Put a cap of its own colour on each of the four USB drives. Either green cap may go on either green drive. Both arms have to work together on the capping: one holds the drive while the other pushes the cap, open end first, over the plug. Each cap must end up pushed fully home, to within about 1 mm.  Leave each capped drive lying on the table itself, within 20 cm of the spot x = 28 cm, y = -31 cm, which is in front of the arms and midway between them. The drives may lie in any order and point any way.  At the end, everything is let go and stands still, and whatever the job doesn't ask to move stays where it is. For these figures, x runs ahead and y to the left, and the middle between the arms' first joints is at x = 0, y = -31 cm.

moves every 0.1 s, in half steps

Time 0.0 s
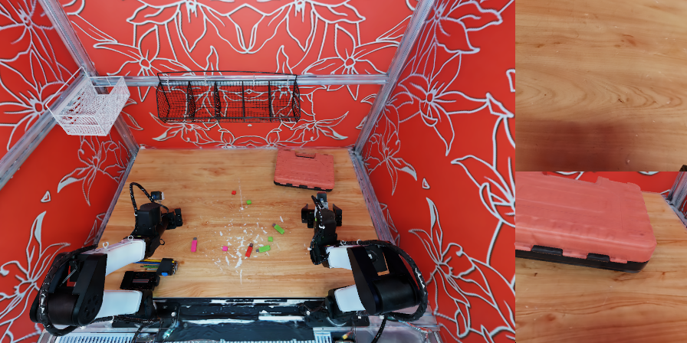C551 R562703371518536591598483488094 L410709368490558581599499513094

R501498498496498499485 L525498495493502499485
R502496494491494498485 L550496490487502500485
R504490493488492498476 L574492486480502499476
R505482494487490497484 L580478488482500500484
R501484496485490496491 L577478486479496501491
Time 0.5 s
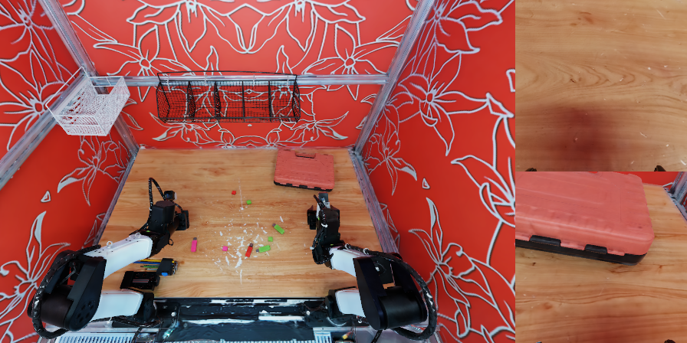C551 R564702369516541590598481491065 L423710366495566575600500507066

R498488499487490497500 L547488484483492502500
R498494496484490497484 L544494482480490502484
R502494494484490497484 L549502478476490504484
R502486494484488497491 L568500478473494504491
R500484497490490497500 L552498484480494502500
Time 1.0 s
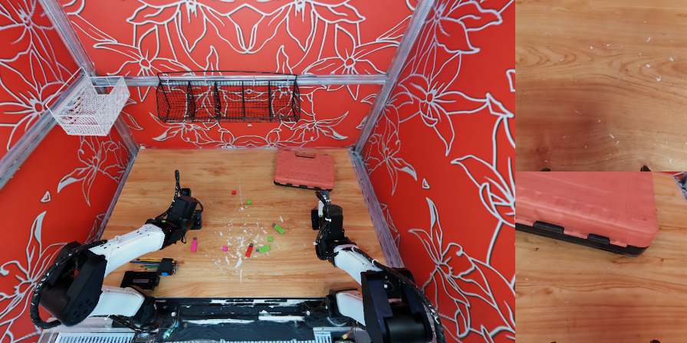C551 R564702367513549586598479497049 L436708363496574567600500505050

R498486496487490497484 L545500480479492503485
R499488494485488496484 L550502477478492505485
R502482494485488496491 L570500478475496505491
R501480496490490497500 L554498482481496505500
R499482494488490498500 L548500480479494503500
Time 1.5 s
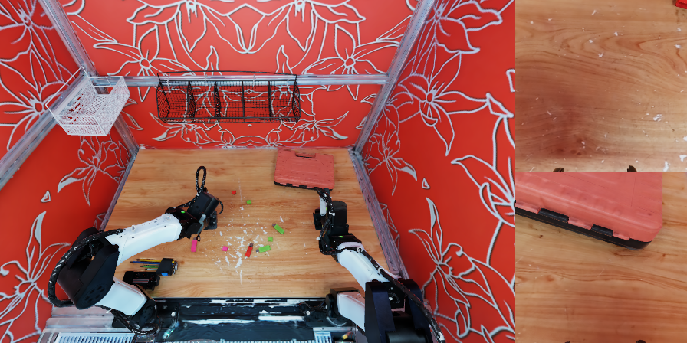C551 R565700366510557582597477505034 L451708360498583556600500504035

R501486493487490497500 L552502475478494505500
R502482494486488499500 L573500475473498504500
R500480497491490498500 L556500479479498503500
R499480494488490498500 L553502476476498504500
R499480492487488497500 L555506471473498504500
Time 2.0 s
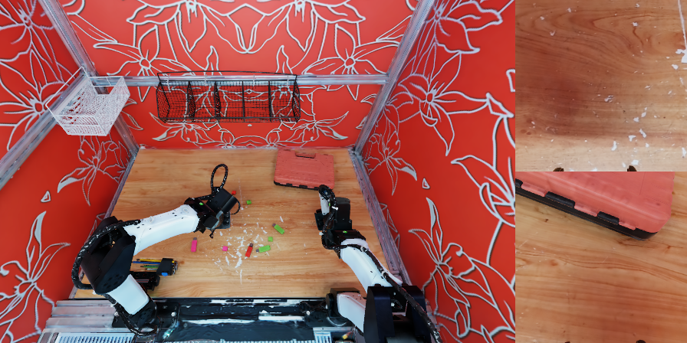C551 R565700364507564576596476512034 L464708357497589546600501504035

R501478493487488497500 L575504469471500504500
R501478496491490498500 L558504470476500504500
R499482492490490500500 L555506468475500505500
R500482490488490498500 L555508465472500505500
R502476491487488497500 L574508467471502504500
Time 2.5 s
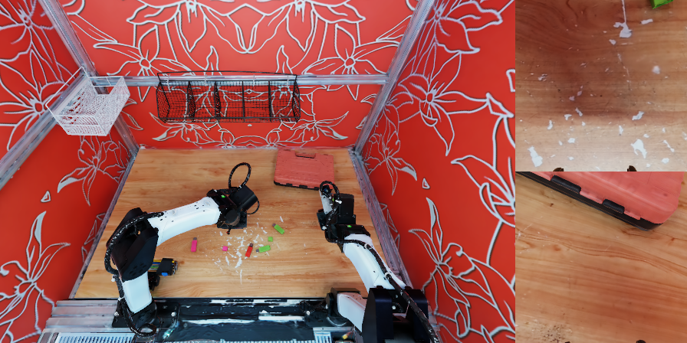C551 R566698362504571571595476519034 L479708355498594534600501501035

R501476496491490498500 L555506468476502504500
R498482496493492499500 L552508465473500504500
R498490493493492499500 L553508464471500507500
R499488494493492499500 L572508466469502506500
R500484500496494499500 L552512465474502507500
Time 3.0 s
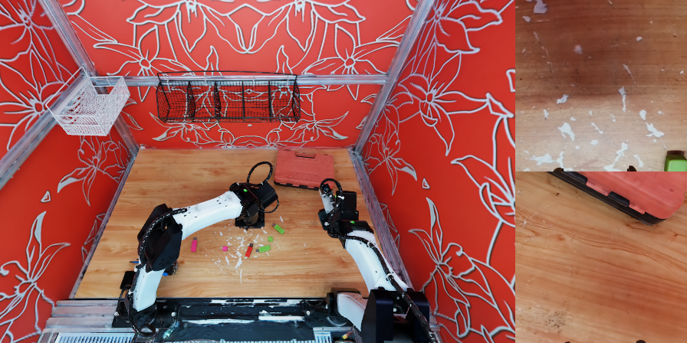C551 R566697361502574567594476524034 L495708352501597522600499499035

R499484502 L544514459472502508500
R497488503 L539514462472500508500
R497490503 L544512466474500510500
R498488506 L538516467475502508500
R498486506 L522514464478502511500
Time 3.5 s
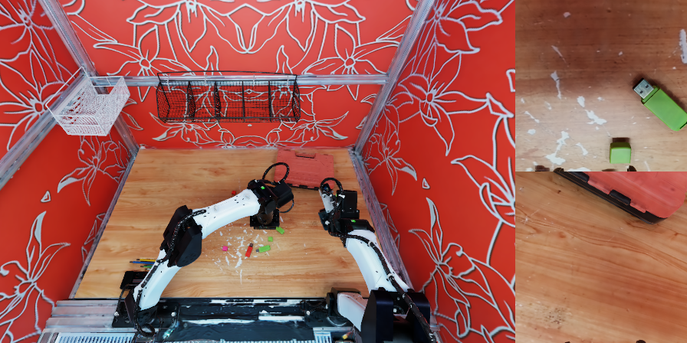C551 R566697360502575566594476525034 L507709350503599511600497497035

R498488506 L511516468480500512500
R499494504 L506516471483500512500
L503516474484500510500
L503518474485500509500
L503516477485500509500
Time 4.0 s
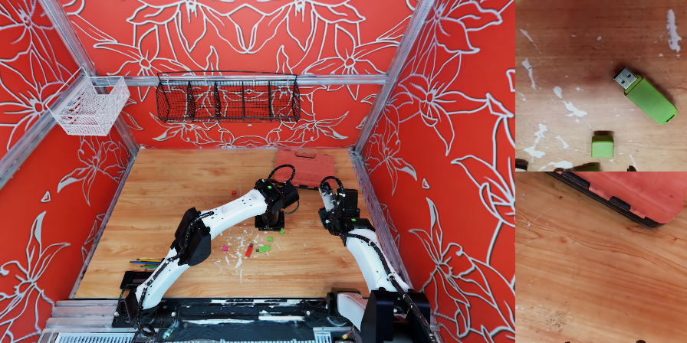C551 R566696361501575566594476526034 L511711348502600505600498497035

L505516478488502508500
L505516478488502508500
L498516477490502510500
L494512479491500508500
L490510481492500509500
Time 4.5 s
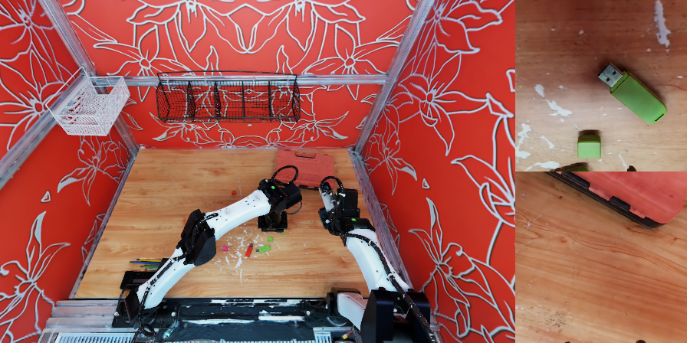C551 R566696361501575566594476526034 L513712347502600502600498497035

L490510484494500508500
L490508484494500508500
L491508485494500508500
L492508488495500506500
L495508491496500505500
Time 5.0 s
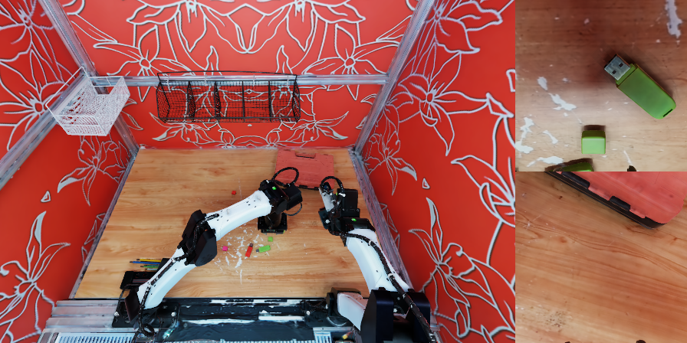C551 R566696361501575566594476526034 L513713346500600500600500497035

L497504495
L497504497
hold
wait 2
L500510503
L500520503500502500500
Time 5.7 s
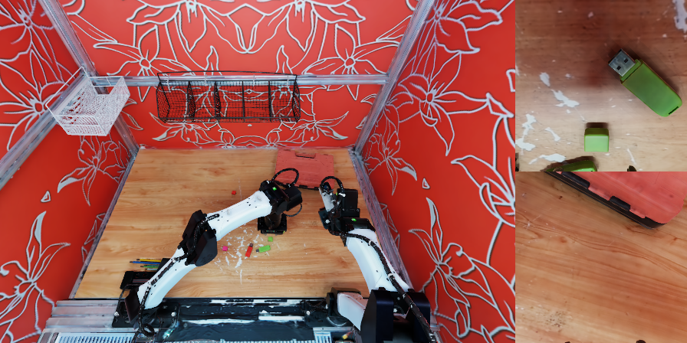C551 R566696361501575566594476526034 L512713345498600499600502497035

L500528503500504500500
L503532503
L506528505
L508524506503504497500
L506524505
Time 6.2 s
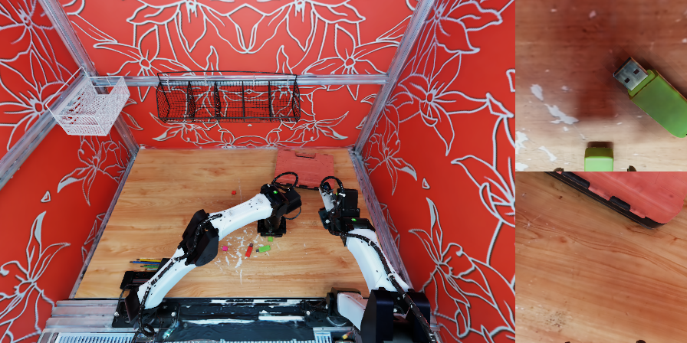C551 R566696361501575566594476526034 L512719345497600499600503497035

L505524504
L505518504
L505516504
L505516504
L503514503
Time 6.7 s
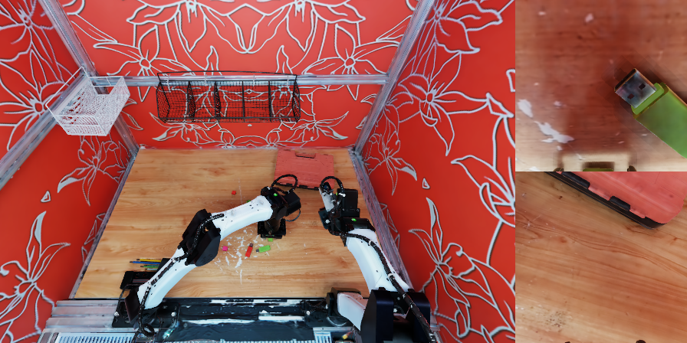C551 R566696361501575566594476526034 L512722345497600499600503497035

L503508503
L505502504
L505502504
L505502504
L505502504
L505502504
L505502504
L503500503501504498465
L502498501501504498465
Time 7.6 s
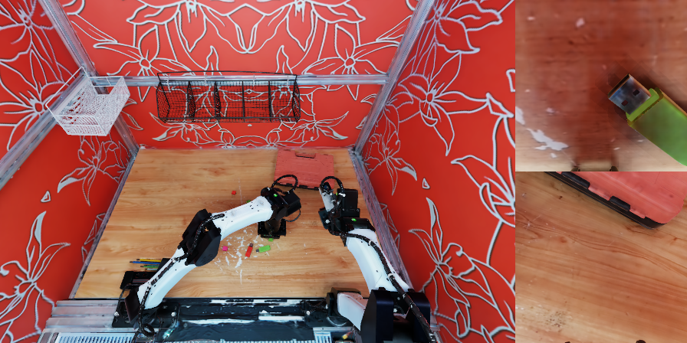C551 R566696361501575566594476526034 L512723345499600499600501496016

L499498502500502500485
L497498500500502500484
R484506497491496498500 L497486500503504497484
R467512493484490497500 L497474500508508494490
R442522486471484494500 L486446501516514484490
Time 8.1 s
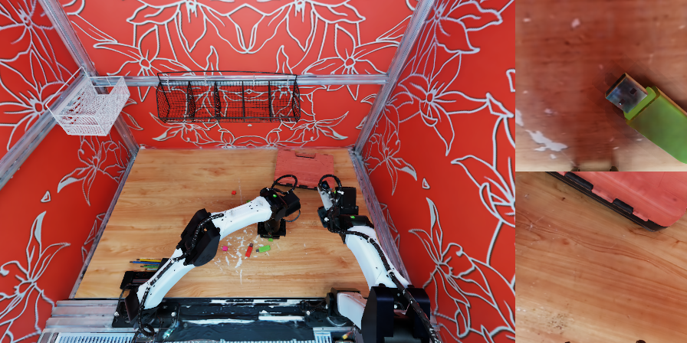C551 R564695362500576565593476529034 L512723345500600500600500493017

R421534476462480492500 L475420502523520478490
R438534472465486492500 L482418509523518478490
R443536466462488492500 L482406524531520469490
R444538461458488491500 L472410534535524464490
R449532468464490493500 L464426528530520470490
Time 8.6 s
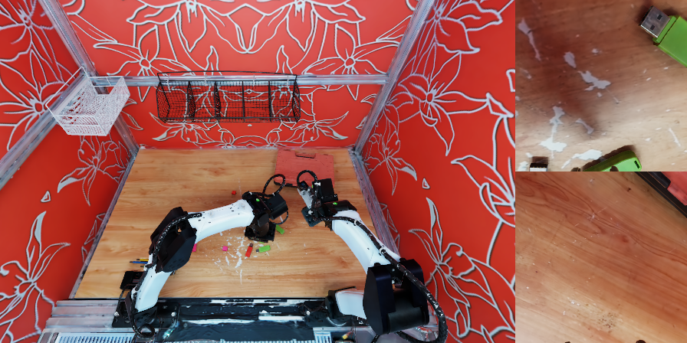C551 R549699361496587549586479546034 L502715340509599507598493479017

R442536463461488491500 L458424535532520467490
R441538459458488491500 L460426542537522461490
R448534462464488491500 L462440531532520467490
R445538460461488491500 L460434532532522464490
R446538455458488488500 L466432534535524461490
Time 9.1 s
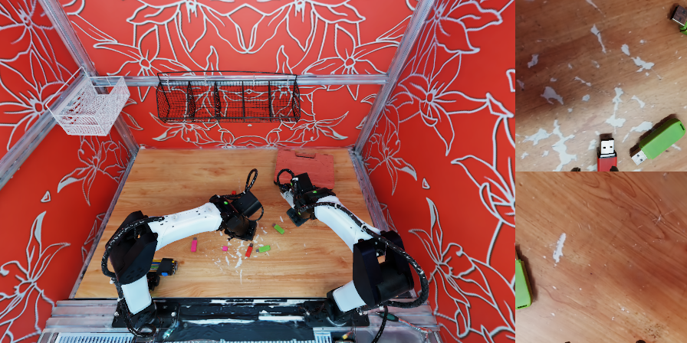C551 R537704359495595531580485559034 L489709342524596517593483467017

R449534461462488489500 L467442527531522466490
R456536459462488489500 L470440527531522466490
R467534455464490491500 L483440527530522467490
R468532458467492493500 L481446523527520470490
R473530457469492493500 L485448521524518474490
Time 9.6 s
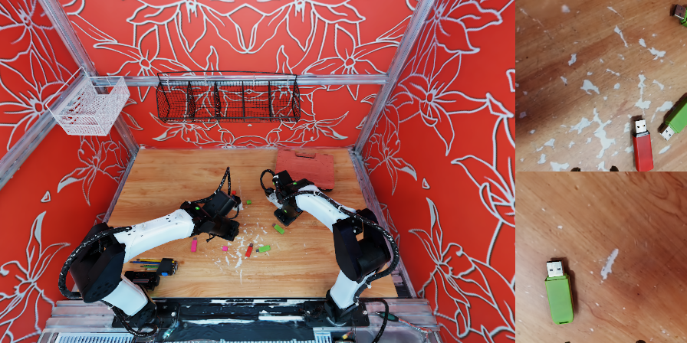C551 R528709358498599515573491567034 L479706344538590524586476455017

R480524458474494494500 L495450519523516475490
R487522463477496494500 L496454517519512477490
R491522464478496495500 L499454517518510478490
R492522465478496495500 L499454517518510481490
R492524465478496495500 L497454516518508481490
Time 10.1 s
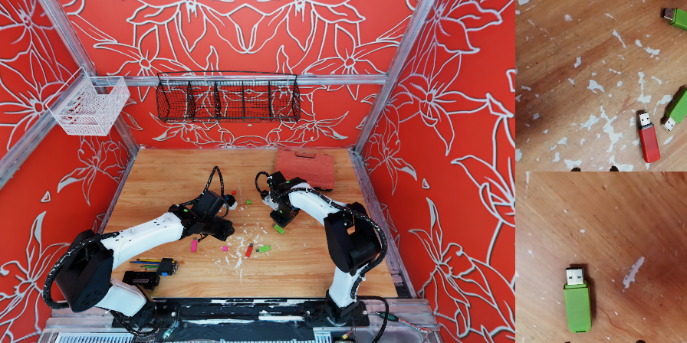C551 R525712357499600508571495570034 L476704344545586525581473449017

R492522465478494495500 L496456515518508481490
R492520465478494495500 L496458515517506483490
R497516466481496495500 L503458515516506484490
R500512466484496494500 L507460516514504486490
R501508467485496496500 L510462516511504486490
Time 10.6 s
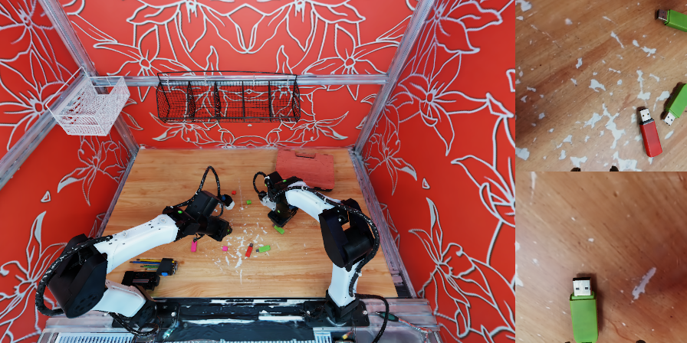C551 R523714357499600505571497571034 L474703344548584526579472446017

R501508467487496497500 L509464515510502488490
R503508468487496497500 L509464515510500488490
R503508468488496495500 L509464515512500489490
R503508471488498495500 L507468514510500490490
R503508477490498497500 L504476511508500494490
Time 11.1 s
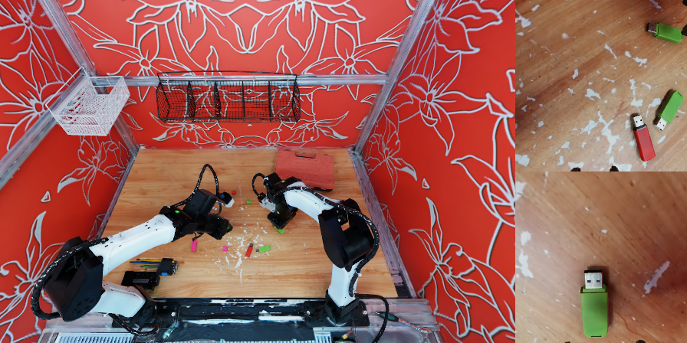C551 R523714354500600502570499572034 L475700345552581529578470444017

R504508485494500498500 L502488507
R504506493 L502496504
R504504495 L503496503
R503504497 L502496501
hold
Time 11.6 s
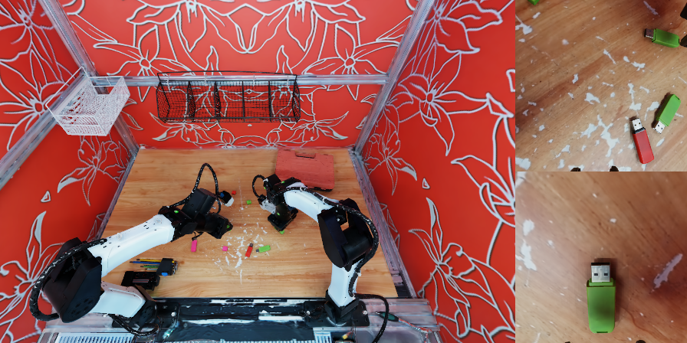C551 R523715353501600500570500572034 L475699346552580530577470444017

hold
hold
hold
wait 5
R499510502
R497520500
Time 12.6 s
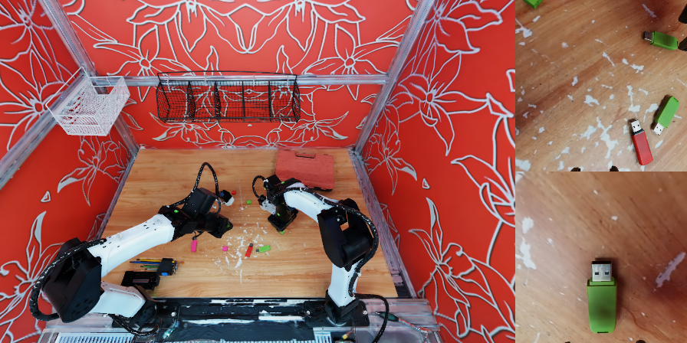C551 R524716352501600499570500572034 L475698346553580530577470444017

R497520500
R496522502
R496522505
R497524503
R497524503
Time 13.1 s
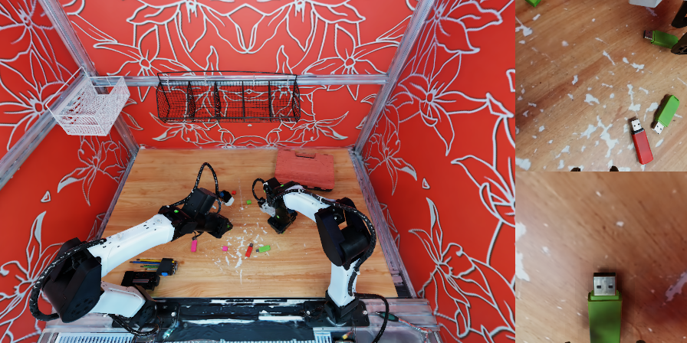C551 R523719352501600499569500572034 L475698346552580530577470444017

R497520503
R497520503
R497520503
R499516502
R499510502
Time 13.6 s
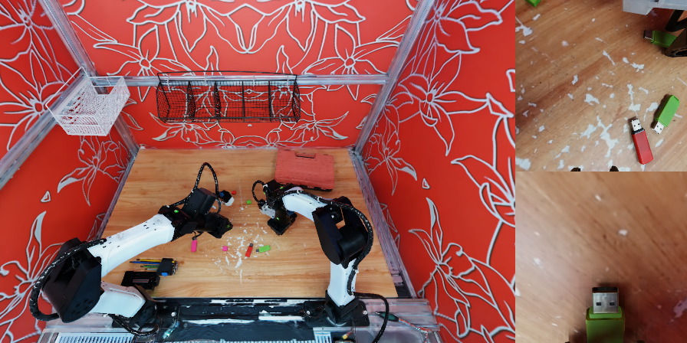C551 R523722352501600499569500572034 L475698346552580530577470444017

R499506502
R499506502
R500506500
R500506500
R500504500
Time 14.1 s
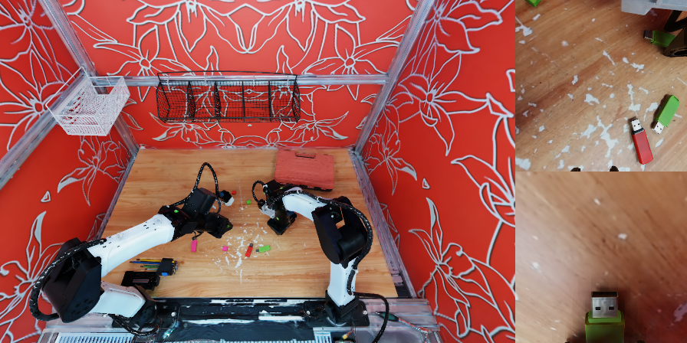C551 R523723353501600500569500572034 L475698346552580530577470444017

hold
hold
hold
hold
R502498501500498500466 L502494501504504495490
R500498500500498500466 L502488501506506492490
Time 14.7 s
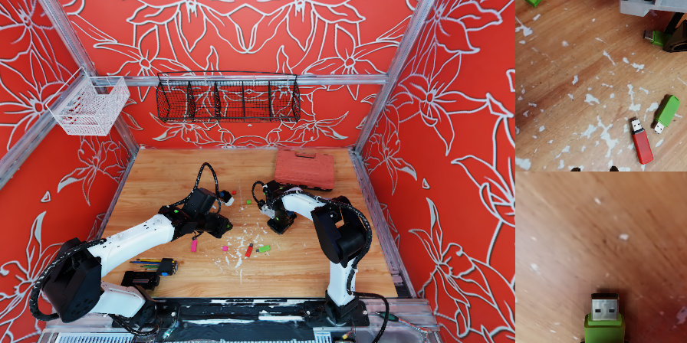C551 R523723352501600499569500572017 L475698346552580530577470444017

R500498503500498500484 L503476503511512486490
R500498503500498500484 L504466501515516481490
R497488503504496508484 L504464498518520478490
R497478503507492516490 L504470493518524478490
R495460503511488530490 L504472493518526478490
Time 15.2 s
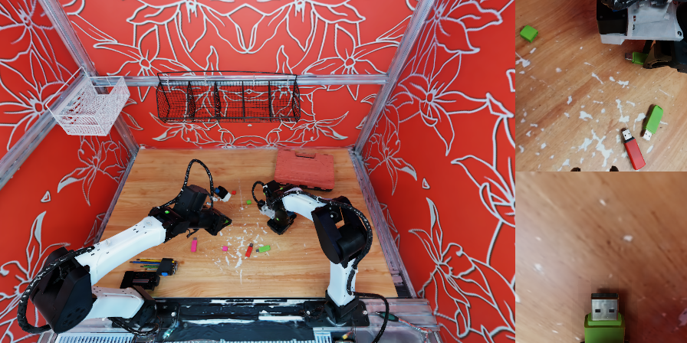C551 R523723352499600500568501573017 L474691348562571534570469435017

R490442500517482542490 L505470491519526477490
R482426506522480552490 L508468491519528477490
R471422507525478554490 L508466491520528475490
R461428507525476554490 L509464492520528475490
R456432503524474556490 L508466491520528475490
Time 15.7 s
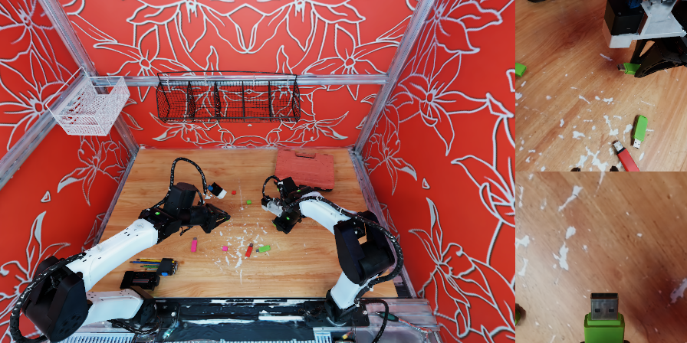C551 R521713351472596508560511580017 L474684349574558533558470424017

R453434500525474557490 L509464489520530475490
R450430500527474559490 L509462489520530475490
R446428499527474559490 L509462486520530475490
R443426503528474560490 L510462485522530474490
R442426501528476560490 L508462484522528474490
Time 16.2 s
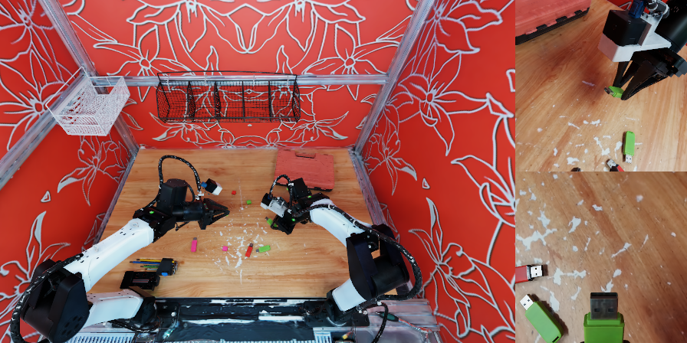C551 R513705350444582512545518587017 L475676350585544529544473414017

R443426500530476561490 L510462485522528474490
R440424500530476561490 L510460485523528475490
R442420501532476562490 L510458485523530475490
R441418503533476564490 L511462486523530475490
R442416501533476564490 L513464487520528475490
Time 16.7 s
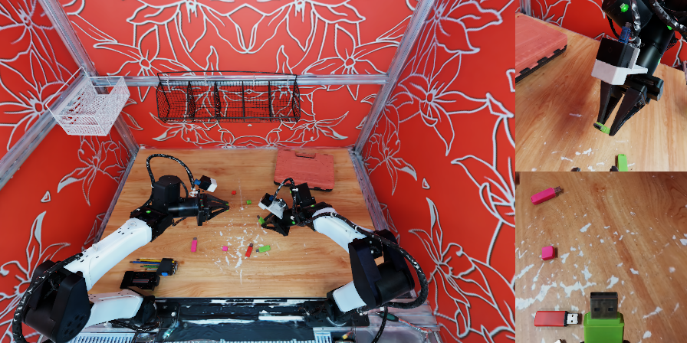C551 R504698348420559512528519594018 L476668349593528523529480406017

R443414503533476564490 L519470490520528475490
R442412501533476564490 L520476491519528477490
R442416501532478562490 L526486490518528478490
R447424498528478557490 L528494492515526479490
R457434496524480546490 L525500489512522482490
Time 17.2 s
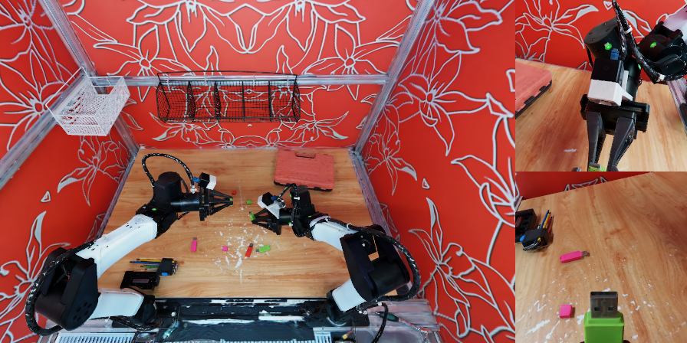C551 R495691349405530509514514598018 L480662351598513514515490402017

R466434498525482542490 L520508488510518485490
R471438497525484536490 L521512484509518486490
R474448494520486532490 L520514483507516488490
R478454492518488528490 L517518486505516491490
R484458492516490524490 L513518485504514493490
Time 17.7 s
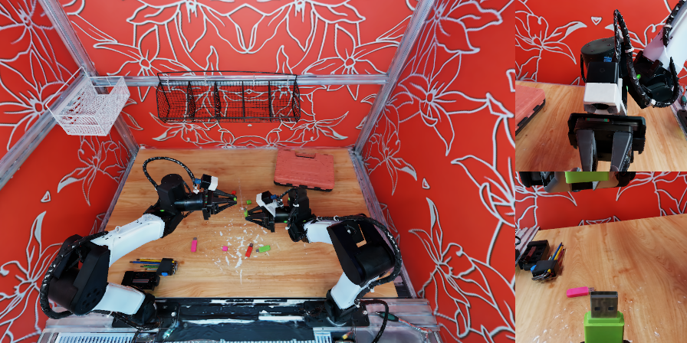C551 R489685350401513505506508599017 L483662351600505508509496400017

R486460491516490521490 L513520485504514493490
R486462491516490521490 L513522485504514493490
R486466491515492520490 L513526485502512494490
R491470492511494515490 L510524485500510497490
R496472492511496512490 L506520484498508499490
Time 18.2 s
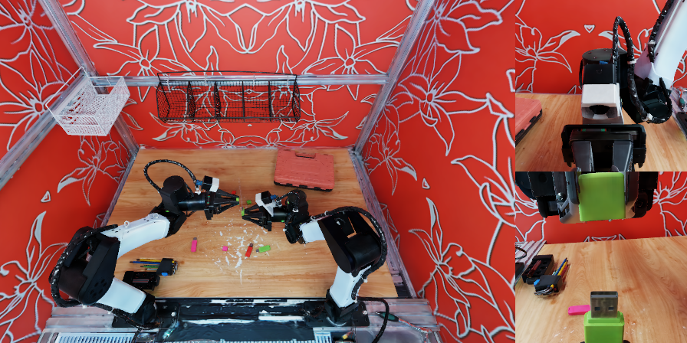C551 R487683350400505502502505600017 L485662351600501505505500400017

R499474492509496508490 L504520485496508499490
R501480493508498506490 L503522487494506501490
R501486493506498505490 L503526487493506502490
R499486494505498504490 L503524490493506502490
R499490494 L502514494
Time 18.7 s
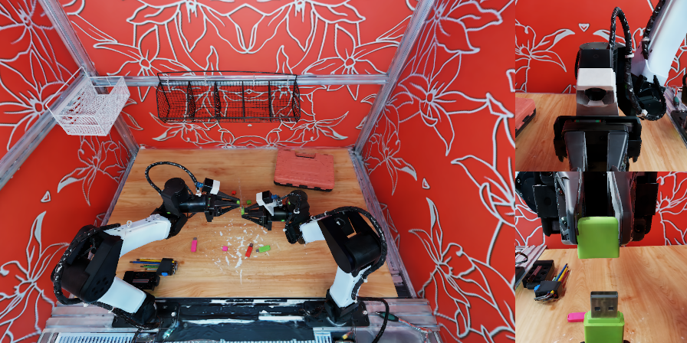C551 R487681349400502501501502600017 L485664349600501502502498400017

R501494496 L500506497
R501496498
hold
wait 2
R495500496 L506498499
R491500495 L510496498
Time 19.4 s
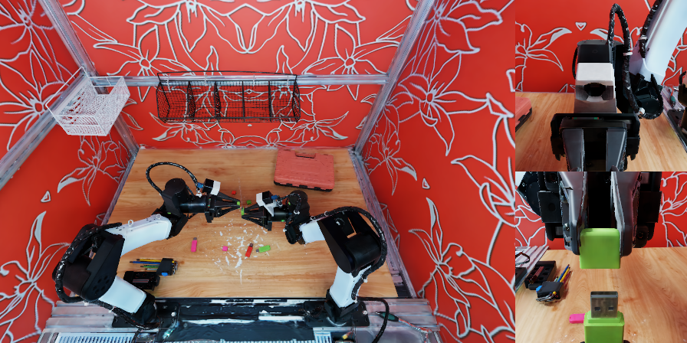C551 R486680348400501500500502600017 L486665349600501501501498400017

R489500494 L513496497
R494498498 L509496502
L503496505
R499496504 L501500508
R501492506 L502504507
R501492506 L501504508
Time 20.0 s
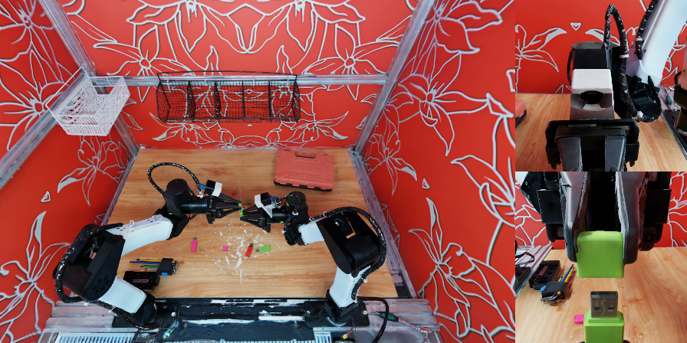C551 R485681347400501499499502600017 L487665347600501499499498400017

R499492504 L501504508
R499492504 L502504507
R499492504 L502502507
R500492503 L501502508
R500492503 L501502506
R500494503 L501502506
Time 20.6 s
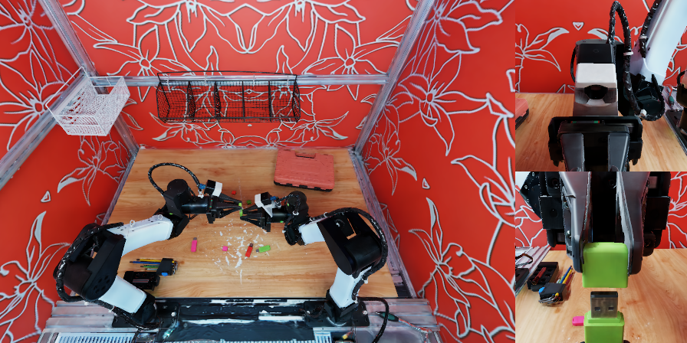C551 R485680347400501500500501600017 L487665348600501500500498400017

hold
hold
hold
hold
hold
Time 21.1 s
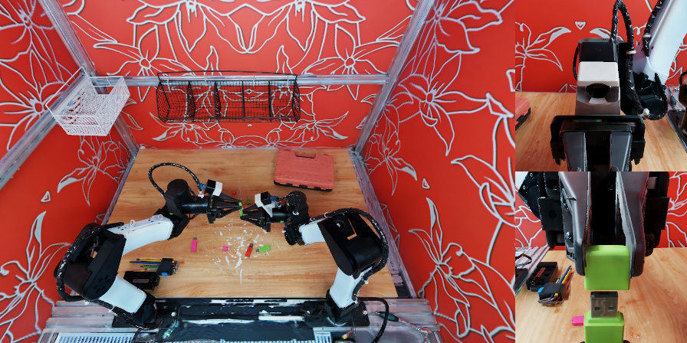C551 R485680347400501500500502600017 L487665348600501501501498400017

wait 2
L500500497
hold
R500496500 L500504497
R500494500 L500508497
R499492502 L500510497
R499490502 L500512500
R499492502 L500508500
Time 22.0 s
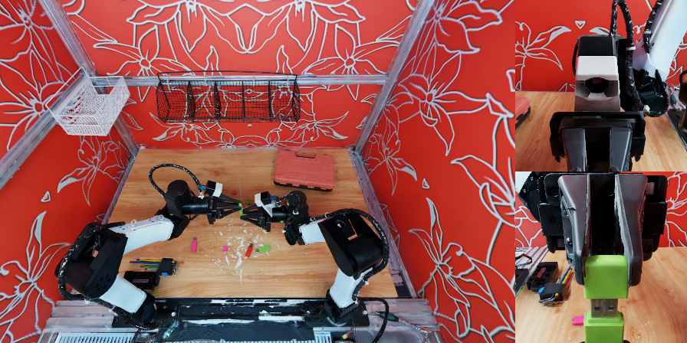C551 R485680347400502500500503600017 L487666348600501501501498400017

R499492502 L500506500
R499492502 L500504497
R499492502 L500504497
R499492502 L500504497
R500492500
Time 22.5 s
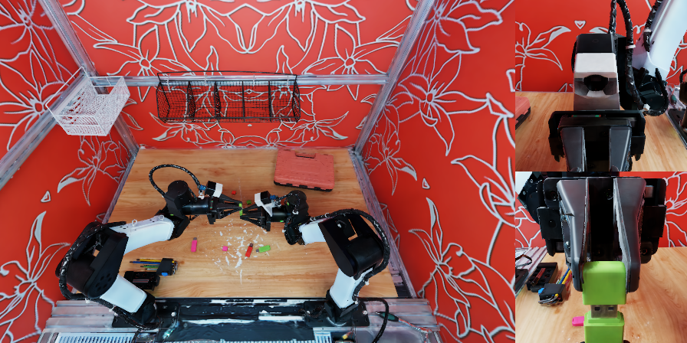C551 R485679348400501500500502600017 L487667348600501501501498400017

R500494500
R500496500
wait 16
R499478502511500506490 L498526499488500505490
R499460502518500510490 L497550497478500511490
R500436503530500514490 L495572493467500514490
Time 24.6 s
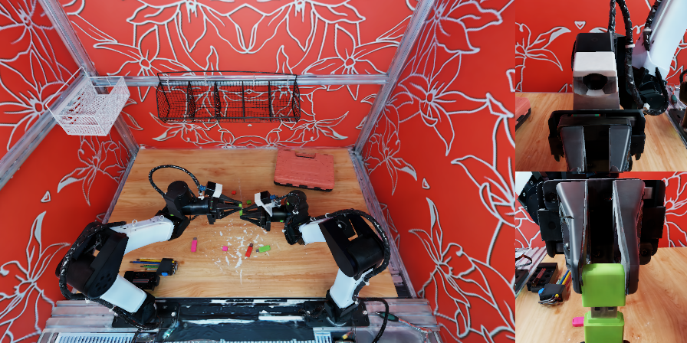C551 R485679348400502500500503600017 L487667348600500501501499400017

R500412503542500519490 L493594489458500520490
R502390501552502525490 L491614485447500524490
R503372500560502528490 L488626483440502526490
R503378503557502529490 L490624484440502526490
R503384503555504527490 L490620484443502525490
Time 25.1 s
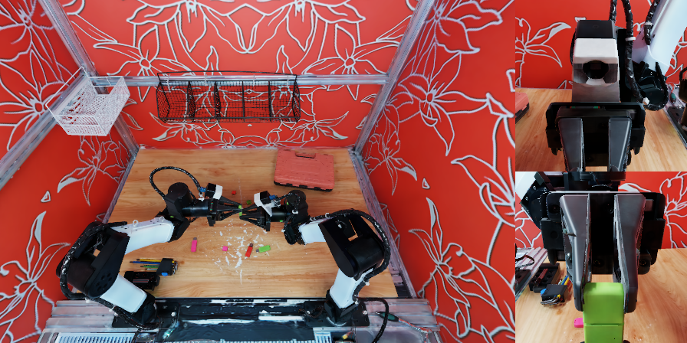C551 R485679347400501499499502600017 L487669348600501501502497400017

R503388503552504525490 L493616484443502525490
R502392504551504524490 L491614485444502524490
R503396505548504524490 L491614485444502524490
R503400505546504523490 L491614485444502524490
R503402505546504523490 L491612485446502525490
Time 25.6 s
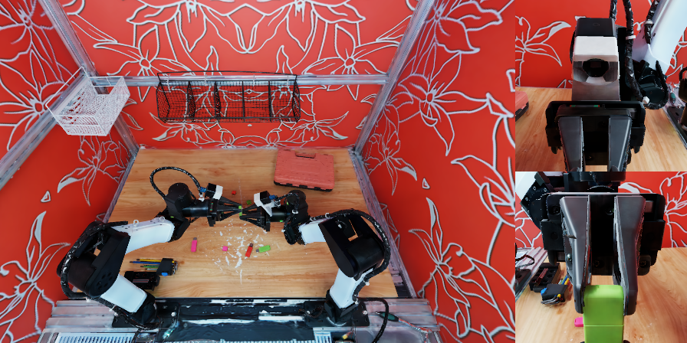C551 R485679347400502499499503600017 L487669348600501501502496400017

R503406505545502521490 L491612485446502525490
R501434506531502515490 L493590489455502520490
R501458506520502511490 L494576492463500516490
R501462506518502510490 L494572495466500516490
R501472506513502506490 L495554496474500512490
R502482504509502505490 L496540499480500509490
R502488504506502502490 L497528500486500507490
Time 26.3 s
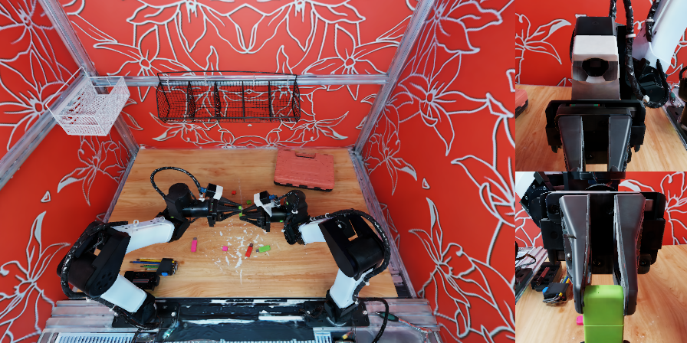C551 R485680347400502499499504600017 L486670348600502502502495400017

R502488504506502502490 L497528500488500505490
R502486504506502502490 L497518503492500504490
R503486505507502504490 L497512503495500503490
R503484505507502504490 L497506503497500500490
R502484504507502504490 L497500503500500500490
R502484504507502504490 L499494504503500500490
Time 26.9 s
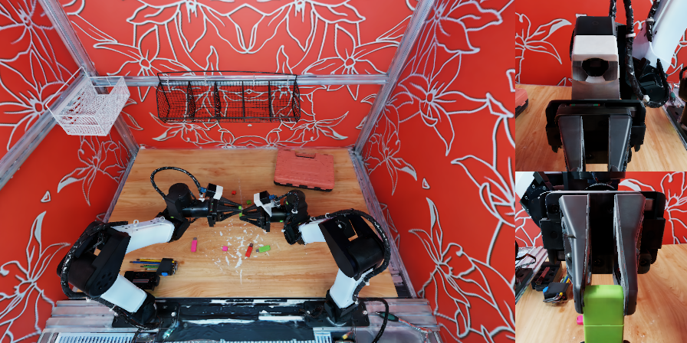C551 R485680347400503499499505600017 L486670348600502502502495400017

R500486503507502504490 L499490504504500498490
R500488503507502504490 L499486504507500498490
R500488503506502502490 L499488504505500497490
R500490503 L499490504
R502492501 L499492504
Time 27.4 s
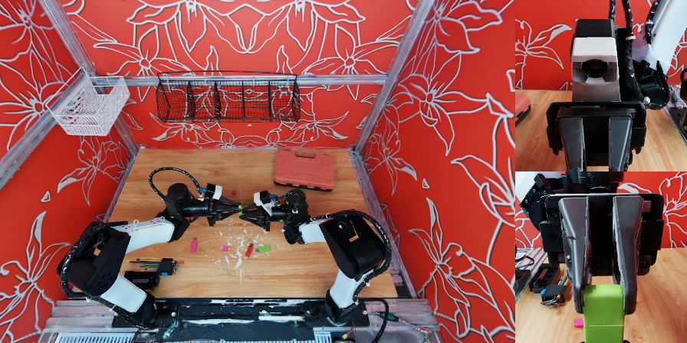C551 R485678347400502499499502600017 L486668348600500502502498400017

L499496504
L498498506
L498500506
L499500504
L499500504
R500516500 L499486504497500503516
R500530500 L499474504497500503516
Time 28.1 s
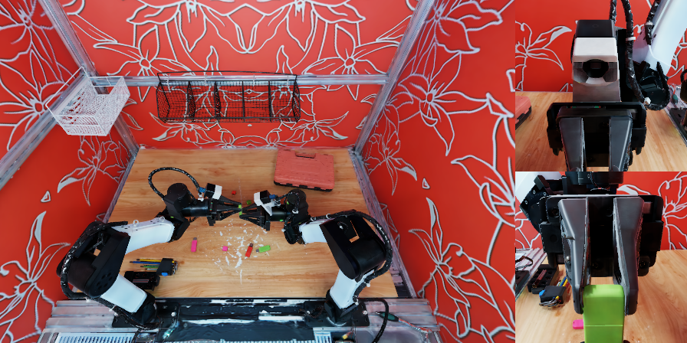C551 R485678347400501500500501600017 L486668348600500502502499400017

R506530499497504495490 L489472504492496506514
R513546500481508485490 L478460505496490507500
R524560502466514472490 L462454505497482513500
R536570504457522462490 L449462505492476519500
R540590508447524454490 L444480508485470524500
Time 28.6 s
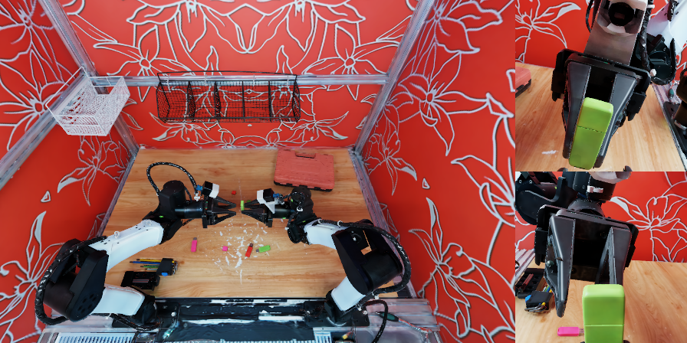C551 R488670348400502507506491599017 L481668346599512509510484402031

R539614506440526448490 L443496510481468529500
R532630508435526447490 L444510508477468531500
R529634506434526445490 L445514507477468531500
R523632503437526448490 L447516505479468532500
R518628500438526449490 L448516504480466530500
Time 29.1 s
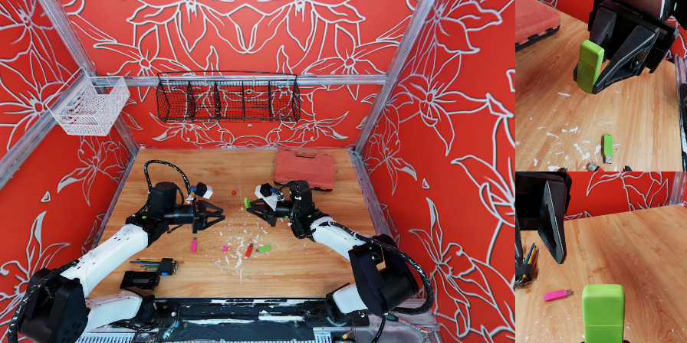C551 R492678354406525522524506597017 L471675344591535521533469411031

R512626495441526449490 L449516505482466532500
R506622489441524449490 L449514505483466530500
R505620488441524449490 L451514506483466530500
R507624488441526449490 L451512509483466530500
R510634485438528446490 L454512509481464529500
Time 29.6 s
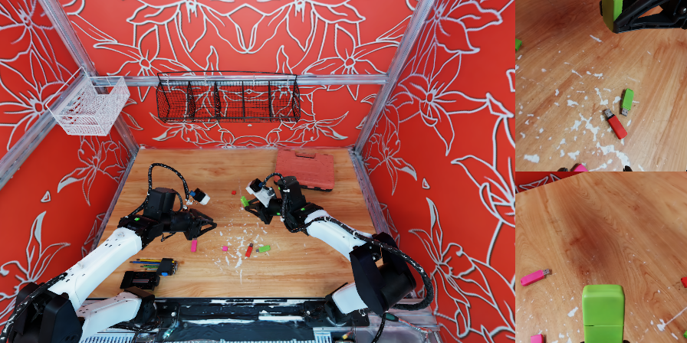C551 R490682357416544530539511591017 L463684341578557527554463424031

R511638480435530447490 L457512508481464529500
R514636480438530446490 L457512508481464529500
R515632479438530446490 L460512508484466528500
R518632476439530445490 L461512509484466528500
R520630473439530445490 L464516509481466529500
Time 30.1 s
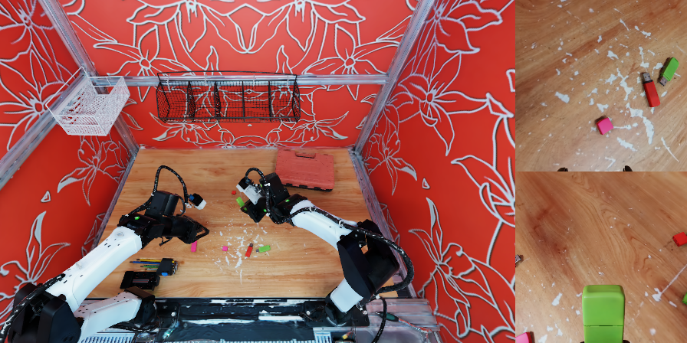C551 R486692361434568533558517580017 L454693339555578528577465446031

R525632466439530445490 L464520509481464529500
R528630463439530445490 L464522512481464529500
R530630460441530443490 L464522512481464529500
R533628457442530442490 L466522513481464529500
R538626454443530443490 L467522514481464529500
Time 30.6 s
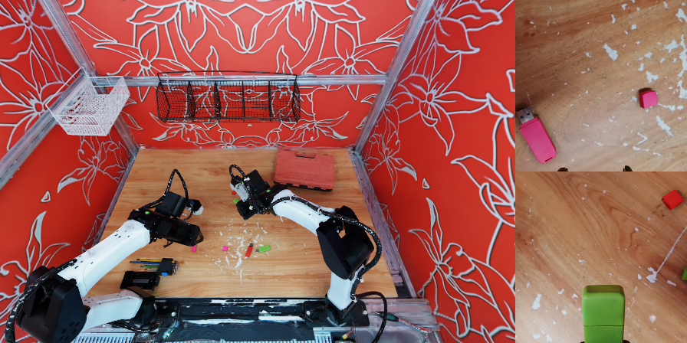C551 R484700364454584529573516566017 L447703336532593519591475468031

R544626450442532442490 L467524512481464529500
R546624447442532442490 L469524513481464529500
R549618444445530441490 L471520513483466527500
R552608440450522448490 L482508516491472521500
R555600437451520452490 L485504519494476516500
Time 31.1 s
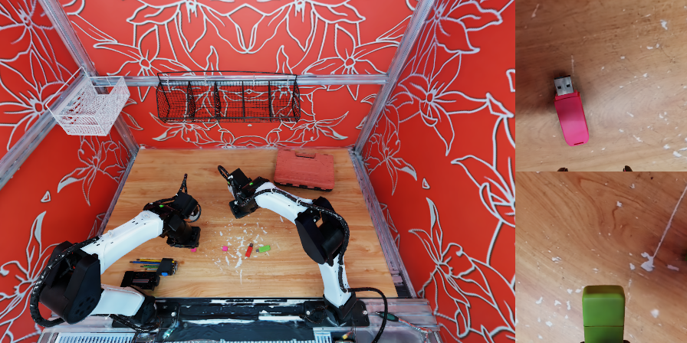C551 R483709366474594521584512552017 L441711333512599506599489489031

R557594438454518455490 L489502520497480513500
R550590440458516457490 L491502521497482513500
R549588437459514458490 L493500521498484512500
R549584437459510461490 L496494520501486508500
R548580439459510461490 L498494522501488508500
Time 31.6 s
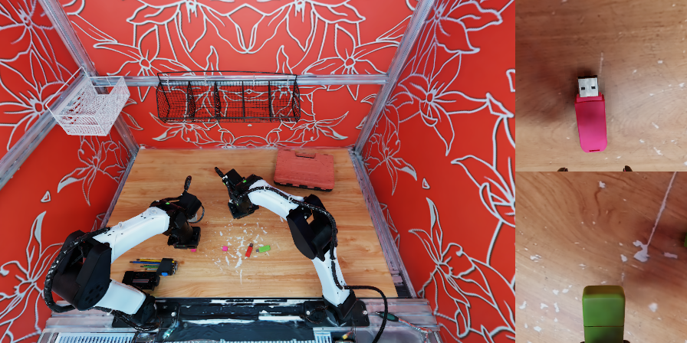C551 R483712365483597516589508545017 L439715333504600500600496498031

R550580440461510463490 L499498520501488508500
R550580440461510463490 L499500520500488510500
R551578436462508464490 L500496518502490507500
R549574437464506465490 L502490523505494504500
R548568439467506468490 L504486524507496501500
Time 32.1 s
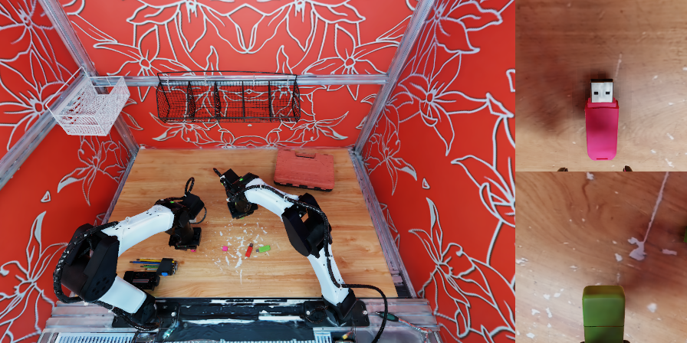C551 R484714365488599512591505542017 L438717333499600496600501503031

R547566440467504470490 L504484524507498501500
R547566440469504472490 L505486522507498501500
R547568440469502472490 L505486522507498501500
R543560445470502473490 L505488519507498501500
R538546451475502477490 L501494511
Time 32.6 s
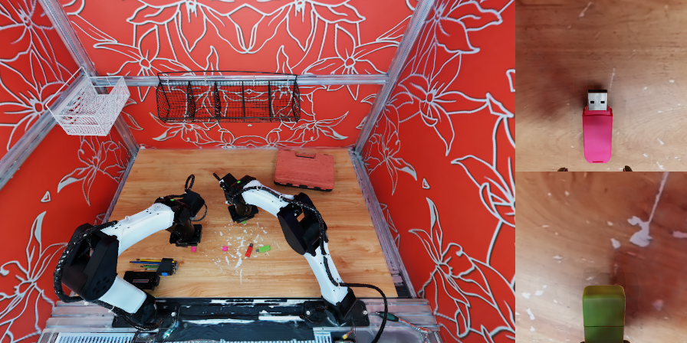C551 R486720362495600505592502540017 L438715335499600499600501504031

R532524461481502485490 L499498504
R523508475489500491490
R516500484494500495490
R509496492
R504496495
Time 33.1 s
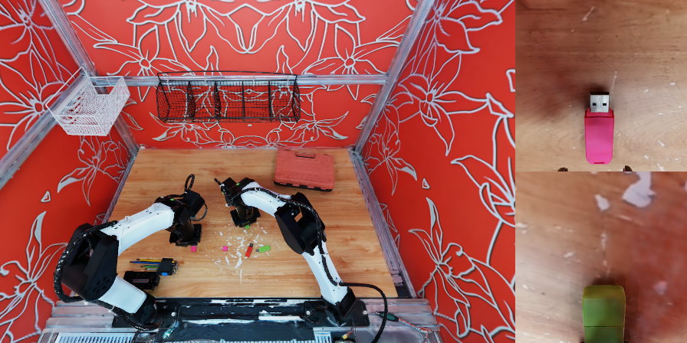C551 R489723358501600499592499539017 L438715335499600499600501504031

R501496498
R501496498
R501496498
R501496498
R501496498
R500496500
hold
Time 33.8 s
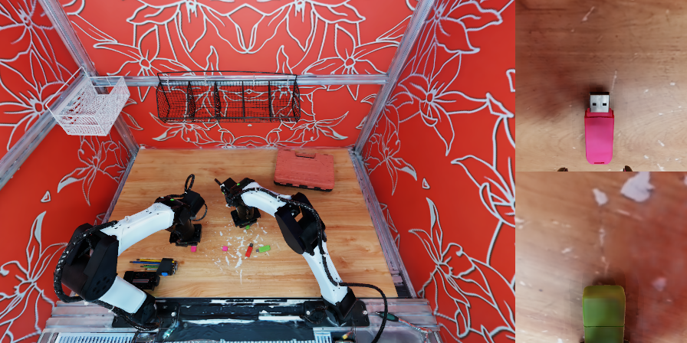C551 R489723358501600499592499539017 L438715336499600499600501504031

R499496502
R499496502
R499496502
R499496502
R499496502
R499496502
R499496502 L503508503
R497496503 L505516504
R497496503 L505524504
R497496503 L502526501
R497496503 L500528497
R497498503 L496528492
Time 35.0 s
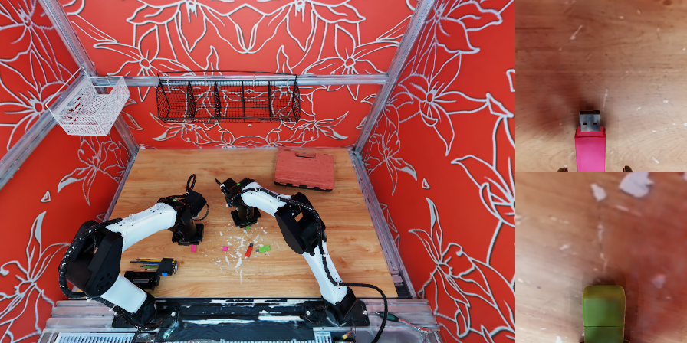C551 R490723358501600499592499539017 L439718337500600501600500504031

R497498503 L496526489
R497498503 L495526488
R497498503 L495528488
L495524488
L496518489
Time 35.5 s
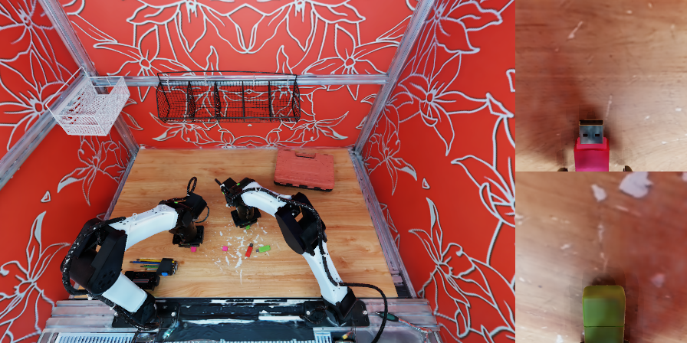C551 R490723358501600499592499539017 L439720337499600500600501504031

L495514491
L496512489
L495512488
L493512486
L495510488
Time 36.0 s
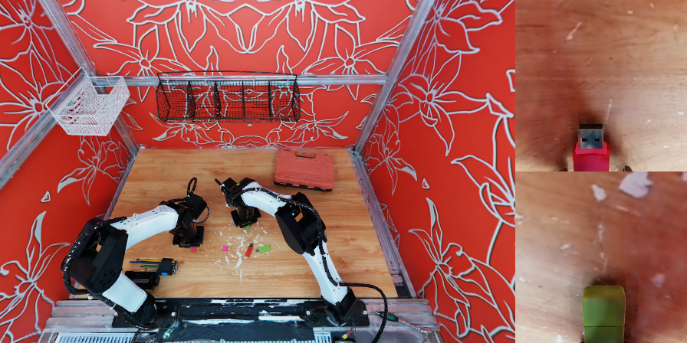C551 R490723358501600499592499539017 L439721337499600500600501504031

L496506492
L500502497
hold
hold
R499500502500500500516 L500500500498500499469
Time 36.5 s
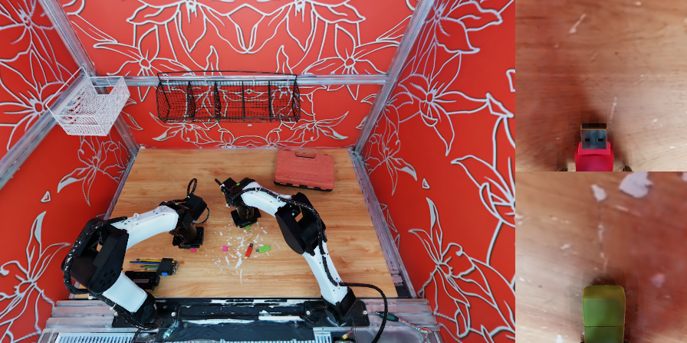C551 R490723358501600499592499539018 L439722336499600500600501504024

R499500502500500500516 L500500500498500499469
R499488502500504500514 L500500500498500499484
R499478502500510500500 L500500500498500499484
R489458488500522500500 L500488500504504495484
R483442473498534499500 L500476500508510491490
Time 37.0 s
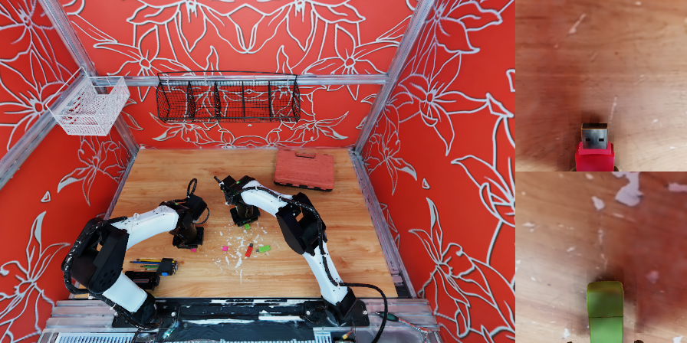C551 R488719358500600500594500535032 L439722336499600500600501504017

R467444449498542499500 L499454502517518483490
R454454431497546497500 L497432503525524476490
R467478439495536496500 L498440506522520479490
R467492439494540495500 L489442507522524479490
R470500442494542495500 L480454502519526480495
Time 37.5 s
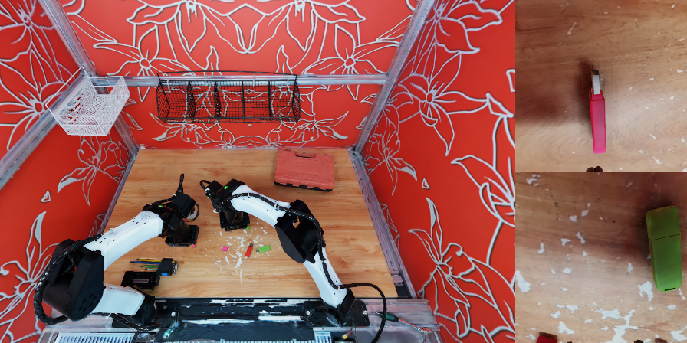C551 R479712348499600500599501515032 L437713336511599511599490493000

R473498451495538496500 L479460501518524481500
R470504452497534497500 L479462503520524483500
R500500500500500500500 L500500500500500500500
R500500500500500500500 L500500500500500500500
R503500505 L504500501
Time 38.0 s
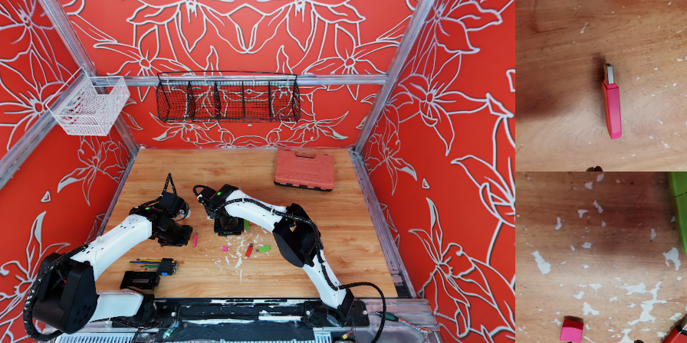C551 R476711343499600500600501506032 L434711336516598513598486488000

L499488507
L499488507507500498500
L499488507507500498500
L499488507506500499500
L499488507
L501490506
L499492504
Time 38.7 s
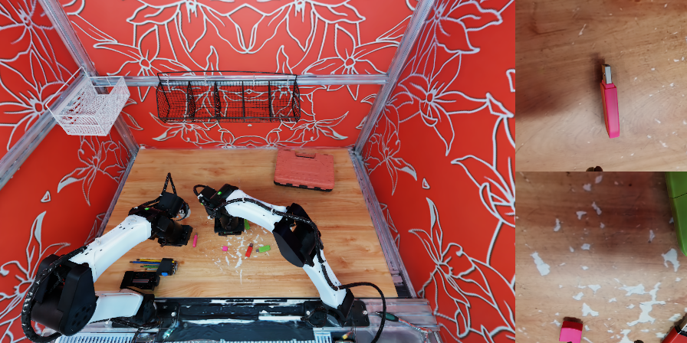C551 R476711343499600500600501506032 L434710336516598514598485487000

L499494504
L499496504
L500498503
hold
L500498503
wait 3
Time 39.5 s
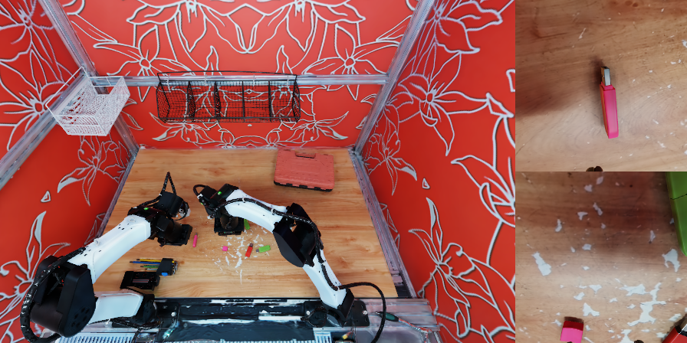C551 R476711343499600500600501506032 L434709337517597515598485487000

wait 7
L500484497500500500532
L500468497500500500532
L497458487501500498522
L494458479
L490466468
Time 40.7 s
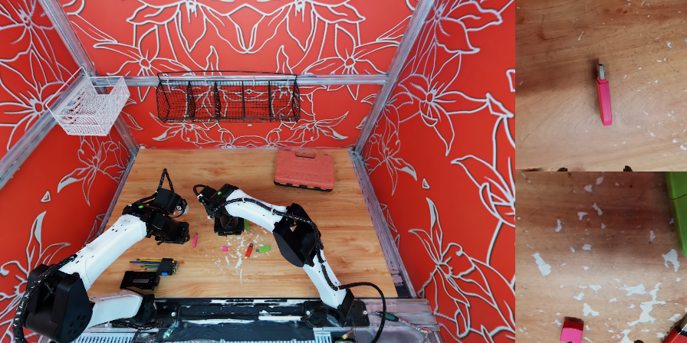C551 R476711343499600500600501506032 L434703336517597517598485487031

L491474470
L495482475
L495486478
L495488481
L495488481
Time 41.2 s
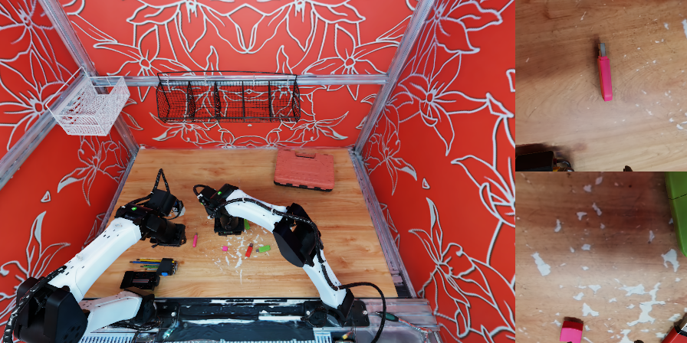C551 R476711343499600500600501506032 L433700332517597516598485487031

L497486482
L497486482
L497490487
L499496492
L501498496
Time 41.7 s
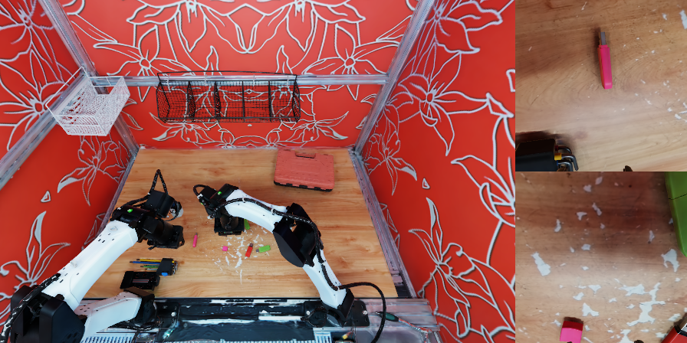C551 R476711343499600500600501506032 L432698330517597516598485487031

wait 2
R515500497 L500514510496498505500
R529498496 L498528522492496506500
R552494491 L497550539487492513500
R565488494 L495564550484490516500
R554484501 L496554549490490515500
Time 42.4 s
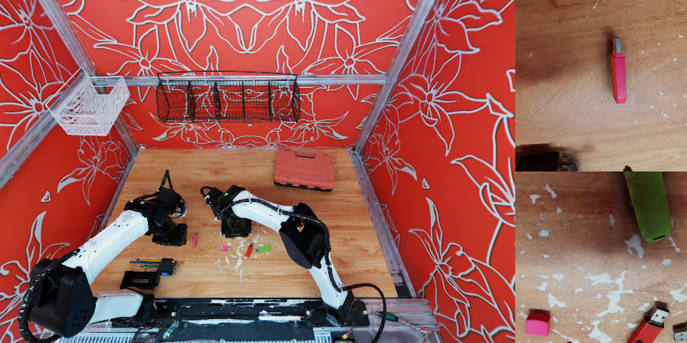C551 R484711341501600498600499505032 L432705334511599506599490490031

R544486503503498505500 L497550541494492513500
R536494501 L496544533497492510500
R535500498 L496544527495492509500
R533498498 L498542522494492511500
R524496499 L498532519495494509500
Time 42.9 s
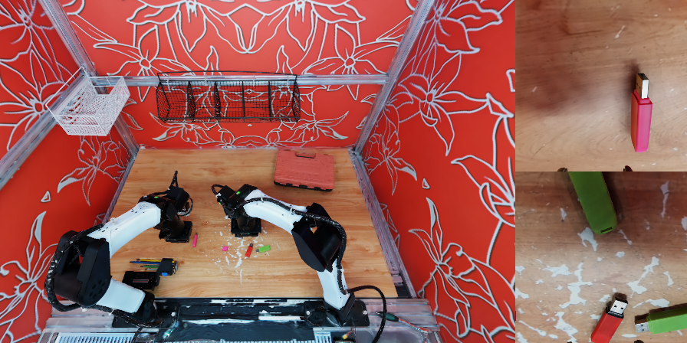C551 R491709341501600499600499505032 L431713339504600501600496494031

R521496499 L499526514496494507500
R517498498 L498524509498494506500
R518500500 L499526504496494507500
R518500500 L499528502495494506500
R518500500 L498530499494496508500
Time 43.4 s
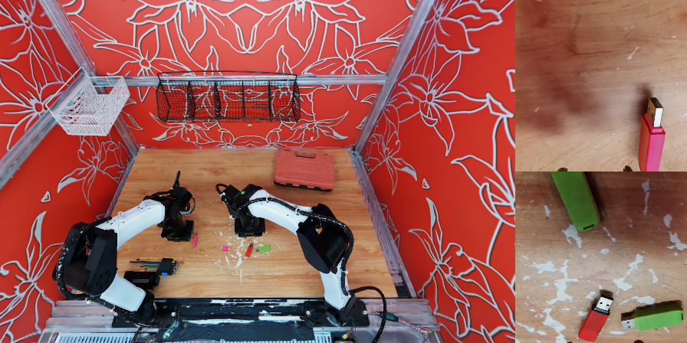C551 R494709341500600499600500505032 L430717341502600500600498496031

R517500498 L498526499495496506500
R511500499 L500520497496498505500
R507500498 L500514497
R506500499 L499512494
R506502499 L499514492496498505500
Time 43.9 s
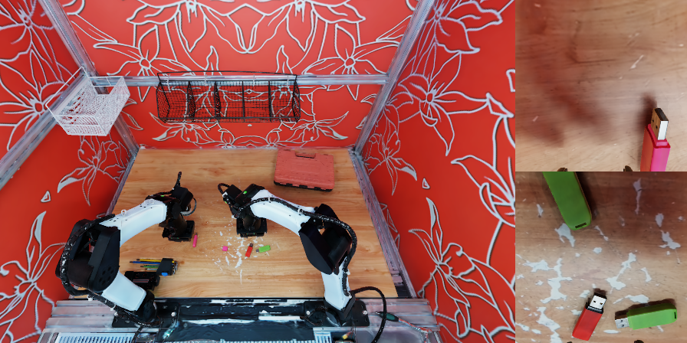C551 R495708340500600499600500506032 L430718341501600500600499497031

R506502499 L499514492496498505500
R506502499 L499512492
L498508493
L498506493
L498504493
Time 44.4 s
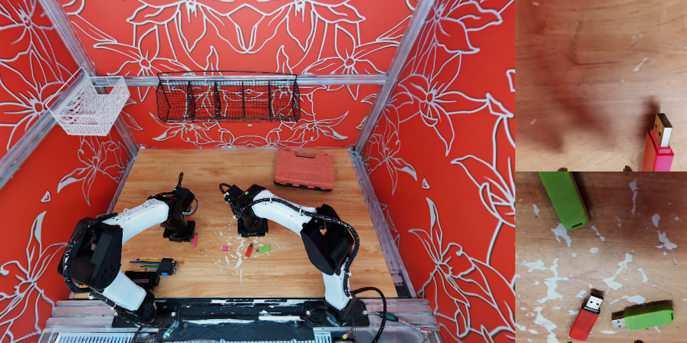C551 R496708341500600500600500506032 L431719341499600499600501498031

L498504493
L499504494
hold
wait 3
L507500501
L514500501
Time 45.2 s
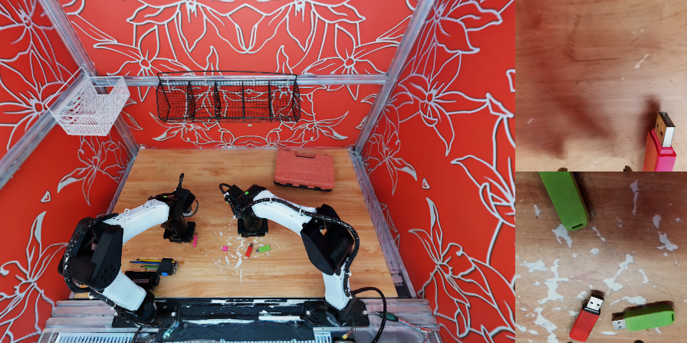C551 R496708341499600500600501506032 L431720340499600499600501498031

L522500502
L525498505
L525494508
L525492510
L520490514
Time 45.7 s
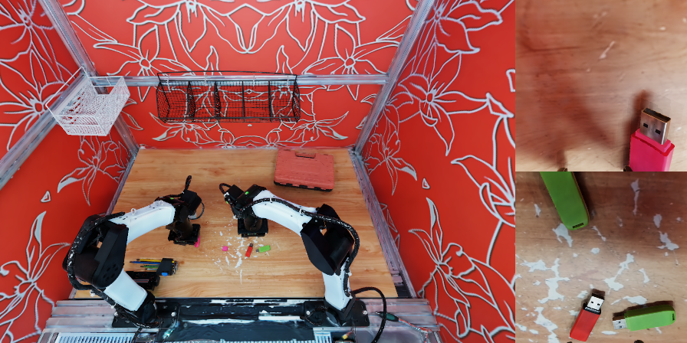C551 R496708340499600499600501506032 L435721339498600497600502497031

L516490516
L510488516
L509488515
L515472513
L524456509
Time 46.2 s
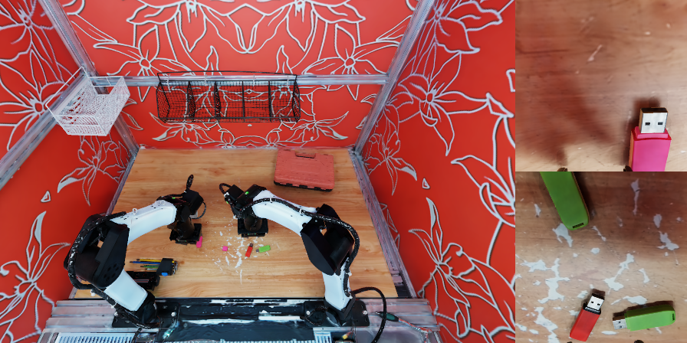C551 R496708340499600499600501506032 L437720339498600498600502497031

L527460504
L522472495
L518482491
L516482493
L518482497
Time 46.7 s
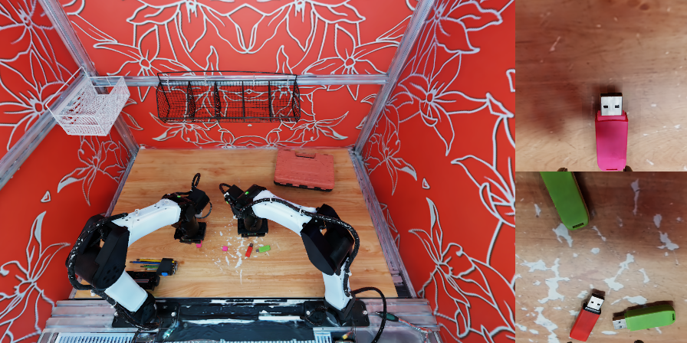C551 R496708340499600499600501506032 L441717339498600498600502497031

L516482500
L512484502
L506486502
L505486504
L502486504
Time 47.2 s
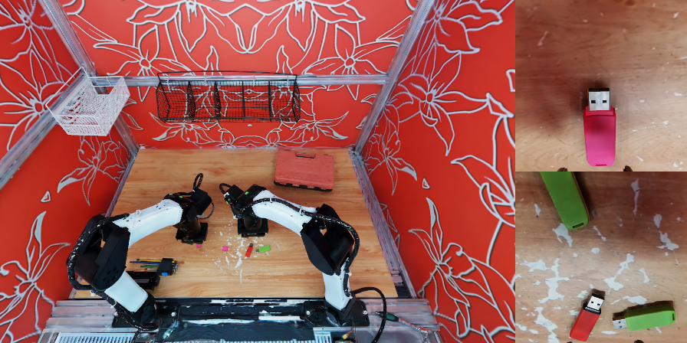C551 R496708340499600499600501506032 L442717338498600498600502498031

L502486504
L502486504
L502488504
L503490503
L502492501
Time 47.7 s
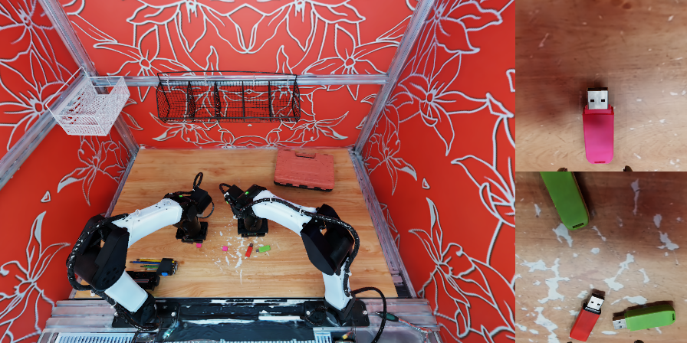C551 R496708340499600499600501506032 L443716338498600498600502498031

L502494501
L502496501
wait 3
L503508505498498499500
L504514511500494497500
L504522511
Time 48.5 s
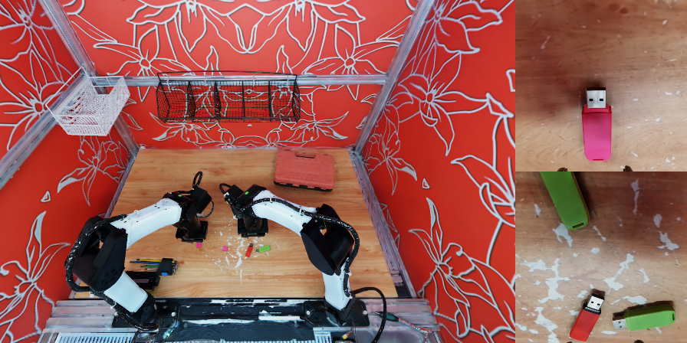C551 R496708340499600499600501506032 L443715339499600500600501498031

L504530508
L503536503
L500540497
L497538495493498502500
L495540491493498502500
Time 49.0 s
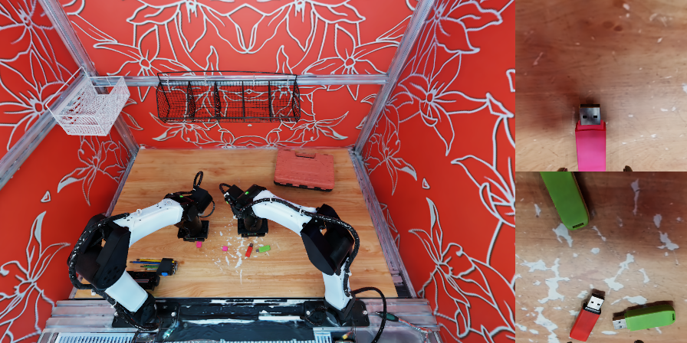C551 R496708340499600499600501506032 L444717341500600501600500499031

L495540491493500502500
L495536488493500502500
L493532489493500502500
L493528489493498502500
L493526489493498502500
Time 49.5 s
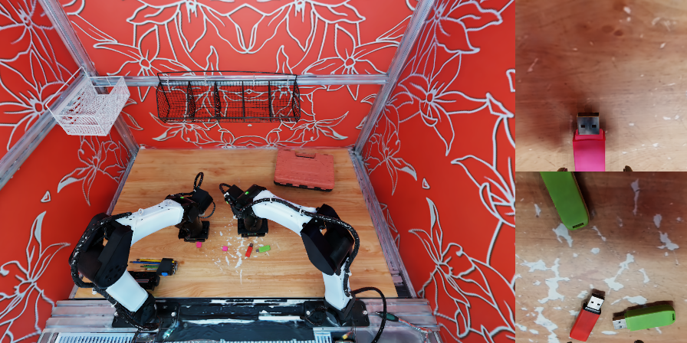C551 R496708340499600499600501506032 L444719341500600502600500500031

L493526486493500502500
L493526486492500504500
L493522489493500502500
L497514495
L500504497
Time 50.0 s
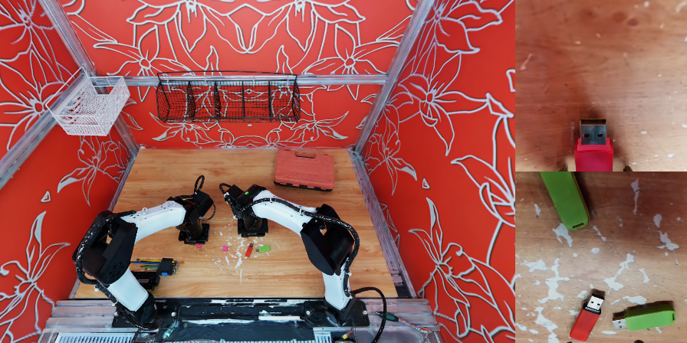C551 R496708340499600499600501506032 L443722340499600499600501500031

hold
hold
hold
L500500500500500500469
L500500500500500500469
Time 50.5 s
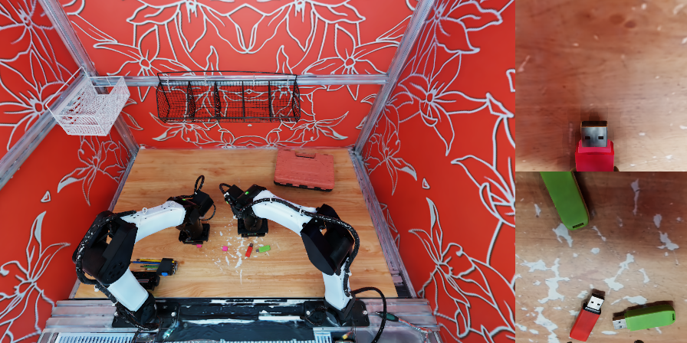C551 R496708340499600499600501506032 L443722340499600499600501500017

L500498500500500500484
L500498500500500500484
L500486500503502497484
L500474500505506494490
R480500496500504500500 L490448502514514486490
R462502492500508500500 L479422503522520479490
R460502492500510500500 L477426502521520481490
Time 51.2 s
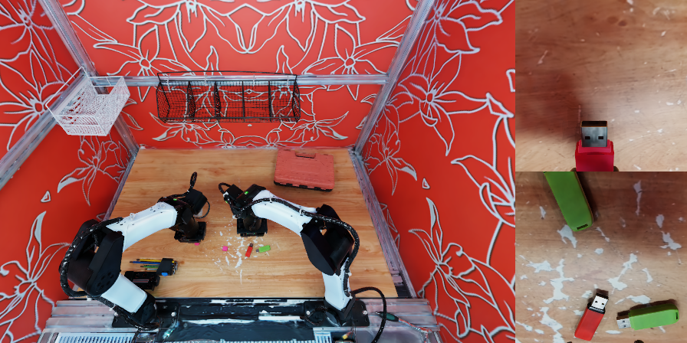C551 R495708341499600500600501505032 L442717340505600504600496496017

R436508489500514497500 L465438502520522483490
R424518482497518495500 L450458498517526483490
R426522480495520493500 L446466497515526481490
R433526478495522493500 L449468499518528481490
R447526479496522492500 L462474502520530483490
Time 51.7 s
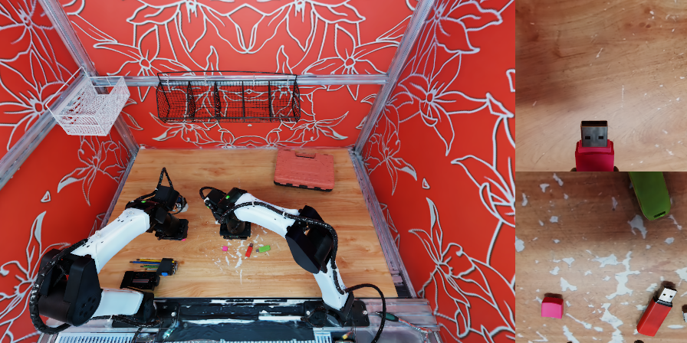C551 R480708338497600501600503496032 L430708341517597515598485486017

R452526483496520492500 L466480500518528484490
R459526484496516492500 L475482502517526486490
R469524487496514492500 L483482504516524487490
R479528488496512492500 L489482504515520489490
R485530490496510492500 L492484504513518490490
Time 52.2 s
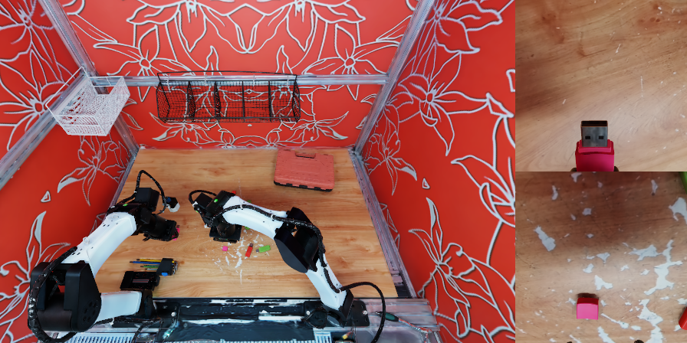C551 R473710337498600501599502488032 L424707341526595518595479476017

R488532490496508492500 L493484502513514490490
R486532491498508493500 L493484502512514489490
R486532491498506493500 L493484502510512490490
R484532492498506496500 L493484502510512490490
R484528494498504496500 L499484502511510493490
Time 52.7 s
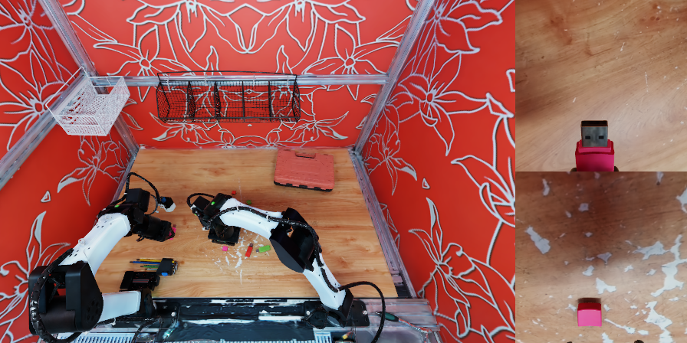C551 R472713336499600499599500484032 L420706341530593520593476471017

R485522496 L503486503509508495490
R487520497 L507486504507506495490
R488518495 L506488502507504495490
R491518495 L506488502507504495490
R491518495 L505488504505504497490
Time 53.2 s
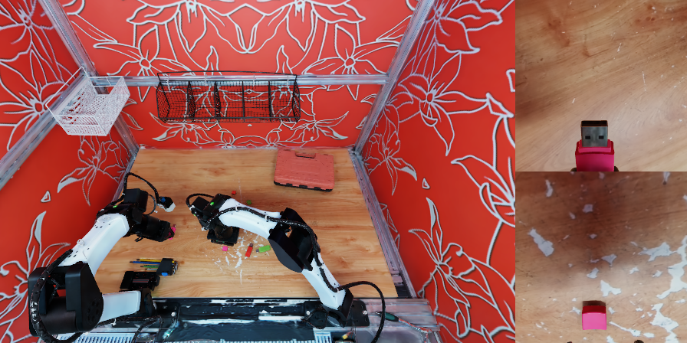C551 R471714336500600499599500483032 L421705341532592521592476469017

R494516495 L505490504505502497490
R495510496 L503492503
L502494501
L500496503
hold
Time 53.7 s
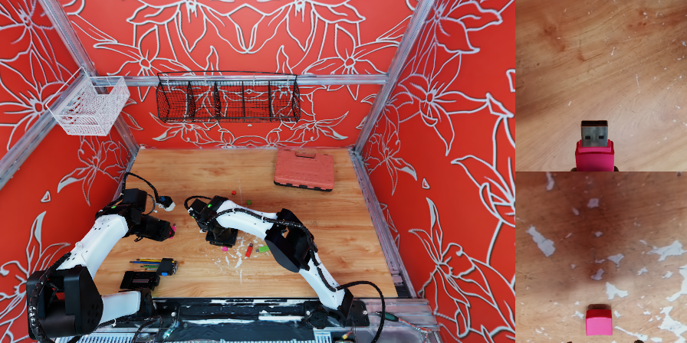C551 R470716335500600499599499483032 L421704341533592523591475467017

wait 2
R499510502
R495520503501498498500
R495520503
R495522503
R495518503
R497520503
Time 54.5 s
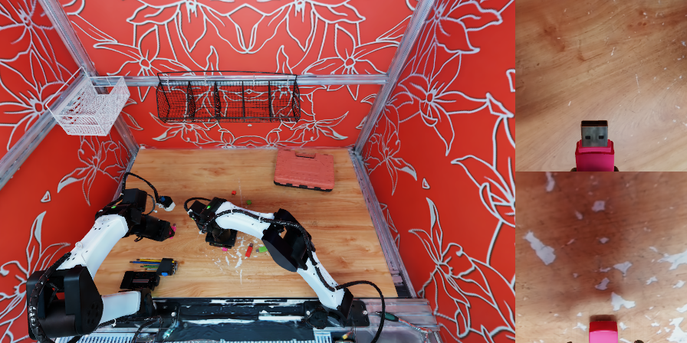C551 R469719336501600499599499484032 L421704341533592523591475467017

R500524503
R503526500
R507528498
R507530498
R508526496
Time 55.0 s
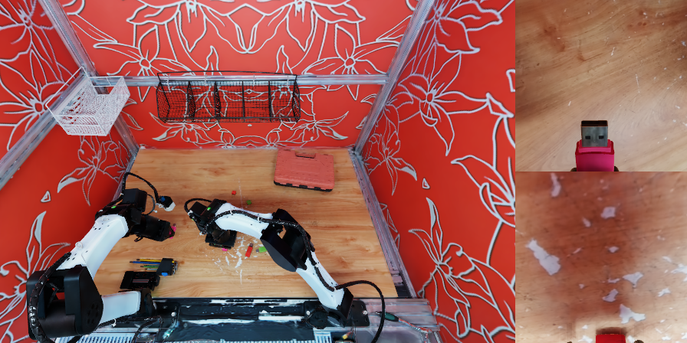C551 R468721336500600499599500484032 L421704341533592523591475467017

R507520498
R508516496
R507514498
R510514498
R510512498
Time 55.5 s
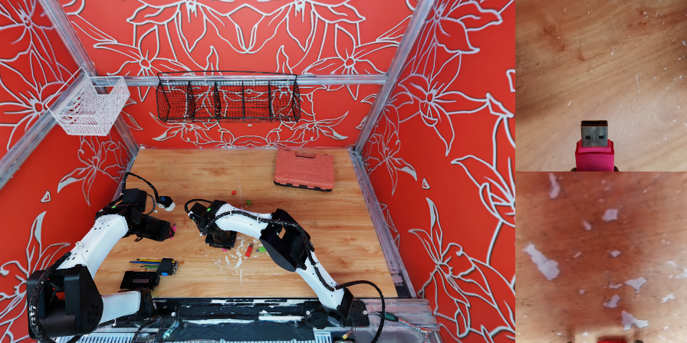C551 R468722336500600499599500484032 L421704341533592522591475468017

R508510496
R504506498
hold
hold
hold
R500500500500498500468 L509496502504504498490
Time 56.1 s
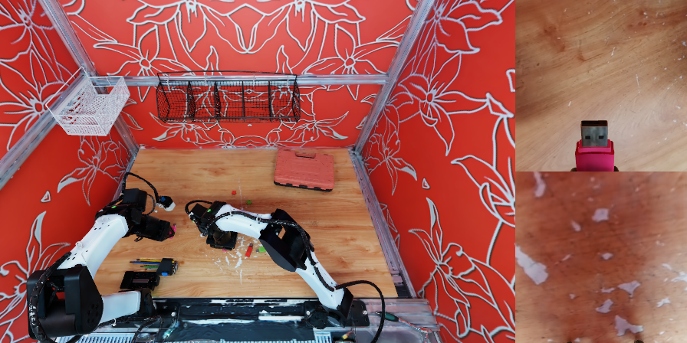C551 R469723336501600499599499484024 L421704341533592523591475468017

R502498501500498500468 L516494503508508494490
R503498500498498499485 L532490503513514487490
R503498500498500499485 L546484504517518483490
R503488500505494504485 L556482502521522478490
R502478501511488509490 L562484497522526477490
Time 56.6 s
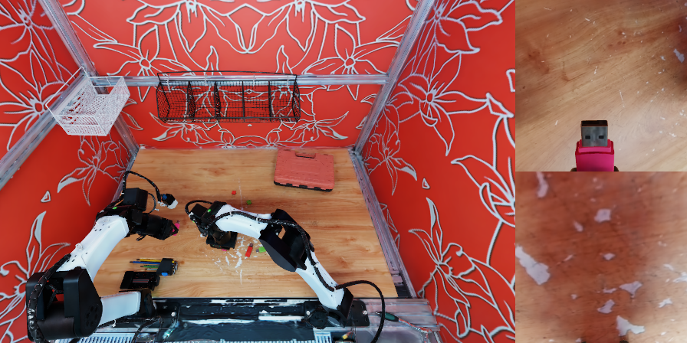C551 R469723336500600500599500484016 L425702343540587528588472461017

R503460503520478517490 L563484495522526477490
R502442504528470523490 L565482497523528475490
R501426511533466530490 L565480499525528476490
R491410521539464537490 L564480501526528475490
R486400530542462543490 L565480499526526475490
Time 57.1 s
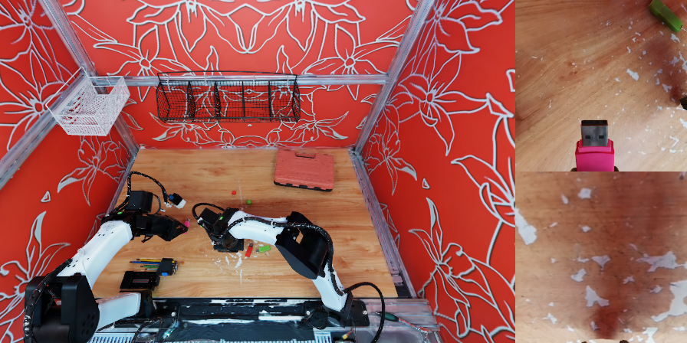C551 R474718334491599511600509502016 L435700344555578531578467447017

R485400531544462544490 L562478500526526475490
R488404534544460544490 L562476500526526475490
R489406535545460543490 L564474501527526473490
R492404538545462543490 L564474501527528473490
R492402540544462544490 L564474498527528473490
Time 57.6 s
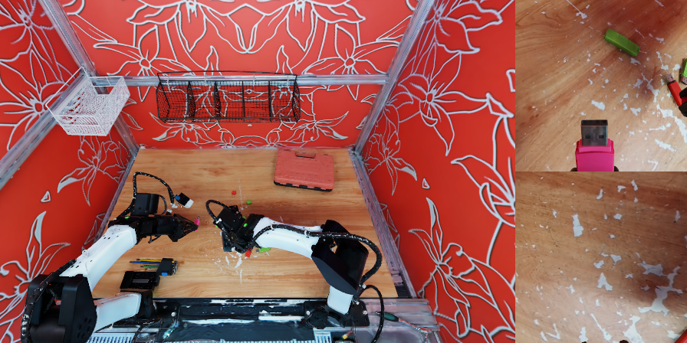C551 R478708335469591526593524527016 L445697346568565533565466432017

R493400536544460547490 L562472500527526473490
R493398533544458547490 L562476497526526475490
R491396529544458547490 L562478497524526474490
R490394528544456547490 L561478498524526474490
R490392525546456548490 L561478498524526474490
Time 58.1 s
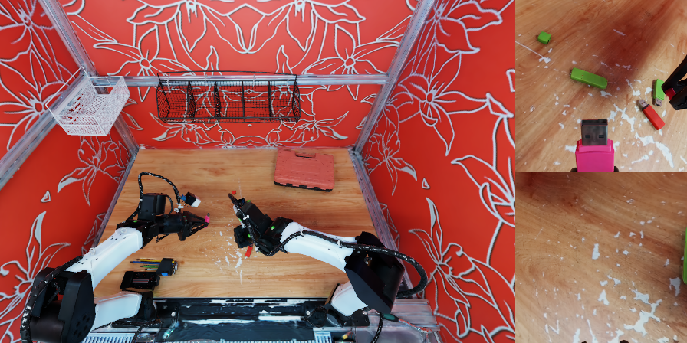C551 R482699339446577534580533551016 L455694347580551531551468420017

R492392522547454547490 L559476497524526474490
R495390519547454547490 L559474497524526474490
R496386517549454548490 L558472496524526474490
R499386514550452546490 L559472494524526474490
R500386510551452548490 L558472493527526473490
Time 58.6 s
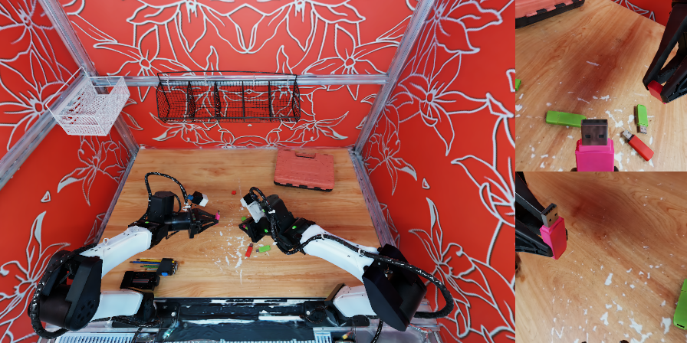C551 R486689344426558534560535572016 L465691349590536525536473411017

R499384507551450548490 L556470492527526473490
R502384504553450546490 L556470492527526473490
R504380501554450547490 L555466491527526473490
R507380498556450546490 L553466489529526475490
R508384494556450546490 L551466488529524475490
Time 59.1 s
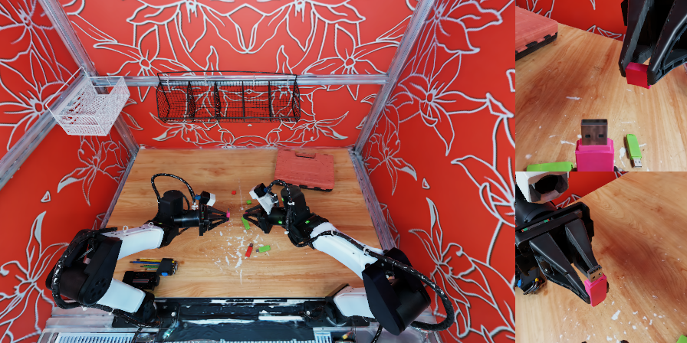C551 R489679347411537527539530587016 L474688350596522517522480405017

R506392492554452542490 L549464488528524476490
R503412490544458534490 L539466488525520479490
R496426489540462530490 L533464491524518481490
R490432490538466526490 L530462491522516482490
R489434494538470526490 L529466493521514484490
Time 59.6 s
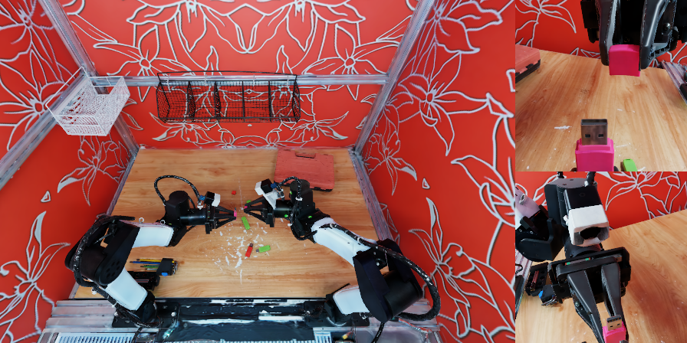C551 R489670348402516512515519597016 L481685350599509509510488401017

R493434496536474525490 L526470490519514487490
R497434497532482521490 L519476490515510489490
R494440498530484520490 L519478490513510490490
R493448496529484519490 L519482490512510492490
R488458498529484519490 L520484491512510492490
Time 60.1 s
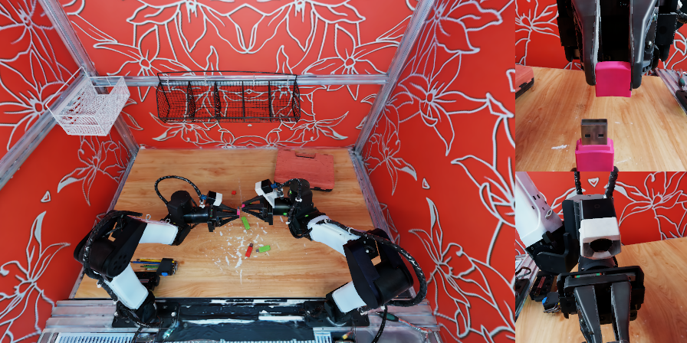C551 R487669349400508505506511599016 L484682350600504505505494400017

R493460496524486515490 L516486490511508493490
R497454495523488513490 L512488489508506494490
R501452493518490512490 L509490489507504495490
R501456496515492510490 L508492491505504497490
R501460496514494509490 L508496491504504498490
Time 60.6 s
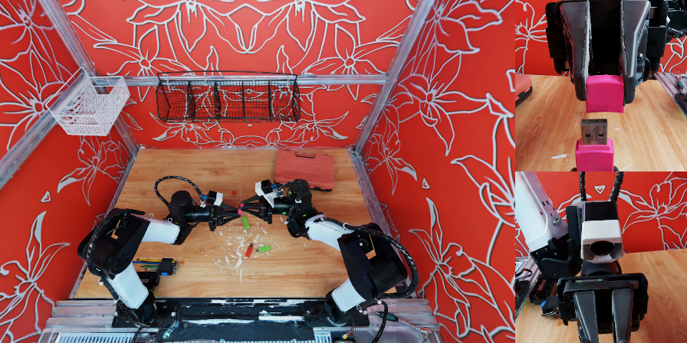C551 R487668349400504503503506600016 L485681350600501503503496400017

R503464497512494507490 L508498491
R503468497511496506490 L506498492
R503476497509496505490 L503500497
R501484498 L501500498
R501490498
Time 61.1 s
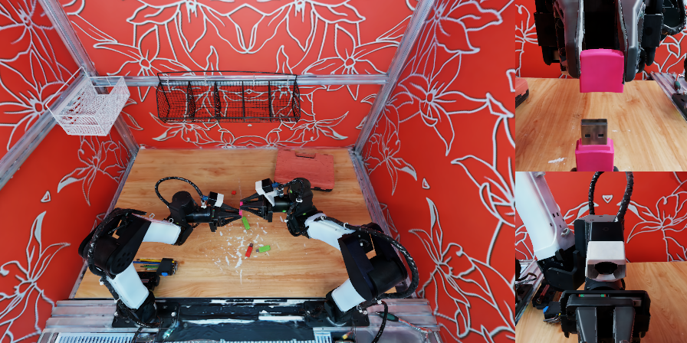C551 R486664348400501499499501600016 L486681349600501501501498400017

R502494501
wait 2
R499500502498502499490 L501498498
R496504502496504499490 L504496495
R496504502496504499490 L504496495
R494506501 L503496497
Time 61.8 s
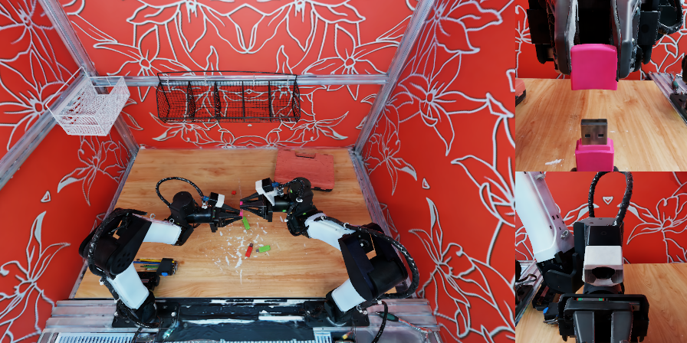C551 R486663348400501499499501600016 L487681348600501500500498400017

R496508502 L499494502
R497514503 L499492502
R499514502 L497492500
R499514502 L497490500
R497514500 L497490500
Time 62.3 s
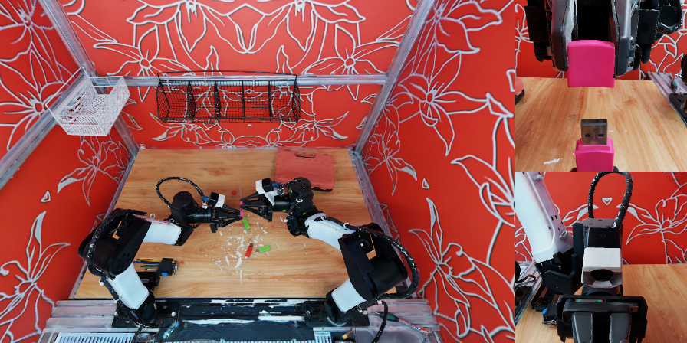C551 R486663348400501500500501600016 L487681348600501500500497400017

R497516500 L497492500
R499516502 L497492500
R499516502 L497492500
R497514500 L499492502
R497512500 L499496502
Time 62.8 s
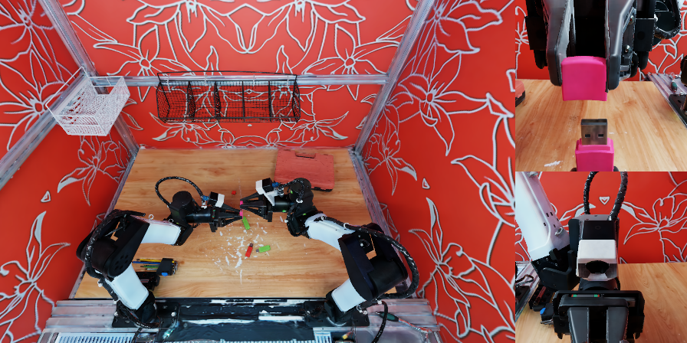C551 R486664349400501501501501600016 L487680347600501500500498400017

R498510499
R497510497
R497508497
R498504499
hold
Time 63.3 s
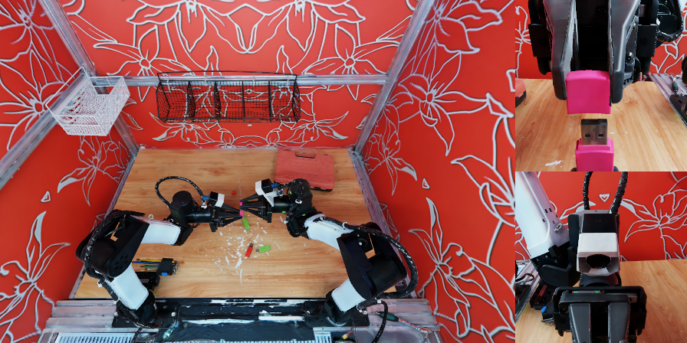C551 R486665348400501501501503600016 L487680348600501501501497400017

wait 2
R500500500 L502500501
R500502500 L500498503
R500506500 L500496503
R500508500 L500494503
R500510500 L502490501
R500508500 L503488503
R500504500 L503490503
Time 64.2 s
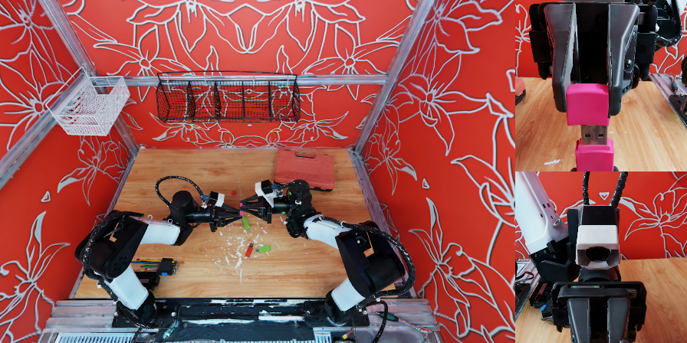C551 R486666348400501501501503600016 L487680348600501501501496400017

L502492504
L502490504
L502490504
L502490504
L502490504
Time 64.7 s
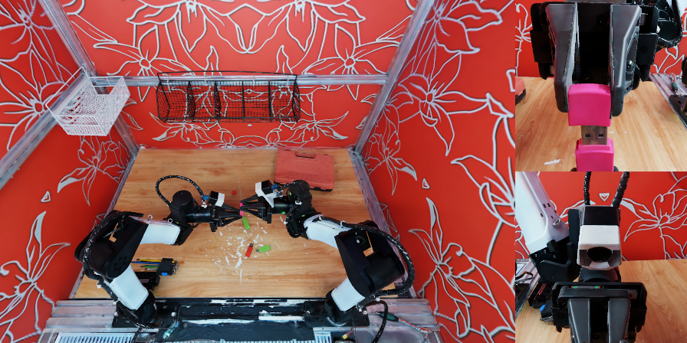C551 R486666349400501501501502600016 L487679348600502501501496400017

R501504498 L500492503
R500506500 L502492501
R500504500 L500496500
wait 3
R501526498484500494490 L502472501514500493490
R504550495472500490490 L500446503526500488490
R506572492462500484490 L500424503537500484490
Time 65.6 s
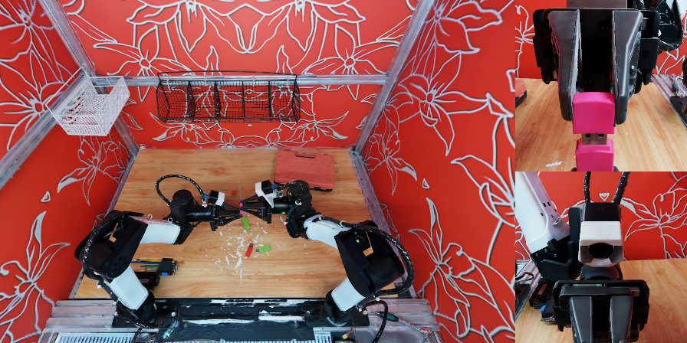C551 R486666348400501501501503600016 L487679348600501501501496400017

R509594489454500480490 L500400503549498478490
R510614485445498475490 L500380500559498473490
R512636479435498472490 L498360499567498469490
R511632480436498471490 L497366500564498470490
R511630480438498472490 L497372500560498472490
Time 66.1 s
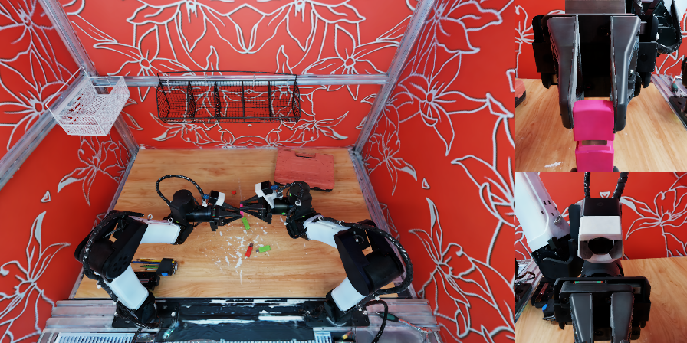C551 R486667348400501501501504600016 L487679348600501501501496400017

R511624480439498473490 L497378500559498473490
R511626478439498473490 L500382500557498475490
R511622478439498473490 L500388500554498475490
R509618479441498474490 L500392500550500477490
R509618479442498473490 L499396502549498478490
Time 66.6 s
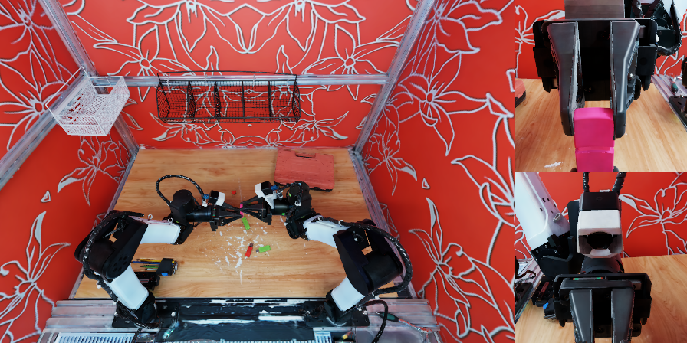C551 R486668348400502501501505600016 L487679348600501501501496400017

R509618479442498473490 L499400502546498479490
R508596484453498479490 L500428503533500486490
R507578488462500484490 L500452503522500489490
R506572489464500484490 L500456503520500491490
R505554494473500488490 L500468503515500494490
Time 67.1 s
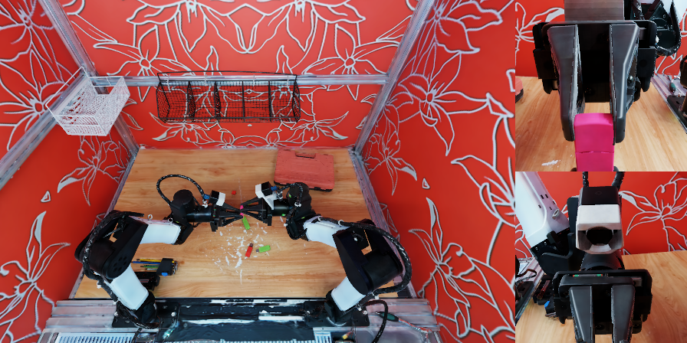C551 R486670348400502501501507600016 L487679348600502500500495400017

R504538495481498492490 L500478503509500495490
R504526498487498494490 L500488503505500497490
R503524497487498494490 L500486503505500497490
R501518498491498495490 L500486503507498498490
R501510498493498496490 L500486503507498498490
R501504498497498497490 L500486503507498498490
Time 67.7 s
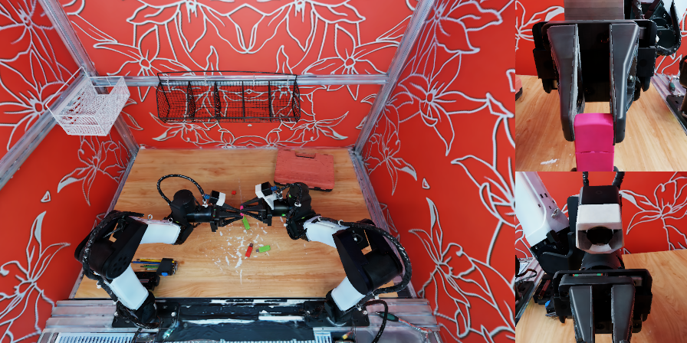C551 R486670348400502501501508600016 L487680348600502500500494400017

R502500501498500499490 L500486503507500498490
R502494501503500500490 L500486503508500496490
R502488501504500501490 L500486503508500496490
R502484501506500502490 L500486503507500498490
R502484501506500502490 L500488503505500497490
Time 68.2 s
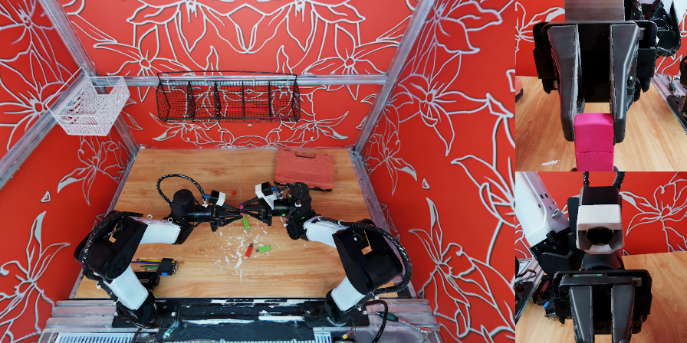C551 R486669348400502501501506600016 L487679348600502500500495400017

R502488501 L502490501
R502492501 L500494500
R502494501 L500496500
R502494501
R502496501
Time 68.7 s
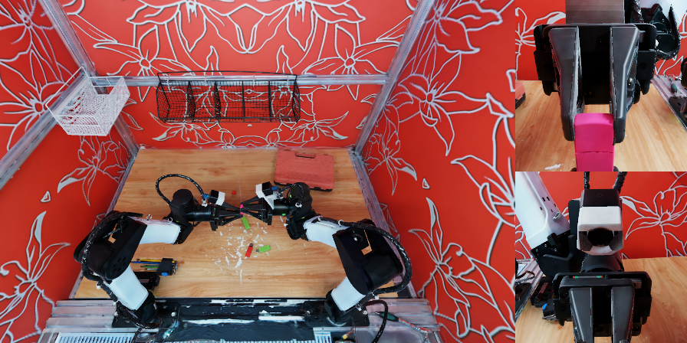C551 R486668348400501501501504600016 L487678348600501500500497400017

hold
hold
hold
hold
hold
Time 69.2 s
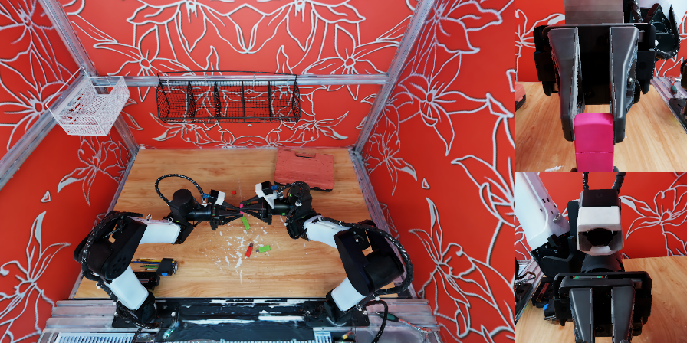C551 R486668348400501501501505600016 L487677348600500500500497400017

hold
R500492500500500500517 L500514500
R502482501500500500517 L500524500
R507480501501498496515 L492524501495494506490
R513470500509498495500 L483538502482490516490
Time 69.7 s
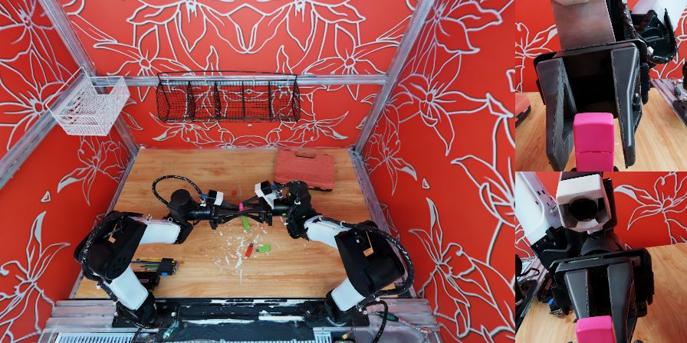C551 R487670348400505501501512599032 L487675348600498501501503400017

R521462499517496488500 L471550504469482529490
R527464496521494484500 L458554504458476538490
R532478493521492478500 L454572506450472545490
R533496488516490474500 L452592507444470549490
R534516481514488470500 L457606511440468551490
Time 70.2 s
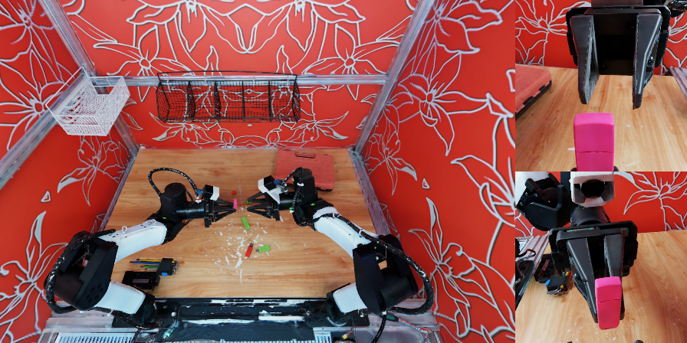C551 R493667349402519500502506600032 L481674351598513515516496401017

R535526477512486466500 L455610510440468551490
R533534473513486462500 L458608507442468551490
R532540474516486459500 L458604507444468549490
R529554475514486455500 L461602504445470551490
R526564478514488452500 L463602501446470549490
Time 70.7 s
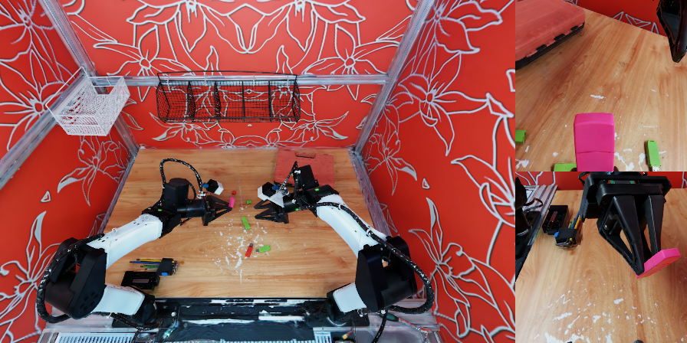C551 R499673344409542495496503600032 L476682357588539529538482409017

R522566479514488452500 L466602498446470549490
R518562484515488453500 L467610496444470549490
R511558486517486454500 L472616493441470550490
R509556492517486454500 L472618490441468550490
R508554494518488453500 L472614484441468550490
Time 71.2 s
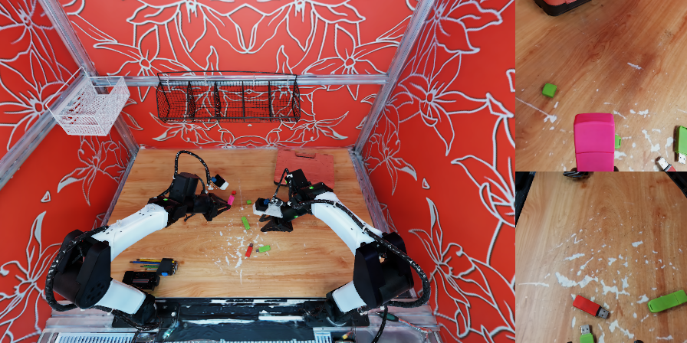C551 R503686339427568491489502599032 L473690362571562534558477422017

R507554498520488454500 L470612483442468551490
R506554499518488456500 L468610482442468551490
R505554504518490456500 L467610478442466551490
R505554507517490454500 L463610472442466551490
R505552507518490456500 L461608468444466552490
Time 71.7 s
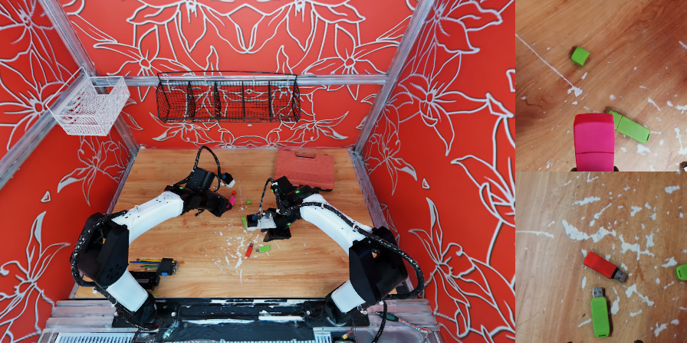C551 R505697335452587489481502598032 L473700367549581532576478439017

R504552508518492456500 L460606464444466552490
R504550508518492456500 L458604463444466552490
R502552510517494457500 L456602456444466552490
R501548511517496460500 L454598452445470551490
R499534514516500472500 L454586446452476546490
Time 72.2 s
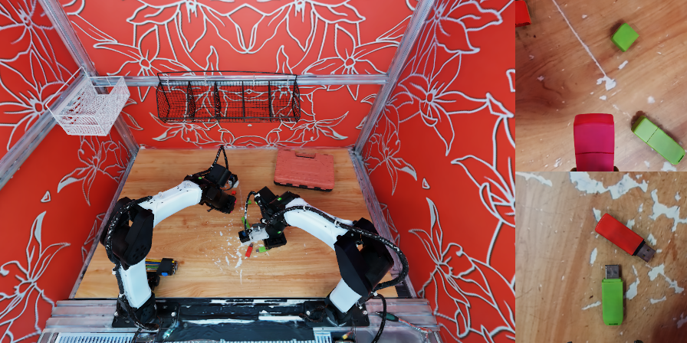C551 R507708332479597492474502596032 L473709371527594523589484457017

R497526516515500476500 L455578442454480543490
R496522517514500480500 L456570440457482540490
R493522515511500480500 L457566442459484537490
R490518512510500485500 L457566442461486535490
R489512514509500489500 L456562440463488532490
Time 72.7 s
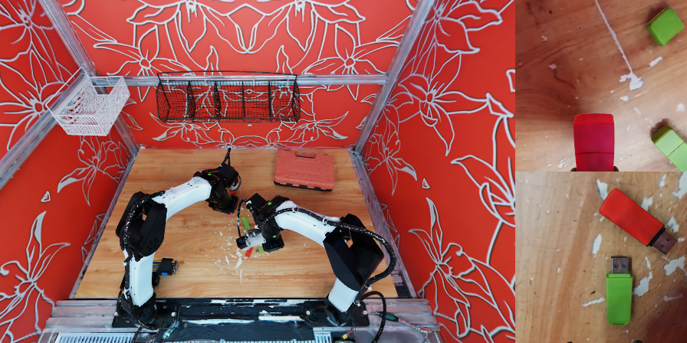C551 R509712332493600495473503596032 L472714371516597516594490467017

R489512514510500490500 L460558441463488532490
R486514514509498489500 L460556441463490532490
R484516513509498489500 L463556441463490532490
R484510513508500494500 L462554440465492530490
R484504513507500498500 L460550438467494527490
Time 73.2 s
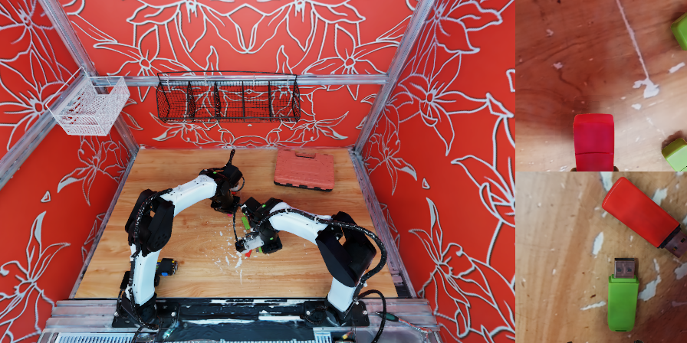C551 R510715332502600497471503596032 L471717371509599511596494473017

R484500513507500501500 L460544438470496524490
R483500512506500502500 L462540440471498523490
R483500512506500502500 L462540443472500521490
R481500510 L463540444472500521490
R484500510 L466536446475500521490
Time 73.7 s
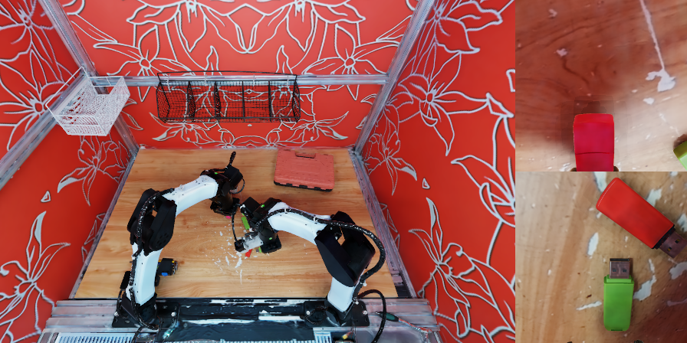C551 R509715332502600498471502596032 L470720369505600507597497474017

R488500508 L471528453478500518490
R492500506 L477514462484500513490
R495500506 L482506475488500508490
R496500505 L486502483493500505490
L492502491
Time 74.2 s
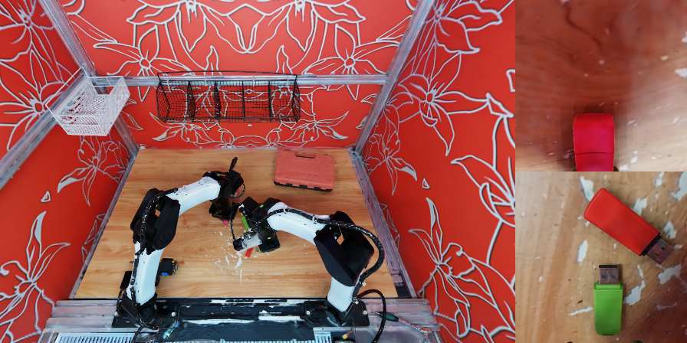C551 R508715334501600500472500596032 L467722364499600500597501474017

L495502496
L497500497
L497500497
L497500497
L497500497
R502510501
R502520504
R502520504
R504524501
R507524498
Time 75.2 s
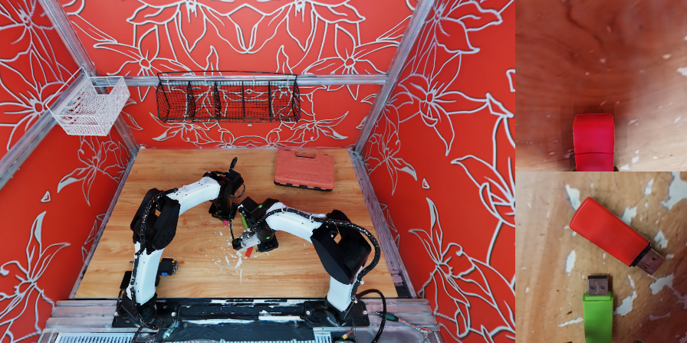C551 R507717335500600501472499596032 L467722364499600499597501474017

R509528495
R511530493
R511524493
R509524495
R509524495
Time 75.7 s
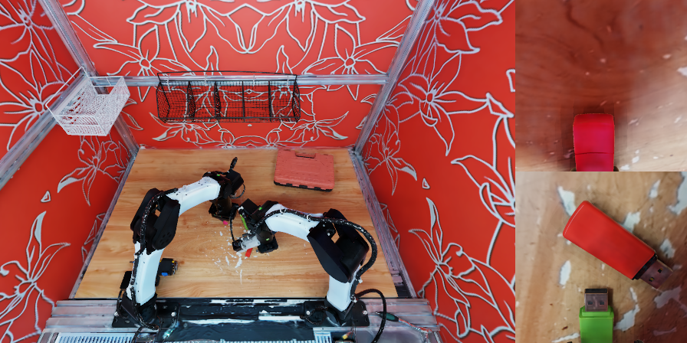C551 R506720335500600501472499596032 L467722364499600499597501474017

R511522493
R511516493
R511512493
R511510493
R512510492
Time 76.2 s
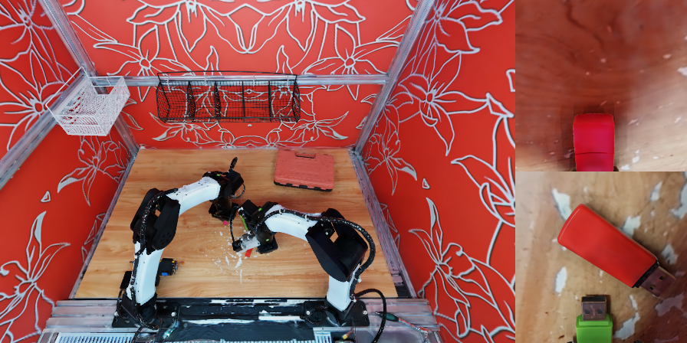C551 R506722335500600501472499596032 L467722364499600499597501474017

R512510492
R511508493
R507504495
R503502497
hold
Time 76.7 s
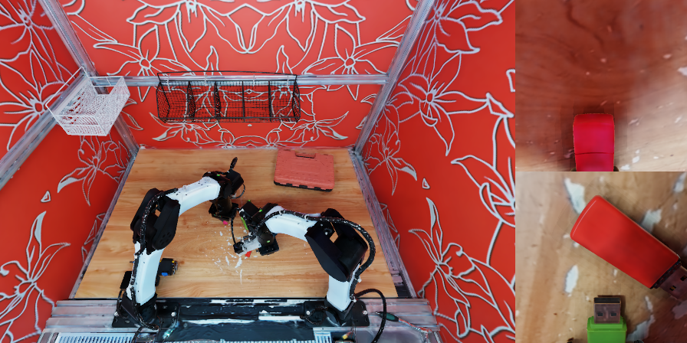C551 R508723334501600500472500596032 L467722364499600499597501474017

hold
hold
R500500500500500500469 L497500497498500499516
R500500500500500500469 L497500497498500499516
R500500500500500500484 L500488497501494498514
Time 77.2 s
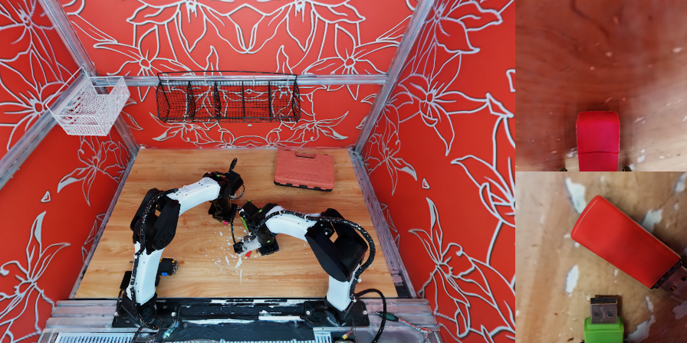C551 R508723334501600500471500596017 L466723363498600499597502475031

R500498500500500500484 L504472501505488497500
R500490500498502506484 L519450515511474496500
R500480500498502512490 L534430531519462495500
R500460500497504523490 L558424556526454493500
R497442500496504533490 L577430574530452491500
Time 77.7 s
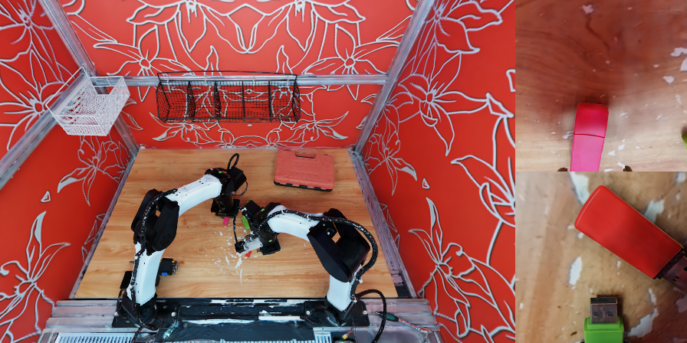C551 R509722334498600498473501596017 L471715367499600505600502491031

R492442501499504530490 L558456558524462493500
R492438501498502534490 L551488555517460498500
R498444496493502533490 L545504550514458501500
R504450495493502531490 L548498552516462500500
R507452498494500529490 L547496549517466498500
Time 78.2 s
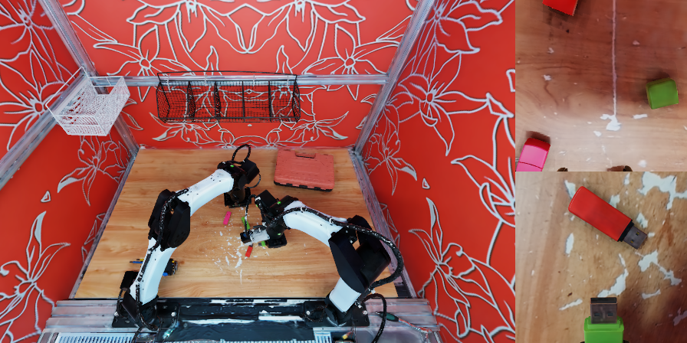C551 R510713336480598498477497597017 L481714376497599514599501514031

R507460495496498527490 L540494543515470497500
R508464496495498525490 L535498542515472497500
R508468496497500523490 L530502535514476499500
R503468497496498520490 L527500530511480499500
R501472496498498519490 L524500528511482499500
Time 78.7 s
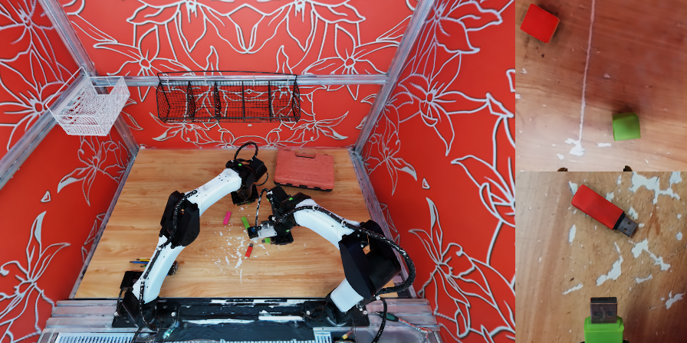C551 R513709337470595496478497597017 L486715381495598519596499528031

R501474496499498517490 L519504524511484499500
R503474497500500516490 L516506521511486499500
R504474498500500516490 L517508520511488499500
R503474500500500516490 L521508522513488497500
R500476497499500514490 L519504521511492496500
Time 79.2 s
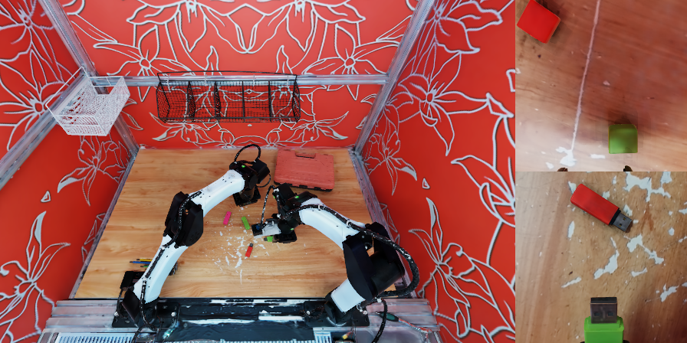C551 R514708337465593495478497598017 L487717381492598520594500535031

R497480495498498512490 L518498522511494496500
R494482492500498510490 L515494523511496496500
R495482493501498508490 L516494521510498498500
R495482493499500507490 L515494520508498496500
R495482496501500506490 L515494520508498496500
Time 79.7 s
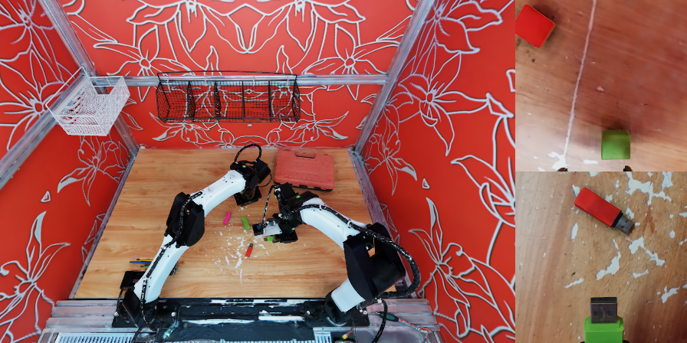C551 R514707337463593494478497597017 L488717383493597521593499536031

R495484496501500506490 L510496513507500498500
R496488499 L508496509
R497494500 L506498505
R499496502 L505498504
R500498503
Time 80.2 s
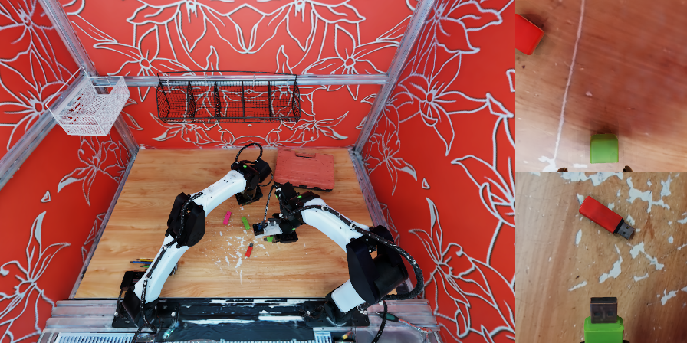C551 R514706336461592494477497597017 L489717384493597524593498536031

R500498503
R499498504
R499498504
R499498504
R499498504
R499498504
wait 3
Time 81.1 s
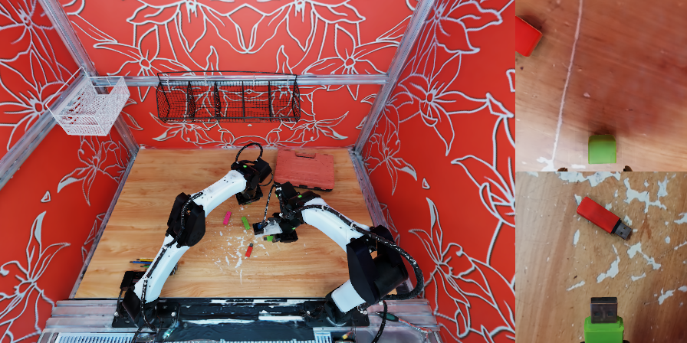C551 R514705337460592495478496597017 L489717384493597524593497536031

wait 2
L501502506
L501502511
L500504513500502500500
L495504509
L493510505
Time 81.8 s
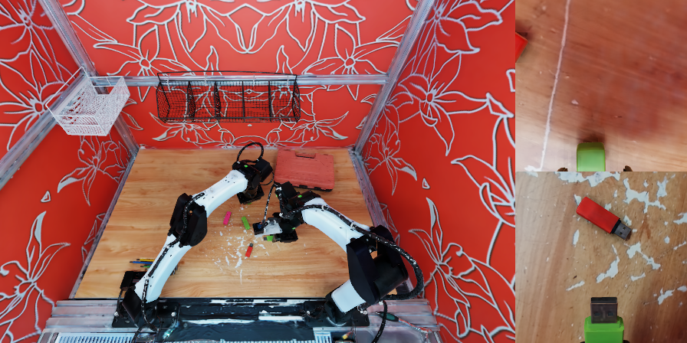C551 R514705337460592495478496597017 L491717386494597525593496536031

L495514506
L495520506
L494520508
L494514508
L494518508
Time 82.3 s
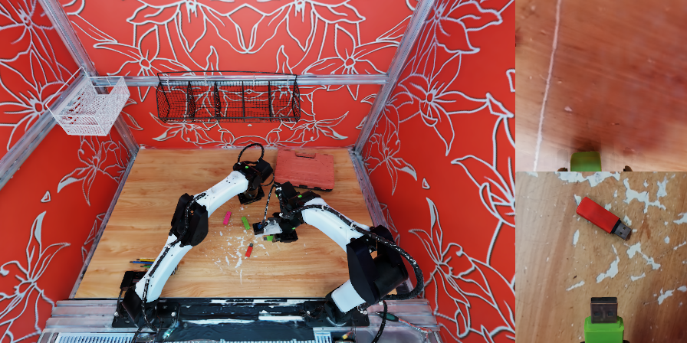C551 R514705337460592495478496597017 L491719387494597525594496535031

L489524507
L488522505
L487520503
L489516501
L489514501
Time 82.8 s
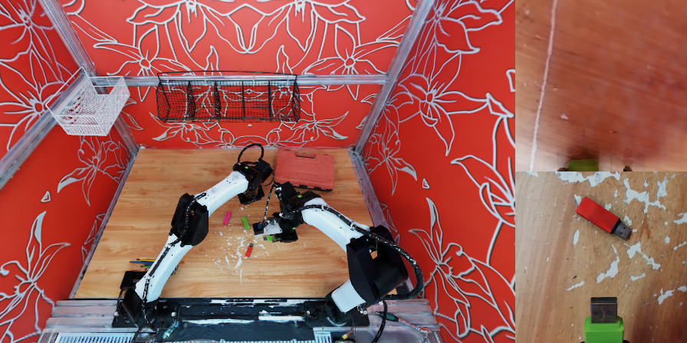C551 R514705337460592495478496597017 L491720387495596526594496535031

L488514498
L488514498
L490512500
L494504501
hold
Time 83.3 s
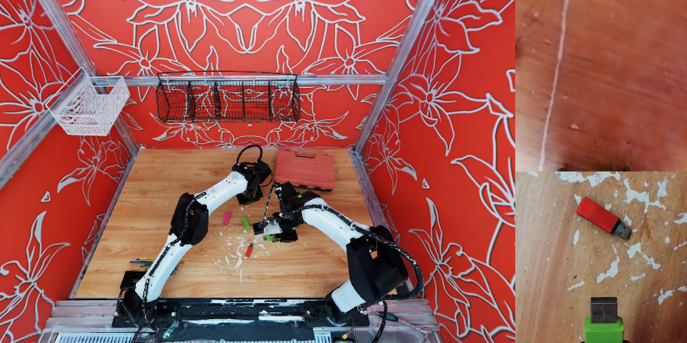C551 R514705337460592495478496597017 L490722388493597525594497535031

hold
hold
hold
L501500498498502499469
L501500498498502499469
L504498498498502499484
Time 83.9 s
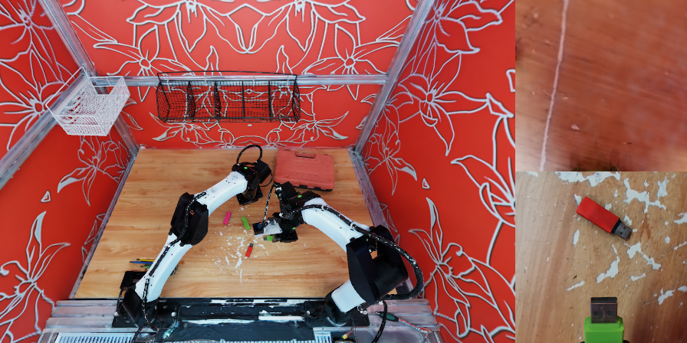C551 R514705337461592495478496597017 L490722387493597524594498535017

L504498498498500499484
L503486500504506495484
L503474500510512490490
L503454497518522484490
L507434498528530479490
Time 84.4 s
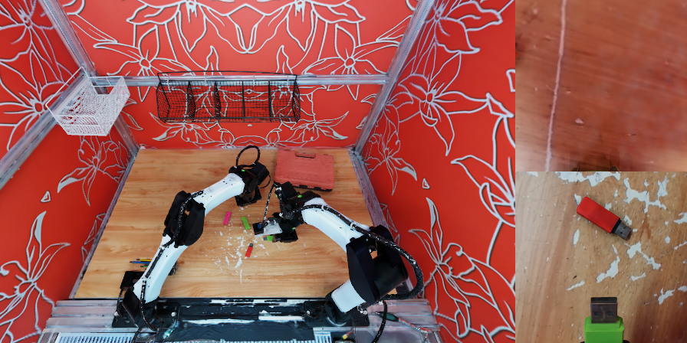C551 R514705337461592495478496597017 L488722385497596527596495528017

R496494502499502507490 L508414499534534474490
R492488504499502514490 L516396506542538468490
R484476507497504523490 L523382513548538464490
R474464507495502535490 L526374516550540461490
R467454509494502542490 L525374513552540460490
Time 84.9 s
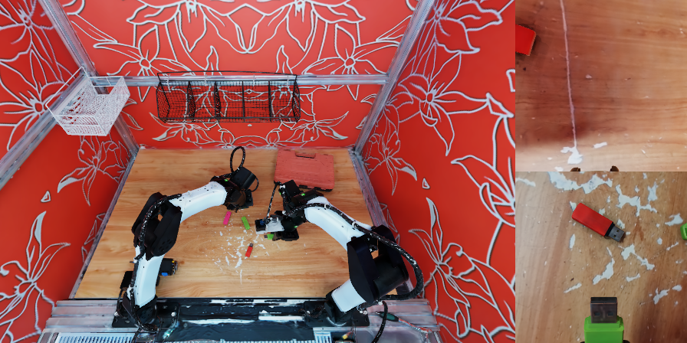C551 R514703338454588494481497598017 L485713379516591539598480505017

R461448512496502546490 L522378508550540461490
R460446514496502549490 L520380504552540462490
R459444512498502550490 L520378501552542462490
R459442512498502550490 L520378498552542462490
R460440511496502551490 L518374497552542462490
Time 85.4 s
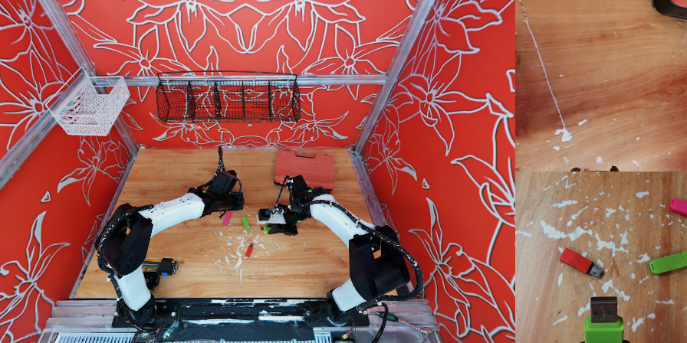C551 R509697341434575494485495599017 L483703375540577549591466478017

R460440511495502550490 L518374494552542462490
R461440509494502552490 L517374488552542462490
R460442508492502550490 L516374484552544462490
R461444507492504550490 L515374481552544462490
R462448505490504549490 L515372476553544464490
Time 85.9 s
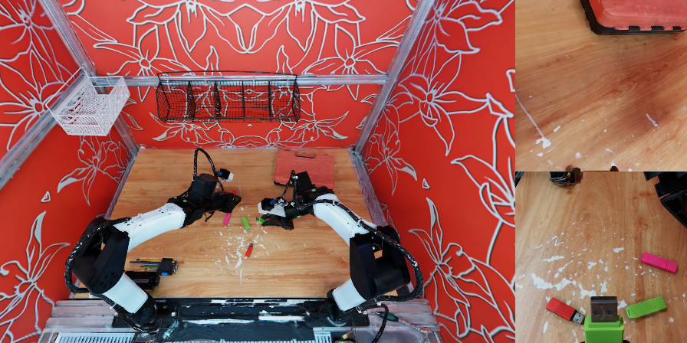C551 R504688345418557495489493599017 L482692371561560551579459454017

R465450502488504549490 L513372472553546464490
R463444503490502549490 L512372466555546462490
R464440506492502550490 L511372465555546462490
R465440505496502549490 L509374461553546464490
R465438502497502547490 L510374456553548464490
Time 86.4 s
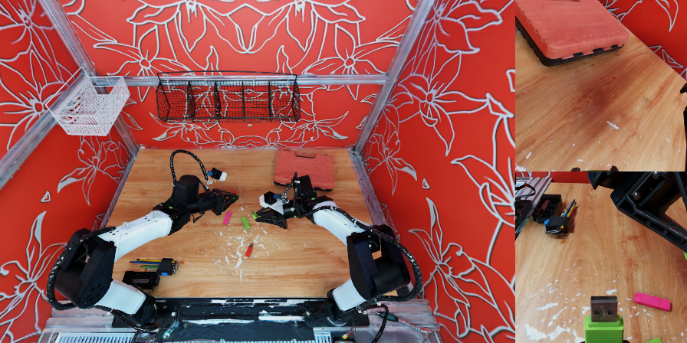C551 R498684347406534497497499600017 L481680366582536544556459428017

R466436500500500544490 L507374451555548465490
R469432500502498541490 L505378447555548465490
R467434496505496538490 L504380441555548465490
R469442493505496535490 L503380440555546465490
R471452491502496533490 L505384437556546466490
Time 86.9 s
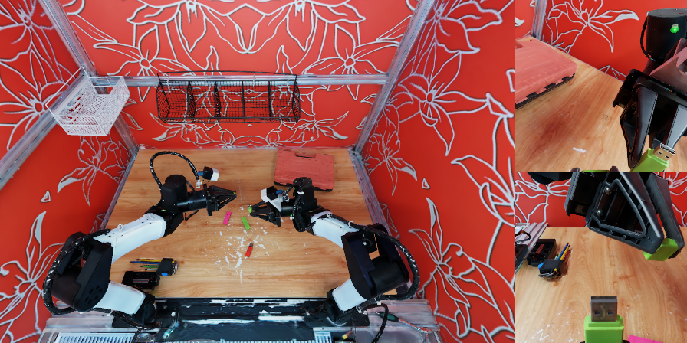C551 R493677349401514500500500600017 L481667360595512528530468410017

R474460491500498531490 L505390437552542468490
R479464491502498525490 L506406445544534474490
R480462489504498524490 L510428451538530477490
R482462490503498521490 L513446459532526480490
R483470489503500518490 L515458463527524483490
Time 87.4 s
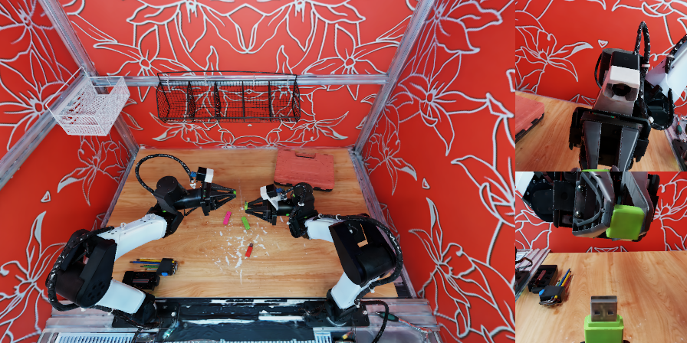C551 R490673350400501499499501600017 L483657354599495512511484402017

R486478489502500517490 L515460466526520485490
R489482488501502514490 L512460466523518488490
R490484490501502511490 L514466470521516487490
R490484490501502511490 L516476477520516488490
R489486491500502513490 L518482481519516490490
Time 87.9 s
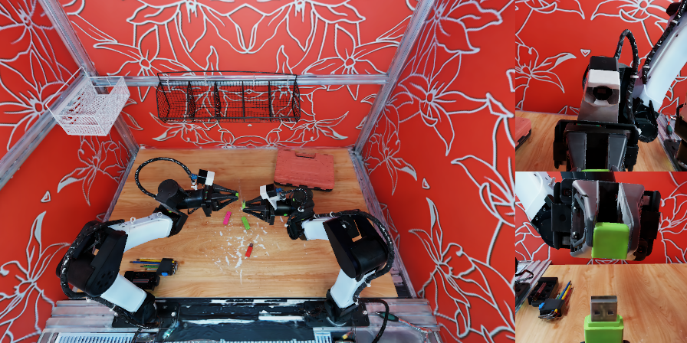C551 R488671350400495499499501600017 L485656351599489502501491400017

R489490491498502512490 L515480481519514490490
R492492491500502510490 L511468483519510490490
R496488489501502508490 L507462485516506490490
R498490490501502506490 L506462487515506491490
R498494490 L505466488514504493490
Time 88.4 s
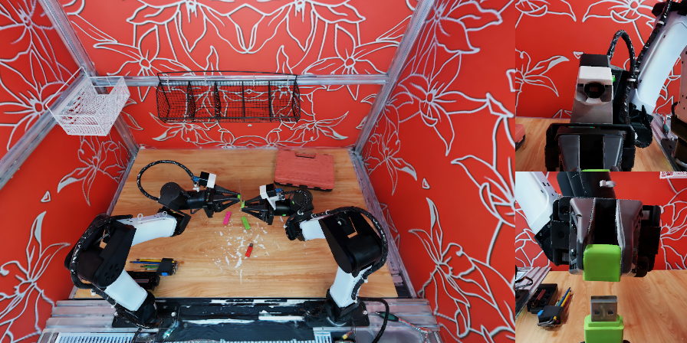C551 R487670350400492499499501600017 L486657350599487499498494400017

R498498490 L506468489511504493490
R498498490 L504474493508504496490
R499496494 L502480494505502497490
R500494500 L500490497
R500496500 L500494497
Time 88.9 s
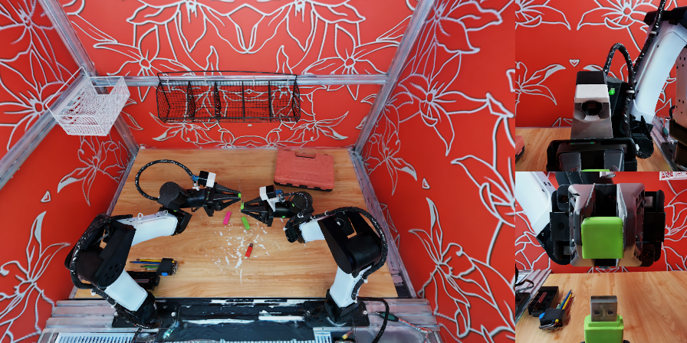C551 R487670349400491500500502600017 L487654349599485496496498400017

L498496499
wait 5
R495496496 L505500497
R489496494 L509502495
R489494494 L511506496
R494494498 L508506499
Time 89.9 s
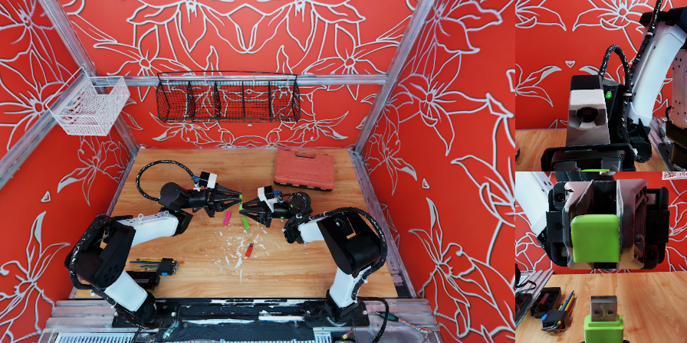C551 R485670348400491499499502600017 L488653347599485494494498400017

R499494502 L503506505
R500494503 L502510507
R502492501 L502514507
R502492501 L501514508
R500494500 L502514507
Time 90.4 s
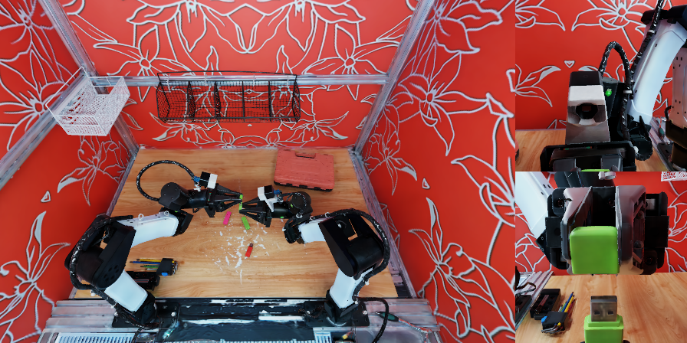C551 R485669348400491500500502600017 L488653347599485494494499400017

L502514507
L501514508
L502514507
L502514507
R500496503 L502514507
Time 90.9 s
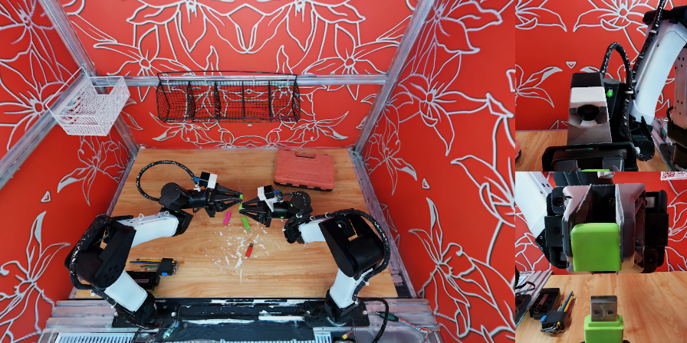C551 R485669348400491500500502600017 L488653348599484495495499400017

R502496501 L501514506
R500496500 L501512506
R500496500 L500512503
L502506501
hold
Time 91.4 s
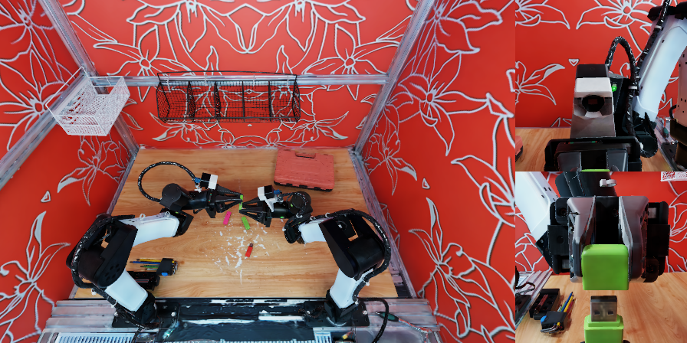C551 R485669348400491500500502600017 L488655348599485497496498400017

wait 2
R500498500 L500502497
R501496498 L498504496
R503494497 L498508496
R503492497 L498508496
R501494498 L498508496
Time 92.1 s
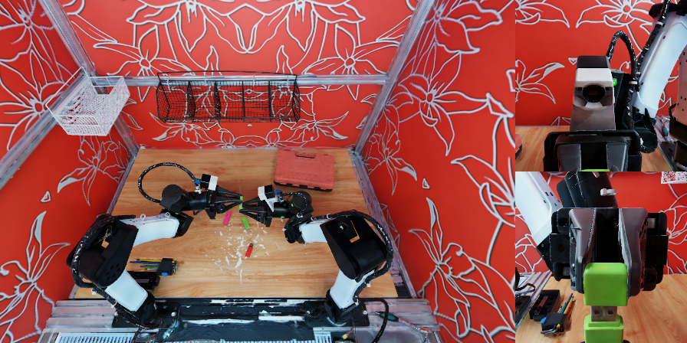C551 R485668347400491500500501600017 L488656348599485497496498400017

R501496498 L498510496
L498508499
L500506500
L500506500
L500506500
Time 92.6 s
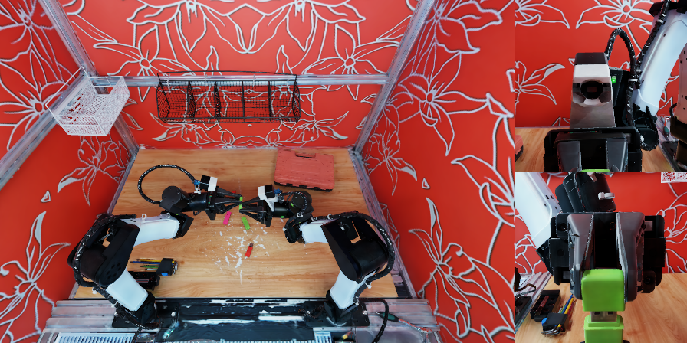C551 R485668347400491500500502600017 L488656348599484497497499400017

L500506500
L500504500
L500504500
L501504498
L501504498
L501504498
L501504498
L500504500
L500504500
L500504500
L500504500
L500504500
L500504500
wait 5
R502478501511502506490 L500526497489504507490
R504460501518504510490 L501548496480506512490
R507434501528508516490 L499570492473508517490
R508410499539510522490 L499588489464512522490
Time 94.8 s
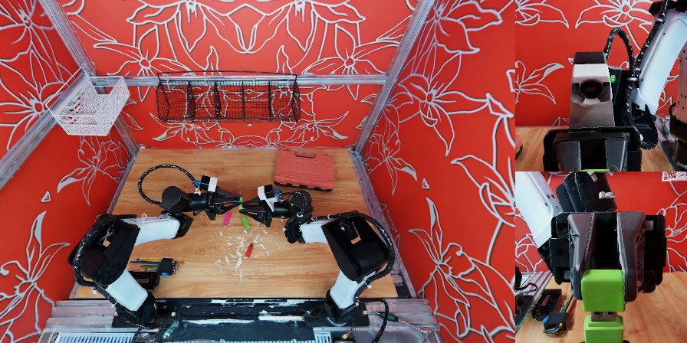C551 R485668347400491500499503600017 L488657347599484496496499400017

R513386497550512528490 L498606483456516526490
R515362494560514534490 L496624476447520529490
R514368496559514533490 L496622476449520530490
R512374495554512532490 L499618476449520530490
R512380495553510530490 L500614474450520529490
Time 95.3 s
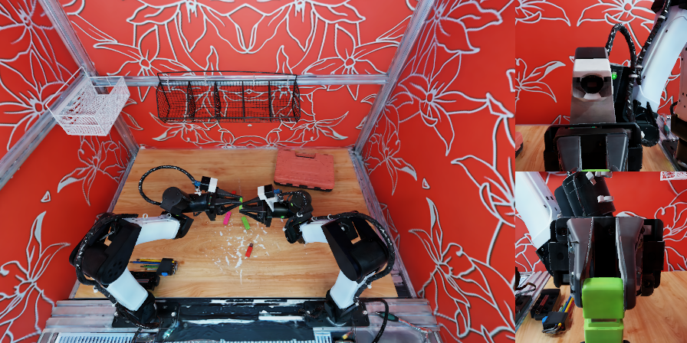C551 R485668347400492500500503600017 L488658348599485497497498400017

R512384495551510529490 L500612474450522529490
R512388495550510528490 L499608476451520527490
R511392493546508525490 L498606475451520527490
R511396493546508525490 L499606473451522527490
R508400494545508524490 L499602473454522527490
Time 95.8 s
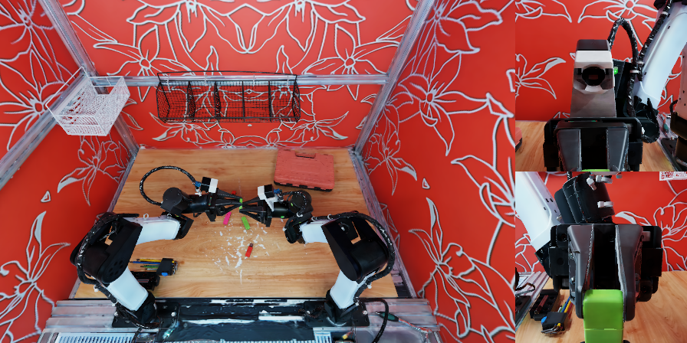C551 R485668348400492501501503600017 L487660348599485498497496400017

R505428494530504517490 L501582477464518522490
R504450495521502512490 L501568480469516519490
R504456495518502510490 L500562482473514517490
R501468496513500506490 L499546486481512513490
R501478496509500505490 L499534489487510510490
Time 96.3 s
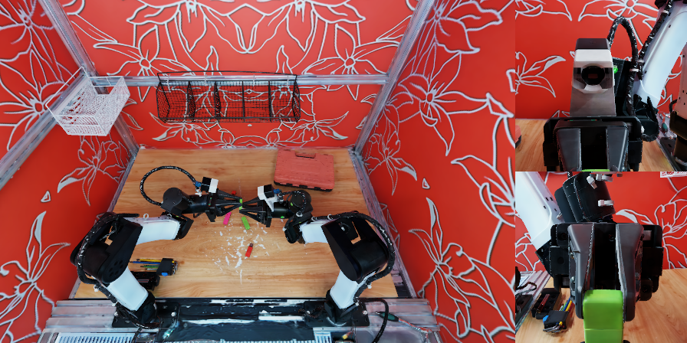C551 R485669347400492501500504600017 L487660348599486498497495400017

R501484496506500502490 L500522490492508506490
R501484496507500504490 L499520489492508506490
R501484496507500504490 L499512492496506505490
R503484497507500504490 L499506492497506503490
R501484496507500504490 L498502493502504501490
R501484496507500504490 L498496493503504500490
R501484496507500504490 L498490493506502499490
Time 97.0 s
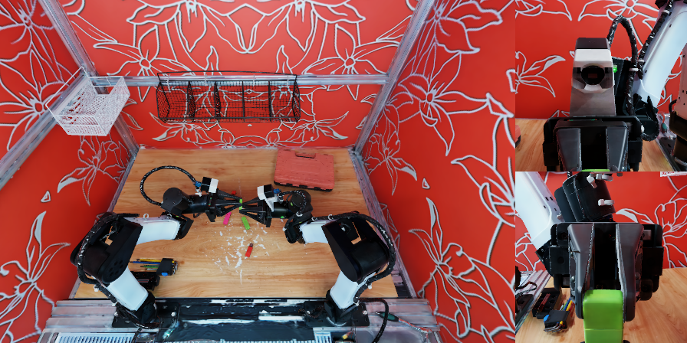C551 R485669347400493501500505600017 L487660348599486498497495400017

R503484497507500504490 L497486495507502498490
R503486497506500505490 L497484495507500498490
R503488497505500504490 L498486496507500498490
R501490498505500504490 L498488496
R501492498 L497490497
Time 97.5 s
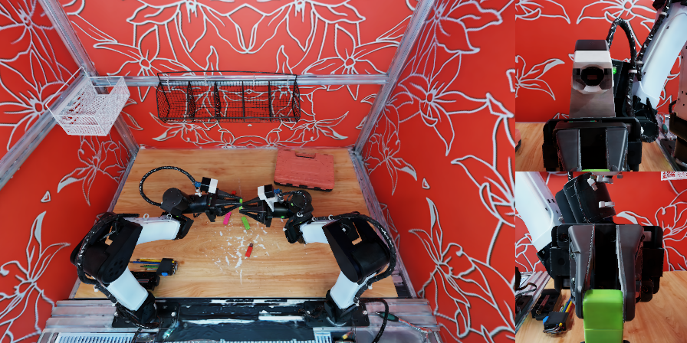C551 R486668347400492500500503600017 L488659347599485497497497400017

R501492498 L497490497
R501494498 L497492497
R500496500 L497494497
L496494499
L497496497
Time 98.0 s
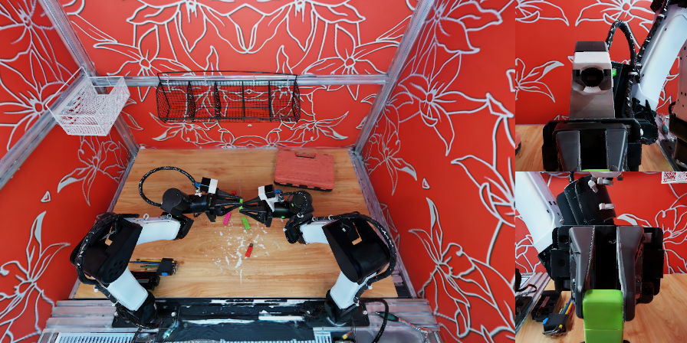C551 R486667347400491500500502600017 L488658347599484497496498400017

L498496499
L498496499
L498498499
R500498503 L498520499492504506490
R499496504503500500490 L501540498484508513490
R502470504515504507490 L501560496475512518490
R502444504525506513490 L502578491467514522490
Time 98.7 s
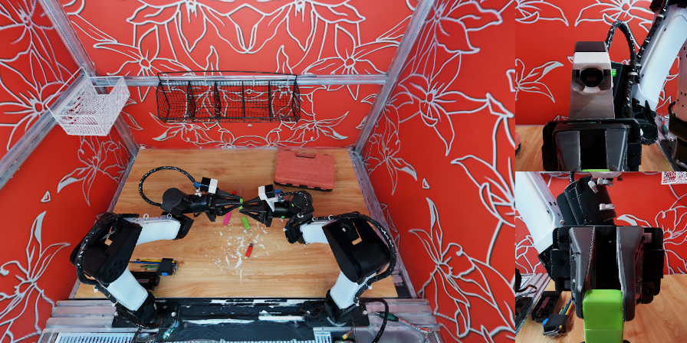C551 R486667347400491500500502600017 L488658347599484496496498400017

R506422502536508519490 L500596487458516525490
R509400502546510525490 L500614482449520530490
R509404502545510524490 L501612483450520529490
R507408501542508522490 L500612482450520529490
R504412501540508520490 L500612482450520529490
R504416501537508521490 L500612482450518529490
R504420501537508521490 L500612482450518529490
R506422502536508519490 L500612482450518529490
R505426504534508518490 L500612482450518529490
R505428504533508517490 L500612482450518529490
R505430504533506517490 L500610482450518529490
R505434504531506515490 L500610482450518529490
R500460503518504510490 L500592487460516524490
R499482502509502505490 L500576490468512520490
R497488503506502502490 L499572492469512519490
R497492503504502501490 L499556494477510515490
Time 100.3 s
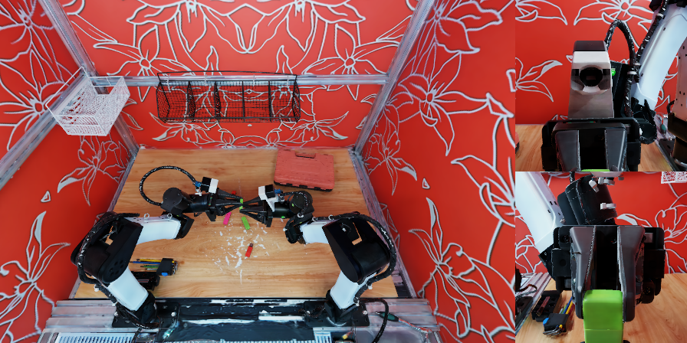C551 R486667347400491500500503600017 L488659347599485496495497400017

R497494503 L500544497483506512490
R497498503503500500490 L500532497487506510490
R497496503 L500532497488506508490
R497496503 L500524497491504508490
R497496503 L498518499495504506490
R497496503 L498512499496502505490
R497496503 L498506499499502502490
R497496503 L497500500502500501490
R497496503 L497494500503500500490
R497496503 L499494502503500500490
R497498503 L499494502
L499496502
hold
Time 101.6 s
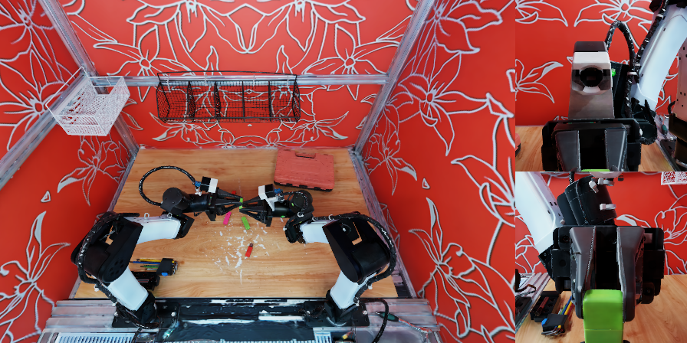C551 R486667347400491500500501600017 L488658347599484496496499400017

hold
hold
hold
hold
R500518500 L499486502499500502516
R500532500 L499470502499500502516
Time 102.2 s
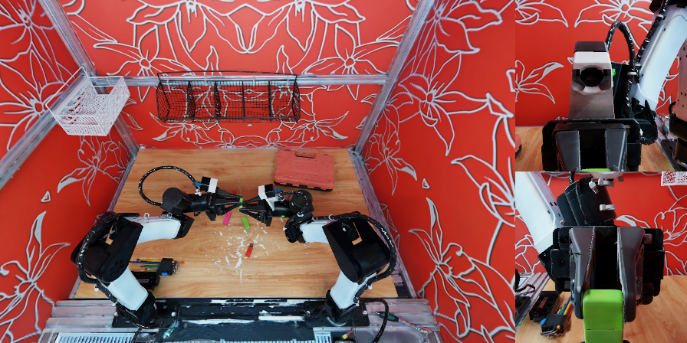C551 R486665347401490500500498600017 L488659348599485496495497400024

R508534499492504494490 L486470504496496507514
R517552501478508482490 L472460505502488507500
R532568503463516469490 L456466518501480514500
R543580502451522459490 L446484531498472522500
R549604507441528452490 L452510543490470528500
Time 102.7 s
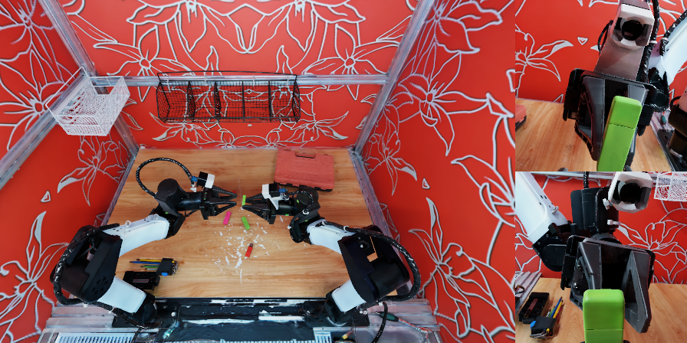C551 R489659346400493506507492599017 L482659350600497504503486401031

R548630508432530447490 L461526551487468531500
R546652507425532443490 L473532558488466534500
R536644504433524452490 L482514544497474523500
R537636499436524455490 L482510544498474524500
R537628497439524455490 L480510549500472526500
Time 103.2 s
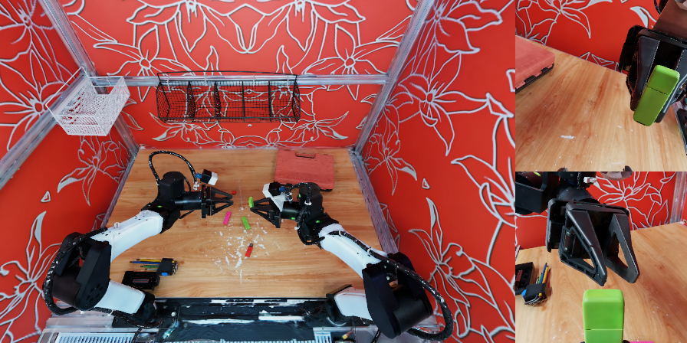C551 R495669348404517522524509597017 L478670357597518516521471407031

R542624493439528452490 L480512562499468530500
R545622490440528450490 L481520567496466533500
R546626486438530449490 L483530571493464536500
R542632480436530449490 L485538571491464536500
R543634476436530449490 L485536571489464538500
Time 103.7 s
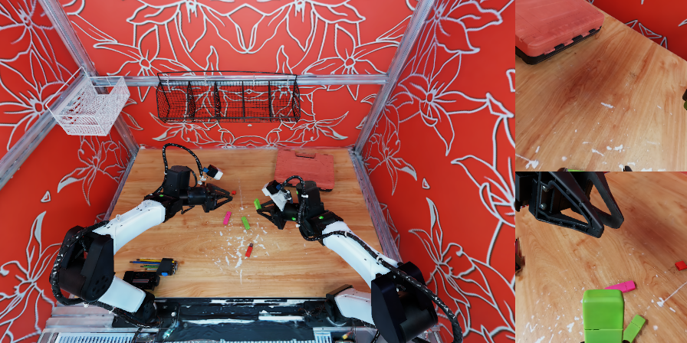C551 R501678351416543534545519587017 L475680366586542529545467417031

R540630471438528449490 L491532568492466538500
R540630471438530449490 L491530568492468538500
R538632469436532449490 L491528568491468536500
R540636468436534449490 L490530569491466536500
R541636466436534449490 L490530569489464535500
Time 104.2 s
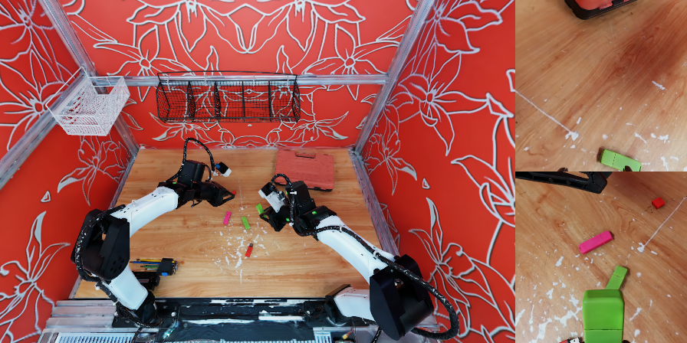C551 R504687352433564536561521576017 L475691375569564534564469430031

R543632463436536449490 L491530568489464535500
R543628463437536448490 L492528569489464535500
R544624459438536449490 L491528568489464535500
R547622456440536448490 L491528565489464535500
R549622453440536448490 L489530564488464537500
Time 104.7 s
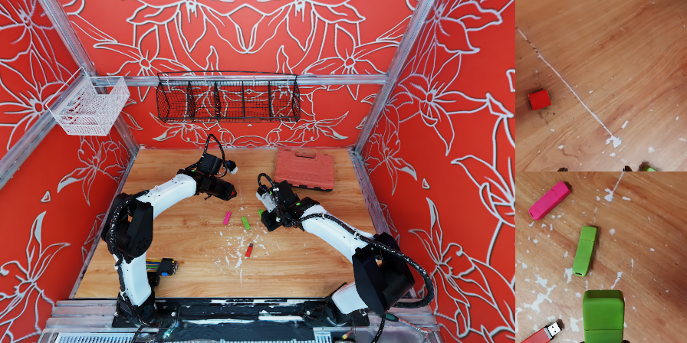C551 R506700353458586530580518557017 L474704385542585532583478449031

R551620451441536446490 L489532561488464537500
R550614448442536447490 L488530555488466534500
R549598444449530455490 L487518541492472525500
R550588443452526461490 L485510534495476522500
R548580441455524463490 L487504531498480519500
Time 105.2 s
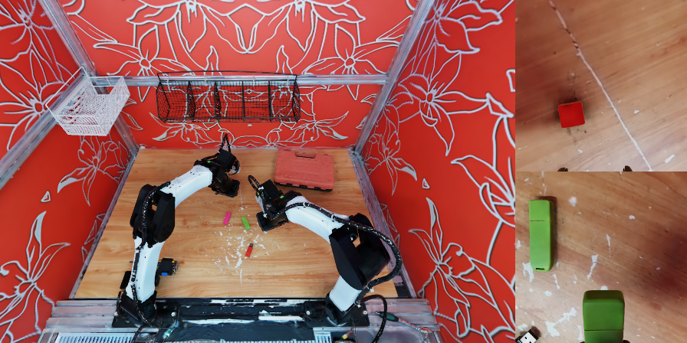C551 R508710353478595521590511542017 L473713392521594525593489464031

R546578444457520464490 L493500533500482518500
R543576442458518466490 L496500530501484514500
R544572440460516470490 L495498525503486513500
R544568440462514471490 L497494523504488511500
R543566442462514471490 L498492524504488511500
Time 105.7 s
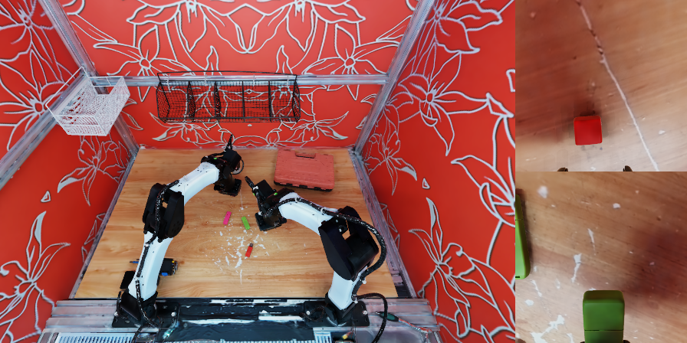C551 R509714353487598515594507535017 L472717394511597521596495471031

R540564442462514471490 L500494526505490509500
R541564441463514469490 L501496524505490509500
R542560439463510472490 L499492520506492508500
R544556438466508475490 L501486521509494505500
R542552439468508476490 L502480520510496503500
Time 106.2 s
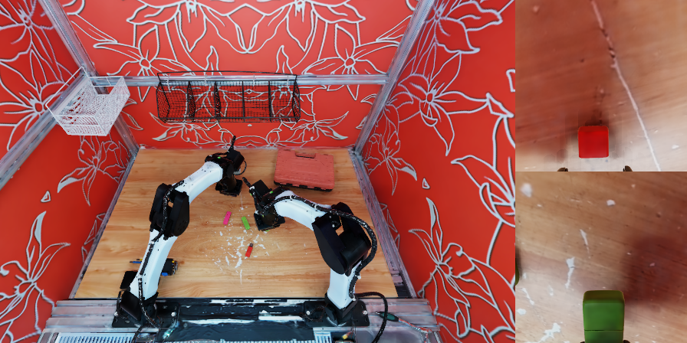C551 R509716353491599512595505531017 L472720394506598518597499475031

R541550441469506477490 L504476524512496502500
R541550441469506477490 L504476524513498500500
R540550442468506479490 L504480524513498500500
R537544445471506481490 L505484519511498499500
R533530454479504485490 L506484518510498498500
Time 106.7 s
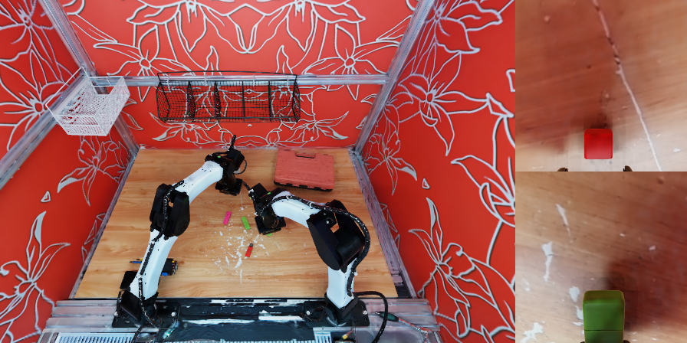C551 R511720350497600504596501529017 L472719396504598520597501476031

R524516465485502490490 L507484514508500499500
R515508476489500494490 L505486509506500499500
R507504488 L502492504
R502504494
R500504497
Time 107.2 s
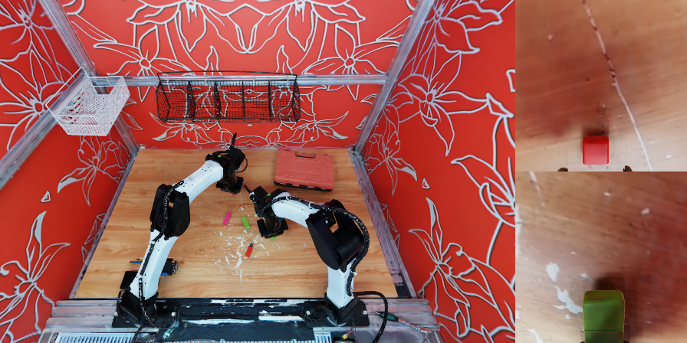C551 R514722346501600499596499528017 L472717397504597523597501476031

hold
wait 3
L499500504
L501500511
L503500513
L501510511
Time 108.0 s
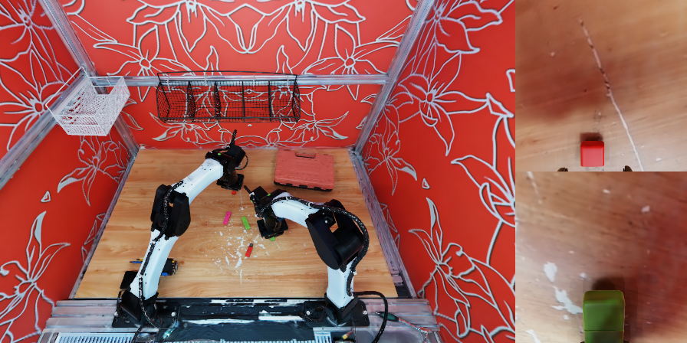C551 R514722346501600499596499528017 L474714400506596526597500476031

L496532502493500502500
L493544499492500504500
L494546498492500504500
L497542500493500502500
L497536500
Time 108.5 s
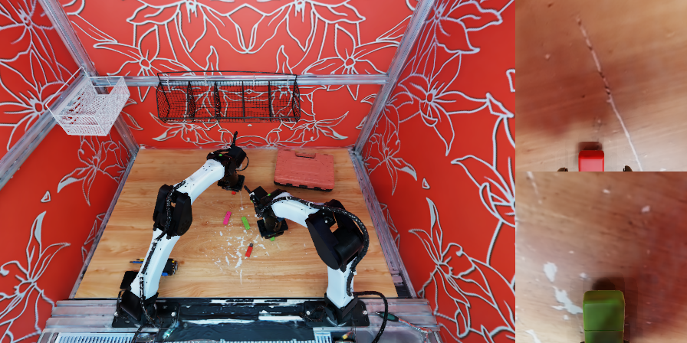C551 R514722346501600499596499528017 L474717400505597524597501476031

L497536503
L499536504
L500536503
L499534502
L497528500
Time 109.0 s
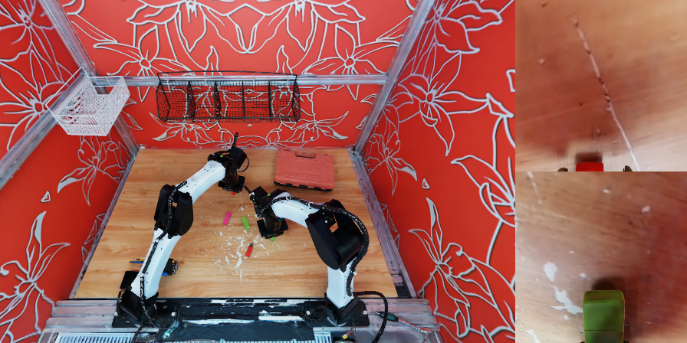C551 R514722346501600499596499528017 L474719400505597524597501476031

L497524500
L497522500
L497522500
L498520499
L498514499
L499504502
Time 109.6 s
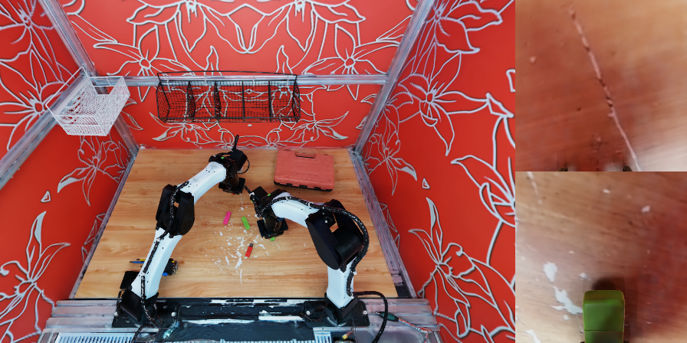C551 R514722346501600499596499528017 L474722400504597523597502476031

hold
hold
hold
hold
hold
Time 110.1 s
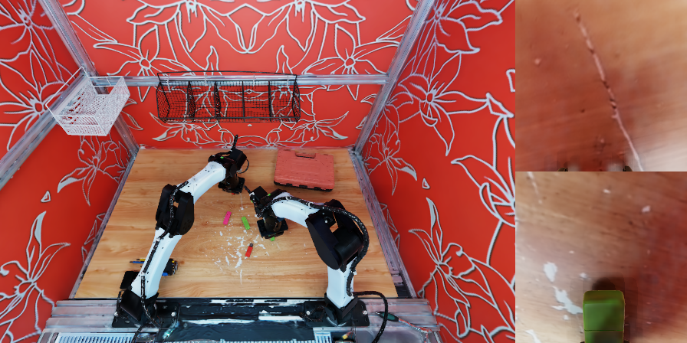C551 R514722346501600499596499528017 L474722400504597523597501476031

hold
hold
R500500500500500500516 L500502497500502500469
R500500500500500500516 L500500497500500500469
R500488500500506500514 L500500497500500500486
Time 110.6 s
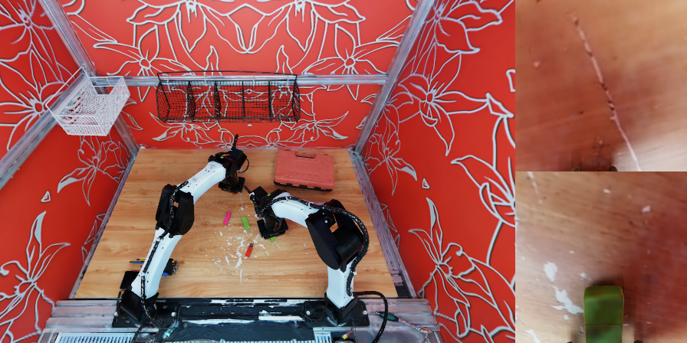C551 R514722346501600499596499528032 L474722401505597523597501476016

R500478500500512500500 L500500497500500500486
R488456493502526501500 L500490497503504497486
R475434487502540501500 L500480497506508492490
R454430475503550503500 L501456496513514485490
R442432463506556502500 L502434494518520476490
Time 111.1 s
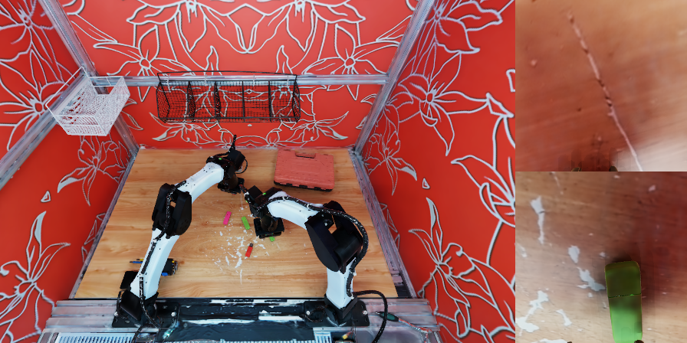C551 R509717343502600498599498514032 L473722400509597525596498472016

R437448453503560503500 L507414488523524469490
R442460454503560503500 L516398493530524467490
R457466470503550503500 L524400502530520470490
R467476478504546501500 L530410501530518473490
R472482484504542501500 L527428496526516475490
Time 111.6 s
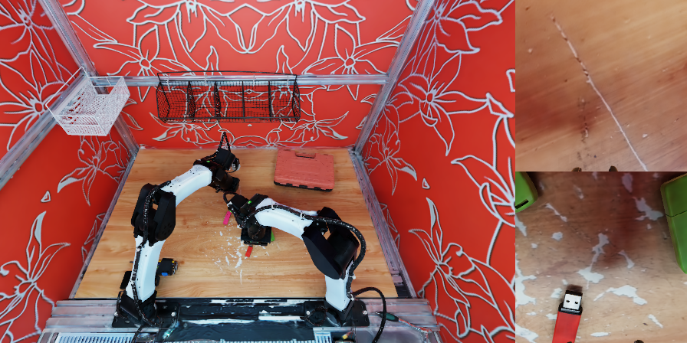C551 R499714335501600498600499491032 L473713396524592531592489462016

R472488484504536501500 L520444485521516478490
R475490487503532500500 L519444490519514480490
R478492492503528500500 L520440498521512481490
R483498499503524500500 L518440500520510483490
R487502500503522500500 L515442497518508484490
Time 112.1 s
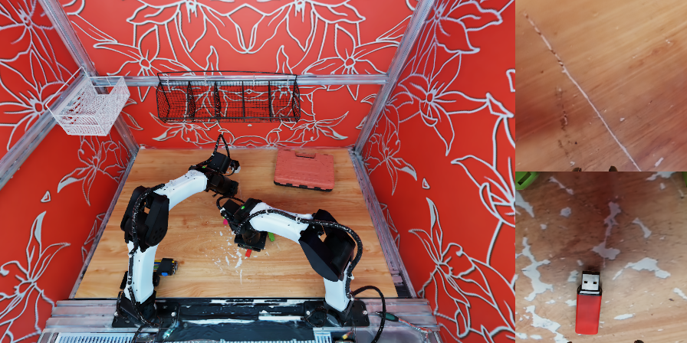C551 R495714331501600498597498475032 L475711392534588533588483455016

R489506501503520500500 L514446496518508484490
R487508503504520501500 L512446495518508484490
R489506501503516503500 L513448497517506486490
R493504502503512500500 L513448503515504489490
R499502502503510500500 L512452507513504490490
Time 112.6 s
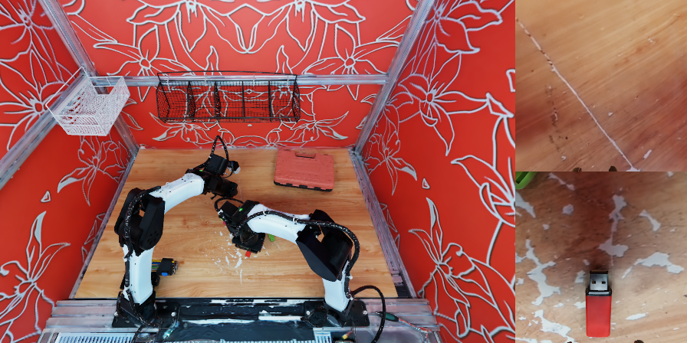C551 R493715331500600499595500469032 L476709390538585535586481452016

R502502501501508498500 L511456506512504492490
R502500501501506498500 L509456505512502492490
L509456505511502493490
L507462504509502492490
L506474502507502495490
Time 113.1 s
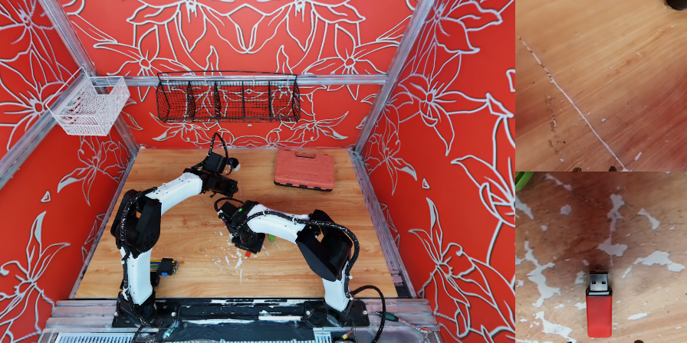C551 R493715331500600499594500466032 L477704391541582539585481450016

L504490501
L500504497
L500508497
L500508497
L500506497
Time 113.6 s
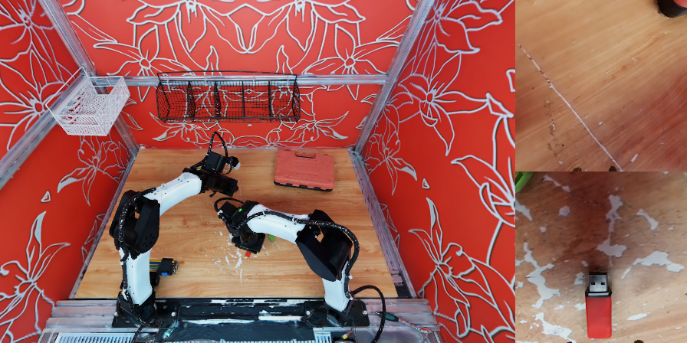C551 R493715331500600499594499466032 L477703391542581540584481450016

L500506497
L498506499
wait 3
R495512496
R489520494
R489522494
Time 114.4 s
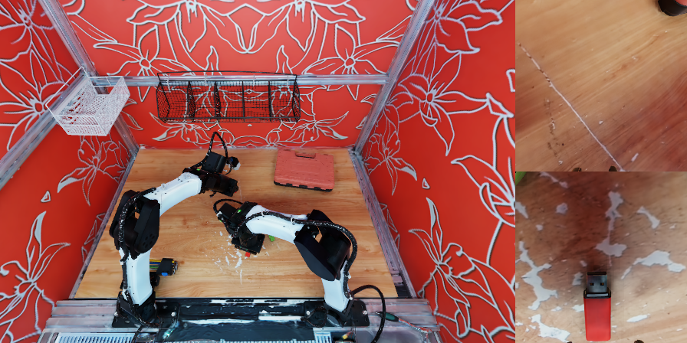C551 R492717330502600499594498467032 L477703391542582539584481450016

R491524498
R494522501
R495522503
R495522503
R495518503
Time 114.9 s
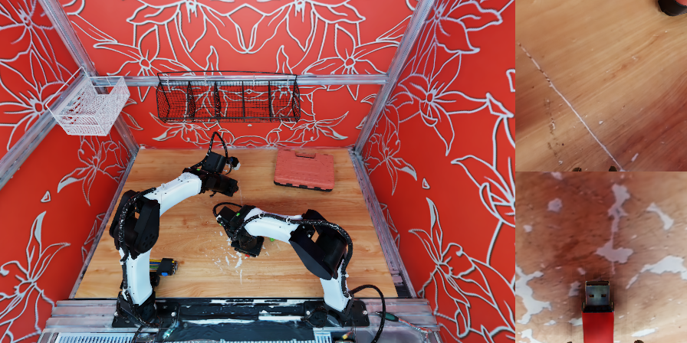C551 R492721329502600498594497467032 L477703391542582539584481450016

R495518503
R495518503
R495516503
R495510503
R495506503
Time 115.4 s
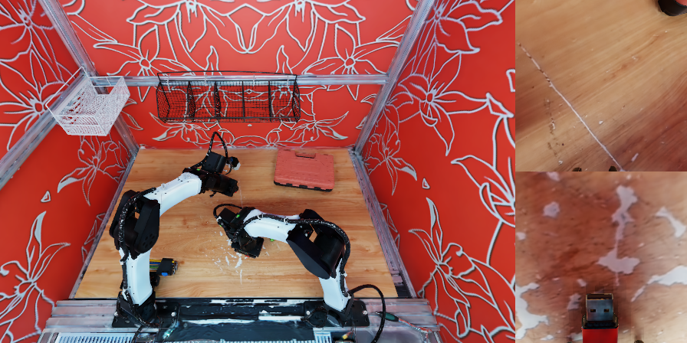C551 R492723330502600499594498467032 L477703391542582539584481450016

R496504502
R496504502
R497504503
R499502502
hold
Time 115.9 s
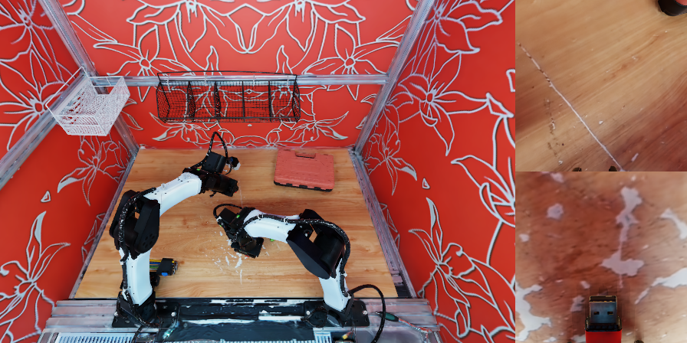C551 R492723330501600499594498466032 L477703391542582539584481450016

hold
R500500500500498500468 L501494493503502497490
R500500500500498500468 L502486488505506494490
R504500498498498499485 L502472478510512488490
R505500497498498499485 L505444475518516478490
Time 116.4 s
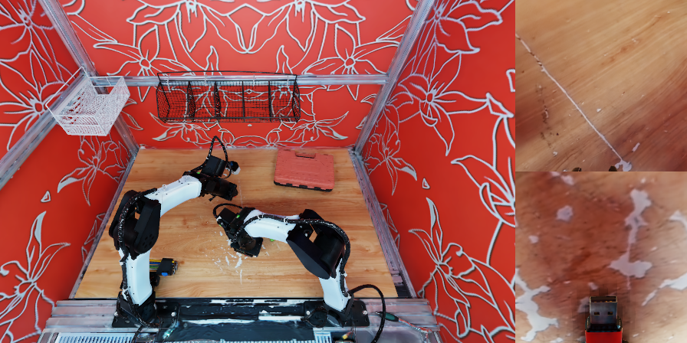C551 R491723330500600500594500466016 L476707387544583536583479448016

R504492498505494504485 L506416477526518472490
R504486498511488506490 L510400482531520469490
R503472500520480514490 L513400485531520469490
R500460503529472519490 L512408482531522469490
R492446509536468525490 L511416478528522469490
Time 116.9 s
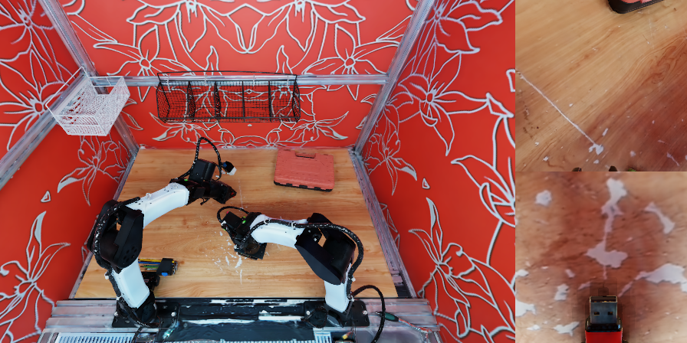C551 R495722328497600506596504474016 L476697381559571539573474437016

R479434522541464532490 L510416475528522469490
R472430531544464534490 L510412475530522470490
R471430535546464535490 L512408473530524470490
R472432537544462534490 L510408472530524470490
R472430537546462535490 L509410471530524470490
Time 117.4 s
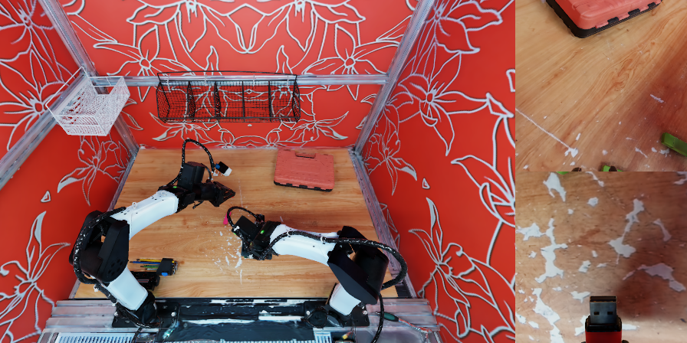C551 R495715329480595523598522496016 L476688375573557538561471426016

R473426540546462535490 L508414468530524470490
R476424542548462537490 L507414467530524470490
R476422545546464538490 L507414467530524470490
R474422544548462539490 L508414465530524470490
R471420541548460539490 L508414462531524469490
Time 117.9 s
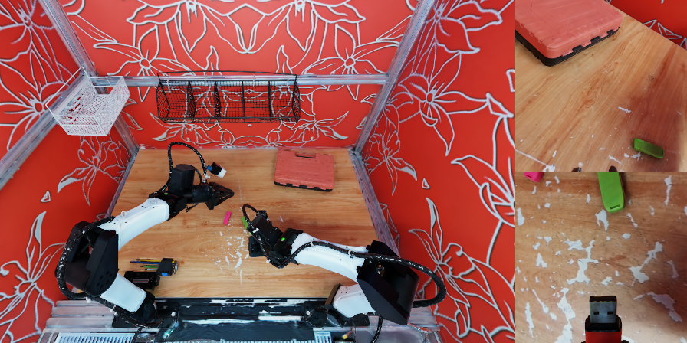C551 R497709332460585535592534521016 L477680370585541534548471417016

R470416540549460541490 L506414461530524470490
R470412540548460542490 L506414461530524470490
R471408538550458544490 L506412461528522469490
R469406537551458542490 L506414458528522469490
R469402534554456542490 L506416455527524470490
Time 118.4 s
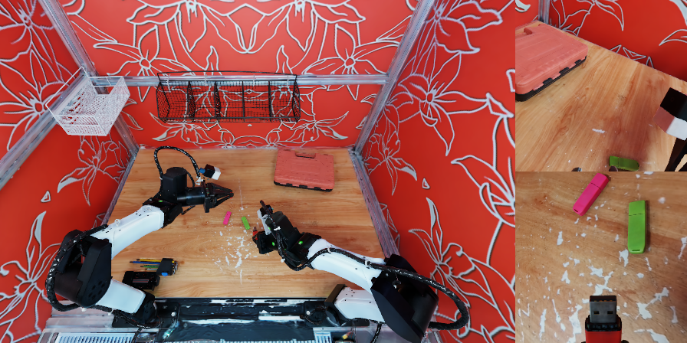C551 R498703337443571541581541542016 L478672364593525528534475409016

R469400531554454542490 L506416455528524469490
R472396531555454543490 L507416454528522469490
R471394528555454543490 L510420451527522470490
R472392524558454543490 L510418451527522470490
R471394520558454543490 L516420449530522470490
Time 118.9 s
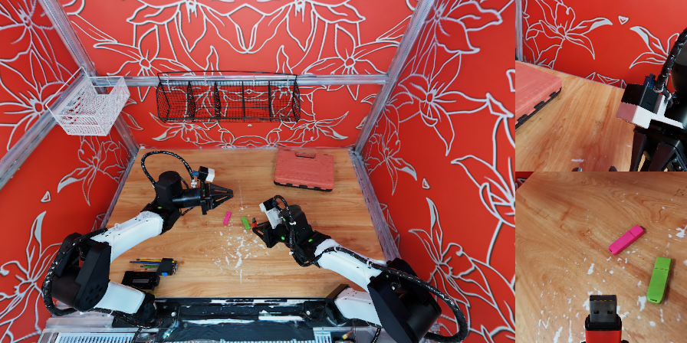C551 R497694343422548540561543567016 L479662357598506518519482404016

R472400518558454540490 L519426446530522470490
R473404517558452540490 L530442447529524472490
R476400514559454538490 L538456454526524472490
R474398510561454540490 L535476470521518478490
R472396505562454541490 L528488479517514480490
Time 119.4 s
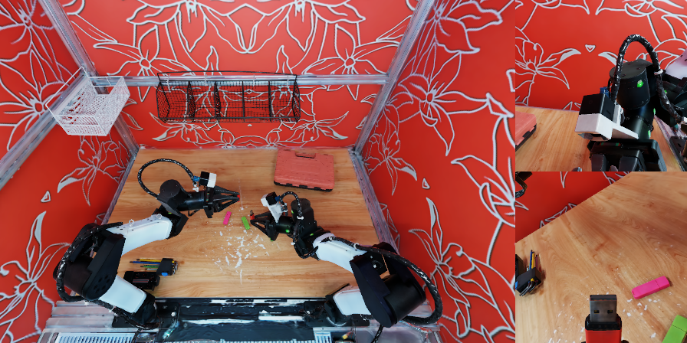C551 R495688347408526529537537585016 L486657351599491505504492400016

R471394504563454539490 L513482485514508486490
R472394505562458538490 L505480488512504489490
R476396504559466533490 L502478488508502494490
R480404502553472530490 L500484490505502494490
R484416497546476525490 L502488491
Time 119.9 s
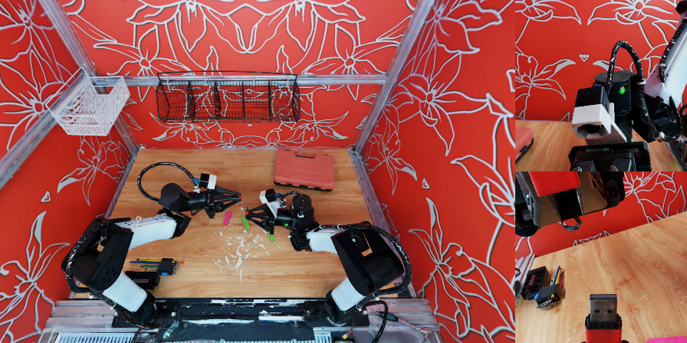C551 R490680348401507515516522596016 L487656350599486502502497400016

R484426500542478524490 L502490491
R487432500539480522490 L502494494
R486436499536480522490 L503498497
R485438496536480522490
R488444495532482518490
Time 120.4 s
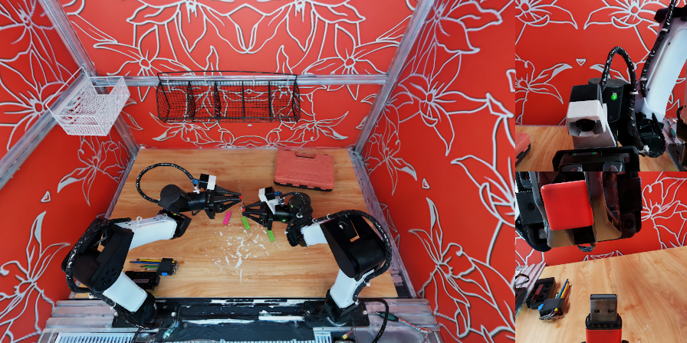C551 R487676349400496506505512599016 L487655349599485501501498400016

R494450495527488514490
R498454493522492511490
R498460496519494508490
R500464497516494508490
R498464499516494508490
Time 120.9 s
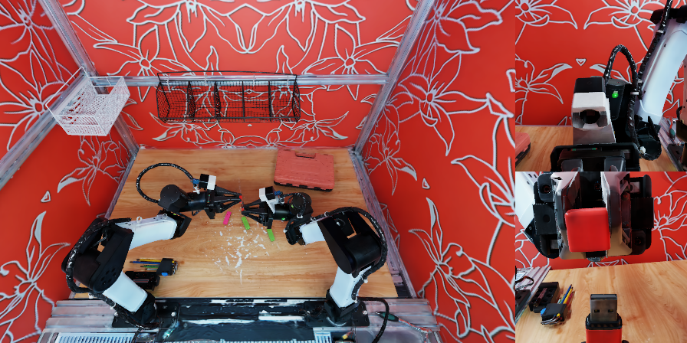C551 R487673349400493502501506600016 L487655348599485501501498400016

R500470500513496506490
R500484500507498504490
R500496500
hold
hold
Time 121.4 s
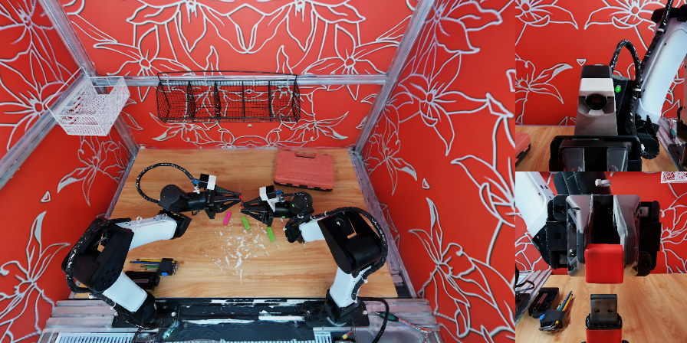C551 R486670348400490500499501600016 L487655349599485501501498400016

hold
hold
R496504499 L504498498500498503490
R491506498 L508496496
R491506498 L508494496
R493506499 L504488495
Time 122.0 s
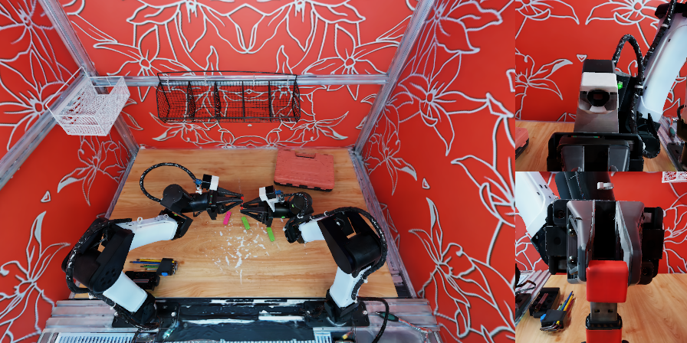C551 R486670348400490499499501600016 L489656349599487502501495400016

R494504501 L500484497508498499490
R496502502 L498486496508500499490
R496500502 L498490496508500499490
L498490496506500499490
L498490496
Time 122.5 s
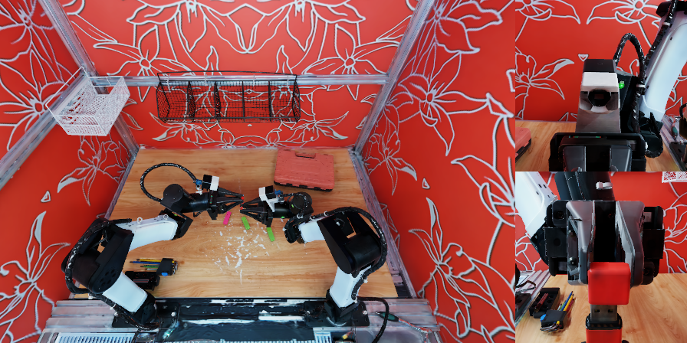C551 R486670348400490499499501600016 L489657349599487503502497400016

L498490496
L497490495
L497490495
L498490496
L498494496
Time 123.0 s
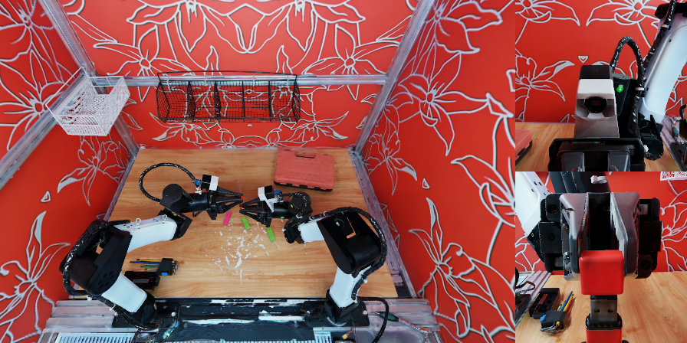C551 R485670348400490500500502600016 L488655348599486503502498400016

hold
R501496498
R501496498
R501496498
R501496498
R501496498
R501496498
R501496498
R501496498
hold
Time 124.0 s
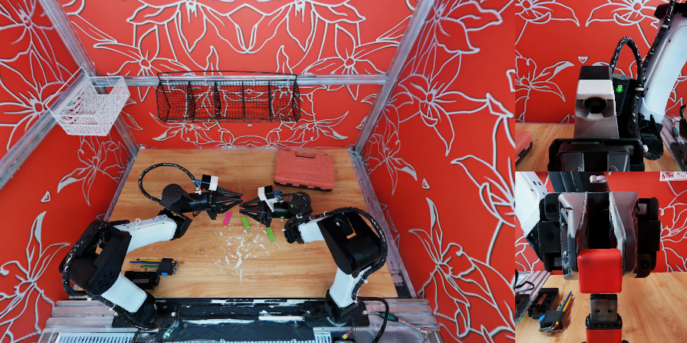C551 R485670348400490500500502600016 L488655348599486502502498400016

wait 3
R501500498
R503500497 L499502502
R503498497 L499504502
R503496497 L500508500
R503498497 L500510500
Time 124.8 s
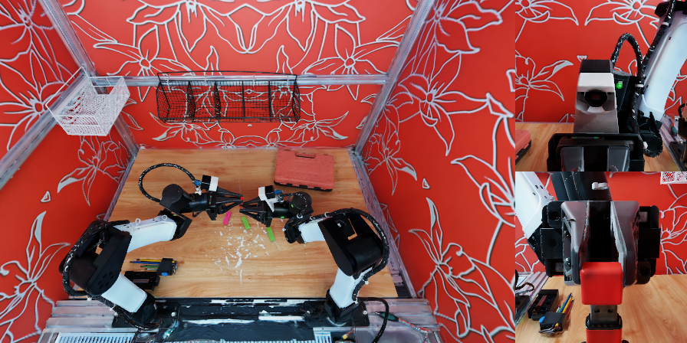C551 R486669348401490500500501600016 L488656348599487502502498400016

R503498497 L500510500
L500510500
L500510503
L500510503
L500510503
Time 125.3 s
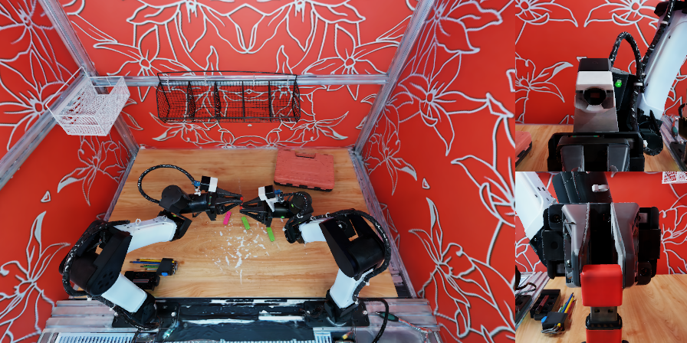C551 R486668347400490499499501600016 L488656347599486502502500400016

L500512503
L500510503
L502510504
L502508504
L502508504
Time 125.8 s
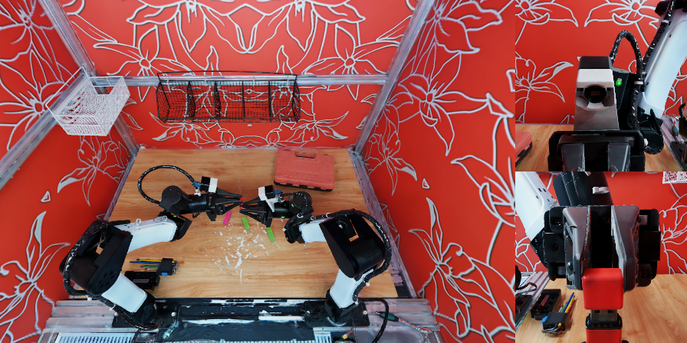C551 R486668347400490499499501600016 L488656347599486502502500400016

L502506504
L500506503
L502504501
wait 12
R500482500509502505490 L500526500489502507490
R503466500516504508490 L500552497480504512490
R506440499527506514490 L499574494469506516490
R508416499537508521490 L499594492462510521490
R511392496548510527490 L497614485451512525490
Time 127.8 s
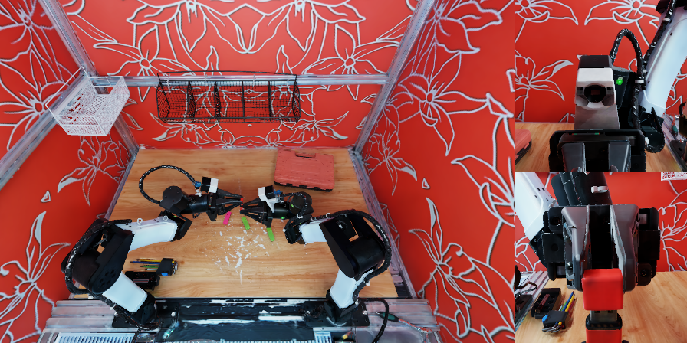C551 R486669347400491500500503600016 L488657348599486502502499400016

R515368494557512532490 L497634479443514528490
R512374495555512530490 L497632479445514529490
R512382495552510528490 L498626480446514528490
R509386495551510526490 L498622480446514528490
R509390495548510527490 L498620480446514528490
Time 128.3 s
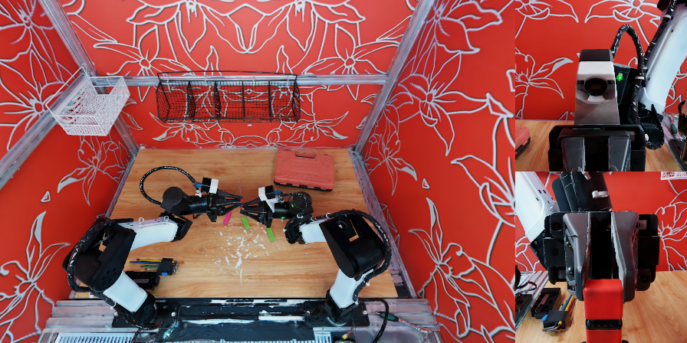C551 R486669347400491500500503600016 L488658348599487502502498400016

R509392495546508525490 L498618480449514528490
R511396496545508524490 L498618477449514528490
R510400498543508523490 L498618477449514528490
R507404495543508523490 L498616477449514528490
R504432495528504516490 L498592483459512521490
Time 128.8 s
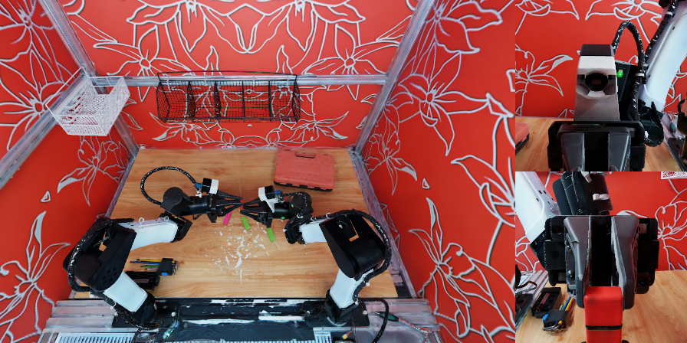C551 R486670347400491500500503600016 L488660348599487502502496400016

R503454497518502510490 L499574486468510517490
R501458498516502508490 L500570487470510517490
R501468498513502506490 L499550489480508512490
R500476497509500505490 L500534490486506507490
R500482497507500504490 L500522490493504505490
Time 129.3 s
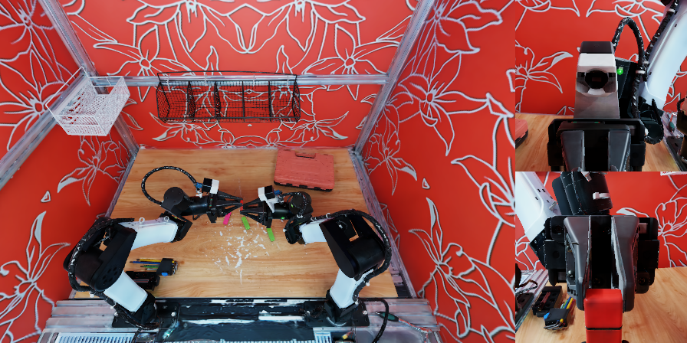C551 R486670347400492500500505600016 L488661348599488502502494400016

R500482497507500504490 L500520490493504505490
R501480498507500504490 L499512492496504502490
R500480497507500504490 L498506493499502502490
R500480497507500504490 L498500493500502500490
R500480497507500504490 L498496493504500498490
R500480497507500504490 L497490495507500498490
R501482498507500504490 L497484495508500496490
R501482498507500504490 L495480496509498495490
R501486498506500502490 L497484495508500496490
R500488500506500502490 L497486495507500498490
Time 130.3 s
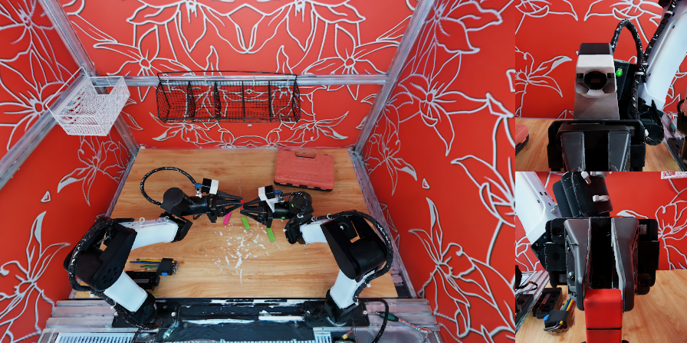C551 R486669347400491500500504600016 L488659348599487502501497400016

R500490500 L498488496
R500494500 L497490497
R500494500 L498492496
R500494500 L498492496
R500496500 L497492497
R500496500 L497494497
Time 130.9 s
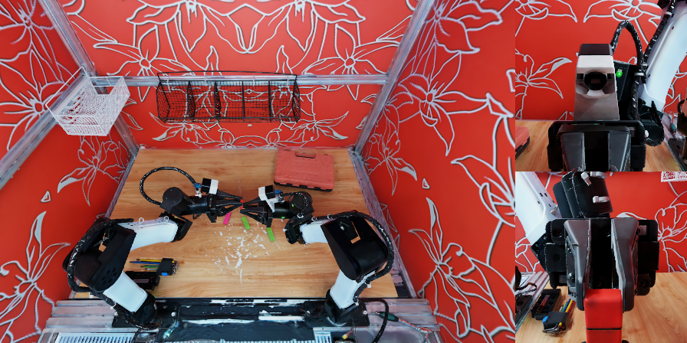C551 R486668347400491500500502600016 L488658347599486502501498400016

L497496497
hold
hold
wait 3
R498516499 L500488500500500500517
R498528499 L500476500500500500517
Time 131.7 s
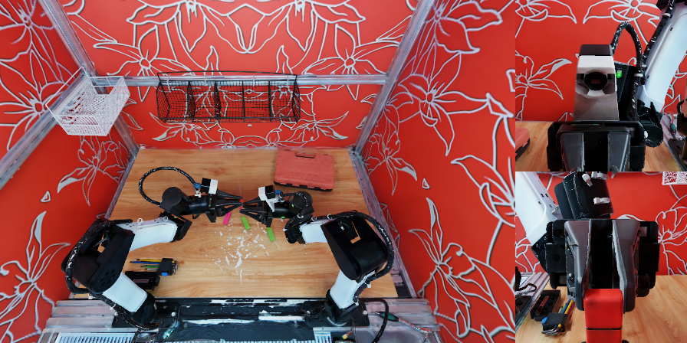C551 R486667347401489499500498600016 L488658347599487501501497400023

R508530499498500493490 L487478500498498506515
R516546503490500481490 L474470500502494507500
R525564498481500466490 L456470500506490515500
R532576493478502458490 L449480499503490521500
R522598482472500449490 L446498499501490527500
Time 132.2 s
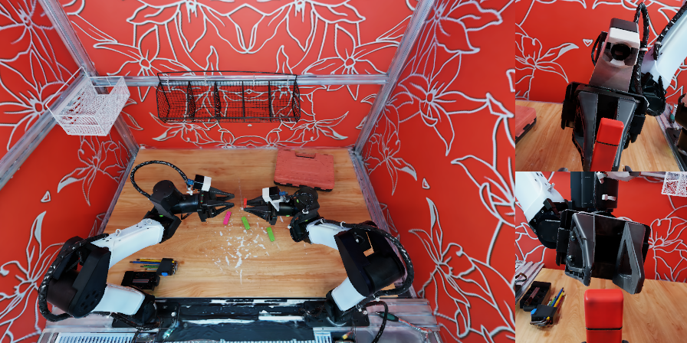C551 R490663346400495501502486599016 L480657347600497507507493400031

R510622475466500441490 L448510501499492530500
R496640468462500433490 L449518502497492532500
R489648457462502427490 L450520500496492533500
R482648446464502424490 L446524497496492536500
R482646441467502421490 L443528494498494537500
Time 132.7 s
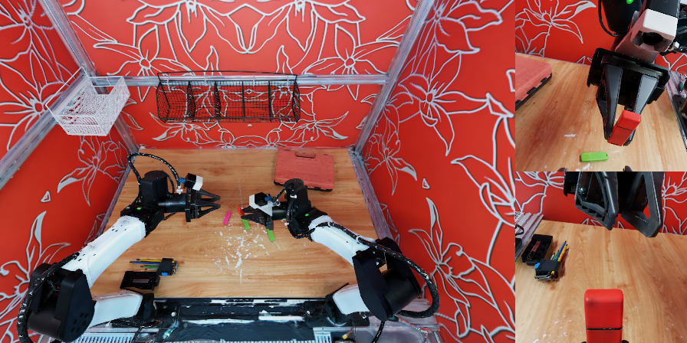C551 R486673343403525503500487599016 L469661348597518514516488402031

R487644443467506421490 L437534495497492541500
R491638445470506420490 L434540495496490543500
R492634447471508419490 L434544495496490546500
R495636449472508417490 L433550496495490547500
R500640450472510417490 L433554499495490547500
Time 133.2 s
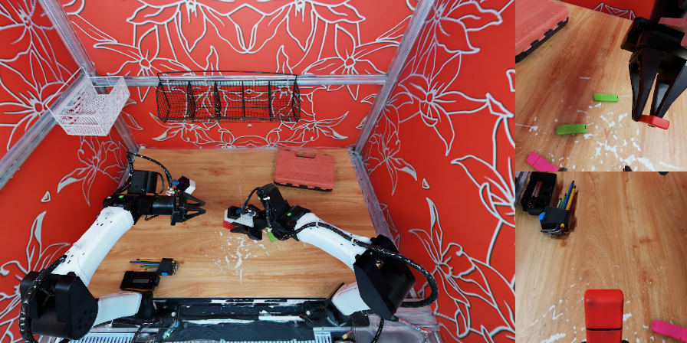C551 R477684336418557505498489599016 L456669347588544519527486405031

R504642449474510416490 L433554502495490547500
R511638449474510416490 L431552505495490547500
R512634451476510416490 L431550508496490549500
R520632451476512416490 L430548512496490549500
R524632449478512414490 L429548514496488549500
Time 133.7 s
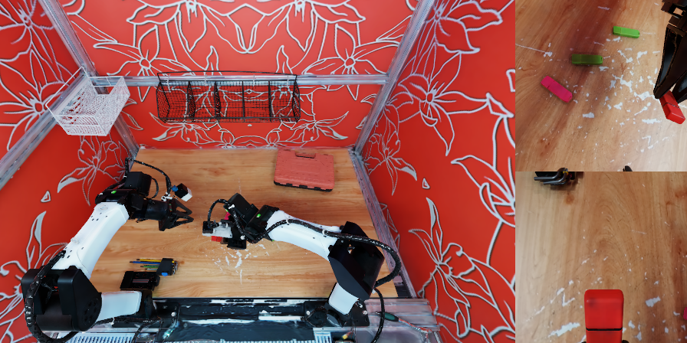C551 R469697331443582506496490599016 L443680345571568519538487408031

R534634450478512414490 L429546517496488549500
R541628451479512415490 L431542518497488547500
R554610456479512428490 L447530521501492537500
R560600459481512435490 L451522522503492531500
R563590461483510439490 L458516522504494527500
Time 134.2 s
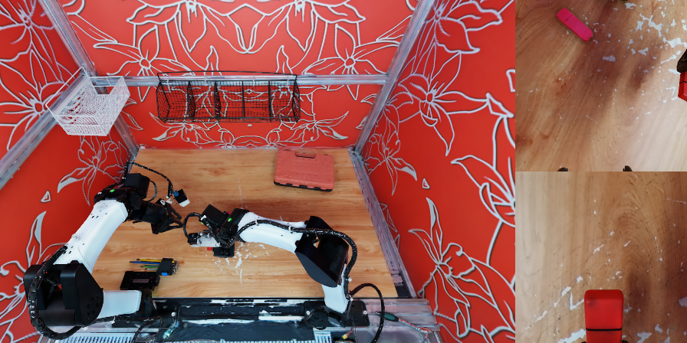C551 R465708329468594507497492600016 L433688345553583518546490412031

R557588462483508442490 L461514522504494524500
R556584461481506445490 L467514522502494523500
R562578460481506448490 L472510521503496518500
R562572463483506452490 L475506521504496517500
R562570463481506453490 L477504522506496515500
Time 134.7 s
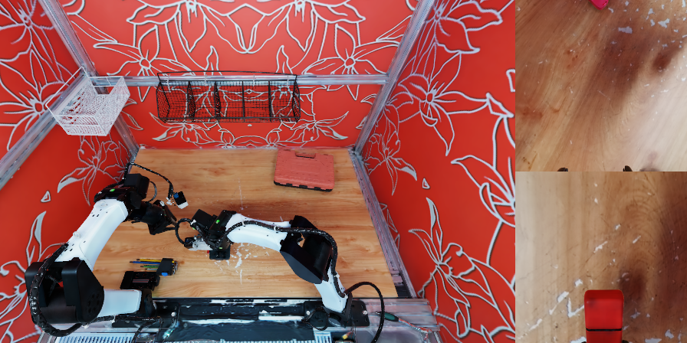C551 R465713328480598507498492600016 L428692345544588517549493413031

R562570463481506453490 L477504522504496514500
R562572463481506453490 L477506522504496514500
R563568461482506456490 L481504520504496511500
R563560461482504459490 L488498521506498508500
R562554463484504463490 L491496521508498506500
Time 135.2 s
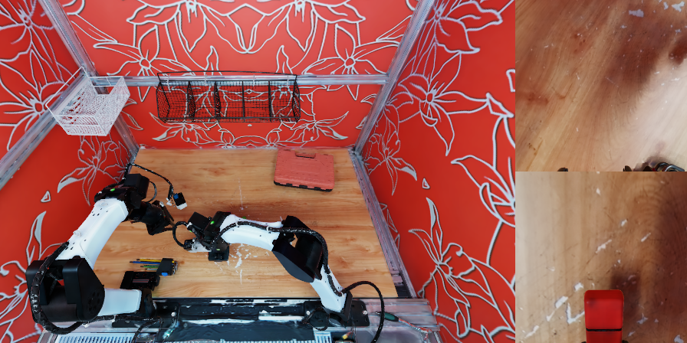C551 R465716328487599507498493600016 L425693345538591517550495414031

R559552463484504466490 L493496521507500504500
R559552463483504468490 L493494521507500504500
R557552462483504468490 L496494520507500504500
R556548466483504468490 L496494520507500504500
R550534471485502474490 L498492519506500502500
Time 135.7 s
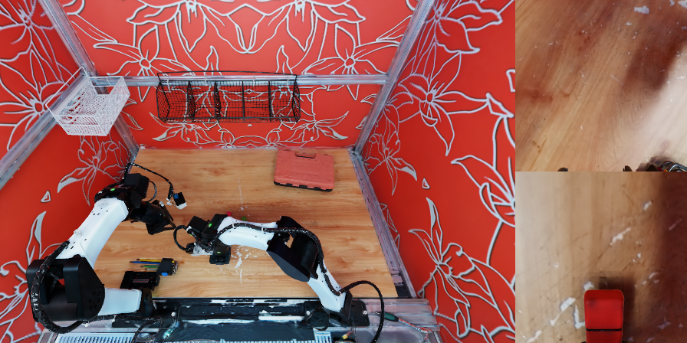C551 R468721326495600504499496600016 L424694346536592518551496414031

R538516479490500481490 L500492516
R526504485493500489490 L501494508
R516500490495500493490
R508500494
R503500497
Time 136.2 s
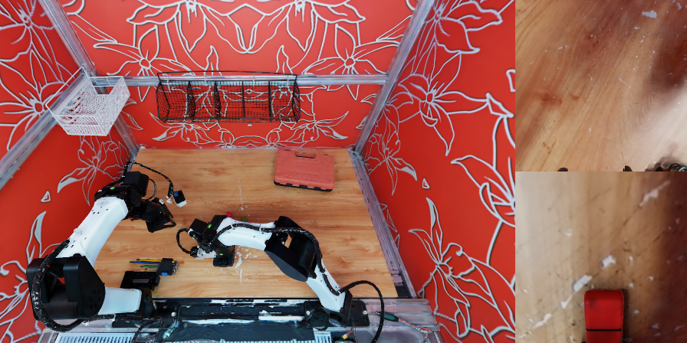C551 R472723324502600500500500600016 L424693348536591519551498414031

hold
hold
hold
R497500500500500503517
R497500500500500503517
R499498502502500501515
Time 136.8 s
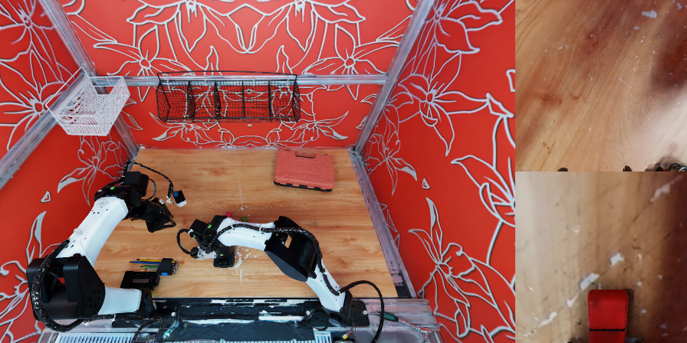C551 R473723323502600499500501600031 L424693348536591519551498414031

R496498505
R496498505
R496498505
R496484505
R497472503
R508446499
R518420494
R529396490
R521406494503500505500
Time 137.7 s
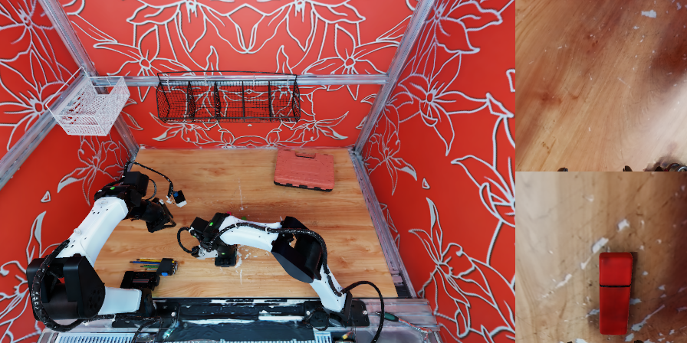C551 R475716322502600499500501600032 L424693348536591519551498414031

R531416487
R538432485
R547438481
R547444481
R541454485
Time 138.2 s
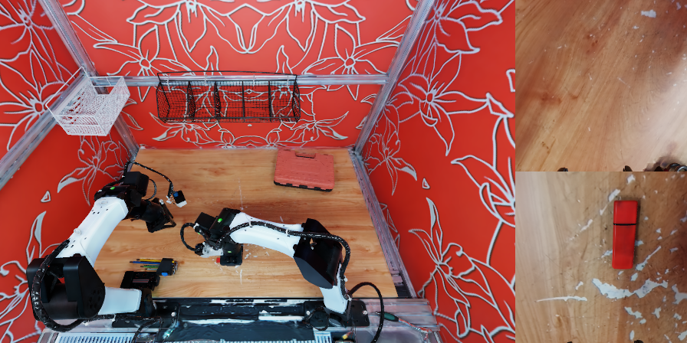C551 R481705319501600500500500600032 L424693348536591519551498414031

R534462487
R530468489
R526470490
R525470492
R524470493
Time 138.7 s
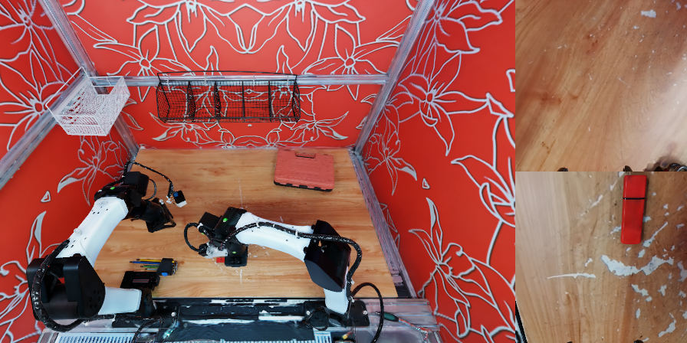C551 R484701317501600499500501600032 L424693348536591519551498414031

R524472493
R524472493
R519476495
R515480497
R511484499
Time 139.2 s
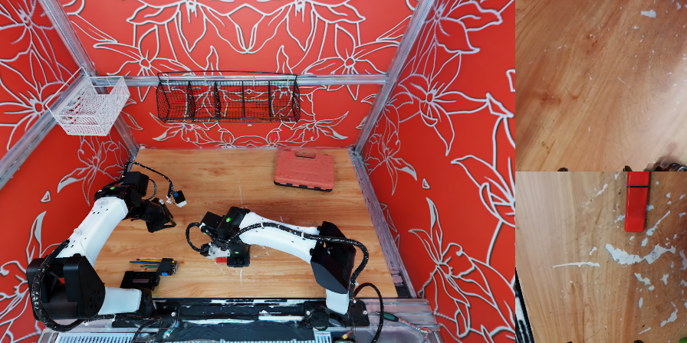C551 R486699316501600499500501600032 L424693348536591519551498414031

R511484499
R510484500
R510484500
R507486501
R506490499
R502496501
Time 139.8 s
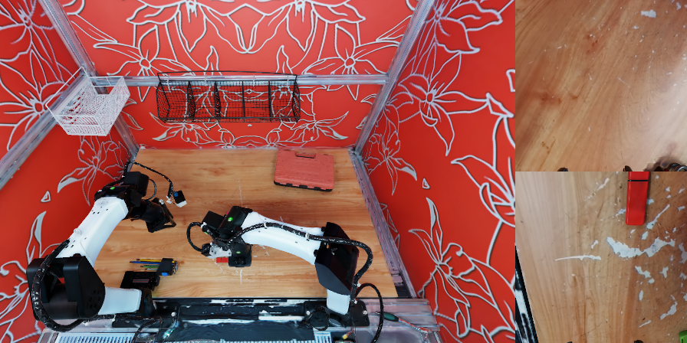C551 R487698316501600500500500600032 L424693348536591519551498414031

hold
hold
hold
hold
hold
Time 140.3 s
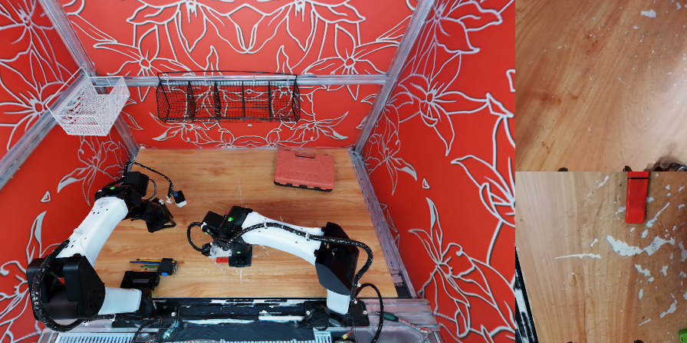C551 R488698316502600500500500600032 L424693348536591519551498414031

hold
hold
hold
hold
hold
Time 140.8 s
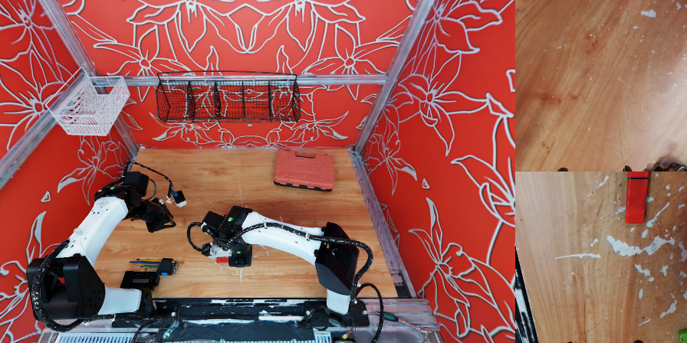C551 R488698316502600500500500600032 L424693348536591519551498414031

hold
hold
hold
hold
hold
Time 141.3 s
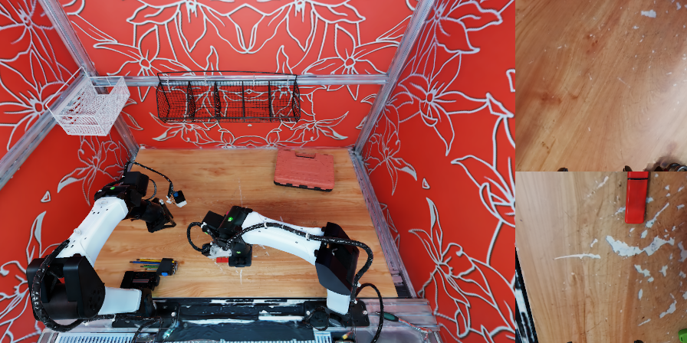C551 R488697316501600500500500600032 L424693348536591519551498414031

done
